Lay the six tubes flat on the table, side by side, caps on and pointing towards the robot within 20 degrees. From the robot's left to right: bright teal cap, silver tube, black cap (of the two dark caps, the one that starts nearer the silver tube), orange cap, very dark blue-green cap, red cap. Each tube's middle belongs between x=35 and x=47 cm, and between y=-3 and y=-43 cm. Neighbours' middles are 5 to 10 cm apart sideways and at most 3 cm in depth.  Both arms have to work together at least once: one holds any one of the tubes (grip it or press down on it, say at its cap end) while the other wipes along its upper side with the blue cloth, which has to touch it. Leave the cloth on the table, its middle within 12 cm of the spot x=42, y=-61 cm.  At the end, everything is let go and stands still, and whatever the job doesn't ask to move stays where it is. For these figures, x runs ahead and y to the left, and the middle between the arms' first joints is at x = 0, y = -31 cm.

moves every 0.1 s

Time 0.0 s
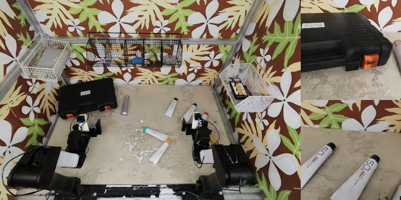C553 R561698369499523597600493503093 L415697364500521598600493501094

R499501503498501501494 L500493500500500500494
R497501506496501501494 L500486500500500500494
R494502516492503504489 L500477500501500500489
R490499525489504506489 L500471502501500500489
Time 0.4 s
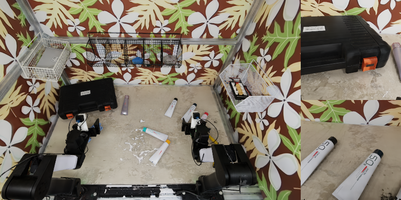C553 R560699371498529596600494504082 L415693364500520598600494501083

R488499534484508508489 L503481507498500500489
R488506536479510508489 L506493510494500500489
R488514535474513508489 L512503517489499500489
R490524531471514508489 L517505522487499500489
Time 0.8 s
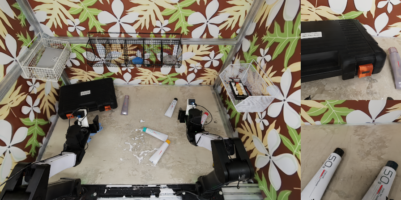C553 R554696385501542591600502498066 L418689367501524597600494500067

R490528528469516508489 L520503530485498500489
R491527526469517507493 L521505532483496500491
R491524526470518506500 L521507533481495500495
R491522524471518505500 L521509531480495501500
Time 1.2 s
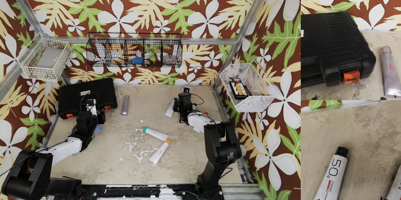C553 R548700399508564577598508484057 L427688379502537593600493501057

R491522522471519504500 L519510530479495501500
R491522520471519503500 L519511528479495501500
R492524515473518501500 L520511528479495501500
R494525510474517500500 L521511527479496501500
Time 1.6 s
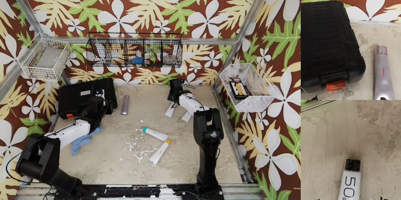C553 R543703412514579560594508468057 L436688391500553585600494504057

R498525499478514498500 L521511526479496502500
R501522494482511497500 L521511525479496502500
R504517486487508497500 L521513524479496502500
R504510488492505497500 L520516522478496503500
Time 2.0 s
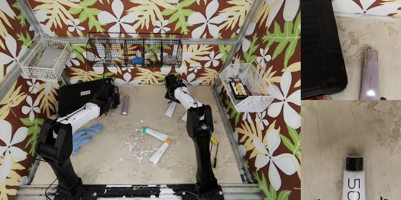C553 R542708414518587546591503459057 L445689403499566575600494506057

R504505491495504497500 L518524520479496503500
R503502495497503497500 L517530517479496503500
R502501497498502497500 L516536513480496503500
R501501498499502497500 L514536511481497503500
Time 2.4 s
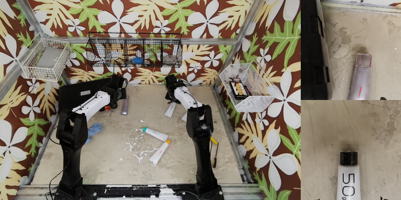C553 R542708412520588544590501457057 L451695412496577564599497510057

R501502499 L510529505485498502500
R501503499 L508524502487498501500
R501502500 L506520500489498501500
L507517503491499501500
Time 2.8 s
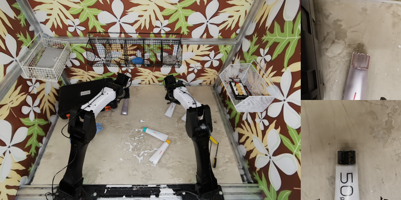C553 R542709412522588542590499456057 L454701416494583556599499512057

L507518501492499501500
R500498501 L506517499492499501500
L504514498493499501500
L503512498494499501500
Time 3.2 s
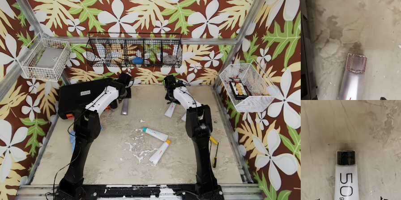C553 R542709412522588543590499456057 L456705417494585552599500512057

L503512498495500501500
L504513499495500501500
L504514500495500501500
L503512499496500500500
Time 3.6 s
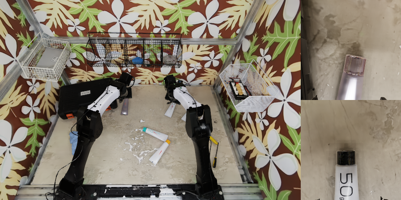C553 R542709412522588543590499456057 L457707418493586550599500512057

L502509497496500500500
L501507495497500501500
L501506496
L501506497
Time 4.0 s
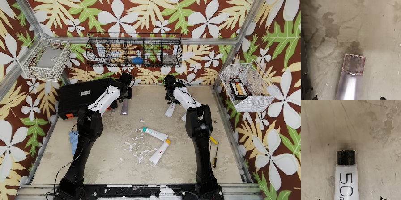C553 R542709412522588543590499456057 L457707418494587549599500512057

L500506497
L500505498
L500504499
L500502500
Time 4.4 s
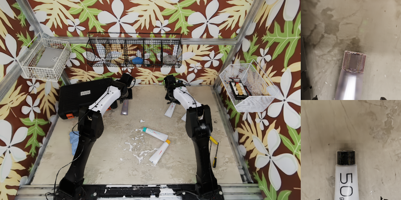C553 R542709412522588543590499456057 L457709417493588547599501512057

hold
L500498501
L499498501
hold
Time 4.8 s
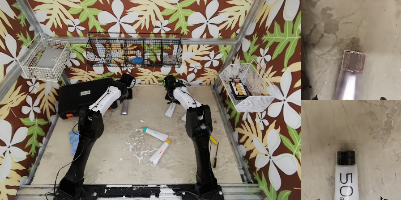C553 R542709412522588543590499456057 L457709417493588547599501512057

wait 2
R499503501 L499501502500498500500
R499507502 L499503503500496500500
R498515504 L498511506500493500500
R497524505500501501500 L497520506500491500500
R497534504 L497530503499493501500
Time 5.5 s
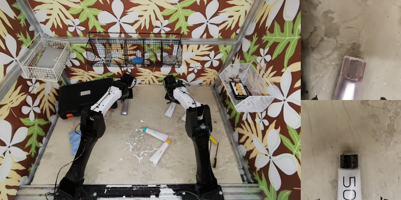C553 R542710413522587544590500456057 L457711419491588548598501518057

R498542501 L498535500499495501500
R499544498 L499535500
R499543497 L500535501
R499535498 L501526503
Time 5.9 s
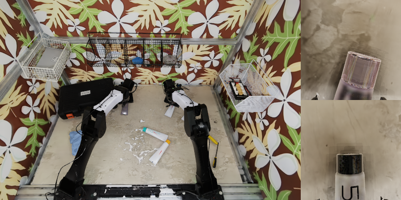C553 R542720413522587543590499455057 L457722418489588545598502521057

R499529498 L501519505
R499521498 L500512503
R499517497 L500509502
R500516496498500500494 L499509500500499500494
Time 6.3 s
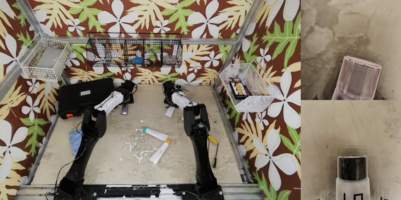C553 R542722414522587545590501455056 L457724419490588547598501521056

R500518494497500500494 L499508500500499501494
R500518493497500499489 L498509499499500501489
R501518493497500499489 L498509498499500501489
R501518493497500499489 L499508498499500501489
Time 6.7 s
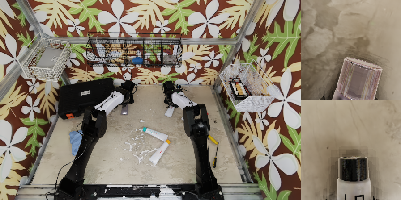C553 R542722414522587545590501455042 L457724420489587547598500521042

R500517493497500499489 L499508498499500501489
R500515494497500499489 L499508498499500501489
R500509497498500500489 L499507498499500501489
R500507497498500500489 L499507497499500501489
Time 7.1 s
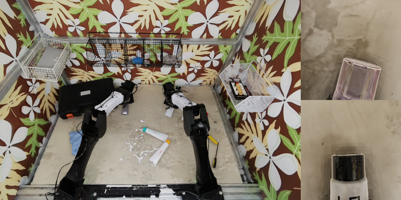C553 R542725414522587544590500455030 L457724420489587548598500521033

R500507497498500500489 L498507497498500501489
R500500497498500500489 L498501496498500500494
R500493497498500500494 L498494496497500500494
R500480496498500500494 L499480495497501500494
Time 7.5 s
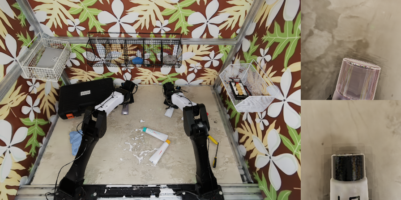C553 R542725414522587544590500455029 L457724420488587548598501521032

R500466495498499500494 L500467494497501500504
R500454490499496500504 L502455490499504499500
R498442489501492501500 L505446488501507498500
R497437482504485501500 L508447476501512498500
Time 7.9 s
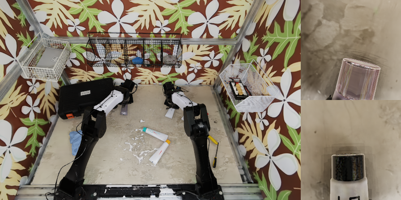C553 R542723409522590538591496458029 L456722416487590543598505519032

R497433475505479502500 L512439470503516497500
R497442471506474502500 L517441467506520496500
R496452476508471503500 L521446470509522494500
R495462477509470503500 L522456471510523494500
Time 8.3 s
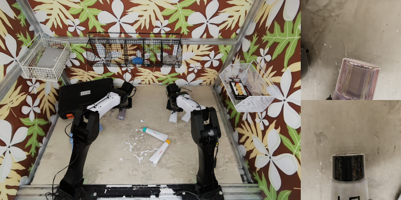C553 R541715396512591539598496480029 L458715401493591540600506503032

R496467478509469503500 L522463472509524494500
R497466480510469504500 L522464473509524493500
R497463482511469504500 L523463474510525493500
R495462482512469504500 L523461473510525493500
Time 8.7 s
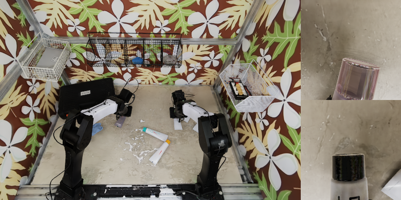C553 R542715383498592538600499507029 L461716387503592539598504482032

R494463480512468504500 L524461472510525493500
R494466478511468504500 L524463471510525492500
R495468477510468504500 L524465469509525492500
R495469476510468504500 L523467469508524493500
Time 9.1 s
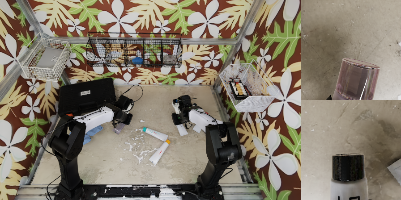C553 R542713373485592537594502534029 L464714374513592537592502461032

R494471474510468504500 L523468469508524493500
R494472471509467504500 L523469468508524493500
R494474469508467504500 L522470466507525493500
R494476467507467504500 L522471465507525493500
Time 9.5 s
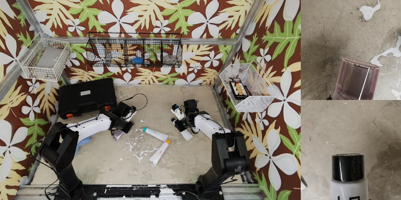C553 R542711363473590533581503559029 L468713361522592534582502443032

R495478464506467504500 L523472465507525492500
R494479462506467504500 L522473464506524492500
R494479460506467504500 L522474463506524492500
R494480459505467504500 L522476464505524492500
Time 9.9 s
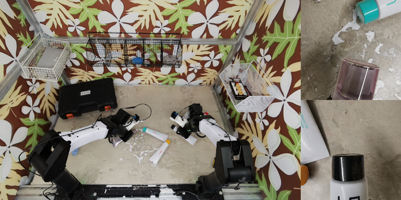C553 R542710352463590525561503579029 L471712348530591528568500426032

R494481458505467504500 L522480462505524492500
R495484457504468505500 L521488464505523492500
R494487455504468505500 L520495465504522493500
R494494456503469505500 L519500470504520492500
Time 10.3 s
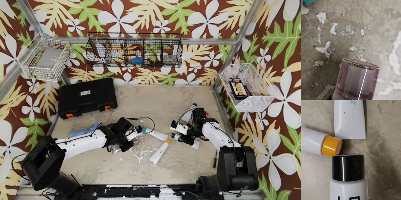C553 R542710340457589513536504593029 L474715334535592520551499414032

R494498460503471505500 L520499477505518492500
R495498468503477505500 L519494485505514491500
R495498475504481505500 L519488494506511490500
R495497481504485506500 L518484499506508490500
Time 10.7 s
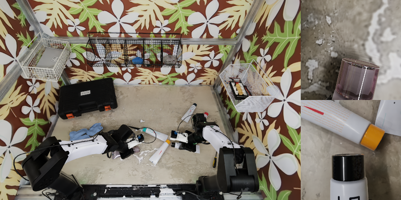C553 R542714331455589503515505599029 L475720328537592516541499409032

R495497484504487506500 L516484501505506490500
R496495488504489506500 L515485500504506491500
R495495490504491505500 L514485500504506492500
R495493493503494505500 L514484500503505492500
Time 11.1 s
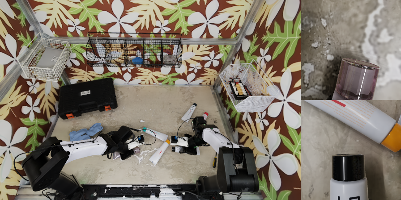C553 R542717327454589499506504600029 L476721327539591516539500408032

R495494494503495505500 L513484500503505492500
R495494495503495505500 L512483501503504493500
R495495495503495505500 L512483501502504493500
R495495495502495505500 L512483502502504493500
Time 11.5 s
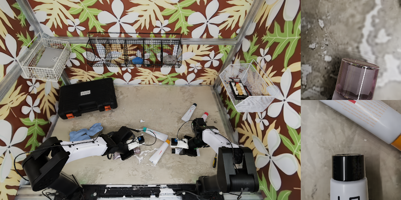C553 R542719325454589498502503600029 L476721327539591516538500408032

R495494497502496505500 L512483502502503493500
R495492498502498505500 L511483503503503493500
R495490499502499505500 L510485504503502494500
R495489499502499505500 L508488504502501496500
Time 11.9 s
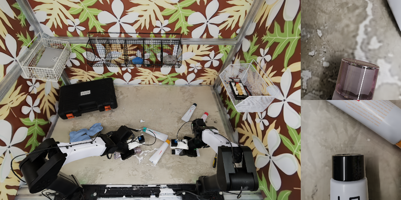C553 R542719325454589497500503600029 L478718327544588516536499407032

R495489499502499505500 L505494503
R495489499502499505500 L503497502
R496490499502499505500
R497491498501500504500
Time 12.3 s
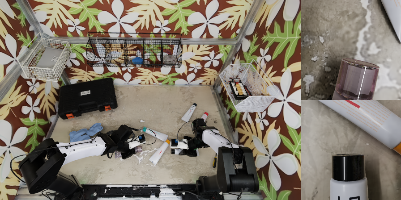C553 R541718325451587498499501600029 L479717327545588516536499407032

R499494498
R499497499
hold
hold
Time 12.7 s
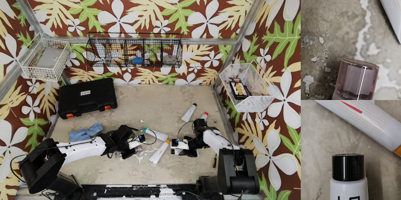C553 R541717324450586498499502600029 L480717327545588516535499406032

hold
hold
R501499502
hold
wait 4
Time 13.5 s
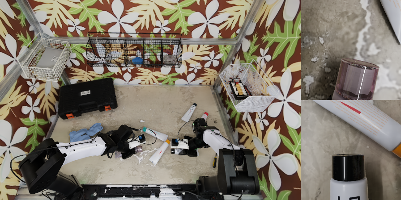C553 R541717325450586498499502600029 L480717327545588517536499407032

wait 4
R498504500 L499501500500499500500
R497507500 L499501500500497500500
R496514500 L499505500500495500500
R497521500500501499500 L499510500500494500500
R497524498 L499516500501495500500
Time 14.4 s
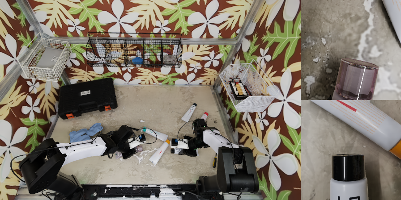C553 R541719326450586499500501600029 L480717328545587519539500408032

R497523497 L497523500500497501500
R498517498500501499521 L496524499
R498512499500500499521 L497521499
R499510497500500499514 L498513500500499500519
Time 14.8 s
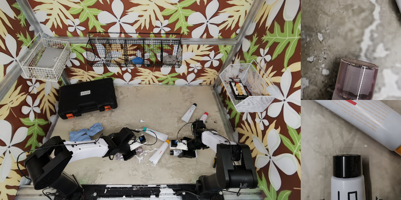C553 R540722326449586500501500600049 L480722328544588519540500409034

R499510496 L498510499500499499519
R499502495 L497509498500499500513
R499495494 L495511497
R499482493497500499530 L493506495
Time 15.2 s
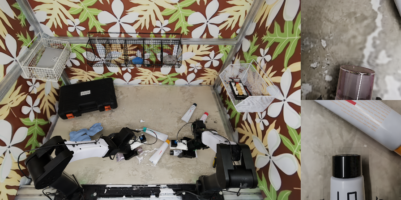C553 R540722326449586500501500600055 L481722329546587521541501409049

R499468495498500499530 L493501495
R499460497499500499517 L493488494
R499459494 L494476495
R502470496496499497500 L496463497499500501508
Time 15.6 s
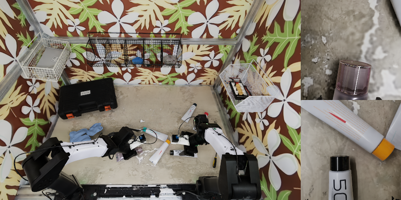C553 R540709329450586504501496600078 L481718328545587521541500409051

R504480500496498496500 L497459498500500501508
R509492511497496493500 L496468497498502504505
R514501520498495490500 L495478497498504507500
R518506529500494488500 L498491503498508511500
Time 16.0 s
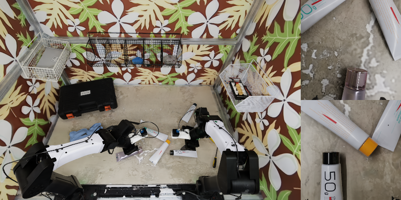C553 R542704334453588502498497600078 L483704331546586522540502409056

R520507534502493487500 L502501508499512514500
R522506536503493486500 L506509514500516518500
R523506537503493486500 L507514516500519520500
R524507537503493485500 L508512517500521520500
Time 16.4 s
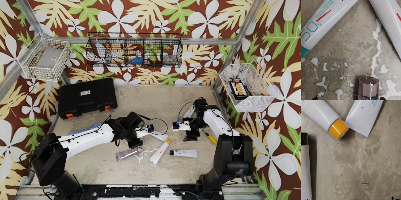C553 R547704347463593503492493599078 L488703338537591518528508404056

R524507537502492485500 L508511518500523520500
R524508536502492485500 L507510517500524520500
R524507536501492485500 L506512516499524521500
R525508535501493485500 L504513515497525521500
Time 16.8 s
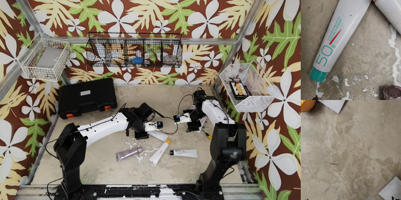C553 R552704359472596505485490598078 L495703346528595515509513401056

R525508535500493485500 L504513514496525522500
R525508535500493485500 L502514513494525522500
R525508535500492485500 L501514512493525522500
R524508535499492485500 L498518508492523521500
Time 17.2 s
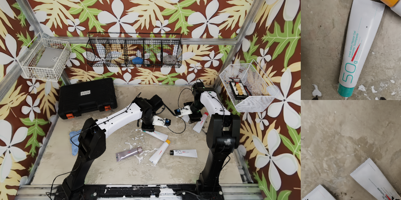C553 R558704375485599508476489596078 L503703357516598511483514402057

R525509534499492485500 L494521503492521520500
R525509534498493485500 L488523496491517518500
R525510532498493484500 L486522492491513515500
R524509530497493485500 L485519489492509512500
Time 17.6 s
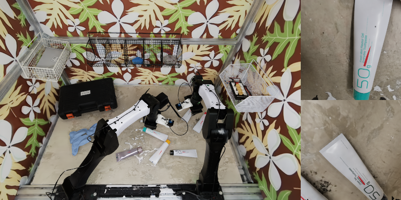C553 R564704389496599511468489594078 L505706361508599508469510406056

R522510525497493486500 L486515489493506509500
R519510519496494488500 L487513490494504508500
R517512513495496489500 L490512492495503506500
R515513510495497490500 L491512493495502505500
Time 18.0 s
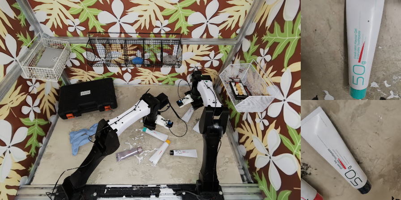C553 R568704398504599512463490592078 L504706360505600506466508406057

R513515507495497492500 L492513493495502505500
R512515504495497493500 L492513493495502505500
R511514504496498493500 L494511494496501504500
R509513502496498494500 L496505497498501502500
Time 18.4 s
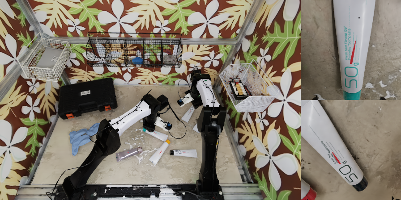C553 R569705401507599511460493592078 L502709358501600502464503407057

R509513503497499494500 L498500498
R508515503497499495500
R508516504497499495500
R507516503497499495500 L501496501
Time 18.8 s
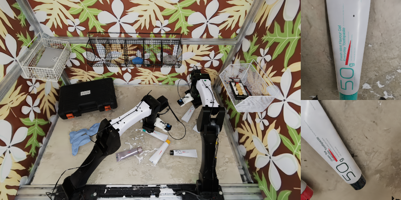C553 R570706402509599511459493591078 L501710358499600501464501407057

R507514501497499496500 L502495502
R506512499497499496500 L502495502
R505511499497499496500 L502494502
R505511499497500496500 L502494502
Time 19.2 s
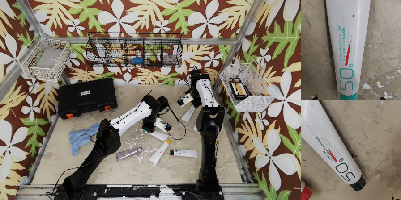C553 R571706402510599511459494591078 L501711358500600501464501407057

R505511499497500497500 L502494501
R504510499497500497500 L502495501
R503507499 L502495501
R502502500 L501495501
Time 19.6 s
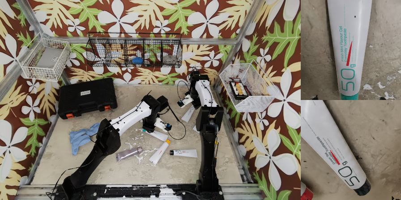C553 R572709402512599508459498591078 L502711358500600501464501407057

L501495501
R499498501 L501495500
L501496500
L501497500
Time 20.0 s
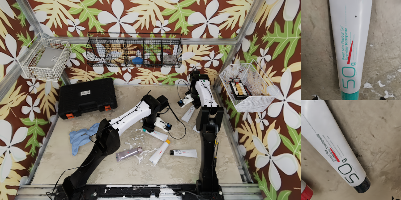C553 R572709402513599509459497591079 L502709358501600502464502407057

hold
R499502499
hold
hold
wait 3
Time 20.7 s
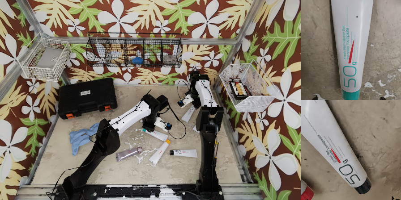C553 R572709402513599508459498591079 L502709358501600502464503407057

hold
R499499502
R499498502
R500497502
R500497502
R500498501
R500498501
R501501501 L500505500
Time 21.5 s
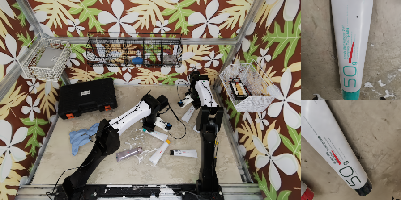C553 R572710402513599508459498591079 L502709358501600502464503407057

R502505501500501500500 L501508499499500501500
R503513500498501501500 L502516499498501502500
R504520499496501501500 L503525499497501503500
R504529498495501501500 L503534499497501503500
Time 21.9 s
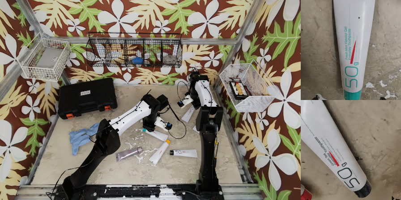C553 R572712402513599507459499591079 L503709359502600503464503407057

R504536498496501501500 L502544497496501504500
R504535499 L500548497496501504500
R504534499 L500548497497501503500
R503524503 L500543498498501502500
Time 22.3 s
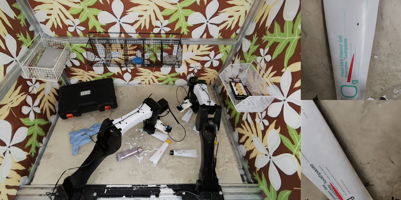C553 R573722401513599503459503591079 L502718358499600500463500407057

R503517504 L501537499
R503510503 L502525500
R503507501 L503519501
R503506499499501500494 L500518499499500502494
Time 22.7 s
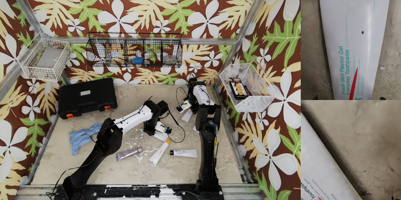C553 R573724402513599505459501591078 L503721359500600501463501407056

R503506498499501500494 L498518497498500502494
R503506498499501501489 L498518497498500503489
R503506498499501501489 L498518496498501503489
R502505498499501501489 L497517496497501503489
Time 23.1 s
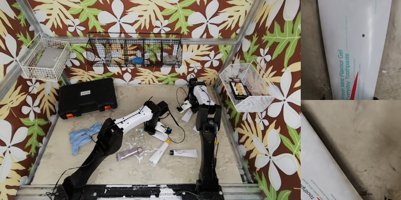C553 R573725402513599506459500591063 L503723358500600501463501407042

R500504498499501500489 L498514497498500502489
R499504497498500500489 L498509499499500501489
R499504497498500500489 L499503500500500500489
R499503498499500500489 L498502500500500501489
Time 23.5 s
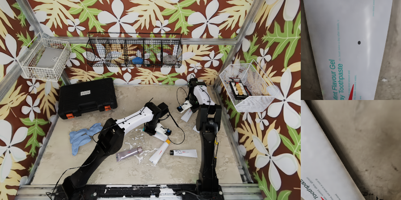C553 R573725402513599505459500591047 L503726358499600500463499407033

R499503498499500500489 L498502500500500501489
R499502498499500500489 L499501500500500501494
R499502499499500500489 L498502500500500501494
R499501499499500500489 L499501500500500501494
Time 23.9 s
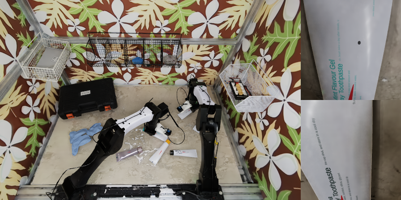C553 R573725402513599505459501591033 L503726358499600500463499407033

R499501499499500500489 L499501500500500501504
R500495499499500500489 L499495500
R500488499499500500489 L499490500
R499474499500500500494 L498477499
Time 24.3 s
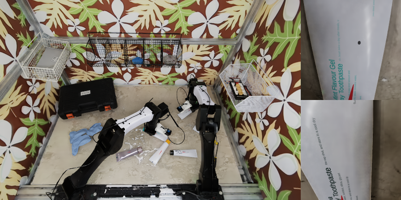C553 R573725402513599504459502591031 L503725358498600499463499407033

R499461499500500500494 L497464499
R497449499504502500494 L494453497500497500500
R494445498506504500504 L490447496501495499500
R487454489504510500500 L480451489500491500500
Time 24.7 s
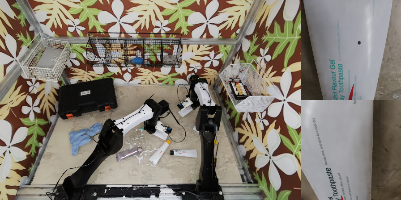C553 R573718401513599503462502592031 L502719357496600498464497407033

R481450488505516500500 L473449486501488499500
R472451489506521500500 L468449484503484497500
R466456487506525500500 L467454487505481495500
R465462486506528500500 L467464491506479494500
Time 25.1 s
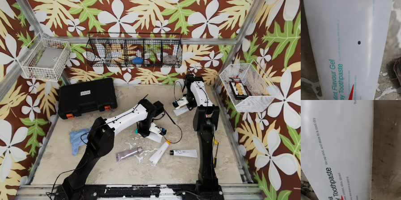C553 R565714397513599499479504598031 L491712348492600494476492403033

R467467484506530500500 L468473494507477494500
R469470482506532500500 L469477494507477494500
R469472482506532499500 L470478494508477494500
R468472483507532500500 L470476494508477494500
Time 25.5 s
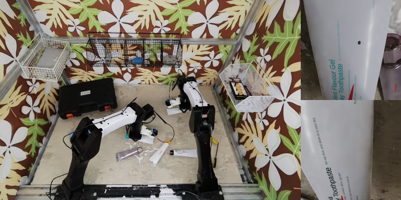C553 R554713391513599494506505600031 L478711341492599493495492400033

R467472484507532500500 L470476495508477494500
R467472484507532500500 L469477495508477494500
R467472486508533501500 L468479494508477495500
R467473484508533501500 L467481492507478495500
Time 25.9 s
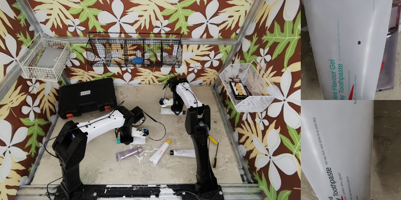C553 R544712386514599492534503594031 L467709336494600493516494401033

R466473483507533502500 L467482492507478495500
R465473483508532503500 L467482492507478496500
R464473484508532503500 L467483491507478496500
R464474484507532503500 L467483491507478496500
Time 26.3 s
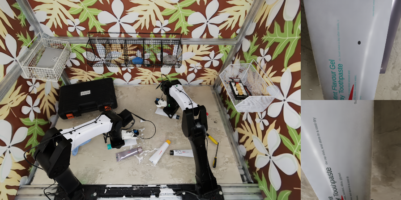C553 R534712380513599489559502581031 L455708330495600494535496406033

R463474487508533504500 L466485490506478497500
R464475485507533504500 L466489491506478497500
R465474484506533504500 L467494490506478497500
R464474485506532504500 L468502490506480498500
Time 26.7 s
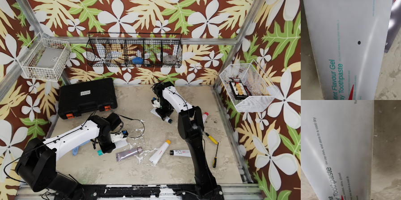C553 R523712375510599487579500561031 L443709324496600494553497415033

R464474484506532504500 L470507491506481498500
R463474484506532504500 L474511495506483498500
R463474484505532504500 L476514497507484498500
R463476485505533504500 L483510502508487497500
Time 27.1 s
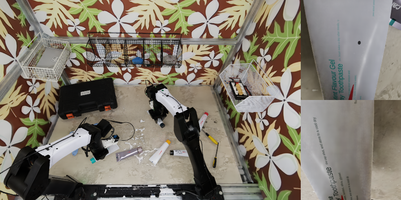C553 R512712369506599485593500536031 L433716317496600492566497425033

R464477485504533503500 L489507506508490497500
R465485486503532502500 L497499511508493497500
R468491488502529501500 L500494513508496498500
R474493492502523501500 L501492512507497498500
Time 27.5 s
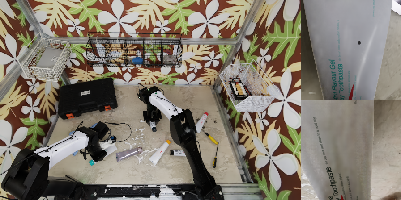C553 R503712363503598483600499510031 L432719317497600494569497428033

R479499496503519501500 L501491510506497498500
R482503499503516501500 L500491509506497499500
R484505501504513501500 L500491508505497499500
R486507500503511501500 L499492507505498499500
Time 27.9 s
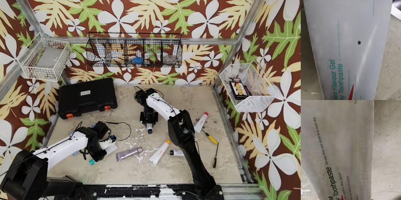C553 R499714361501598482600498495031 L432718318498600496570499429033

R487506500503509501500 L500494506503498499500
R489503501503507502500 L500496505
R490502502504505502500 L501498503
R490502502504504502500 L501498503
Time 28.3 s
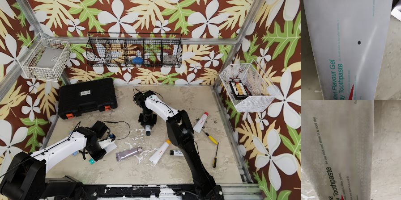C553 R497717360500598481599497488031 L432717319499600498571499430033

R490502502504504502500 L501498502
R489501502504504502500 L501499501
R491499503504503502500
R493496504504502502500
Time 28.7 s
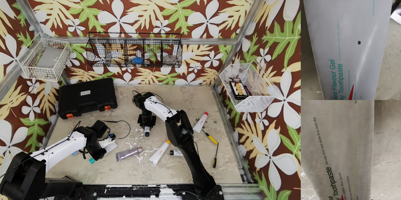C553 R495719360500598482599498485031 L432717319499600499571500430033

R494495504503501502500
R495495503503501502500
R495495503503500501500
R496495503503500501500
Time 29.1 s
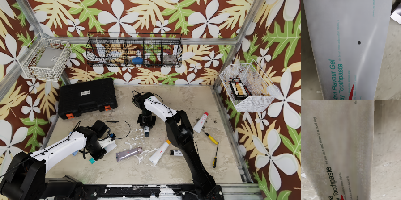C553 R495719360499598482599498485031 L432717319499600499571500430033

R496495503503500501500
R497495503503500501500
R498495503
R499495502
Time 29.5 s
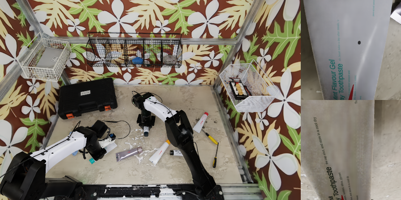C553 R494719360498599483599499484031 L432717319499600499571500430033

R500495502
R501495501
R501495501
R501495501
R500495501
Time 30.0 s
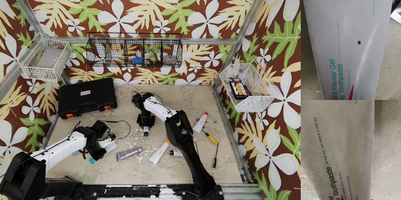C553 R494719360499599484599499484031 L432717319499600499571500430033

R500495500
R500495500
R500496500
hold
hold
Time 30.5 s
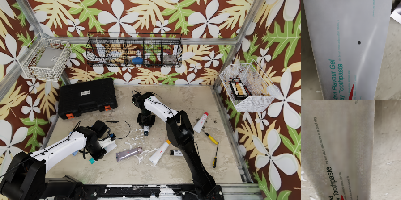C553 R494717361498599485599500484031 L432717319499600499571500430033

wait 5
R500502499499499500500 L500504501
R500502499499497500500 L500507501
R500507499499496500500 L500514501
R500512499499494500500 L500519501
R500518499499495500500 L499521499
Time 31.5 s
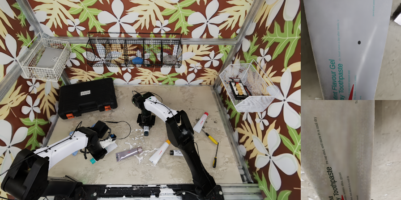C553 R494718360499599485599499487031 L432720320499600498571499430033

R499522500499496500500 L499519498
R498521502 L499513500502501500518
R498520503 L499509500502501500518
R498518502500498500518 L499507499501501500513
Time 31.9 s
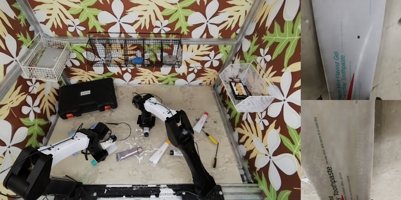C553 R494721360498599485599500488031 L432723320499600499571500430049

R499518501499498499518 L499507498
R499516501499498499513 L498500496
R499515500 L498493495
R500509500 L498479495499501500508
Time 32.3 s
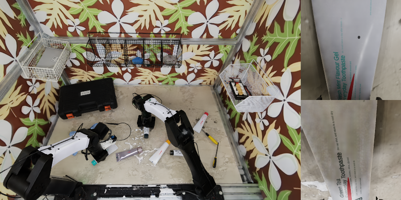C553 R494722361498599486599501488049 L432722320499600498571500430051

R500502499 L499466497500501500508
R500489499 L500456499501501499505
R500476500 L499456496
R500466500499498499534 L503466491498502500500
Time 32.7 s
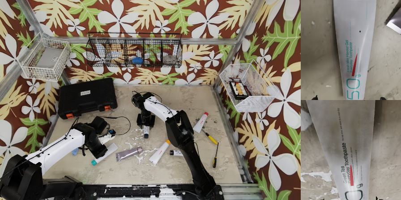C553 R493717362497599487599501488056 L433709323500600503571502430057

R502463498499498499534 L509475489496503501500
R510470496499495499519 L521487490496505499500
R516476496500492499500 L530494493497506498500
R526484500500486498500 L538500495498507497500
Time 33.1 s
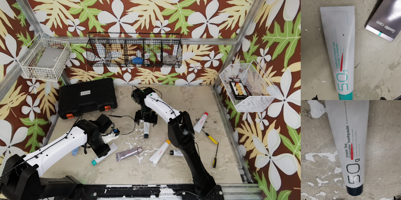C553 R494708361497599487600502493082 L440704321500600501566501425057

R534489504500481498500 L542502497498507495500
R543496508500476497500 L546500500499507494500
R548500511500474496500 L547500504500506493500
R548500511501471497500 L549500504501507493500
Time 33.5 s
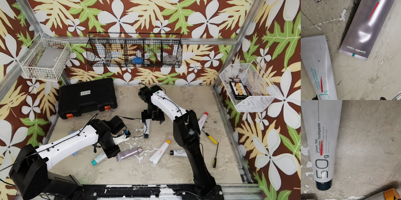C553 R506706362503599487599499513082 L453704321502600499558498419057

R545499513502469499500 L549500503501507493500
R544498514503469500500 L549500503501507493500
R543498516503468500500 L549500503501507492500
R542499517503468500500 L548500503501507492500
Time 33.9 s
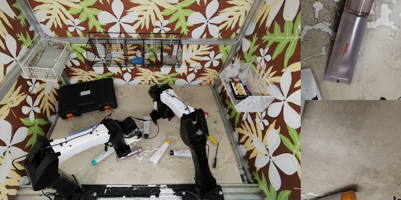C553 R520706365507599488592498539082 L467705321507600500550497414057

R542499516503468499500 L548500503500508493500
R542500516503468499500 L549500503500508493500
R542499515502468499500 L550501502501509493500
R542499516502468499500 L549501501501509493500
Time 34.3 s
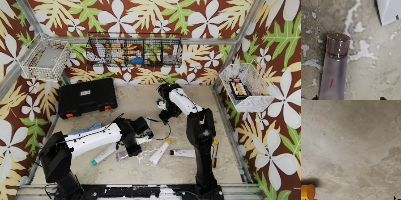C553 R533705368511599492578497563082 L481705323511599500542496409057

R543500516502468498500 L549501501501509493500
R543500515501468498500 L549501502501509493500
R543500515501468498500 L549501502501509493500
R543500516500468498500 L549501501501510493500
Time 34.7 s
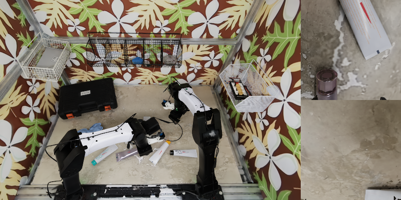C553 R546705372514599495558496582082 L496705324516599501535495406057

R543500515500468497500 L549501500501511493500
R543500514499468497500 L548501500501511493500
R543500513499468497500 L548501500501512494500
R543499513499468496500 L548502500501512494500
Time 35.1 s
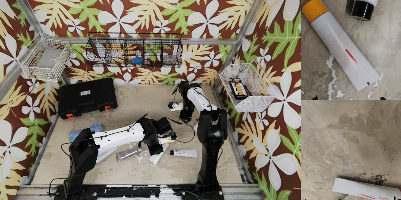C553 R560706375518598498533496594082 L511705325521598502526496404057

R544499513499468496500 L547502499501512494500
R543500513498468496500 L545503497501512495500
R543500513498469496500 L544504497501512496500
R541501513497470495500 L542504497501512496500
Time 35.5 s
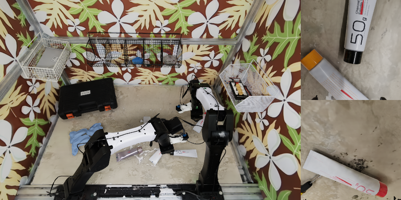C553 R571705378521598502509496600082 L524704326526596503518498402057

R537501512497473496500 L536505497501511497500
R531501511497476496500 L529505496500510498500
R525503510498480497500 L523506496500508498500
R521505510499483497500 L519507495499507499500
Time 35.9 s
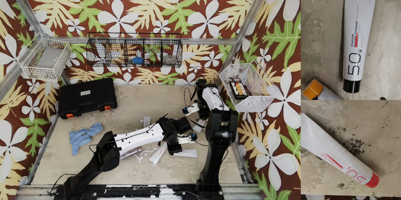C553 R581705380524597505485499599082 L536705327530595503510500401057

R518506510499487498500 L515509495499507499500
R516507508498489498500 L514508495499506499500
R514508506498491499500 L512508495499506499500
R512509505498493499500 L510507495499505499500
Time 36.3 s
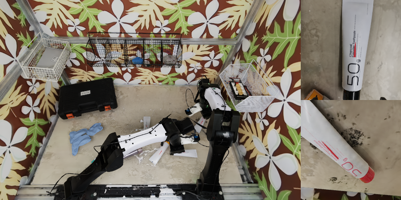C553 R585705382525597507475499597082 L539705327531595503507500400057

R511511505498494499500 L510508496499505499500
R512513505498495499500 L510509496499505499500
R512514504498495500500 L511510496499505499500
R510515502497497500500 L508510495499505499500
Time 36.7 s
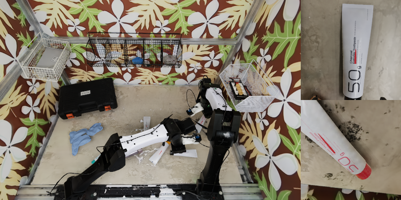C553 R587704383526596509470499596082 L541706327531595503506501400057

R508515501497498500500 L506508494499504499500
R505515500497499500500 L505506495499504499500
R505515500497499501500 L505506495499503499500
R505515499496499501500 L504506496499503499500
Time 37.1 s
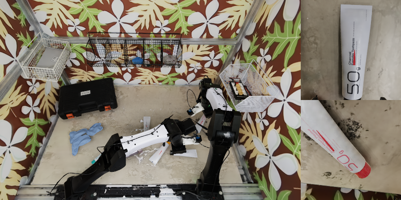C553 R587705383526596510469498595082 L541707327531595502505501400057

R505515499496499501500 L504506496499503499500
R504514499497500501500 L504506496499503499500
R502510500 L503506497
R500504500 L501506498
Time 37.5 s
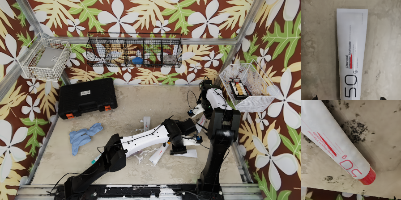C553 R589708383526596507469501595082 L542707326532595501503500400057

L500506499
L499504500
hold
hold
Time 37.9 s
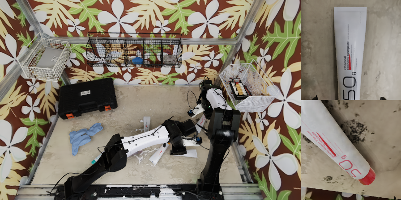C553 R589708383526596507469501595082 L542709326532595500502500400057

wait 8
R502502502 L501502501
R505505504500502500500 L501506501500501500500
R509514508500503500500 L503514501
R512521512500505499500 L504522501500502500500
R510527512501504499500 L504529500
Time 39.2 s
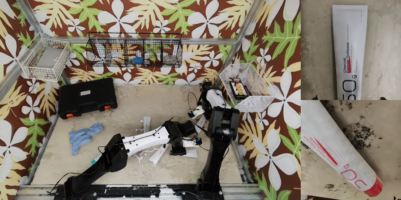C553 R591714383525597503471504596082 L543712326531595500501500400057

R506527512503503499500 L503533501
R503526510504502499500 L504532501
R502528507503502499500 L505528502
R502525506 L507520503
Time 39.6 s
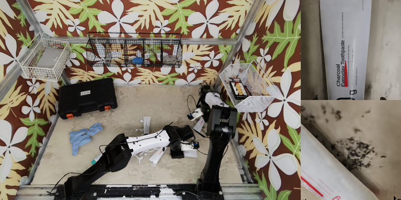C553 R591723384525597504472503596082 L542723325530596499501499400057

R502520506 L507515503
R502510506503501499500 L507508503
R502504505503501499500 L505504502
R501504502501501500494 L503503501500501499494
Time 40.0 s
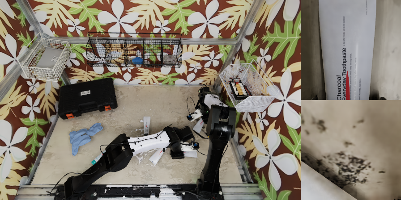C553 R592726386526596506472501596081 L543725325532595500501500400056

R501504500500501500494 L502504500500501500494
R501504499499501500489 L501504500500501500489
R501504499499501500489 L501503500500501500489
R501504499499501500489 L501502501500500500489
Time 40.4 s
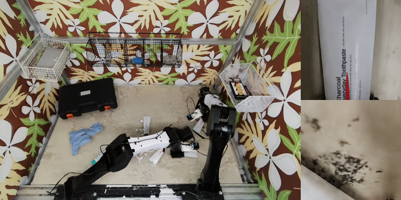C553 R592726386526596507472501596067 L543725325532595500500500400042

R500504498499501500489 L501502500500500500489
R500504498499501500489 L501502500500500500489
R500504497499501500489 L501501500500500500489
R500503497498501500489 L501500500500500500489
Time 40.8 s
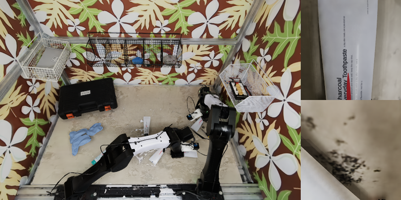C553 R592726386526596507473500596051 L543726325532595500500500400031

R500504497498500500489 L501500500500500500489
R499504497498500500489 L500500500500500500489
R499503497498500501489 L500500500500500500494
R499503497498500501489 L500501501500500500494
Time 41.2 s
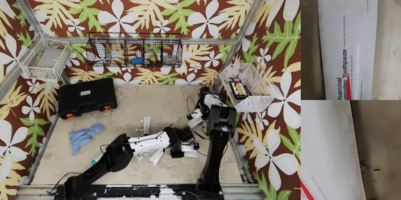C553 R592726387527596507473500596036 L543726325532595500500500400031

R499503496498500501489 L500500500500500500494
R499503496498500500489 L500500500500500500504
R499503496498500500489
R499497496498500500489 L500494500
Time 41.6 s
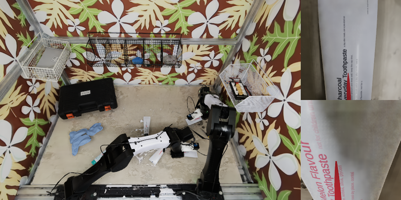C553 R592726387527596507473500596027 L543726325532595500500500400031

R499490496498500501489 L500488500
R499476496498500501494 L499475500
R499463497499500500494 L499462501
R497450501501502500494 L494452504500496499500
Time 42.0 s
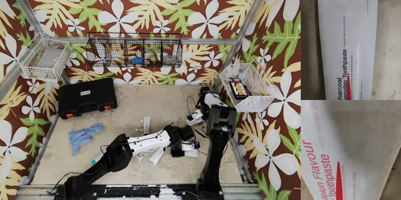C553 R592724383526597501474506596027 L543721326531595500500500400031

R495439506504504499504 L489448505500494499500
R486439505506509499500 L475455507500488500500
R478444499506514499500 L468450513500483499500
R468456493506520499500 L462450521502478496500
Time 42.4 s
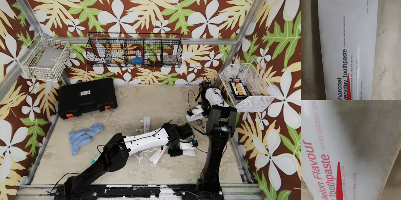C553 R589715383525597496484508598027 L537716325526596499507497400031

R461462492507523498500 L461455528504474494500
R460465493508527497500 L460466529505473495500
R462466494509529496500 L462473529505472495500
R464466495510530496500 L465475529506473494500
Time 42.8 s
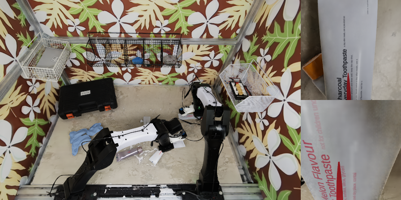C553 R577713378525596488508510599027 L523713331524597505530497405031

R464469495510531496500 L464475528506472494500
R464473493509531497500 L464472530507472493500
R462475493508531497500 L464471530507472493500
R461478493508531498500 L463473530507472494500
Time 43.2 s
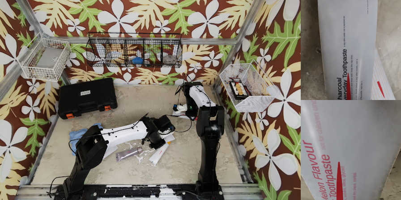C553 R567710374526595483536507593027 L511712336522597511552498415031

R460481493508531499500 L462474529507472495500
R459484492509530500500 L461477528507472495500
R459485491510530501500 L459477527507472496500
R458485492511530502500 L458478527507472496500
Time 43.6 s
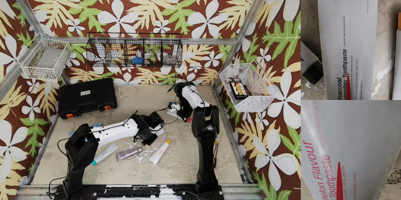C553 R555710371523595479561503580027 L499711342518597518571500430031

R457485491510531503500 L458477527507472496500
R457483491510531503500 L457478526507473496500
R457481491510531504500 L457479526507473497500
R457480490509531504500 L456480525507473497500
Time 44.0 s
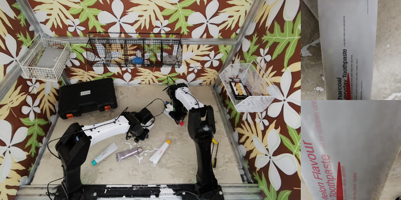C553 R544711367517596476581500559027 L486710348513597522586500449031

R456479490509530505500 L456481525507472498500
R455477491509530505500 L455484524507473498500
R455477490508530505500 L454486523507473498500
R455479491507531504500 L455494521507474499500
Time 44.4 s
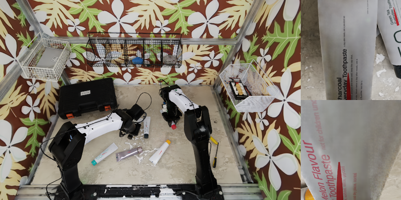C553 R532712362510596473594500534027 L474711354507597525596501471031

R455482491505531504500 L457499521507475499500
R457489491502530502500 L462504520507477499500
R461496493501527501500 L468505519507480499500
R468498496500521500500 L476502516508484499500
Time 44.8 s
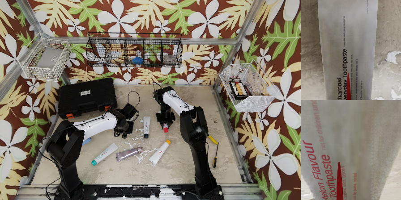C553 R522713358504595469600498508027 L464716358502596526599501490031

R473501499502517501500 L483499513507488499500
R476499502504514502500 L487499510506491500500
R478497504507511503500 L487498509506493500500
R479499504507509503500 L487499508505493501500
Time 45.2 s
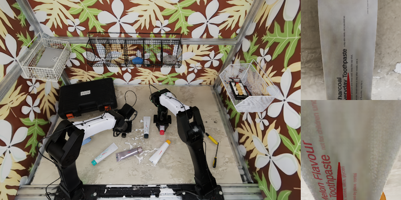C553 R518717356502594465600496493027 L462717360502596529600500495031

R481499504507507503500 L487499506504494502500
R483495507507505504500 L488497506504494502500
R484496508507503504500 L489496506504495502500
R485496507507503504500 L489496505504495502500
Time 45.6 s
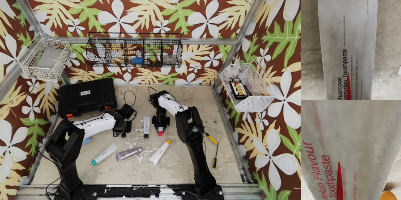C553 R516719355500594466599496487027 L462718360502596529600499496031

R485498506507502503500 L489496505504495502500
R485499505506502503500 L489496504504495502500
R486496506507501503500 L491496503503496502500
R488494507507500503500 L494495503503497501500
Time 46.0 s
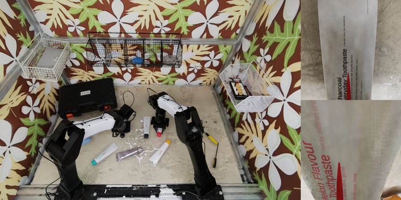C553 R514721355499594466599495484027 L459719360498595530600502500031

R489492507506500503500 L498493503
R489491507506499504500 L500494502
R489490507506499504500 L500494501
R490490508506498504500 L501494500
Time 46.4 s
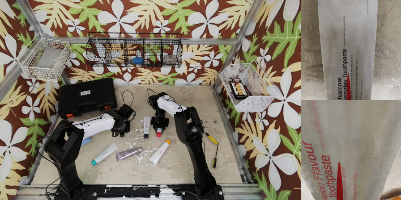C553 R514721355499594467599496484027 L459718361498595532600502501031

R491490507506499503500 L501496500
R493490506505499503500
R495490506505499502500
R497489505504500502500
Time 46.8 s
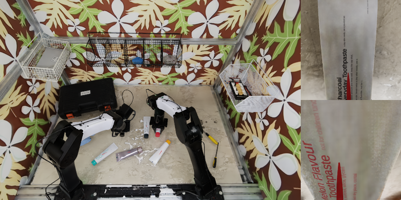C553 R512721355498595468599497485027 L459717361498594533600501501031

R498490504503500502500
R499491504503500501500
R499495503
R500498501
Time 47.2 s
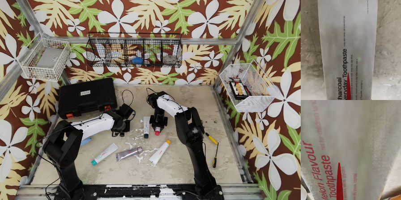C553 R511719357496596471599499484027 L459717361498594533600501501031

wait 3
R501501499500498500500 L500504502
R500501498499496500500 L500507504499501500500
R500501497499492500500 L500514504
R500501496499487500500 L501521503
R500504495499485500500 L501526501
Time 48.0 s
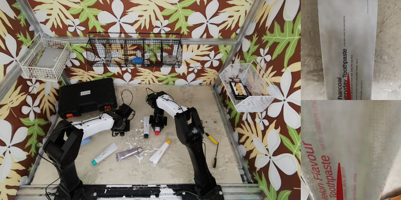C553 R511718356497596472599501490027 L459718362499594534600501502031

R501508494499485499500 L501527499498502501500
R503515495498488498500 L501520500498502500520
R505522496498492498500 L502513502499502500520
R505526496498494498500 L502510502499502500514
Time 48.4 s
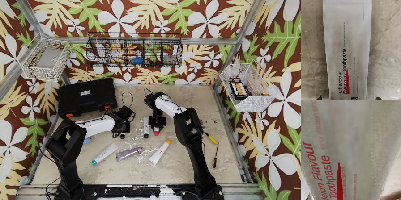C553 R510719356498596473600502499027 L459722362499594534600500502049

R506529496497496498500 L501511500
R505525496497497498523 L500505498497502501500
R504522497497497498523 L500499497497502501500
R505522496496498497516 L500485497497502501540
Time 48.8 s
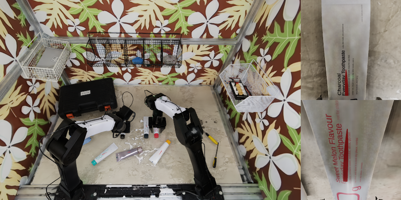C553 R510721356498597474600502500048 L459722363499594534600501501049

R506522495496498497500 L501471498498502501540
R506515494496498497500 L502458501499502500527
R506509494495498496500 L501449501500502499506
R507496493495498496500 L494455498498504500500
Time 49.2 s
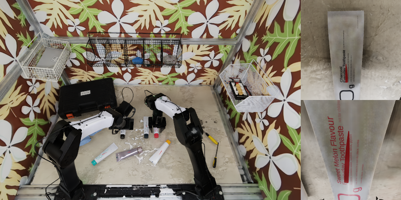C553 R510721357498597474600502500049 L459711364499594534600501500093

R506482493495498496500 L487464494495506502500
R506472494497498497507 L475477490492511505500
R506466493498498498507 L468483488490516506500
R505468490499495501500 L462484487489520506500
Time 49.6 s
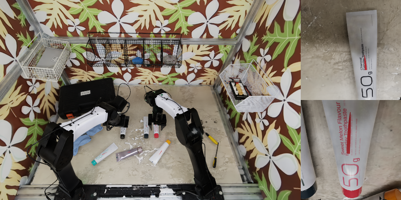C553 R510712357498597475600502500055 L451705363497596528600505493093

R503469489500492504500 L461483488488523505500
R498480487498487506500 L462482488488525504500
R494491486496483508500 L464481488488527503500
R490501484495480510500 L465481487488528502500
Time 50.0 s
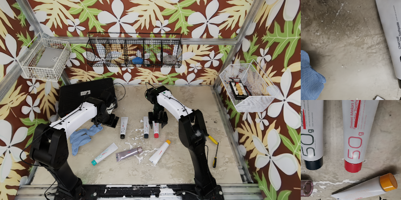C553 R509705355495597476599508510055 L436702361496598517596508474093

R488504483496478513500 L465480486488528502500
R487505482497477515500 L465481486488528501500
R486504483500476517500 L464481486488529500500
R483504486502476519500 L468483486489527499500
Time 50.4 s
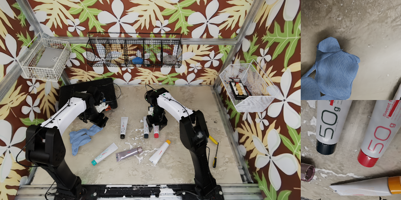C553 R507705351489595472595519527055 L425698360497599510589507456093

R482504487504475519500 L472486486489525499500
R481504488505475520500 L483491487490521498500
R481505489505476520500 L490495489491517498500
R481505489506476520500 L498499492492511498500
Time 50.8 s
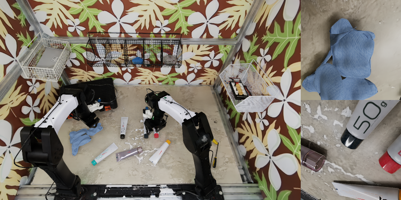C553 R502704346478594473580534549055 L415694358497600503579505439093

R480505489506476520500 L502501493494507497500
R480505488507476520500 L504501495495505497500
R480504488508476520500 L504500496496503497500
R480504488509477521500 L504500496497502497500
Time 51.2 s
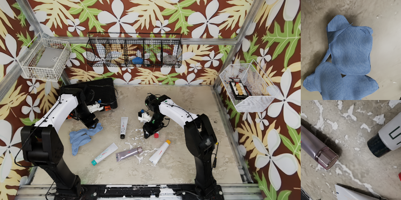C553 R498704342468591473562541567055 L415694357497600501576503435093

R480503489509477521500 L504500497497501497500
R480504489510478521500 L504500498497501498500
R479504489511478521500 L503500499
R479504488511478521500
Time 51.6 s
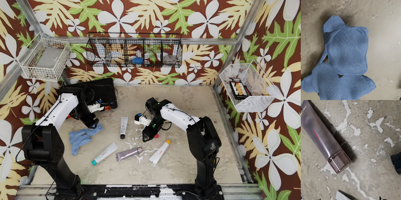C553 R494705338459587474540544580055 L416694357499600499576500435093

R479502489512478521500
R479502490513478521500
R479502489513478521500
R479502489514479521500
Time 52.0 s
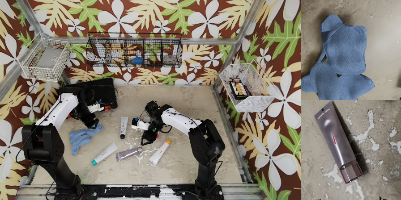C553 R490705334449582475517538591055 L416694356499600498576499435093

R479501489514479521500
R479501489515480521500
R479500489515480522500
R479500489516481522500
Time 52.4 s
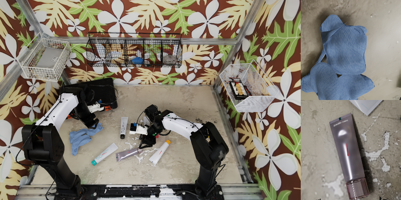C553 R486705331441577476495527596055 L416694356499600498576499435093

R480500489515482520500
R483500493512486517500
R486501495511488514500
R488504495509490513500
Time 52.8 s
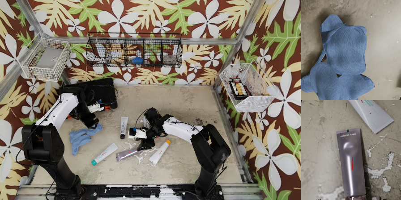C553 R482705329434571477481514597055 L416694356499600498576499435093

R489506493508490512500
R491505493506491510500
R491506495506492509500
R492507495505493509500
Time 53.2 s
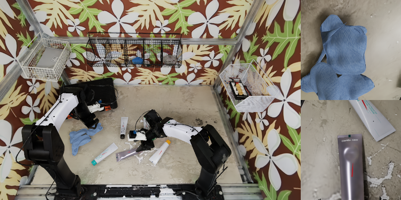C553 R480706328431569477475506597055 L416694356499600498576499435093

R494508495503495507500
R496506495502496505500
R496504496501496505500
R497504496500496504500
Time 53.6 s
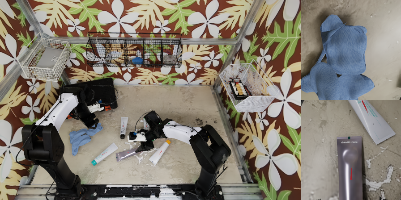C553 R480707328429567478473503596055 L416694356499600498576499435093

R498504495500497504500
R498505495499497503500
R499505496499498502500
R499503498
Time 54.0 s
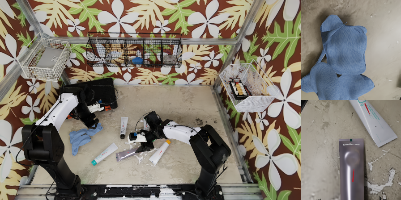C553 R479707327428566477471502596055 L416694356499600498576499435093

R499503499
R500504499
R501504499
R501505499
R501505499
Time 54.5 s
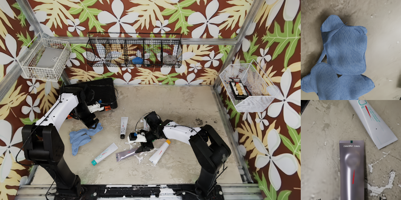C553 R479707327428565476471502596055 L416694356499600498576500435093

R501504499
R501502500
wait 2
R499504501 L499504502
R499507502 L498507504
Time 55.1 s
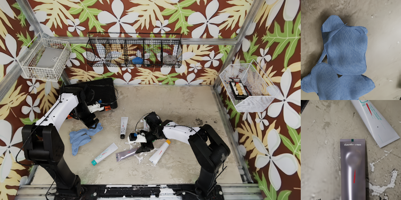C553 R479708326428565476471503596055 L416694357499600499576500435093

R498516503 L498516505
R497522503 L497525505
R498528503 L497534502
R498530503 L497541499
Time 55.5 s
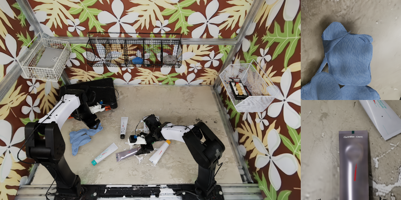C553 R479716326429566474470505595055 L416700358499600499576500435093

R497528504 L497542499
R496526505503501502500 L497542501
R496519506503501502500 L497538502
R496513506503501502500 L497535502
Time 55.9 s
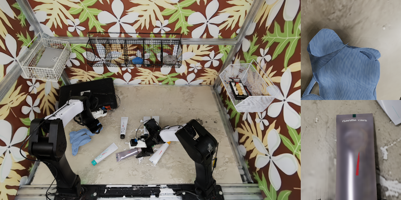C553 R479725326429565474470505595055 L416712358499600498576499434093

R496505506503501502500 L497528502
R499504503 L497522501
R501504501 L497514500
R502504501 L497510498
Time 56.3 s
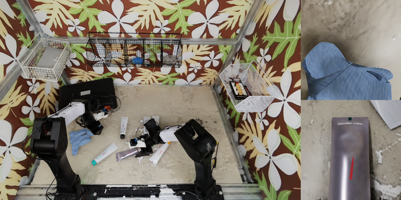C553 R478725327427564476470502595055 L416717359499600500575501434093

R502504501500501498492 L497508496499500500492
R502505501499501498492 L497508494498500500492
R502505501499501498484 L497508493498500500484
R502505500499501498484 L496508493498500500484
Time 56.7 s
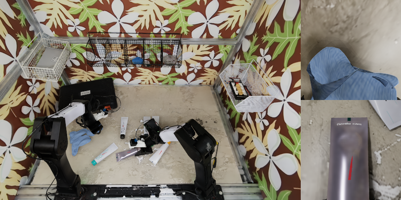C553 R478725327427564476470501595039 L416718359499600501575501434078

R503505500499501498484 L497506494498500500484
R503504500499501498484 L497504496498500500484
R503504499499501498484 L498502497499500500484
R503504499499501498484 L499502496498500500484
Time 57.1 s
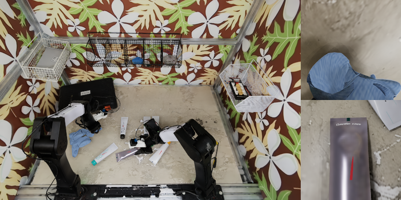C553 R478725327427564476470501595030 L415719359499600501576501434056

R503504500499501498492 L501502495498500500484
R503504500499501498492 L501502495498500500484
R503504500499501498492 L501502495498500500484
R502504500 L500502495498500500484
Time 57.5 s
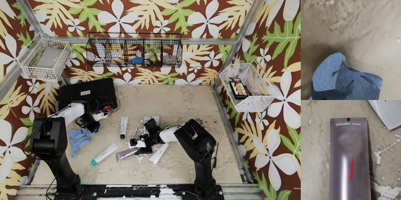C553 R478725327427564476470501595030 L415719359500600501575500434039

R502503500 L500502495498500500484
R502503499 L500502496498499500484
R502497500 L499499496498499501484
R502492499 L499496496498499501492
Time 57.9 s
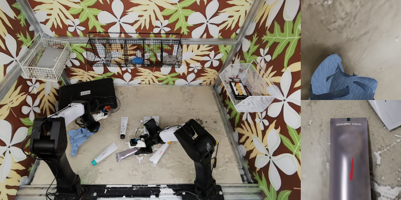C553 R478725327427564476470501595030 L416719359500600500575500434036

R502480499 L499487496498499501492
R502467499 L499479497499499501492
R504455500500503500490 L499467497
R503444503502504503490 L500456500
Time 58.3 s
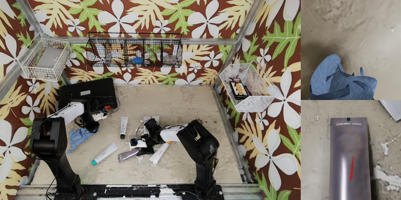C553 R481723325431568475473508596030 L415716357499600496575498434036

R502435506504507507490 L501446504
R502431507505509510490 L501440504504499500490
R507434506505513511490 L501439502503499500490
R513439505504516511490 L501440499
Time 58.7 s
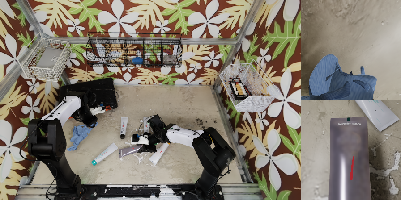C553 R484709325429568484483506598030 L415703359499600497575499434035

R517446505503519512490 L501441497
R518448507504521513490 L501441495
R518450509506523513490 L502441495505500499490
R517449511508523514490 L502442494508500499490
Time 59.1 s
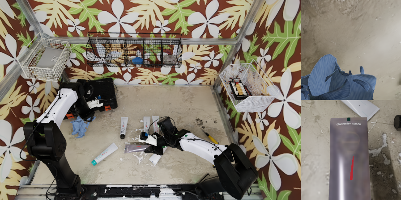C553 R494702324426567499506509599030 L415689360499600498575500434034

R516447513510524515490 L506443493512501498490
R517446514511524515490 L510441493516501496490
R518446514511524515490 L517441495518503494490
R519446514511524514490 L524443496519505492490
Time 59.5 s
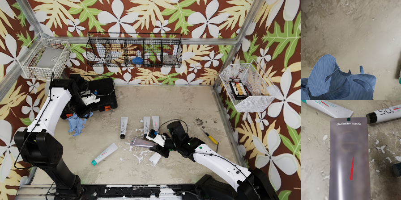C553 R502694324425563521531506595030 L415675358500600509575506434034

R518451512511522513490 L532448497518507489490
R517456510510520511490 L538452496517509487490
R512463509509515510490 L541455495515510485490
R507467508508510509490 L543455495514511485490
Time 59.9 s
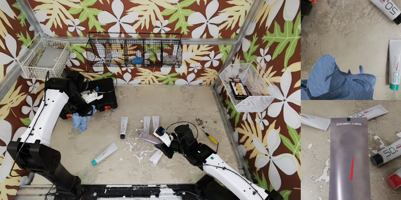C553 R508689326429560537548504587030 L423667357509598518572506430034

R501470506508505508490 L547458494513512484490
R497471505509502508490 L549462493511513483490
R494470505510500508490 L551469491508513483490
R493469505511499509490 L552473491505513483490
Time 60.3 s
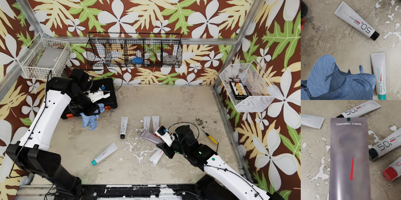C553 R510689326433562540554505584030 L437661355524595520563500422034

R493468505511498509490 L553476490504513483490
R492468505511497509490 L553478491502512483490
R492470505510497509490 L553482492500511484490
R491475505509497508490 L553483494499510485490
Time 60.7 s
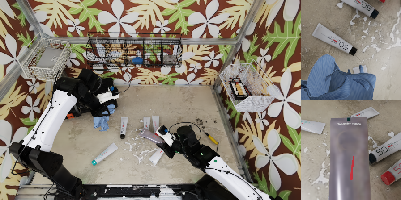C553 R510686326430558542554503584030 L450659352537592514552492415034

R492480504507498506490 L554485493498510486490
R494485504505498504490 L553484492498509486490
R497490503503499502490 L539484494500506488490
R498494502 L535483494500505489490
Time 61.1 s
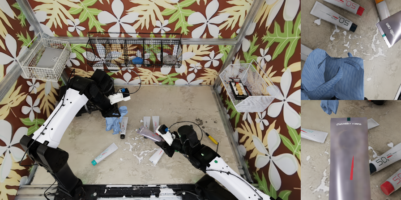C553 R508682327427553543552502585030 L463660349544590505543484411024

R499496501 L534482495501505490485
R500498501 L535483496501505490485
L530485496501504491489
R500500500 L500500500500500500493
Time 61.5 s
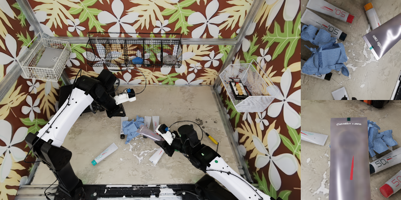C553 R508681327427552544552502585030 L469659348547588501538481410003

R500500500 L500500500500500500495
hold
R501502500 L503497499
R501503500 L504496500
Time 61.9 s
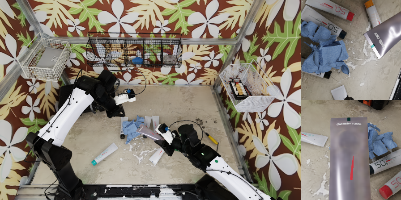C553 R508680328426551544552501585030 L469660348546589501539480410000

R501503500 L504495500
R501503499 L504495500
R501502499 L504495500
R502502500 L504495500
R502502500 L503495500
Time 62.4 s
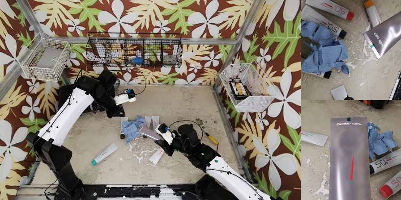C553 R508681328427552544552502585030 L469660348546589500539480410000

R501502500 L502495501
L502495501
L502495501
L502495501
L502495500
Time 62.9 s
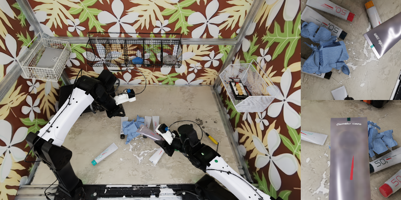C553 R508681328427552544552502585030 L469660348546589501539481410000

L502496500
L501498499
L501498499
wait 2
R503501499 L500500499500498500540
R506502499 L501502499499497501540
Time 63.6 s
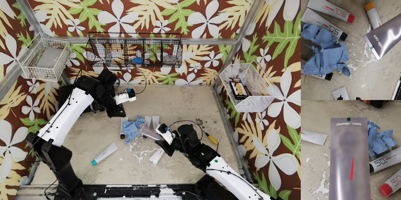C553 R508681328427552544553501585030 L469660348547588502539481410026

R514506497 L502508500498492503540
R520509495 L502514500496488505540
R528515492 L501521501495482508540
R532523488497497499490 L500525503495477510530
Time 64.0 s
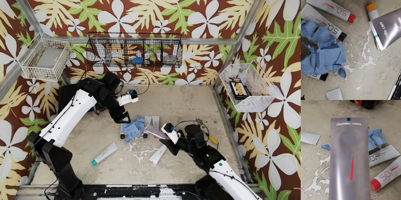C553 R516680329429550549556499583030 L472663347544590502548479415084

R533528485495496498490 L500526505496474511513
R532528482495494498490 L499526507497472511505
R526527480495492499490 L499526509499471511500
R521525479495491500490 L498526509499470511500
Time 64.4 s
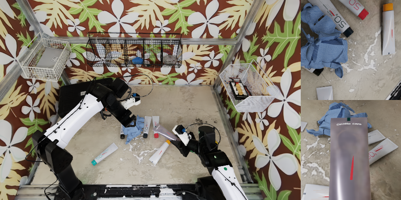C553 R529685330432552552559498581030 L474671347534594506568480429093

R511521479495490501490 L498525509500470510500
R504516480496491502490 L497525510501470510500
R497514482495492502490 L497528510501469510500
R495512485495493503490 L497529510502469510500
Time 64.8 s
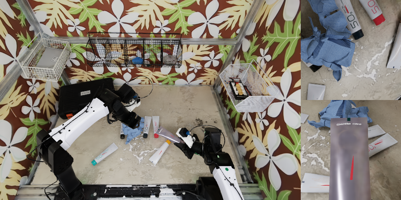C553 R532686327431553549556496583030 L476677348525596513584485448093

R495511487495495503490 L498531510502469510500
R495511489495496503490 L497533510502469510500
R496510490495497503490 L495527510502476508500
R496510490495497503490 L494528510502478508500
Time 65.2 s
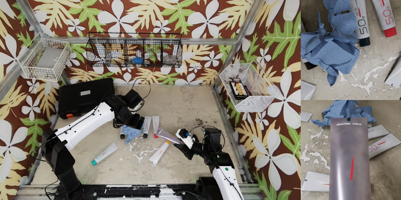C553 R532687326429553547554497584030 L478682348517597519595489470093

R497509492495498503490 L494526510502480508500
R498506494496499502490 L495527508502481509500
R499503497 L494525506501485508500
L492523505501486508500
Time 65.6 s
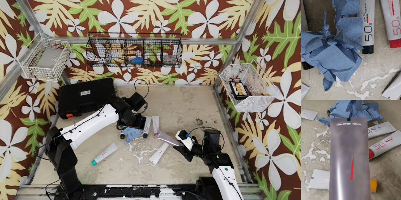C553 R531689324428553544552501585030 L479686349512597522598492483093

L491521506502487508500
L492522506502487508500
L493523504501488508500
L492523504501489508500
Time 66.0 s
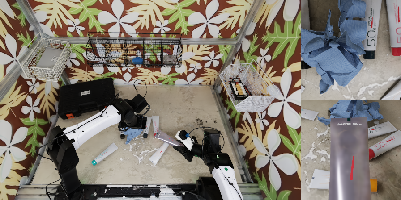C553 R531689324427553544552501585030 L480688350509597524599493493093

L491521504501490508500
L490519504501492508500
L490517504501494508500
L489516503500496508500
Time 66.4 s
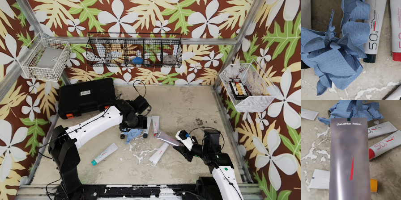C553 R531689324427553544552501585030 L480689350507596525600493498093

L489515502500497508500
L489515502500498508500
L489515502500498508500
L491513501500498507500
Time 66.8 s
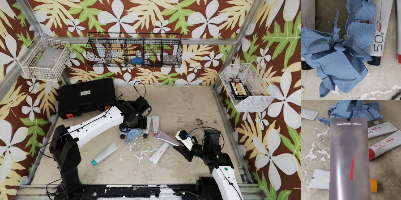C553 R531689324427553544552501585030 L479692351503597525600497500093

L493508501500499505500
L496502501
L498499500
hold
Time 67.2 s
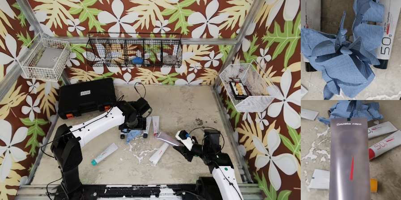C553 R531689324427553544552501585030 L477693351499597526600501501093

hold
hold
hold
hold
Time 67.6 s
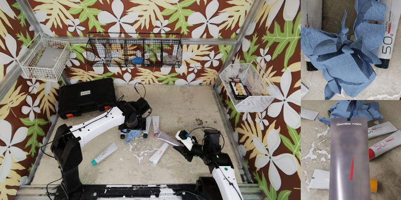C553 R531689324427553544552501585030 L477693351499597526600501501093

hold
L500499500500500501500
L500499500500500502500
L499499501500500507500
L499499503500500511500
L498501504500500514500
L494505503500499515500
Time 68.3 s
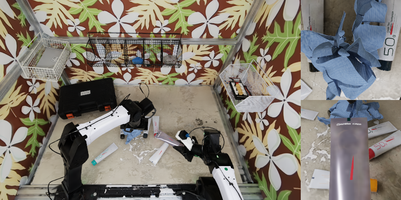C553 R531689324427553544552501585030 L478694352490596525599510499093

L491513501500498513500
L491519501500498510500
L493526501501498506500
L494533501501499504500
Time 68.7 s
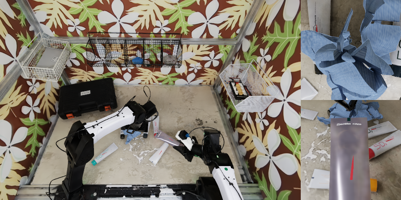C553 R531689324428553544552501585030 L477700352481595524598519500093

L497539501
L501539503
L503536504
L504532505
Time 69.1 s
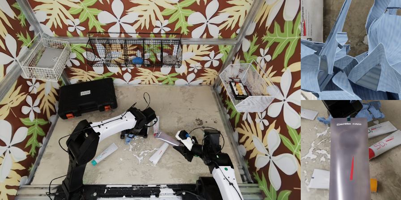C553 R531689324428553544552501585030 L476711351479595524598521500093

L503525504
L502523502
L502519500
L502516499
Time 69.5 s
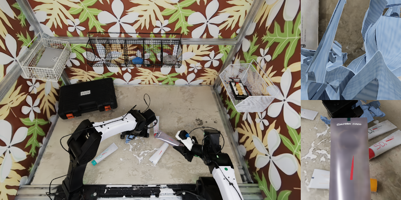C553 R531689324428553544552501585030 L476714352479594527598522500093

L501515498498499500492
L501515498498499500492
L500514497498499500484
L500514497498499500484
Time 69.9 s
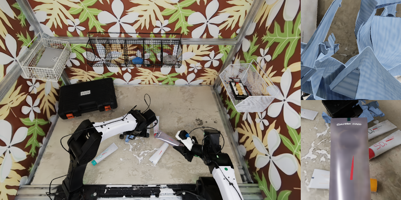C553 R531689324428553544552501585030 L476714353478593528597522500080

L500515497497499500484
L502516494495499498484
L503516494495500498484
L504517493494500497484
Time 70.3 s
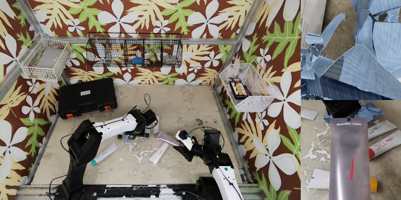C553 R531689324428553544552501585030 L475713354476592531597524502065

L504517492494500497484
L504519492493500497484
L505519492493500497484
L505520492493500497492
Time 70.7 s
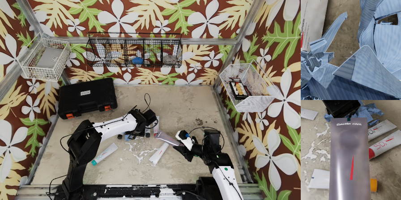C553 R531689324428553544552501585030 L475712354476592531597524502061

L505519492493500497492
L504519492493500497492
R497499501 L504519492493500497490
R494497501 L504519492493500497490
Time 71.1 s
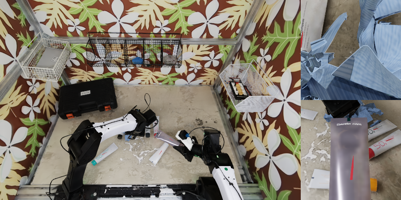C553 R531689324428553544553502585030 L475713354477592531597524501061

R486494502 L504519492493500497490
R479491503502500501490 L504519492493500497490
R472486506503501501490 L504519493493500497490
R469482511504503502490 L504519493493500497490
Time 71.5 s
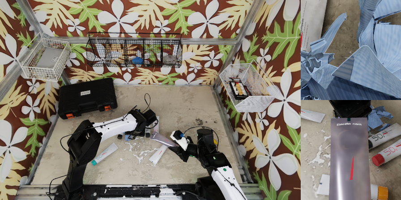C553 R524688323426554540549503587030 L475713354477592531597524501061

R467480514504504502490 L504519493493500497490
R467477518504506503490 L504519492493500497490
R470474519506507503490 L504519492493500497490
R472467521508507504490 L503519493493500497490
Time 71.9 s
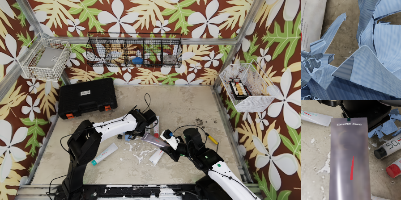C553 R513689323427557537548506587030 L475713354477592531597524501061

R479466520509507505490 L503519493493500497490
R485469519509506505490 L503519493493500497490
R491473515509505505490 L503516492493500497490
R493475512508503504490 L503512492494500497490
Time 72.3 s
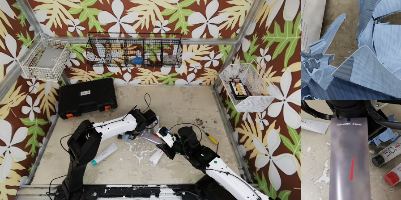C553 R510687325429557540552505585030 L475713354477592531597524501061

R494476510508502504490 L503503492494500498490
R494476509508501504490 L503494493494500498490
R493476509508501504490 L503481493494500497490
R493476508508500504490 L504469495495500497490
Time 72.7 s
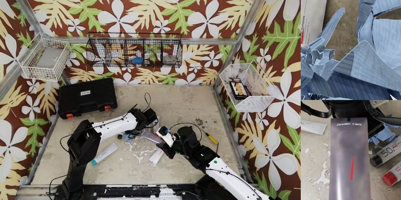C553 R510686326429557542554504584030 L476710353477593528597524501061

R494478507507500504490 L503460496496500497490
R495482506506500504490 L502454496497500497490
R496487504505499503490 L499452494497500498490
R497494501503499502490 L500450492497501498490
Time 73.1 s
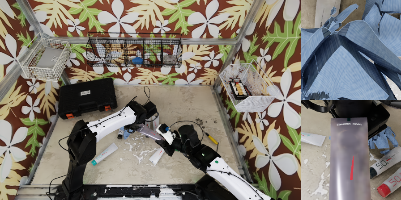C553 R508680328427550546554500584030 L475698354476593527597524502061

R500503499 L503447491498501496490
R501512497496500497490 L505447491499502495490
R503519495494500495490 L506448490502502491490
R505529493490500493490 L508449489505503488490
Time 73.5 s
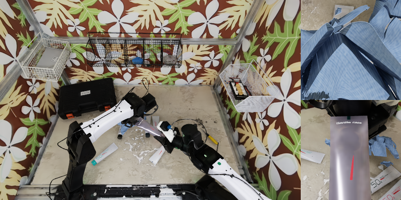C553 R507671330423539550553495585030 L473685355475593528597524504061

R507537492488500492490 L510447488506504483490
R508539491487501491490 L512438488507504478490
R509542491486501490490 L514432488506505472490
R511548491484502488490 L515434488504506470490
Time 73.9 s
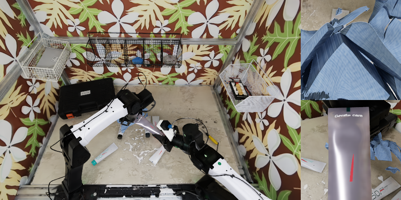C553 R505665330420532550551493586030 L474675353486594531599514504061

R513555490482503486490 L512443489502506473490
R515563490480504484490 L513449488500506473490
R516565489479504483490 L515453487499506474490
R516566489478504483490 L515456487499506474490
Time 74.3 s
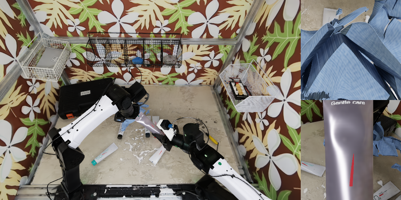C553 R505665330420532550551493586030 L474667352500596529600499503061

R516564489479504484490 L515458488499506476490
R514554490482503486490 L513464490501506480490
R509525492490501493490 L511469492499506481490
R501494496 L506476494497504483490
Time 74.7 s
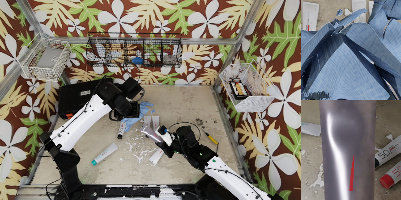C553 R510687327431557544555502584030 L478661349517595526599483499061

R495478500505498505490 L505479496495504482490
R494478502506498506490 L505480494494504481490
R494481502505498505490 L505480493493504481490
R495485503503498504490 L505481493495504483490
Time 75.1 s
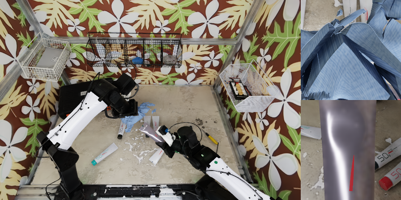C553 R509684327429555545554502584030 L478659348528594517596471501061

R495488502503498503490 L505483493497503485490
R496491502502499503490 L505485494499503489490
R498497502 L504486496501503491490
L503487499502502493490
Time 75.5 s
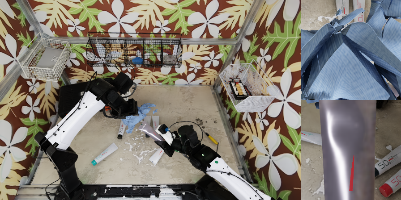C553 R508681327427551545553501585030 L479659347534593513594466501061

L501487500503502493490
R501502500 L501487500503501494490
R501503500 L501488500503501495490
R501504500 L501491500503501496490
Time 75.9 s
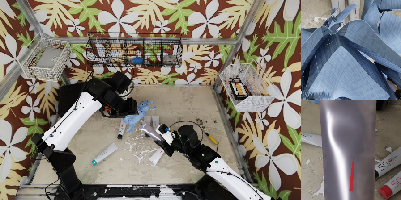C553 R508680328426551545553501585030 L479656346538592514592462500061

R501504500 L502496501
R501504500
R501503500 L500502501
R501503500 L499503501
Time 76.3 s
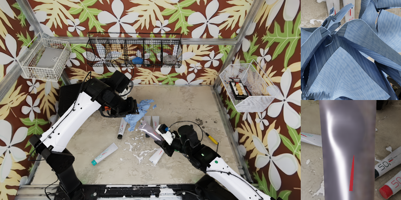C553 R508681328426551545553501585030 L479655347540590515591460499061

R501503500 L499503500
R501502499
R501502499
R501502500
R501502500
R501502499
R501502499
R501502500
R501502500
R501502499
R501502499
R501502499
R501502499
hold
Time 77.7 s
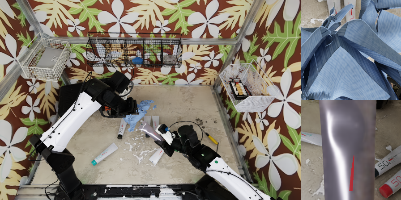C553 R508681328427551545553502585030 L479655347540591515592460499061

hold
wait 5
L502496499
L504492498
L508486495502500498490
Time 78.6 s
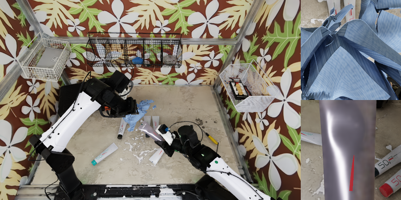C553 R508681327427551545553502585030 L479654346540590516591459499061

L513483494503500497490
L518486490502500497490
L521485488502500497490
L523489488
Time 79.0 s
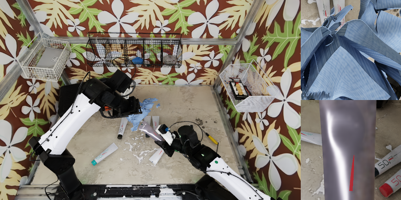C553 R508681327427551545553502585030 L484649343543588519590457496061

L524495488
L524506489497499501490
L527514488495500502490
L528523487493500503490
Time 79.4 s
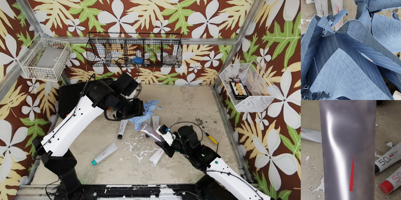C553 R509683327428553544553502585030 L487648341541589522591459497061

R498495502 L528528486492501502490
R496492503503499502490 L527532486492502501490
R495489504504499503490 L526533487493502499490
R494488504505498503490 L526526489495503496490
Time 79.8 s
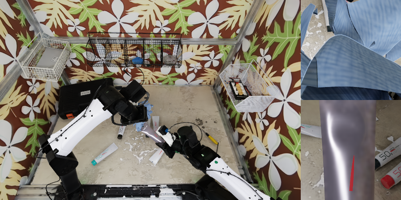C553 R510685326430557543554504584030 L489658340532593519594467501061

R495487504505498503490 L524512490497503493490
R493483505506498505490 L523507489497504493490
R493482504507498505490 L523508488496505493490
R493482504507498505490 L523511487496505494490
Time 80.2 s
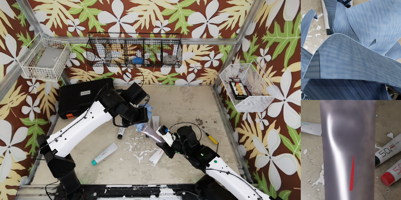C553 R510686327430558543555504583030 L490660340533592522594465502061

R494483504506498505490 L523514486495505494490
R494483504506498505490 L523515485494506495490
R494483504506498505490 L524517484493506496490
R494484503506498504490 L523518482492507496490
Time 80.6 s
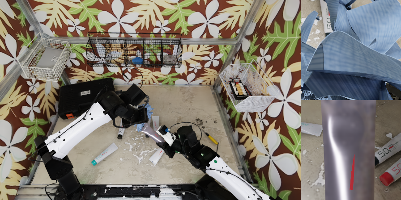C553 R510686327431557544555504583030 L490661342534591525593464502061

R493484503506498504490 L523517481492507496490
R493484503506498504490 L523516480491507496490
R493484503506498504490 L523514480491507496490
R493484503506498504490 L523513479490508496490
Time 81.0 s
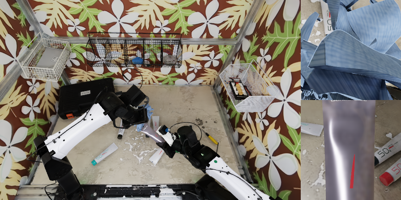C553 R510686327431557544555504583030 L490662342534590526593464502061

R493484503506498504490 L523513479490508496490
R493484503506498504490 L523513479490508496490
R493484503506498504490 L523513479490508496490
R493484503506498504490 L523513479490508496490
R493484503506498504490 L520513481490508496490
R493484503506498504490 L516514483490508496490
R494484503506498504490 L511517487490508496490
R494484503506498504490 L505520490490508496490
R494484502506498504490 L501523492490508497490
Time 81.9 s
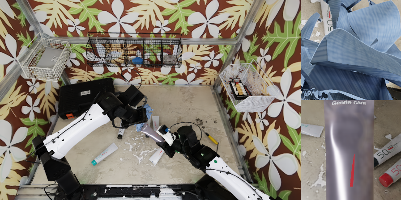C553 R510685327430557544555503583030 L489664343536590525592462503061

R494485502505498504490 L499525493491508498490
R495487502505498504490 L499524492491507499490
R495487502504498503490 L499525492492507500490
R496488503504498503490 L500525491492506501490
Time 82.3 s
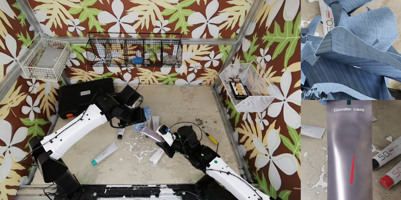C553 R510685327429556544554503584030 L487666344540589523591459501061

R496489503504499503490 L500525491492506502490
R496489503504499503490 L499524491492506503490
R497489504504500502490 L500522491492506503490
R497491504504500502490 L499523490492505503490
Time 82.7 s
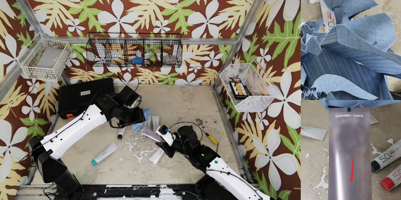C553 R509684327428554543553503584030 L486668345540589523591459500061

R498492504503500502490 L499525490492505503490
R499495504 L499524488492505503490
R499495504 L500521488492505503490
R499495504 L501518487492505503490
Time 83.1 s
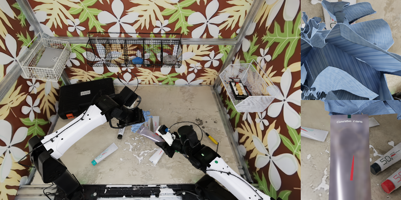C553 R509683327427553543552503585030 L486670346540589523591459501061

R500496505 L501516487492505503490
R501498504 L501516486492505503490
R501500503 L501517486492505503490
R501500503 L502516486492505502490
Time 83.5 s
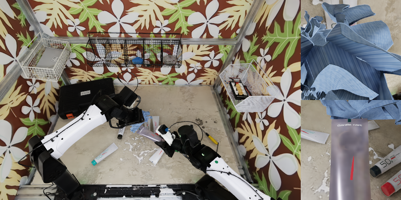C553 R508682327426552543552502586030 L485671346540589523591459500061

R501501503 L502514487493504502490
R502501504 L503512488493504501490
R502501504 L504510488493504501490
R501501504 L504510489493504501490
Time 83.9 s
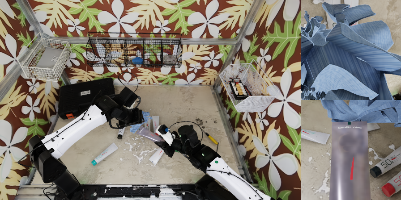C553 R508681327426552543551502586030 L485671346539589523592460500061

R501501503 L504509488493504501490
R501502503 L504509488493503501490
R502502503 L504509488493503501490
R501502502 L504510488493503501490
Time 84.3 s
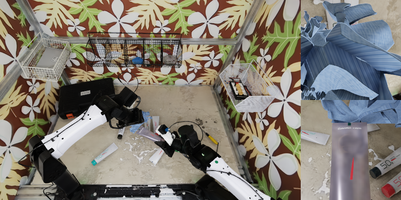C553 R508681327426551543551502586030 L485671346539589523592460500061

R501502502 L504509488493503500490
R501502502 L505509488493503500490
R502502502 L505510488493503501490
R501502502 L504510488493503501490
R501502501 L504510488493503501490
R501503501 L504509487493504501490
R501502501 L504509487493504501490
R501502501 L504510487493503501490
R501503500 L504510487493503501490
R501502500 L504510487493503501490
R501503500 L504510487493503501490
R501503500 L504510487492503501490
R501503500 L504510487492503501490
R501503500 L504510487493503501490
R500503500 L504509487493503501490
R500503500 L504509487493503501490
R500503500 L504509487492503501490
R500502500 L504509487492503501490
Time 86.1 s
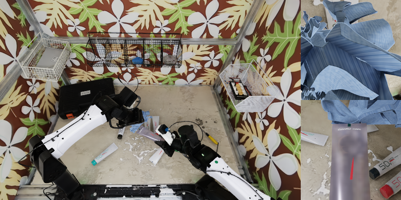C553 R508681327426551544552501585030 L485671346539589523592460499060

R501502500 L504509487493503501490
R500502499 L504508486493503500490
L504508486493503500490
L504508486493503500490
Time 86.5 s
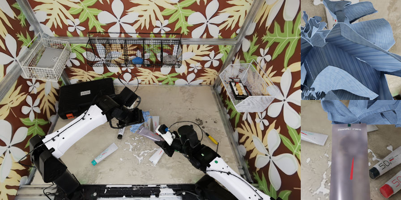C553 R508681327426551544552501585030 L485672347539589523592460499060

L504507486493503500490
L504507487493503500490
L504507487493503500490
L504506488494503500490
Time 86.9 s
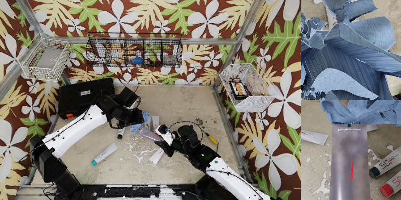C553 R508682327426552544552501585030 L485672346539590522592460500060

L504506488494503500490
L504506489494503500490
L504506489494503500490
L499498492494503500490
L494491495494503500490
L493480497495503500490
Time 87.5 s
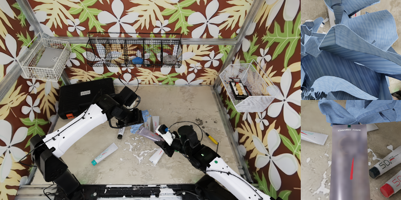C553 R508682327427552544552502585030 L484672345538590519592461500060

L492471500496502499490
R500501498 L497466500
R501504495497498499490 L501465500
R501508493496498498490 L510470497
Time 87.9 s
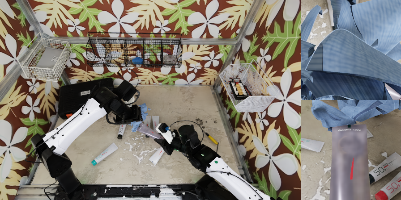C553 R507679329426547548554499584030 L483664343537592512593462500060

R502511492495498497490 L518474494503499498490
R503513493494499496490 L527484490504499498490
R503513493494499496490 L534490489505498496490
R502513494494499496490 L537495492506498493490
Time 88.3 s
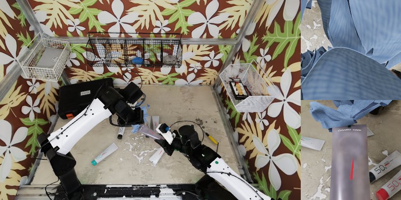C553 R508679329426548547554499584030 L485664338530595510595469501060

R501509495496499497490 L538497496506499490490
R499505496497498498490 L535497503507499488490
R498500498 L532494509509499487490
R497496500 L530491512510499486490
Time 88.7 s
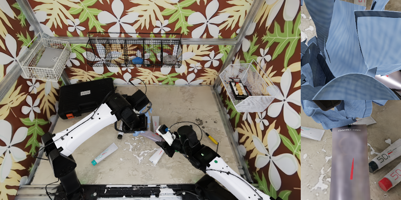C553 R510684327430555544555502584030 L489671333527596506596473503060

R496491501503498503490 L529489513511499486490
R495488502504498504490 L528486513511500486490
R494485503505498505490 L527483513511500486490
R493485503506498505490 L526484513510500486490
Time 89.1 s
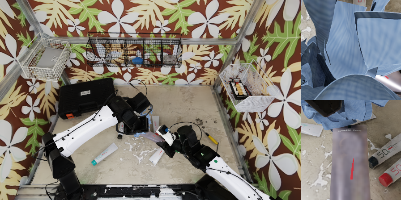C553 R510685327431557544555503583030 L490673333528596507596472503060

R493485502506498505490 L526487512510500487490
R493486502505498505490 L526489512510501487490
R494486502505498505490 L526489512510501487490
R494486502505498505490 L526487513509501487490
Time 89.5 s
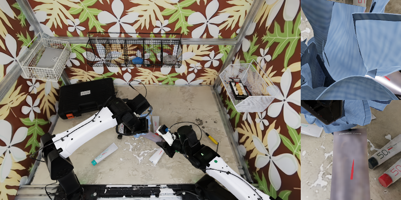C553 R510685327430557544555503583030 L490674333528596509596471503060

R494487502505498504490 L526485513509501488490
R494488501504498504490 L526483512509501488490
R495490501503498503490 L527483512509501488490
R496492500503498503490 L527483512508501487490
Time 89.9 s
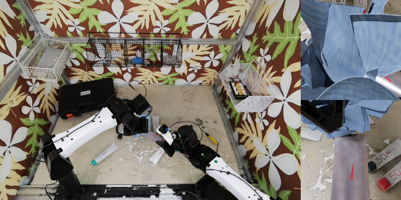C553 R510684328430554546555502583030 L490675333528596509596472503060

R496493499502498502490 L527483511508501487490
R496494499502498502490 L527483511508501487490
R497494498501498502490 L527483511508502487490
R497495498501498502490 L527483511508502487490
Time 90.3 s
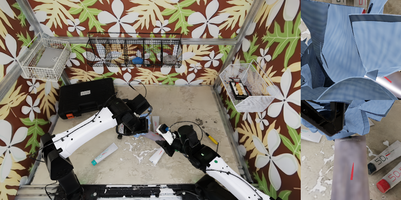C553 R510683328429554546555501583030 L490675333528596509596472504060

R497496498 L527483511508502487490
R497496498 L527483511508502487490
R497497498 L527483511508502487490
R497497498 L527483511508502487490
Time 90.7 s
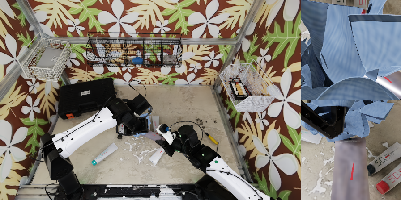C553 R509682329429553546555501583030 L490675333528596509596472504060

R497498497 L527483511508502487490
R498499497 L527483511508502487490
R498499497 L527483511508502487490
R498500497 L527483511508502487490
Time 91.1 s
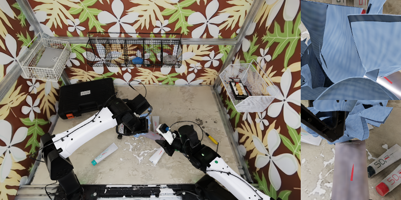C553 R509682329428552547555501584030 L490675333528596510596472504060

R498501497 L527483511508502487490
R499501497 L527483511508502487490
R499501496 L527483511508502487490
R499502496 L527483511508502487490
R499502496 L527483511508502487490
R499503496 L527483511508502487490
R499503496 L527483511508502487490
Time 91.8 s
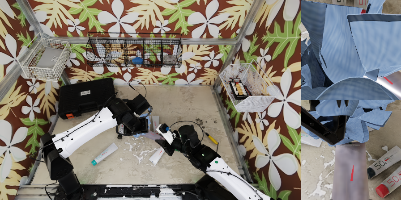C553 R509681329428551547555500584030 L489675333528596509596472504060

R499503496 L527483511508502487490
R499504496 L527483511508502487490
R500504496 L527483511508502487490
R500504496 L522483514508502487490
R500504496 L516483518508502487490
R500504497 L508483523508502487490
R500504497 L503481527509502487490
R501505497 L501479528510501487490
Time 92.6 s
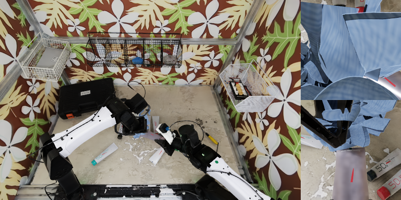C553 R508680328426549546553501585030 L488676334530595506595469503060

R502507498498500498490 L499478529511501489490
R503509499497501497490 L499478528512500491490
R504510500498502497490 L499478527512500492490
R505510500498502497490 L498478526512500492490
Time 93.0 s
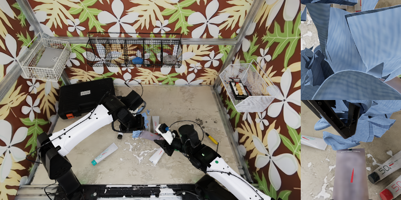C553 R507679328425549544552501586030 L486675336533594505594467502060

R505510501498503497490 L498478525512499493490
R506510501498503497490 L496477525512498493490
R506510501498503497490 L496477523512498494490
R506510501498503497490 L495477523511498494490
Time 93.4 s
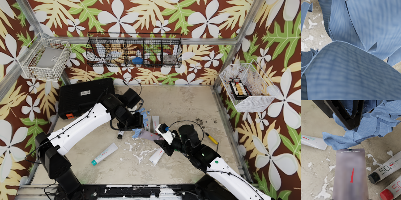C553 R507679328425549544551501586030 L485675338535594506594465501060

R505510501498503497490 L497478521511498495490
R505510501498503497490 L499478518511498495490
R505509501498502497490 L500478517511498495490
R504509500498501497490 L500478517511498495484
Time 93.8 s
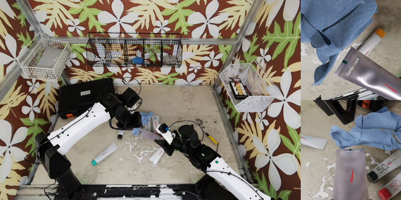C553 R508679328426549546553501585030 L484674339536593505593464501048

R503508499498501498490 L499478518511498496484
R502508498498500498490 L499479518511497496484
R502507498 L500500500500500500484
R502504499 L500500500500500500484
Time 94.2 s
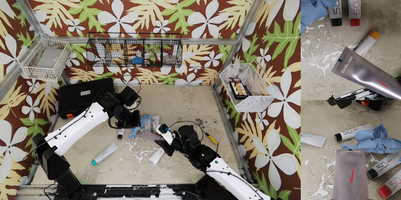C553 R508681328427550546553501585030 L485672340539592508592461499025

R501503499 L499505498498500501484
R500502498 L499505499499500502487
L499505499499500502489
L499505499499500502492
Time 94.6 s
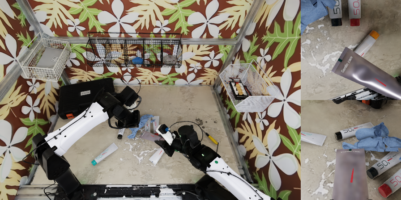C553 R508681328427551545553501585030 L485672340539592508592461499002

L499505499
L499505499
L499505499
L499505499
L499505500
L499505500
L500504500
L500504500
L497505499499499501540
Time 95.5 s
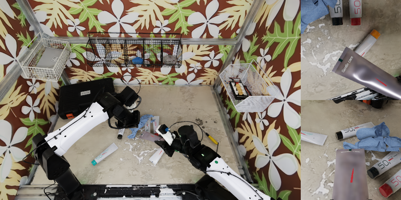C553 R508681327427551545553501585030 L484672340538592507592462500007

L493506499499499502540
L484507497499498503540
L477505497499496503524
L466503496500494503516
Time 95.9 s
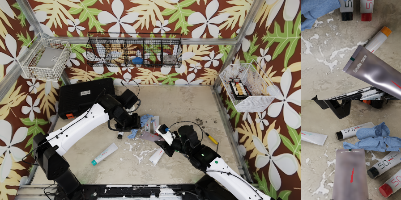C553 R508681327427551545553501585030 L480677338533594504594466502059

L458499496501493503505
R497500502500502500490 L455498495502493503500
R494500504500503500490 L455499494502493504500
R486501509500508500490 L456503493502493505500
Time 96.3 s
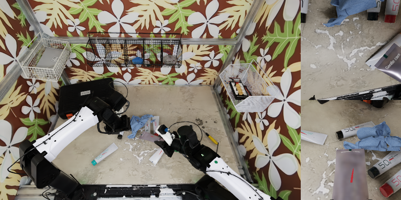C553 R507682327427552544553501585030 L467679336529596506595471510061

R479501514500512500490 L456504493502494505500
R471498521501517501490 L456504493502494505500
R468493528502522503490 L455503494502493505500
R465485534505525505490 L455504493502493506500
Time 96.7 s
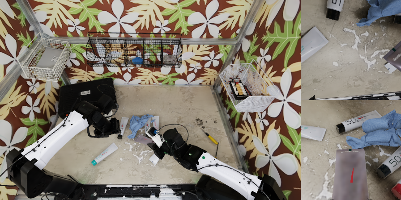C553 R498690327435560547559501581030 L454681334523597507596476517061

R463476538507527507490 L455505492502494506500
R462473540508528508490 L456505492502494506500
R463475539507529508490 L456505492502494506500
R464478537506529508490 L456505492502494506500
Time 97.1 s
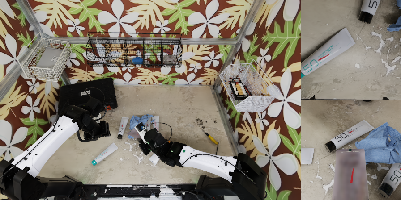C553 R485690335446559560573498568030 L440684331517598509595481525061

R465481535506528507490 L455506491501494506500
R465482533505528507490 L455506491501494506500
R465484531505527506490 L456507491502495506500
R467487529504527505490 L457507491502495506500
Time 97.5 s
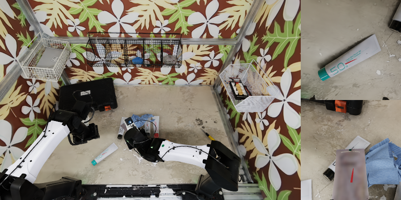C553 R472688342458556571585499552030 L427687329511599510594486533061

R470492527503527503490 L457507491502495506500
R472496526503527501490 L457506492502495507500
R474499524502527500490 L457506492502496507500
R475500523502527499490 L457507492503496507500
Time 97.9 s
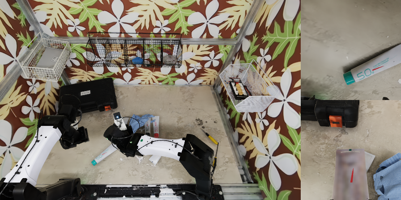C553 R458687350471555578594501534030 L413690326504599510591492540061

R477501521502526499490 L457507492503496507500
R478503520502526498490 L457507493504496507500
R480505519502526496490 L458506495504497507500
R483512517502525495490 L457506496504497507500
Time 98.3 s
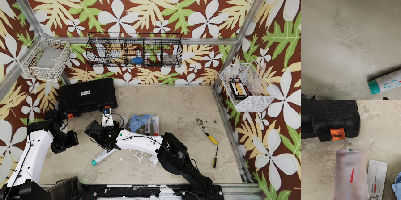C553 R444687357485555582599505514030 L400694323498599511588496547061

R488520514502524494490 L457506496504497507500
R498531509503520494490 L461505497505497507500
R504538506504517495490 L465505498504498507500
R513540501503513492490 L474503500504500506500
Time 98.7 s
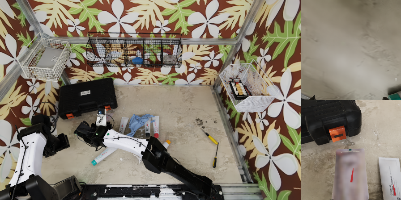C553 R437697360498556583600505499030 L388696320493599512585500552061

R512532501503510493490 L481500502504500505500
R510522501504507494490 L488500502503501503500
R509515501504506495490 L492499502502500502500
R508512502505505495490 L495499502
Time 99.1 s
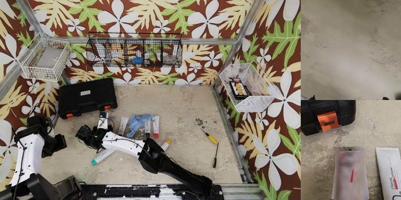C553 R438705360502558581600502496030 L385697320491599514586501551061

R508514502505505495490 L496499501
R508515502505504495490 L497499501
R508514502505504495490 L497499501
R508512502505504495490 L497499501
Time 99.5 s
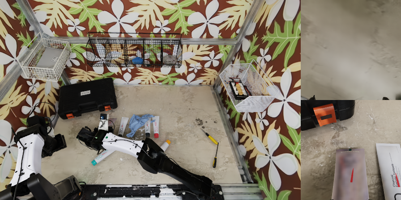C553 R438708360503558581600501496030 L385697321490599514586501551061

R507508502506504496490 L498499501
R507510502506504496490
R508513502505504495490
R508509502505504495490
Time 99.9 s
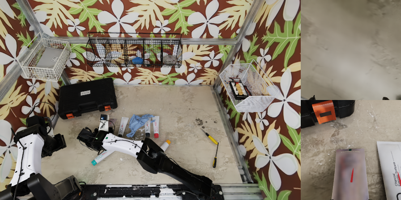C553 R438710360503558581600501496030 L384697321490598514586501552061

R507506502505504496490
R508506502505504496490
R508506502505504496490
R508507502505504495490
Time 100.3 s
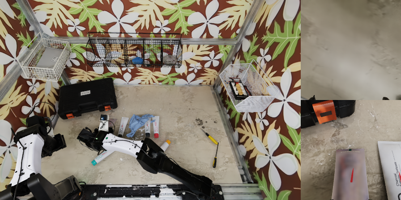C553 R438711360503558581600502496030 L384697321490598514586501552061

R508505502505504495490
R507504502505504496490
R506502501504503497490
R504497500503502498490
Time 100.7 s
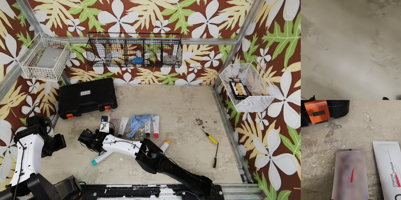C553 R440713361507555583600499493030 L384696321490598515586501552061

R502495500
R501497499
R500498500
hold
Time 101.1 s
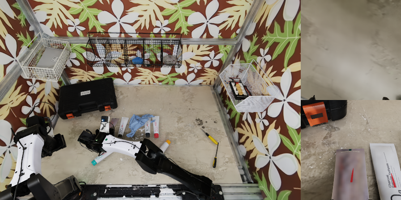C553 R440712360508554584600498492030 L384696321490598515586501552061

hold
hold
hold
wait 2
R499501500499498499508
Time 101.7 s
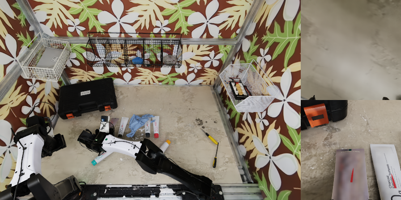C553 R440711360508554584600498492030 L384696321490598515586501552061

R498501500499497497500
R496506500499496496500
R495511500499495495500
R495520500499496496500
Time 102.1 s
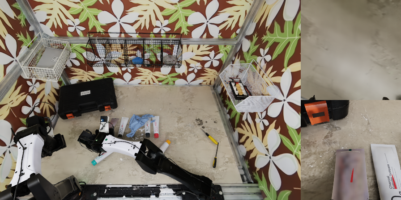C553 R440713361508554584600495494030 L384696321490598515586501552062

R495526500499497498500
R496531499
R498539498498498498500
R500541497497498497500
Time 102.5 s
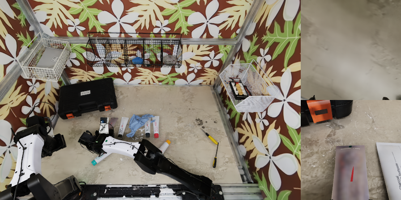C553 R439716361507551586600497494030 L384696321490598515586501552062

R501540496496497496500
R502534495496497496519
R502529495495497496519
R501523496495497497513
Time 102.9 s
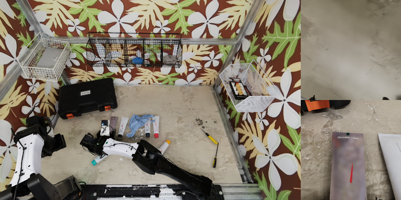C553 R439722361508551586600495494048 L384696321490598515586501552062

R500518496496497498500
R500510496496497498500
R500505496496497498500
R499488497496498499500
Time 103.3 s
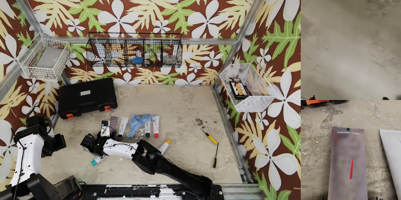C553 R439724361508552585600493495049 L384696321490598515586501552062

R500474498497498499500
R499460498497499500540
R499450498498499501540
R502442499497499503526
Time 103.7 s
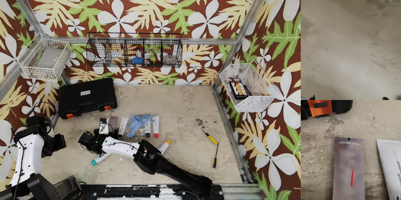C553 R439717361508553585600493495088 L384696321490598515586501552062

R507443498495499504505
R515443498491499506500 L503500500501501500505
R518437501488500510500 L507501500501502499505
R525439502483502513500 L516501500502505498500
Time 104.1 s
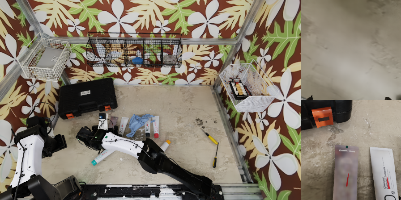C553 R441704360505559581600495497092 L385697320490598515586501551066

R534448505479504513500 L524501501503508497500
R539464505475505512500 L534502501504510495500
R540477502472504511500 L540502500505511494500
R538485497471504511500 L545503500506512493500
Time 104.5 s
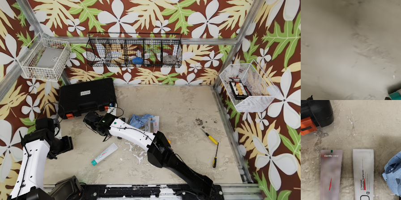C553 R451696364504575566600503491092 L395697320493598520592498540066

R537488494470504512500 L546503500506511492500
R536487493470505513500 L546503501506511492500
R536486492470505514500 L545502502506510492500
R537486492471506514500 L544502503507510493500
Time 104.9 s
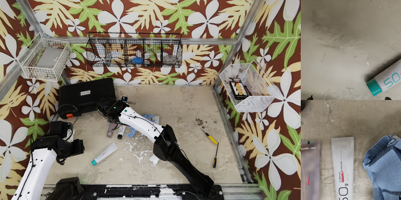C553 R463697366501590543598507483092 L409699319502597526597492524066

R536484491472506515500 L544502504508509493500
R532487489474505513500 L544501505508509493500
R529493488475504512500 L543501506508508493500
R521498486479503509500 L542500508509507494500
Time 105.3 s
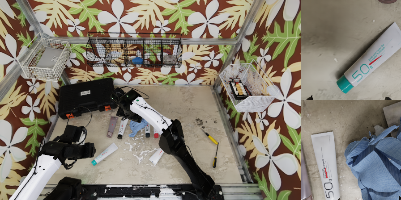C553 R473697367494597522596512473092 L424700318512595530599485508066

R515499485482502506500 L542500508510507494500
R508494486488500505500 L542499509511507495500
R504492488492499504500 L542499510512506495500
R502494490495499503500 L542498511512506495500
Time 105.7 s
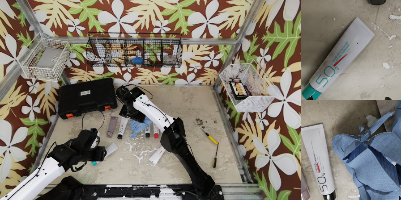C553 R475697366491599513595512470092 L438701317520591535598481492066

R502494492496499502500 L542498512512505495500
R503494493496499502500 L543497513513505496500
R503494493496499502500 L545497513514506495500
R503493494497499502500 L545498512514506495500
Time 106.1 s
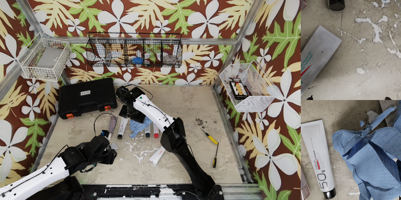C553 R474697364490599511595513471092 L451703317526588540596481479066

R503493497 L545497513514506495500
R503493499 L547494513515506494500
R502493499 L548493513515507494500
R501493500 L549494512516507494500
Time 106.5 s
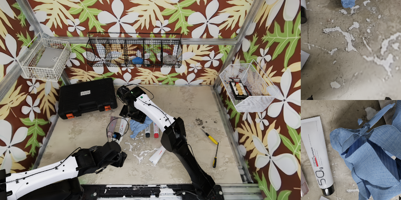C553 R475697364489599509595513471092 L464704318532583546593482466066

R500495500 L549494512516507494500
L550493511516507494500
L550492511517507494500
R500503501 L552490511517508495500
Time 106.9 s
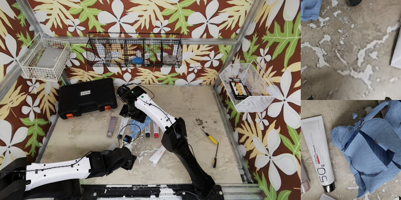C553 R475695363489599509595513471092 L476707317537578551589486456066

R500503501 L554487511518509494500
R500503501 L556484512518509493500
R500502501 L558481512519509492500
R500502501 L556481511518508493500
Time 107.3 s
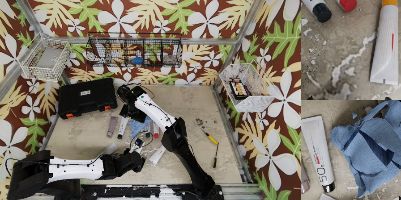C553 R475695363489599509595513471092 L488709318542572555584491447066

R500502501 L551482510517507493500
R500502501 L544482509515506494500
R500502501 L537485509513505494500
R500502501 L531488508511504495500
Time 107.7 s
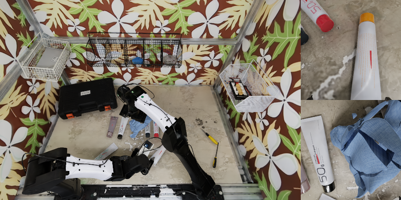C553 R475695363489599509595513471092 L500708319548564560579497439066

R500502501 L527490507510503495500
R500502501 L525491506509502496500
R500502501 L523491505508502496500
L520489505506502495500
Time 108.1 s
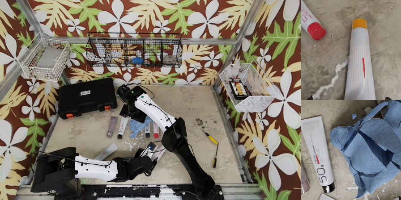C553 R476695363489599509595513471092 L504709319550561562578500437066

L518491505506501495500
L518493505506501496500
L518496504505501497500
L516495504505501497500
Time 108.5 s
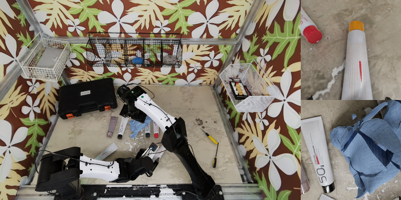C553 R476695364489599510595513471092 L505711319551559562577501436066

L515491504504501496500
L513490504504501496500
R500502500 L512491504503501496500
R500503500 L512491504503500496500
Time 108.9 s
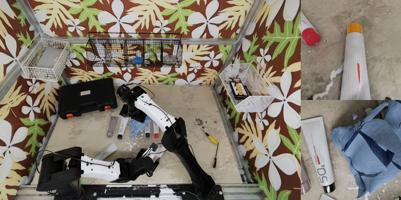C553 R475695364489599510595513471092 L506710320552558563577501436066

R500502500 L511492503503500497500
L509493503503500497500
L506495502
L502498501
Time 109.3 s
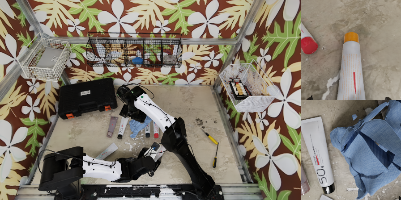C553 R475696364489599509595513471092 L509708321553555564577501436066

hold
hold
hold
hold
R501500499500502500500 L501505500
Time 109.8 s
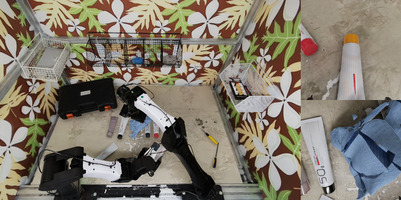C553 R475695364489599509595513471092 L509708321553555565577501436066

R502500499499503500500 L501509500
R506502497498507499500 L502517500499501501500
R508504496496510498500 L502522500
R509513495494511496500 L501527500
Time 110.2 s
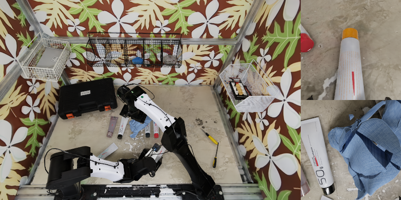C553 R476696364490599509594512467092 L510713321553555564577502436066

R509520495493511495500 L499531500
R507532496495508496500 L497532499
R504539497497506497500 L497531499
R503542498498504499500 L498523499
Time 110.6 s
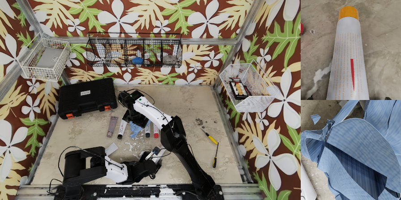C553 R480709361499600500592501461092 L510723321552556564576503435066

R496530505503504504500 L499515499500502498500
R492521509506503506500 L498508499
R492516509507503507500 L496507498
R492507509507502507500 L494507497
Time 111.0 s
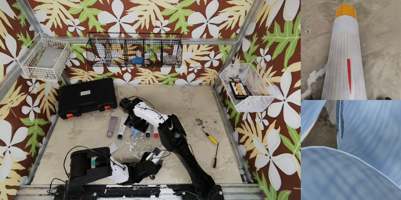C553 R480721360499600500592500460092 L511724321554554565576501435066

R493503508506502506500 L494507497
R494499507504502505500 L493508497
R495497505504502504500 L493508497
R496497504503502504492 L495508498498501501492
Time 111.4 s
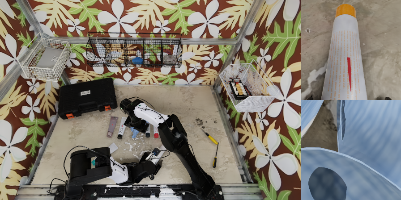C553 R479722361498600502592503461091 L511725321555553564576501435065

R497498503503502503492 L495508498498501502492
R498497503502502503484 L495508499498500502484
R499496501502502502484 L495508499498500503484
R500496500501502502484 L496507499498500503484
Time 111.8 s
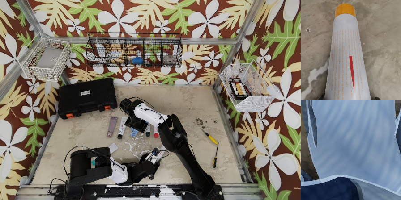C553 R478723362496600503592505461079 L511725321556553564575500434046

R500496500501502502484 L496507499498500503484
R500495500501502502484 L496507499498500503484
R500495500501502502492 L496507499499500503484
R500495500500502501492 L496507499499500503492
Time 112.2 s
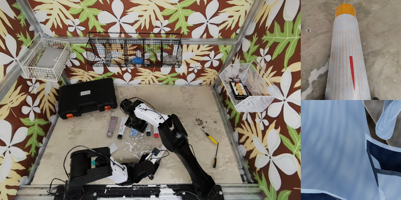C553 R479723362496600504591506460078 L511725321555553564576500435044

R500495500500502501492 L497507499499500503492
R500496500 L496507499499500503492
R500496500 L496507499
R500492500 L497507499
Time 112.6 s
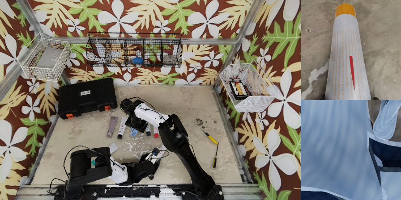C553 R479723362495600504591506458078 L511725321555553564576500435044

R499487500 L497507499
R499476500 L497506499
R498465500 L497506499
R498455500 L497507499
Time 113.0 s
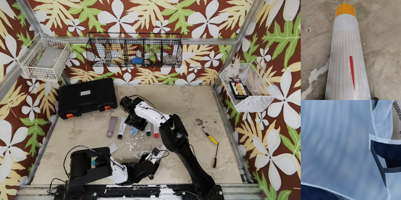C553 R478717363494600505590507458078 L511725321555553564576500435044

R499451498 L497506499
R502451495 L497506499
R504454493499499499490 L497506499
R507461490499499499490 L497506499
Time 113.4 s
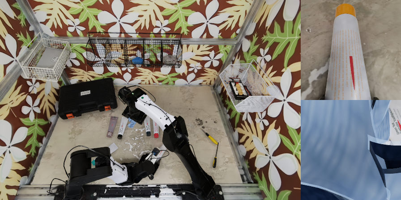C553 R476698365489599510590514458077 L511725321555553564576500435044

R510468488499499500490 L497506499
R516472485498502500490 L497506499
R520465485499504503490 L497506499
R528467482497508503490 L497506499
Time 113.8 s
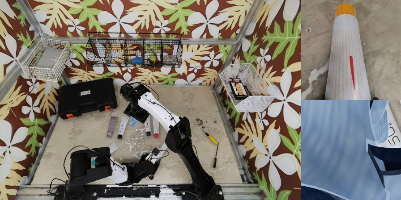C553 R481690362489599509588514455077 L511725321555553564576500435044

R533476479495511502490 L497507499
R535489477491512500490 L497506499
R535499477490513499490 L497507499
R534502477489513499490 L497507499
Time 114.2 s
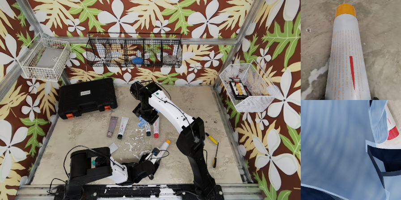C553 R494685355490600503582509443077 L511725321555553564576500435044

R534502477490513500490 L497506499
R533498478492513501490 L497507499
R533497478493513502490 L497507499
R532497479494513502490 L497506499
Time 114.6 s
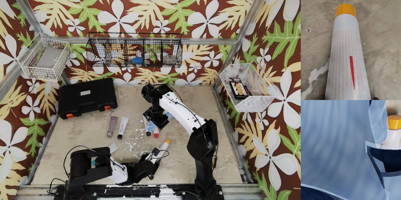C553 R507685348491599495572503431077 L511725321555553564576500435044

R531499480494513502490 L497506499
R530505481494513502490 L496507499
R529511481494513502490 L497506499
R526520483495511502490 L497506499
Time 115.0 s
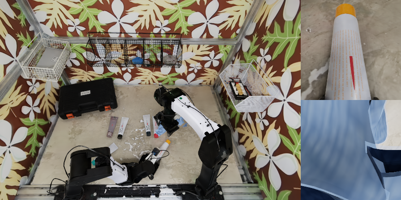C553 R519687341489599490561498421077 L511725321555553564576500435044

R522526486496510502490 L497507499
R514533491497506502490 L497506499
R507537496499504502490 L497506499
R500527502 L497507499
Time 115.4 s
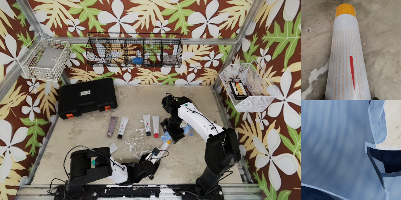C553 R526697336489598485554494416077 L511725321555553564576500435044

R496525505 L497506499
R495522507503500502490 L497506499
R496525504 L497507499
R497523503 L497506499
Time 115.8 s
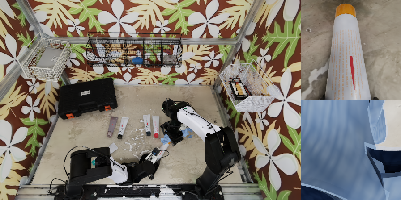C553 R526704337488598487553496416077 L511725321555553564576500435044

R496520504 L497506499
R497518503 L496507499
R497517502 L497507499
R498517501 L497507499
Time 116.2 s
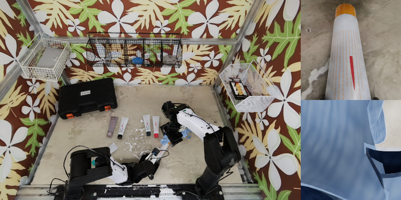C553 R525707338486599490553499415076 L511725321555553564576500435044

R498514500 L497507499
R499516499497499499490 L497507499
R499517498496499499490 L496507499
R500518498496499499490 L497506499
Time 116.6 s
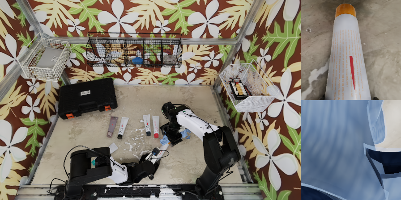C553 R525709338486599491553500415076 L511725321555553564576500435044

R499515498496499499490 L497507499
R499512498496499499490 L497506499
R499510498497499499490 L497506499
R499509497496499499490 L496507499
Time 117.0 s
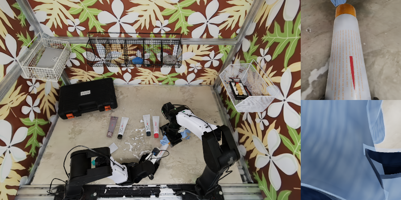C553 R525710338486599491553500415076 L511725321555553564576500435044

R500509497496499499490 L497506499
R500509496496499499490 L497506499
R500507497497499499490 L497507499
R500504498 L497506499
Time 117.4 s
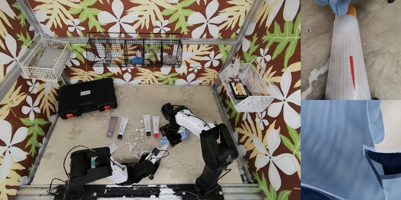C553 R525712338487598488553497415076 L511725321555553564576500435044

R500502498 L497507499
L497507499
L496507499
L497507499
L497507499
L497506499
L497507499
L497507499
L497506499
L496507499
L497507499
L497507499
L497506499
L497507499
L497506499
L497506499
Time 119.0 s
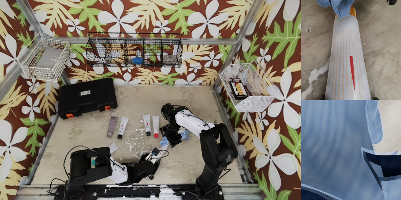C553 R525713338487598487553496416076 L511725321555553564576500435044

L496507499
L497506499
L497507499
L497507499
L497507499
L497507499
L497506499
L497507499
L497507499
L496507499
L497507499
L497506499
L497507499
L497507499
L496507499
L497506499
R501503501 L497507499
R502507502 L497507499
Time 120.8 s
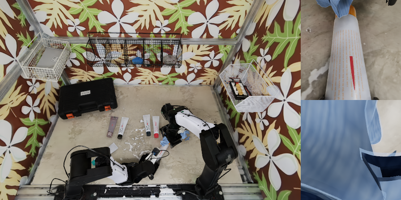C553 R525713338487598487554496416075 L511725321555553564576500435044

R501510502 L497506499
R501512502 L497506499
R498509500 L497507499
R497509495 L497506499
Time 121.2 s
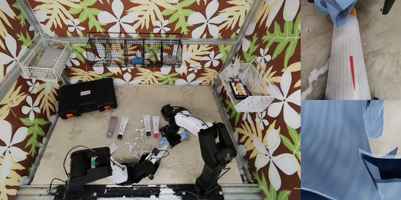C553 R525716338486598489554498416075 L511725321555553564576500435044

R493508489 L497506499
R491507484 L497506499
R494505486498502499490 L497506499
R495502488498503499490 L497506499
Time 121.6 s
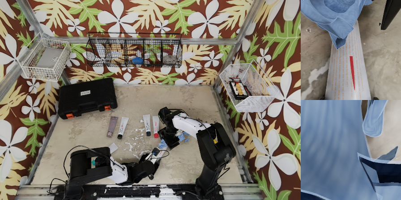C553 R523718336488599489555498417075 L511725321555553564576500435044

R494500486498503500490 L497506499
R492500484498502500490 L497506499
R491500482497502501490 L497507499
R490500480496501502490 L497506499
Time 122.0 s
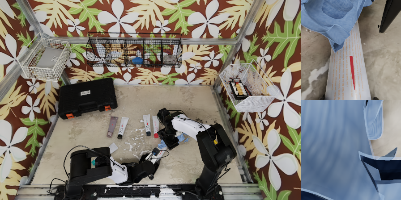C553 R522718336490599493554499416075 L511725321555553564576500435044

R488499478495501503490 L497506499
R486499476494500503490 L497507499
R486499476493500504490 L497506499
R486499475492500505490 L497506499
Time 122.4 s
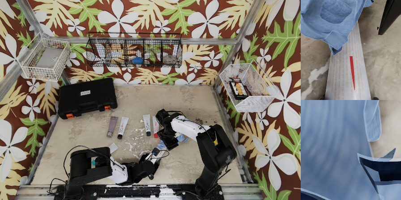C553 R522719336492600496553500415075 L511725321555553564576500435044

R486498475491499506490 L496507499
R486498475491499506490 L497507499
R486498475491499506490 L497506499
R486498475491499506490 L497507499
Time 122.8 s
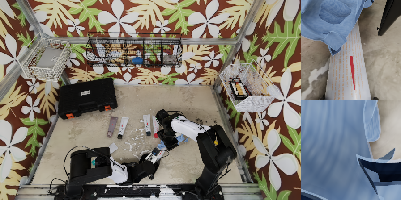C553 R522719336492600496552500415075 L511725321555553564576500435044

R486498475491498506490 L496507499
R486498475491498506490 L497506499
R486498475491498506490 L497507499
R486498475491498506490 L496507499
R487498475491498506490 L497507499
R487498475491498506490 L497506499
R487498475491498506490 L497507499
R487498475491498506490 L496507499
R487498475491498506490 L496507499
R487498475490498506490 L497507499
R487498475490499506490 L497507499
R487498475491499506490 L497507499
R487498475490499506490 L497506499
R487498475490498506490 L497507499
R487498475490498506490 L497506499
R487498476491498506490 L497506499
R487498476491498506490 L497507499
R491492479490498506490 L497507499
R496486483490498506490 L497506499
R497479482490499506490 L497506499
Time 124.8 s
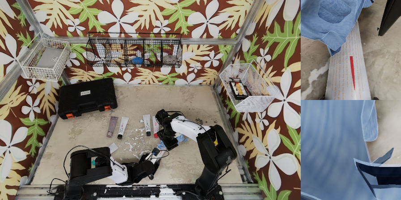C553 R522718336492600495553500415074 L511725321555553564576500435044

R498472483491499506490 L496507499
R496471480493499505490 L497506499
R495471481495500503490 L497507499
R492479485 L497507499
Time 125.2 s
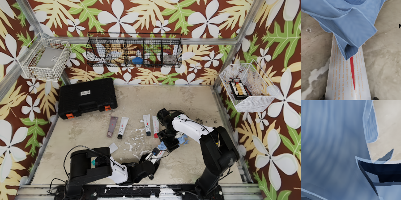C553 R521713330489598487554495416074 L511725321555553564576500435044

R489487487 L496507499
R491497491 L497506499
R491502493501501503490 L497507499
R491504496502501504490 L497507499
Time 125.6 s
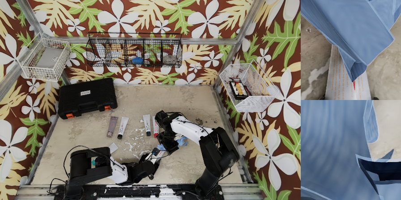C553 R521715328490598485555493416074 L511725321555553564576500435044

R493501499502502504490 L496507499499500503490
R494502500502502503490 L497506499
R496503499501502502490 L498505499
R497506499 L497505499
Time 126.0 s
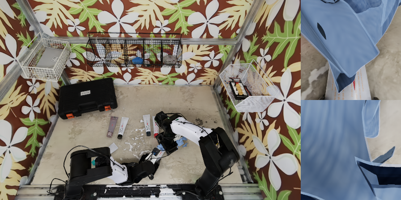C553 R519716328488598487554495416074 L511725321555553564576500435044

R498508498 L497505499
R499509497 L498505499
R500510497 L498505499
R501508496 L498505499
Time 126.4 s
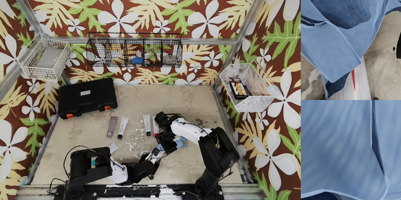C553 R518717329486598489554498416074 L511725321555553564576500435044

R501507495 L497505499
R501506494 L498505499
R501506493 L497505499
R501506493 L497505499
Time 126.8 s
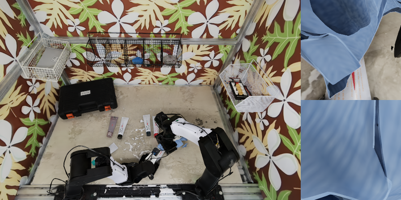C553 R519717329487599490555499416074 L511725321555553564576500435044

R501506493 L497505499
R501505493497502499490 L498505499
R502505494497502499490 L498505499
R502505494497502499490 L497505499
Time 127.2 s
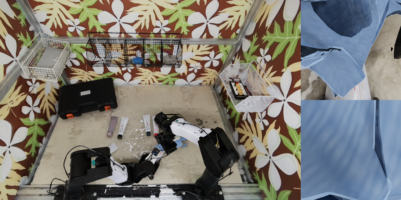C553 R518717329487599490555499416074 L511725321555553564576500435044

R502505494497502499490 L498505499
R502505494497502499490 L498505499
R502505494497502499490 L498505499
R502505494497502499490 L498505499
R504506496497502499490 L498505499
R506507498497502499490 L497505499
R510508503497502499490 L498505499
R514509507497501500490 L498505499
R519509514497502500490 L497505499
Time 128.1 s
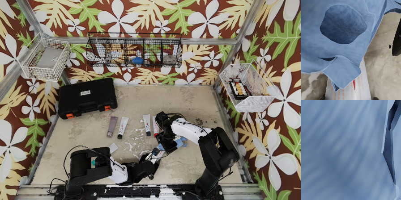C553 R519717331485598490555499416074 L511725321555553564576500435044

R523508518497502499490 L498505499
R523509517497501498490 L498505499
R519508513496499499490 L498505499
R516507508496499499490 L497505499
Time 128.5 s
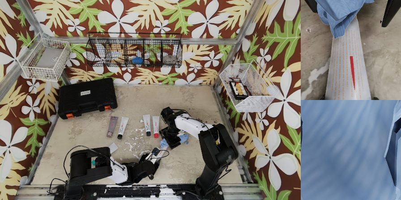C553 R525718337485598491553500415074 L511725321555553564576500435044

R515506506496499499490 L497505499
R513506505496499499490 L497505499
R512505505497499498490 L497505499
R512505507498499498490 L497505499
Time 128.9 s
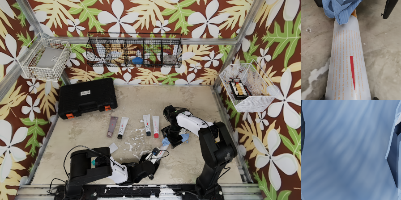C553 R527718339485598488554498416074 L511725321555553564576500435044

R511506506 L497505499
R511506508 L497505499
R512506510 L497505499
R511505509 L497505499
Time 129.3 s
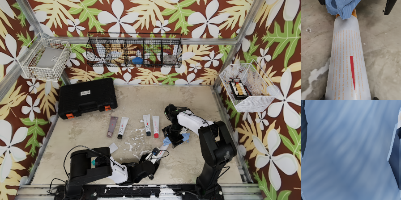C553 R529718340485598487554497416074 L511725321555553564576500435044

R509506508 L497505499
R507506507 L497505499
R506505507 L497505499
R506505507 L497505499
R506505507 L497505499
R506505507 L497505499
R506505507 L497505499
R506499507 L497505499
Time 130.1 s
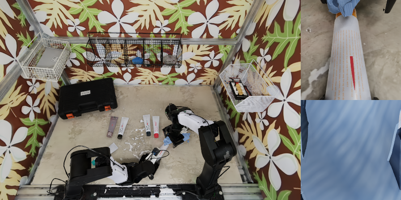C553 R529718340485598486554497416074 L511725321555553564576500435044

R506492507 L497505499
R506478507 L497505499
R505466507 L497505499
R503458508503495500490 L497505499
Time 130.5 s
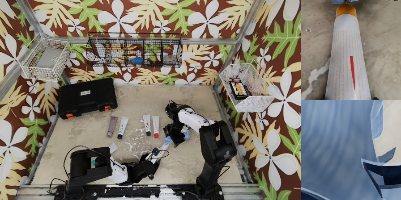C553 R530714340487598484554493416074 L511725321555553564576500435044

R502453507505491501490 L498505499
R504459500504485501490 L498505499
R506466493503480500490 L497505499
R507477489502476500490 L497505499
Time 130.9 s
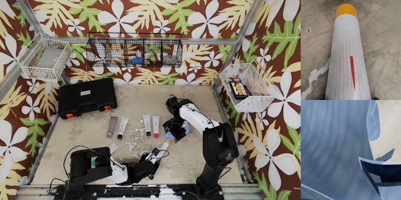C553 R530705341487598485565497424073 L511725321555553564576500435044

R506483489502473500490 L497505499
R504486491503472501490 L497505499
R503486492504471502490 L498505499
R502486492505470503490 L497505499
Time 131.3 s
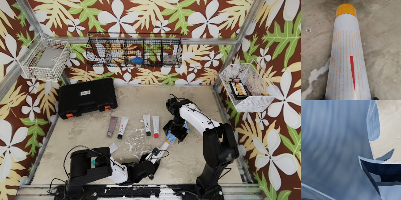C553 R531704338489598482582498443073 L511725321555553564576500435044

R502487491504469503490 L497505499
R502488490504469503490 L497505499
R502490489503469502490 L497505499
R502491488502469502490 L498505499
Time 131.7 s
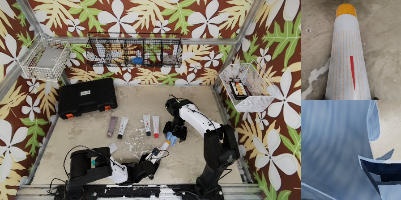C553 R531703337491598481595502468073 L511725321555553564576500435044

R503491487502470502490 L497505499
R503491487502470503490 L497505499
R503491487502470503490 L497505499
R502491488501469504490 L498505499
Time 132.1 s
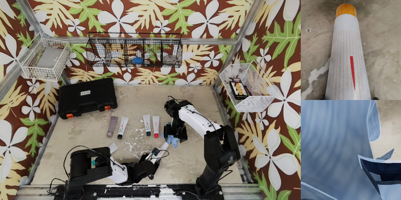C553 R531703334493598479600506495073 L511725321555553564576500435044

R502491488501469504490 L497505499
R503491488501469504490 L497505499
R503492487501469504490 L498505499
R502491487501469504490 L497505499
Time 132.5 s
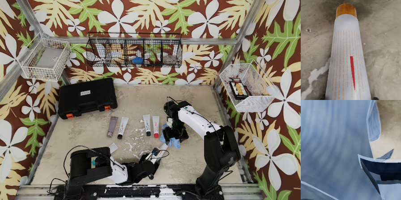C553 R532703332496597477597510524073 L511725321555553564576500435044

R502491487501469504490 L497505499
R502491487500470504490 L498505499
R502491487500470505490 L497505499
R502491487499470505490 L497505499
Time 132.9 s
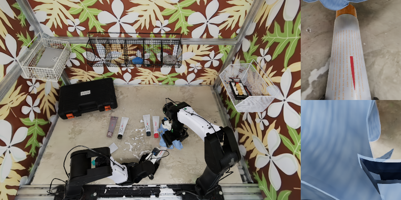C553 R532703329498597476586514549073 L511725321555553564576500435044

R502491487499470505490 L497505499
R502491486499470505490 L497505499
R502492486499470505490 L497505499
R502496486499472505490 L497505499
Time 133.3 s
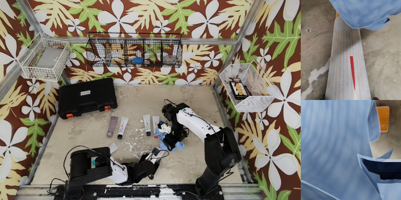C553 R532703327501597474568518571073 L511725321555553564576500435044

R502501488499475505490 L497505499
R501508490499481504490 L498505499
R500512495501487504490 L497505499
R498510499502492503490 L497505499
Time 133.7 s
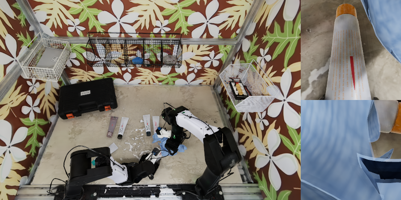C553 R534707324503596472555522581073 L511725321555553564576500435044

R497509501502495503490 L498505499
R496508502502497502490 L497505499
R497506501502498502490 L497505499
R496506499 L498505499
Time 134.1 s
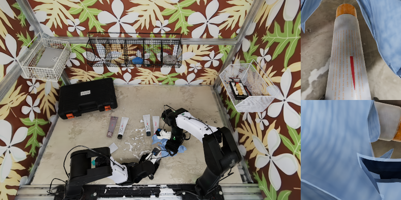C553 R534710324503596473553521582073 L511725321555553564576500435044

R496506498 L497505499
R495507497 L497505499
R495507497 L498505499
R496505496 L497505499
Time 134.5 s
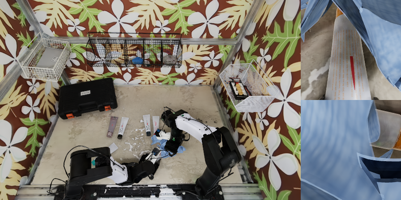C553 R533712324502597475552520583073 L511725321555553564576500435044

R497504494 L497505499
R497504493 L497505499
R498503492 L497505499
R498502492 L497505499
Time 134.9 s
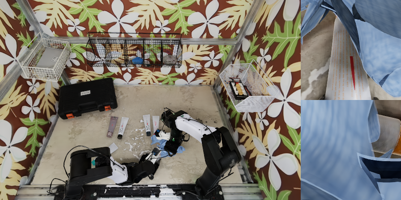C553 R532713325501597477552519583073 L511725321555553564576500435044

R498501492497499499490 L497505499
R499500492497499499490 L497505499
R499500492497499499490 L497505499
R499500492497500499490 L498505499
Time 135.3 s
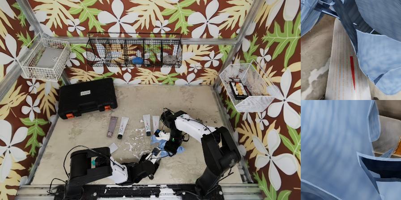C553 R532713325502597477552519583073 L511725321555553564576500435044

R499500492497500500490 L497505499
R499500493497500500490 L497505499
R499500493497500500490 L497505499
R499499494497500500490 L497505499
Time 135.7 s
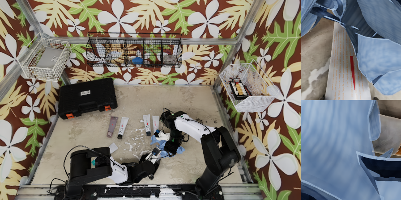C553 R532714324502597476552519583073 L511725321555553564576500435044

R499499494 L497505499
R499499495 L497505499
R499498497 L497505499
R499498501 L497505499
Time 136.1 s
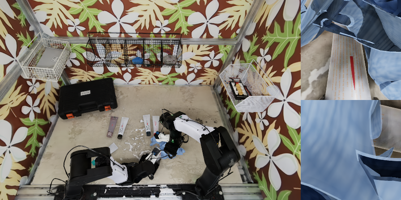C553 R532714322504596473552521583073 L511725321555553564576500435044

R499498503 L497505499
R498499504 L498505499
R498499504 L497505499
R498499504 L497505499
R499499504 L498505499
R499499504 L497505499
R498499504 L497505499
R498499504 L497505499
R498499504 L497505499
R498499504 L497505499
R498499503 L498505499
R498499503 L497505499
R498499503 L497505499
R498499503 L497505499
R498499503 L497505499
R498499503 L497505499
R498499503 L497505499
R498499503 L497505499
R499499502 L497505499
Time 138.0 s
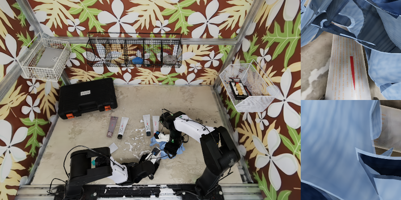C553 R532714322503596473551522583072 L511725321555553564576500435044

R499499502 L497505499
L497505499
L498505499
L497505499
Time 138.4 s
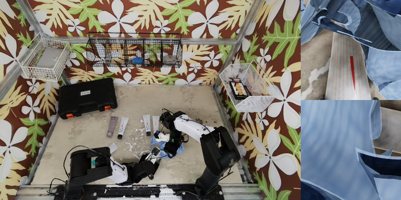C553 R532713323503596474552521583072 L511725321555553564576499435044

L497505499
L497505499
L497505499
L497505499
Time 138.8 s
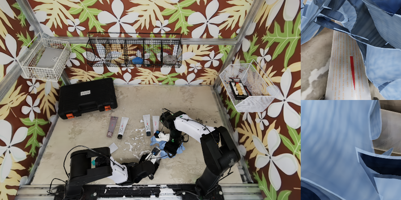C553 R532713323502597474552521583072 L511725321555553564576499435044

L497505499
L497505499
L497505499
R503495496 L498505499
R505490494 L498505499
R511483490 L497505499
R516477485 L497505499
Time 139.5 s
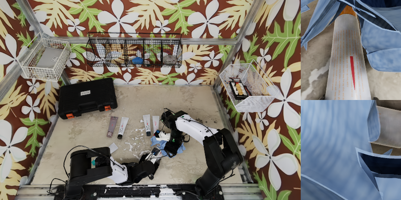C553 R532710323500597476552520583072 L511725321555553564576499435044

R525481479498499498490 L497505499
R529486473496498498490 L497506498
R524492472495497498490 L497506499
R523503468493496497490 L497505499
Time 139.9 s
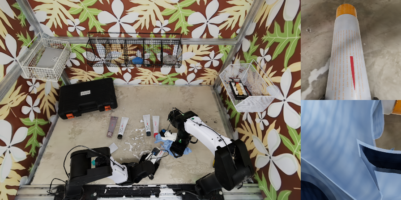C553 R538704320498598480552518583072 L511725321556553564576500435044

R521512473493497497490 L497505499
R522516476494498496490 L497505499
R520513484496498495490 L497505499
R516514490497498494490 L497505499
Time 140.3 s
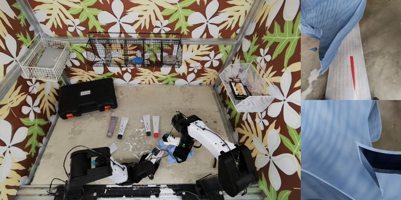C553 R541706314497597476551522583072 L511725321556553564576500435044

R514516493498498494490 L497505499
R514518493498499494490 L497505499
R515519492497499494490 L497505499
R514516493498499494490 L497505499
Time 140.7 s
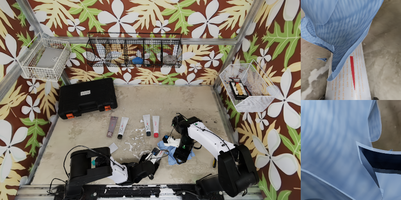C553 R542709314497597476550523583072 L511725321556553564576500435044

R513516494498499494490 L497505499
R513517494498499494490 L497505499
R513515494497499494490 L497505499
R513513494497499493490 L497505499
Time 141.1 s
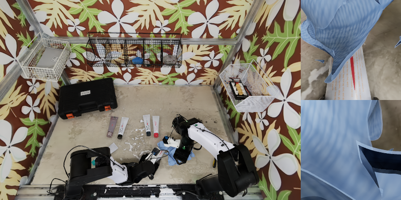C553 R542710314496597476550522584072 L511725321556553564576500435044

R513512494497500493490 L497505499
R513511493497500493490 L497505499
R513511493497500493490 L497505499
R513511493496500493490 L497505499
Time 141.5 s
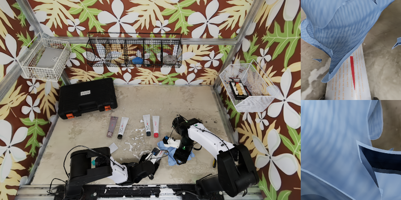C553 R542711313496597476550523584072 L511725321556553564576500435044

R513510494497500493490 L497505499
R510507497498500494490 L497505499
R507503498499499496490 L497505499
R505501499 L497505499
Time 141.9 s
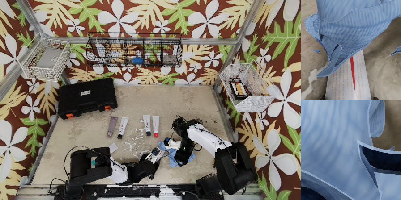C553 R544713312500597474551522583072 L511725321556553564576500435044

R503500499 L497505499
R502500499 L497505499
L497505499
L497505499
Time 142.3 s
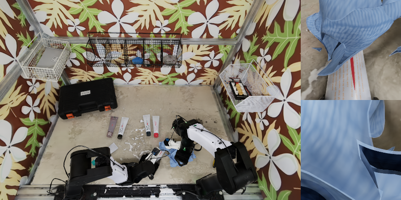C553 R544713312501596474550522584072 L511725321556553564576500435044

L497505499
L497505499
L497505499
L497505499
L497505499
L497505499
L497505499
L497505499
L497505499
L497505499
L497505499
L497505499
L497505499
L497505499
R503501501 L497505499
R505502502 L497505499
R510503507 L497505499
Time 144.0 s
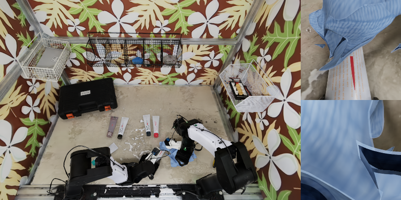C553 R545713312501596473551523583072 L511725321556553564576500435044

R513503512 L497505499
R517503518 L497505499
R518501523 L497505499
R515500521503501497490 L497505499
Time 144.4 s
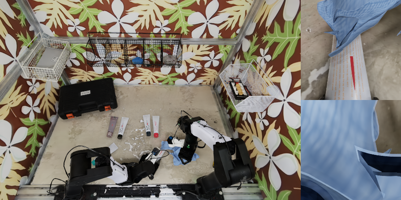C553 R549714315498595469548528583072 L511725321556553564576500435044

R515501522504501496490 L497505499
R515502523506502496490 L497505499
R517502525506503495490 L497505499
R516502524507503495490 L497505499
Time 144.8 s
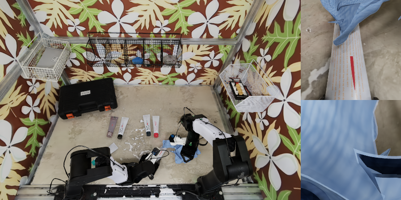C553 R551713317497595468547530583071 L511725321556553564576500435044

R515502524507503494490 L497505499
R515503523507503494490 L497505499
R513503523506502494490 L497505499
R509502520506501496490 L497505499
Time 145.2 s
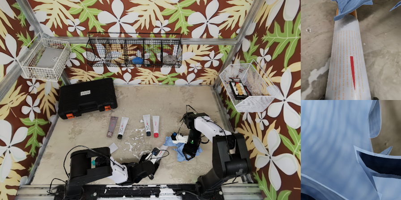C553 R555714320499595469549528583071 L511725321556553564576500435044

R508501520506501497490 L497505499
R508501519506502497490 L497505499
R507501518506502497490 L497505499
R505501516506501497490 L497505499
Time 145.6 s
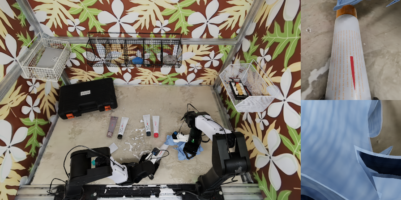C553 R556714321500595469550527582071 L511725321556553564576500435044

R504501515506501498490 L497505499
R503501515506501498490 L497505499
R502501514506501498490 L497505499
R501501513505501498490 L497505499
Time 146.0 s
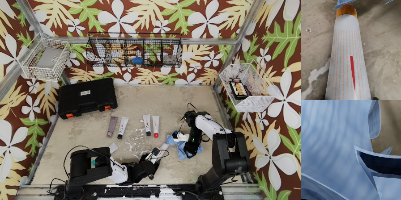C553 R557714323501596471550525583071 L511725321556553564576500435044

R500501510504501499490 L497505499
R500501507503501499490 L497505499
R499501504 L497505499
L497505499
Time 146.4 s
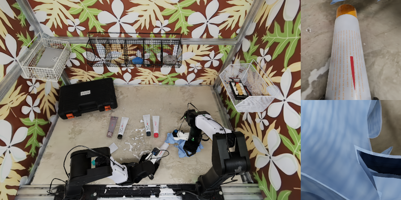C553 R557714325502597474551521583071 L511725321556553564576500435044

L497505499
R499499498 L497505499
R499499497 L497505499
R499499497 L497505499
R499499497 L497505499
R499499498 L497505499
R499499498 L497505499
R499499498 L497505499
R500499498 L497505499
R500499498 L497505499
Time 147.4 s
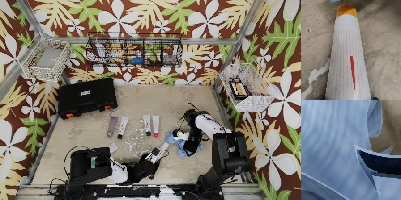C553 R557714325502597474552521583071 L511725321556553564576500435044

L497505499
L497505499
L497505499
L497505499
L497505499
L497505499
L497505499
L497505499
L497505499
R500494500 L497505499
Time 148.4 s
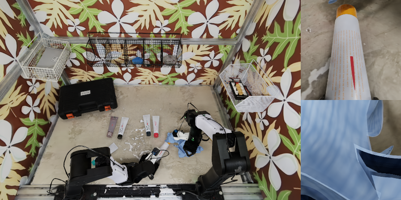C553 R557714325502596474552522583071 L511725321556553564576500435044

R500488501 L497505499
R497480497 L497505499
R494474492 L497505499
R487476481 L497505499
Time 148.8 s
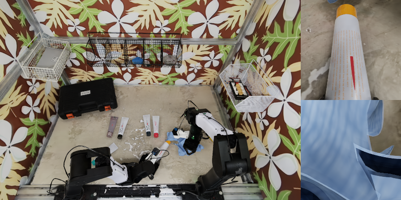C553 R556709325502597475551521583071 L511725321556553564576500435044

R481480472 L497505499
R477490466 L497505499
R476500462497501501490 L497505499
R478511465496503502490 L497505499
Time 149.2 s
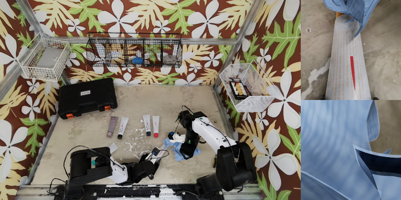C553 R550706317505597475549519585071 L511725321556553564576500435044

R479518471497504503490 L497505499
R484521483499504503490 L497505499
R488523492501503504490 L497505499
R493520504503503504490 L497505499
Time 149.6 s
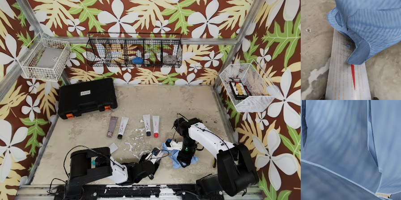C553 R547710309504595469550525583071 L511725321555553564576500435044

R498518512504503503490 L497505499
R505514522505502502490 L497505499
R511514528505502502490 L498505499
R517513537506502501490 L498505498
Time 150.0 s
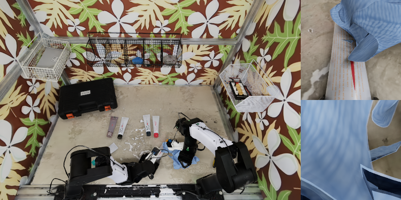C553 R548711309502594466549529582071 L510725321555553565576500435044

R521512543508502500490 L498505497
R523511548510501499490 L499505495
R525510550510500499490 L500505494499502502490
R526509551511499498490 L500505495499502502490
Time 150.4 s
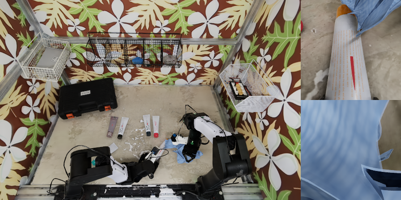C553 R554712318498593464550532581071 L510725322554553566577500436044

R528507551511500497490 L499505496499502502490
R526503547513505496490 L499505496
R524500543514510495490 L500505495
R519495541514513495490 L500504495499502502523
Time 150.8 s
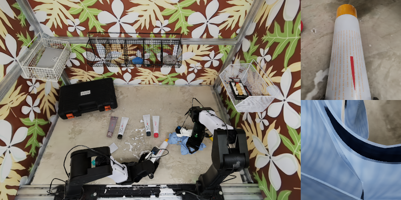C553 R561712329499596473554524581071 L510725322554553565577500436046

R514491538512515496490 L500503495499502502523
R507490540511516498490 L499503496499502502517
R504490542510517499490 L497502498
R500493546510517500490 L497501498
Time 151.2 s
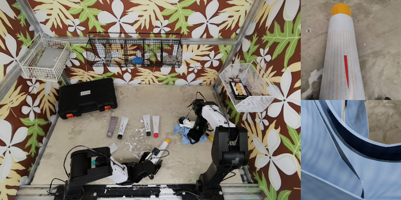C553 R564708341499599483566513574071 L511725321555553564576500435065

R498496548510517500490 L497501498
R497499537508514501490 L497500498
R495502538507513501490 L497499498
R492503541508513501490 L497497498
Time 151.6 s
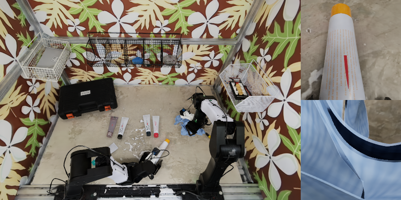C553 R564707353499599489575508565071 L511725321555553564576500435065

R491504542508512502490 L497497498
R490509543508511502490 L497490498
R487512543508510502490 L498484499
R487512539507508502490 L498482500
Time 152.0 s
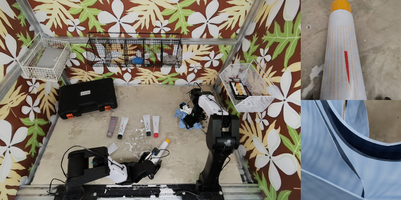C553 R563710364500600494582504557071 L510725320554556562575501434065

R487515534507507502490 L500474501
R489514529507506502490 L502467502502499498500
R490514527507505502490 L505462504502499496500
R492511524506504502490 L509461505503498493500
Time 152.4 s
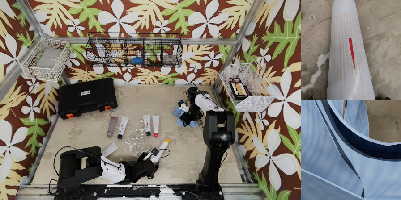C553 R561715369500600496585503552071 L506724318550563560574505433065

R493509520506503502490 L514457507504498490500
R493508517505502502490 L517453508505498488500
R494510515505501502490 L519451509506498487500
R494511514504501502490 L521448509506498485500
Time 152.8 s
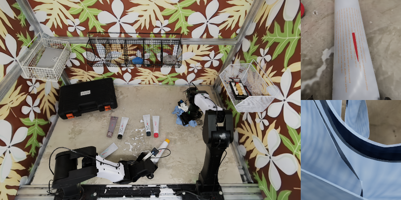C553 R560716371499600497586503551071 L504723318547566559573508432065

R494512514504501501490 L522448510506498484500
R495515513504501501490 L521448509506498484500
R496516512504501501490 L521447510506497484500
R497516511503501501490 L522449510507497484500
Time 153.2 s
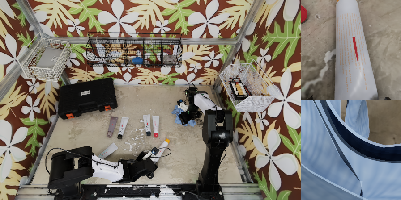C553 R559716372498600499586503551071 L504721318547566558573508432065

R498516509 L522452510507497484500
R498515506 L521455510507497484500
R498514504 L521455510507497484500
R498514503 L522455510507497483500
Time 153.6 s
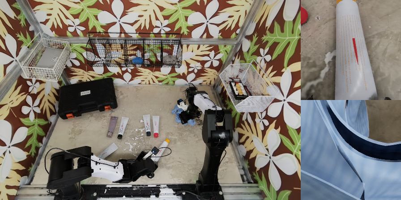C553 R559717375497600502586501550071 L505720318547566558573508432065

R498513501 L522454510507497483500
R499511497 L520458510506497484500
R500507495 L516468508505498487500
R503506494497500499490 L509482505503499492500
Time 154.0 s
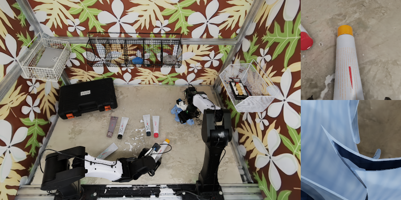C553 R558719376496600504586501551071 L509711320553558562575503434065

R503505493497501498490 L504493502502499496500
R504505492496501498490 L502498500
R504505492496501498490
R505504492496501498490 L500502500
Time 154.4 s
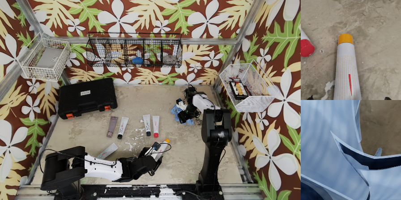C553 R557719377496600505586501551071 L510708321554555564576501435065

R505504491496501498490 L499503499
R505504491496501498490 L499504499
R505504492496501498490 L499504499
R505504491496501498490 L499504499
R504504491496501498490 L499503499
R504504491496501498490 L499503499
R505504491496501498490 L499503499
R505504491496501498490 L499503499
R505504491496500498490 L499503499
R505504491496500498490 L499503499
R505504491496500498490 L499503499
R505504491496500498490 L499503499
R503501493495500498523 L499498499499501501494
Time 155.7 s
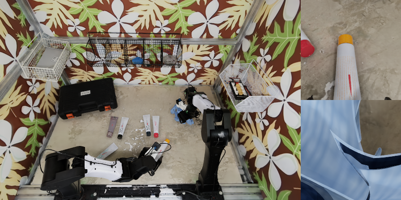C553 R557719377496600505586501551074 L510708321554554564576501435065

R502499494495500498523 L499493499499501501494
R502498497496501498516 L499490499499501501494
R499492503 L500485500
R500488502 L497483501499500499500
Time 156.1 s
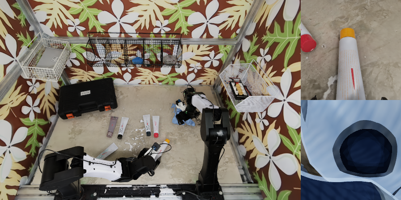C553 R557721377497600502587502550092 L508709320552557563576503435059

R500488500 L493484501497500500500
R503483496 L483486500494501503500
R505479492 L474489500492501505500
R507468488 L464492501489500508500
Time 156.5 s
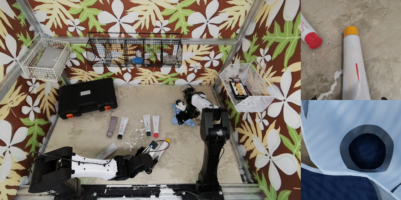C553 R557721376497600501587502549092 L504705320551561560575502434059

R509457484 L456499500487500510500
R510445482 L451506497486501513500
R511437484 L448510495485501515500
R509436486504498501500 L449510494484502516500
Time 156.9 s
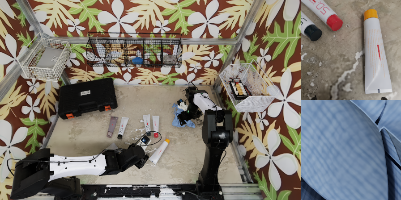C553 R559713371498600497587503549092 L491704321544572553576501435059

R506437486505498501500 L449509493484503516500
R502450488504495501500 L449507492485503515500
R500462490504494501500 L450504491485504514500
R496472492504488501500 L452502491485504514500
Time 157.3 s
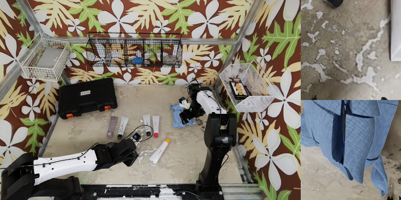C553 R560705368498600496586503550092 L476705321534584542577502436059

R491475491505484501500 L452501492485505514500
R487476488506478500500 L454499492485505513500
R483477485506473500500 L455496492485505512500
R480478486506470501494 L455495491486506511500
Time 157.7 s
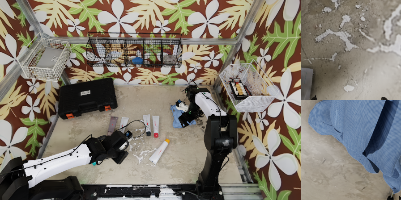C553 R557704363500600495576504565091 L462706321522593530577503436059

R480479488507469501494 L455495490485506511500
R481480489507469502489 L455495489485506511500
R481481489507469502489 L456495489485506511500
R481480489507469502489 L456495489485506511500
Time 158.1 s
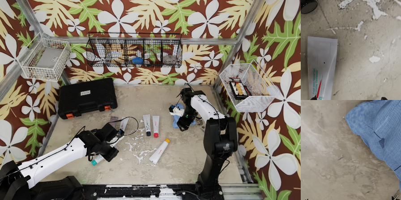C553 R551705358500600494556505583077 L448706321511598517576503435059

R481481489507469502489 L455496489485506511500
R480481489506469502489 L459501489485506511500
R481482489506469502489 L463505489485507510500
R481482488506469502490 L473506489488506507500
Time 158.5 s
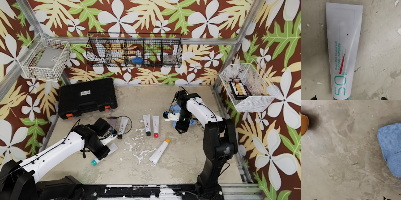C553 R545705354501600494531505595061 L436707320501600505575503434059

R481483487506469503493 L481505491491505504500
R481482487506469503500 L490501493495504502500
R480482488506469503500 L493500494496504501500
R480483488506469503500 L495500493496503501500
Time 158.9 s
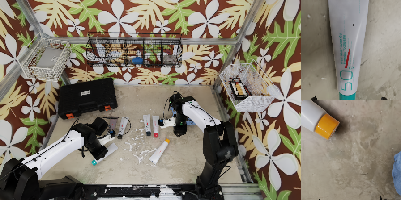C553 R539705349502600495503505600056 L434708320499600502573502431059

R480484487505469503500 L495499493496502501500
R481484487505469503500 L495500493496501501500
R481484487505469503500 L496499493496500501500
R481484487505469504500 L497499494497500501500
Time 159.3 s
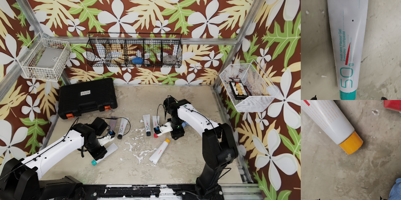C553 R533705344503600495475506597056 L433708319498600500572501431059

R481484487504469504500 L498499496
R481484487504470504500 L500499498
R480484486504470504500
R481487485504469504500
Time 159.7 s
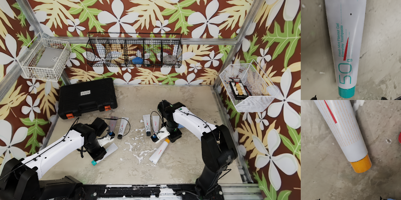C553 R528706340503600495450506586056 L432708318497600498572501430059

R482488486504470504500 L501499501
R487488490504477504500 L501499501
R490490494504482504500 L501499501
R492492496504485504500 L501499502
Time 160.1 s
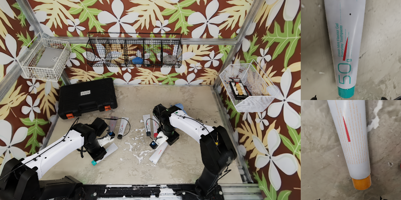C553 R524707336504600495433506574056 L432708318498600498572501430059

R492493496504487504500 L501499502
R492493496504488504500
R493491497504490504500
R494491498503491504500
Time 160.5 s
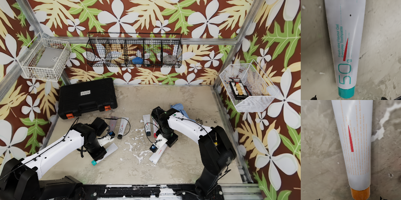C553 R523710335504600495428506569056 L432708318498600499572501430059

R494492499503491504500
R494494499503492504500
R495493498503493504500
R495491499503494503500
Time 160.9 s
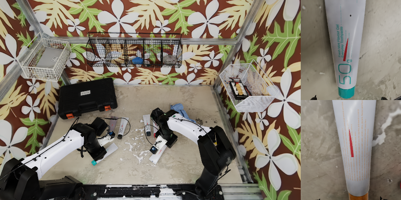C553 R522711334504600496425505566056 L432708318498600499572501430059

R496488500503495503500
R496487500503496503500
R497487500502496503500
R497487500502496503500
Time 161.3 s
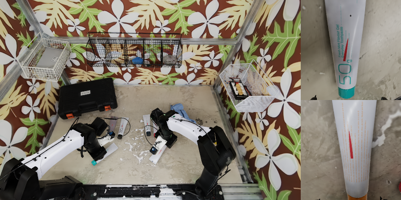C553 R521711334503600497424505564056 L432708318498600499572501430059

R498487500502497503500
R498489500502498503500
R498492499
R498496499
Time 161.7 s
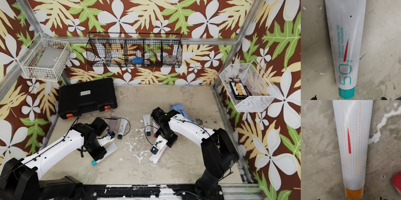C553 R521709335501600499422501563056 L432708318498600499572501431059

R499499499
hold
hold
hold
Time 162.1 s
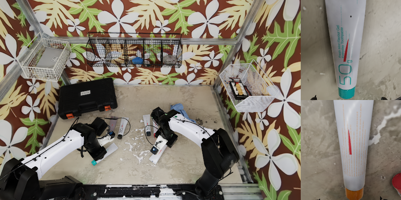C553 R521708334501600499422501562056 L432708318498600499572501431059

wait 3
R499504501 L500504501
R498508501 L499508502
R496517501 L499516504500501500500
R494526502500499500500 L498524504
R496537500 L498532500
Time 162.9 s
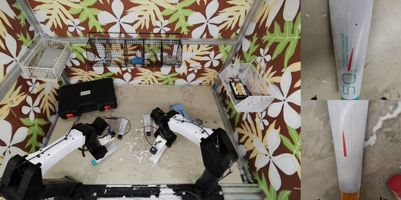C553 R520711335500600500421500562056 L432712320498600499573501431059

R498543499 L498536498
R499542499 L499535498
R498538501 L500533500
R497531502 L500526501
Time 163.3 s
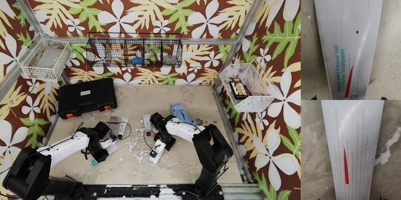C553 R520721334501600498421502561056 L432722320498600498572500431059

R498526502 L500520501
R498519501 L499513500
R500514499 L498509498
R501512497499501499494 L497507496499502500494
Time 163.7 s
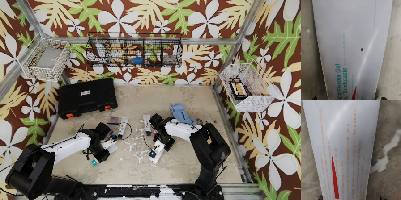C553 R519724336500600500421500561055 L433724321499600500572501431058

R502512496499501499494 L496507494499502501494
R503512495498500498489 L496507493498502501489
R503512495498500498489 L497506493498501501489
R503510495498500498489 L498503496499501501489
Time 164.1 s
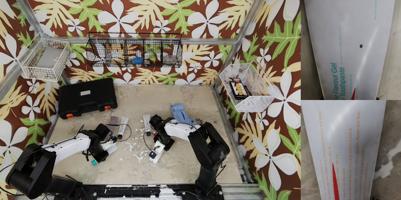C553 R519726335500600499421501561041 L432726320499600499571500430043

R502505497499500499489 L499501498500500500489
R502503498499501499489 L500500499500500500489
R503503497499501499489 L499500500500500500489
R503497497499501499489 L499494500500500500489
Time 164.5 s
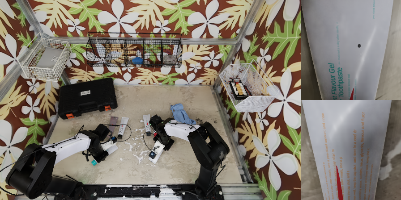C553 R519726335500600500421500561031 L432726320499600499571500430033

R503491497499501499489 L499487500500500501489
R503477497499501499494 L499474501500499500494
R503464497499502499494 L500461503500499500494
R499451501500505500494 L500452512502496500494
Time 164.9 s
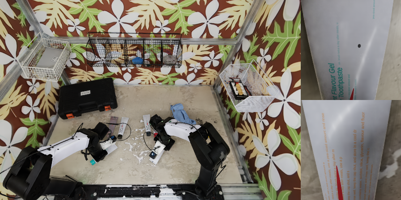C553 R520723334502600497421503561030 L432720320499600499571500430033

R494442505502509501504 L499451515501493500504
R491446506501515501500 L494458518499488500500
R491453504500521500500 L492463521498483501500
R492467503499525499500 L491475528498479501500
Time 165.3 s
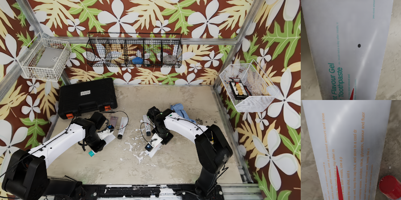C553 R515709338499600500430499571031 L431708328499600501578501437033

R491478503498528499500 L492485533497476501500
R490489504498530498500 L491492537498474500500
R489494506498531499500 L491494540499473500500
R487494508499531499500 L493497542501473500500
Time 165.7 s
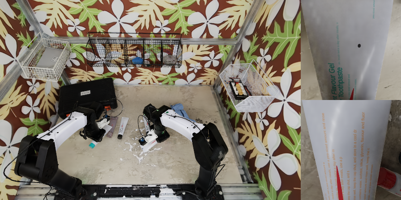C553 R512708339501600498451502587031 L428707340498600498591501458033

R486492510500531500500 L494501542501473499500
R484491512501531500500 L494509540501474499500
R484491511501531500500 L494515540502474499500
R485492511501531500500 L496519539503476499500
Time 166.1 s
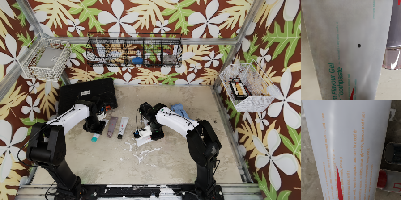C553 R507708342501600498477502597031 L425712351498600495598501480033

R485492511501532500500 L497521538503478499500
R486492511501532500500 L499516533504482499500
R485492512501532500500 L500512527504485499500
R485492512501531500500 L501503519504490499500
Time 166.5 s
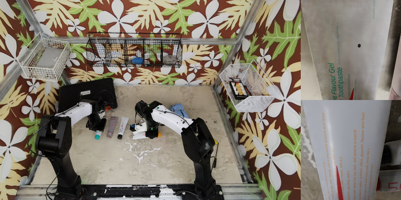C553 R502708345501600498506502600031 L424719357498600495600502495033

R485492512501531500500 L501498515504493499500
R485492511501531500500 L501495512504495499500
R485492511501531500500 L501495510503496499500
R484492511501531500500 L501495509502497499500
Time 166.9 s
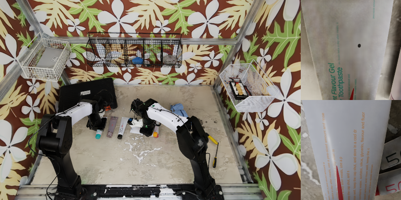C553 R497708348501600497533502594031 L424720359498600497600502498033

R484492512501531501500 L501495508502497499500
R485492511501531501500 L501496506
R485492511501531500500 L500499502
R484492511501531500500
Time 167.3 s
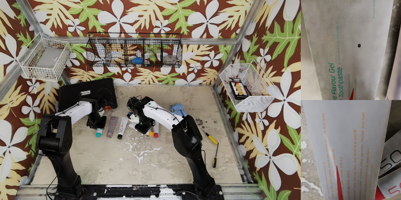C553 R492708351501600498558501581031 L424718361499600498600501500033

R484492511501531500500
R485493511501531500500
R486492511501532500500
R486492511501532500500
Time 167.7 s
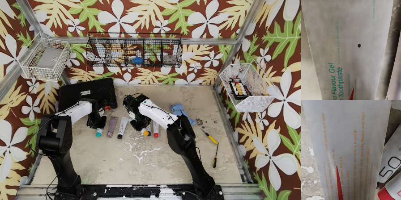C553 R487708354501600498579501561031 L424719361499600498600501500033

R486493510501531500500
R486495510501531500500
R486498509501531500500
R486507510500531500500
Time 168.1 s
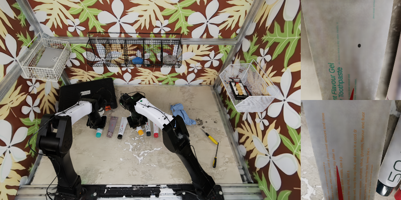C553 R482709357500600498593501537031 L424719361499600498600501500033

R488513509500529500500
R491511508501523500500
R493509507502519500500
R491505509503515501500
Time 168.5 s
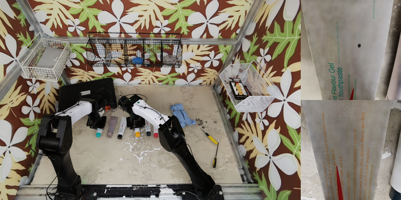C553 R480715357502600494599499516031 L424719361499600498600501500033

R490504511504513502500
R490505511504511502500
R492504510504509502500
R493500509504506502500
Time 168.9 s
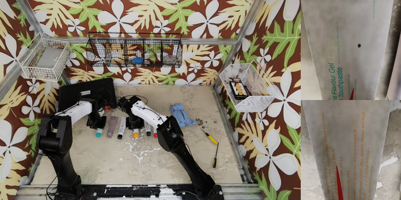C553 R479718358502600494600498507031 L424719361499600498600501500033

R493500509504505502500
R493502509504505502500
R493504509503505501500
R494504508503505501500
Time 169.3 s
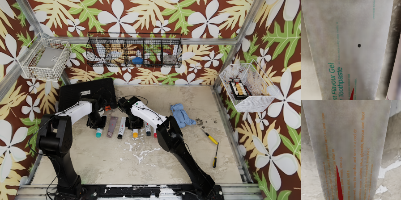C553 R478720359502600495600498503031 L424719361499600498600501500033

R495501507503503501500
R496496507504502501500
R496494507504501502500
R497494507503501501500
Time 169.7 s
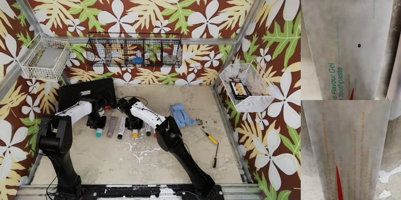C553 R477721359502600495600499501031 L424719361499600498600501500033

R497494506503501501500
R498494506503501501500
R500496504
R500497504
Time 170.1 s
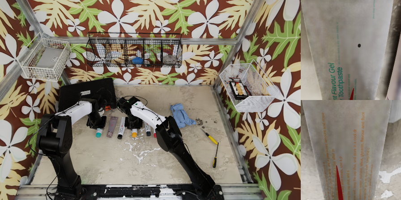C553 R477720360501600496600499500031 L424719361499600498600501500033

R500497503
R500497503
R500497502
R499497502
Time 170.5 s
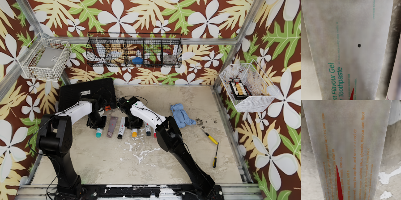C553 R477720360501600497600499500031 L424719361499600498600501500033

R499498501
R499498501
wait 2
R500502500 L499500502
R500506501 L499501504
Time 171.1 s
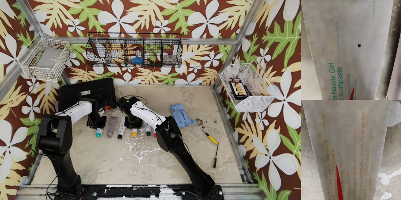C553 R476720361500600498600500500031 L424719361499600498600501500033

R500512500 L498505507
R501519499 L497510508
R503522498 L497515505
R502519498 L498518504
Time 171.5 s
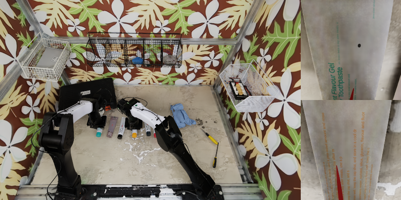C553 R476724361500600498600500500031 L423721363499600497600501502033

R501513499500501500519 L500516503
R501510499500501500519 L500515500
R502508498499501499513 L500513497500502500518
R503506498 L499510496500502500518
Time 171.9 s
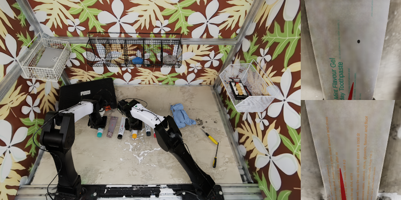C553 R476726361499600499600501500048 L423724364499600499600501501044

R503500497 L499508497500502500512
R503494497 L499508496
R503481497 L499502495
R504471497 L499496494
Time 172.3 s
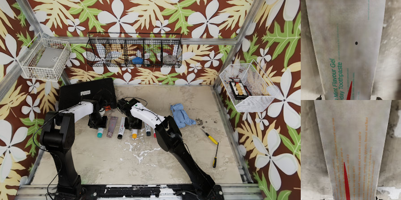C553 R475722362498600500600502499048 L423724364500600500600500501050

R505464496498500498519 L499483494
R508464493497500497519 L499470494
R515471491496499497511 L499458497500501500520
R521482489495499495500 L500450498501501500520
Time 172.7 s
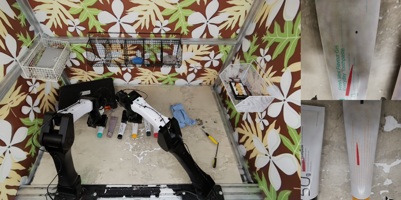C553 R473708364493600505600507499067 L423720364499600497600501501058

R532496490493499493500 L498451492501501500512
R536494494494499494500 L496455486
R541491499496499496500 L494468478
R539489503 L493477478
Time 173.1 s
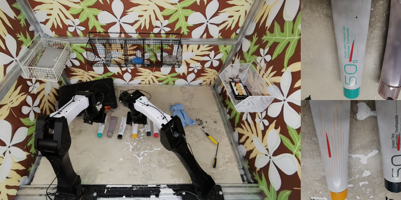C553 R483708361501600498600499498067 L422707363499600499600501501069

R533491504 L493484480
R520493504 L495490483
R515496504501497501500 L496494485
R514498503500497501500 L497495488
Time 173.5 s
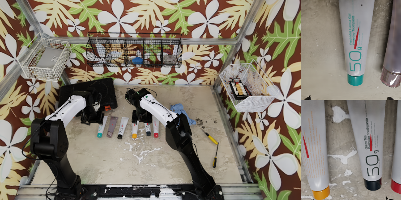C553 R489707362501600498600499499067 L421704360499600499600501501069

R516498502 L497496489
R516496502 L498495489
R515495502 L498495490
R511494501 L499495491
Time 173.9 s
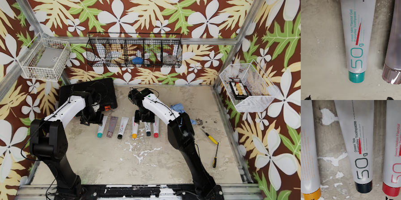C553 R493707363501600498600499499067 L420704359499600498600501501069

R511495501 L499496492
R512496500 L499496492
R512497499 L499496492
R510496500 L499496492
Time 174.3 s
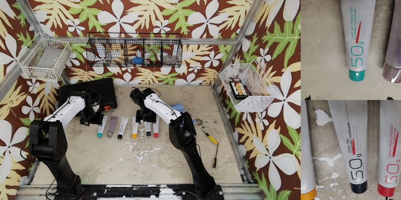C553 R494707363501600498600499499067 L420703358499600498600501501069

R506496500 L499496494
R505496499 L500498497
R505496499
R505496499
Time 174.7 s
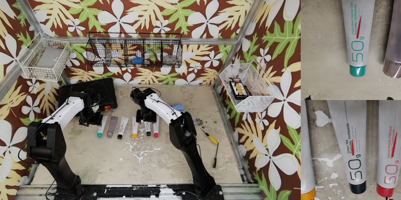C553 R495706364501600498600499500067 L420702357499600499600501500069

R505496499
R503498499
R502500499
R500501498
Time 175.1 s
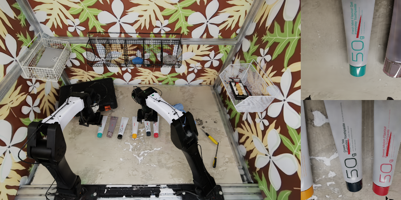C553 R496705364501600498600499500067 L420702357499600499600501500069

R499501498
hold
hold
hold
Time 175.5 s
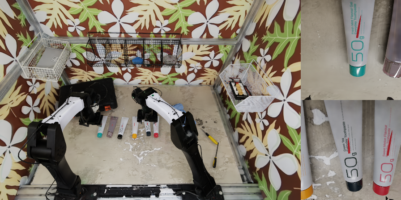C553 R496706363500600497600500501067 L420702357499600499600501500069

R502499498502500500500
R504499497504501500500
R510497491509501499500
R514494490514502498500
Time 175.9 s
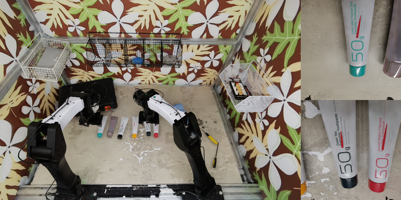C553 R500706360501600499600499501067 L420702357499600499600501500069

R520492488520503498500
R521490489526504498500
R521491489529504498500
R520491492531505499500
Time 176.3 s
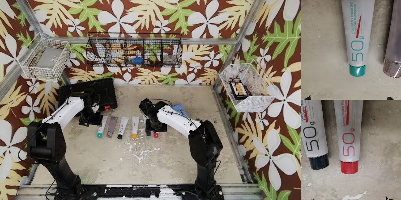C553 R510704350505598517600495499067 L420702357499600499600501500069

R520491495531506499500
R521491496532507499500
R522490495532507499500
R523488493532507500500
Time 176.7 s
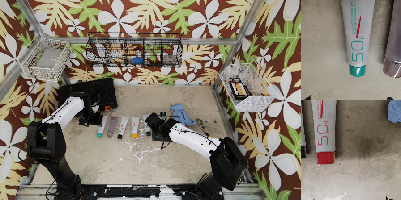C553 R519703342507591542600494496067 L420702357499600499600501500069

R524486493532507500500
R524485493531507500500
R515487500524506500500
R514488501522506500500
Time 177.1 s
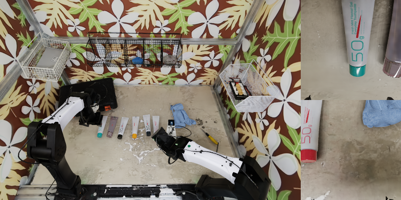C553 R527700337507578562600496494067 L420702357499600499600501500069

R513489501521506500500
R515491495520506500500
R512490498516506501500
R509490501514506501500
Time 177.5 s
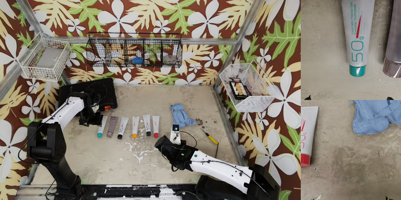C553 R531699334508568573600497492067 L420702357499600499600501500069

R508492501513505500500
R508494499512504500500
R508494499511504500500
R507493500511504501500
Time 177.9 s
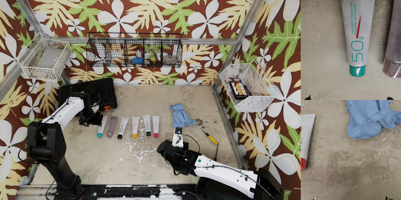C553 R534698332509562578600497490067 L420702357499600499600501500069

R504494501509504500500
R504494500509504500500
R505494500509504500500
R505495500507504500500
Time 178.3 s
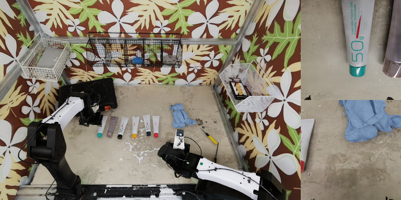C553 R535697331509558581599498490067 L420702357499600499600501500069

R504496502506504500500
R502496503505503500500
R501497503504503500500
R500498502504502500500
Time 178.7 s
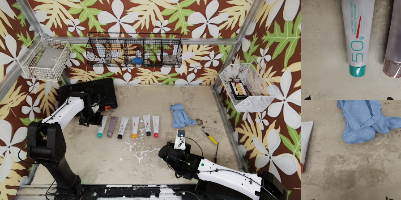C553 R536697331510557582599499489067 L420702357499600499600501500069

R500497503504502500500
R499498502503502500500
R500499502
hold
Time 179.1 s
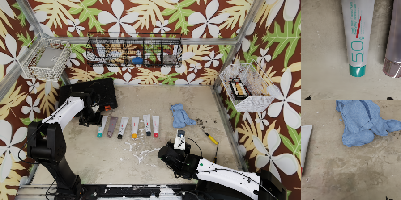C553 R536696332512555583599499487067 L420702357499600499600501500069

hold
hold
hold
hold
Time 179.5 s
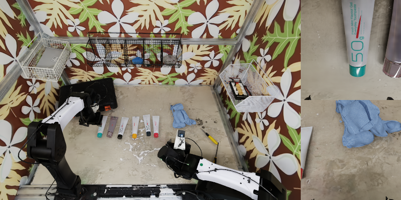C553 R536696332512554583599499487067 L420702357499600499600501500069

hold
hold
hold
hold
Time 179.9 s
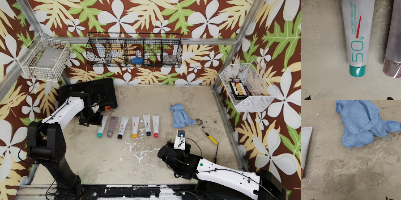C553 R536696332512554583599499487067 L420702357499600499600501500069

hold
hold
hold
hold
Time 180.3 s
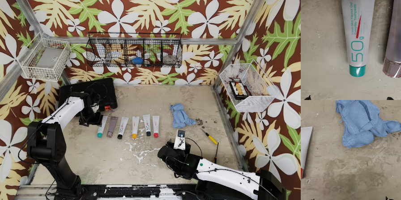C553 R536696332512554583599499487067 L420702357499600499600501500069

hold
hold
hold
hold
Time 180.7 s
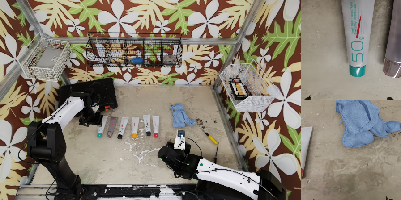C553 R536696332512554583599499487067 L420702357499600499600501500069

done
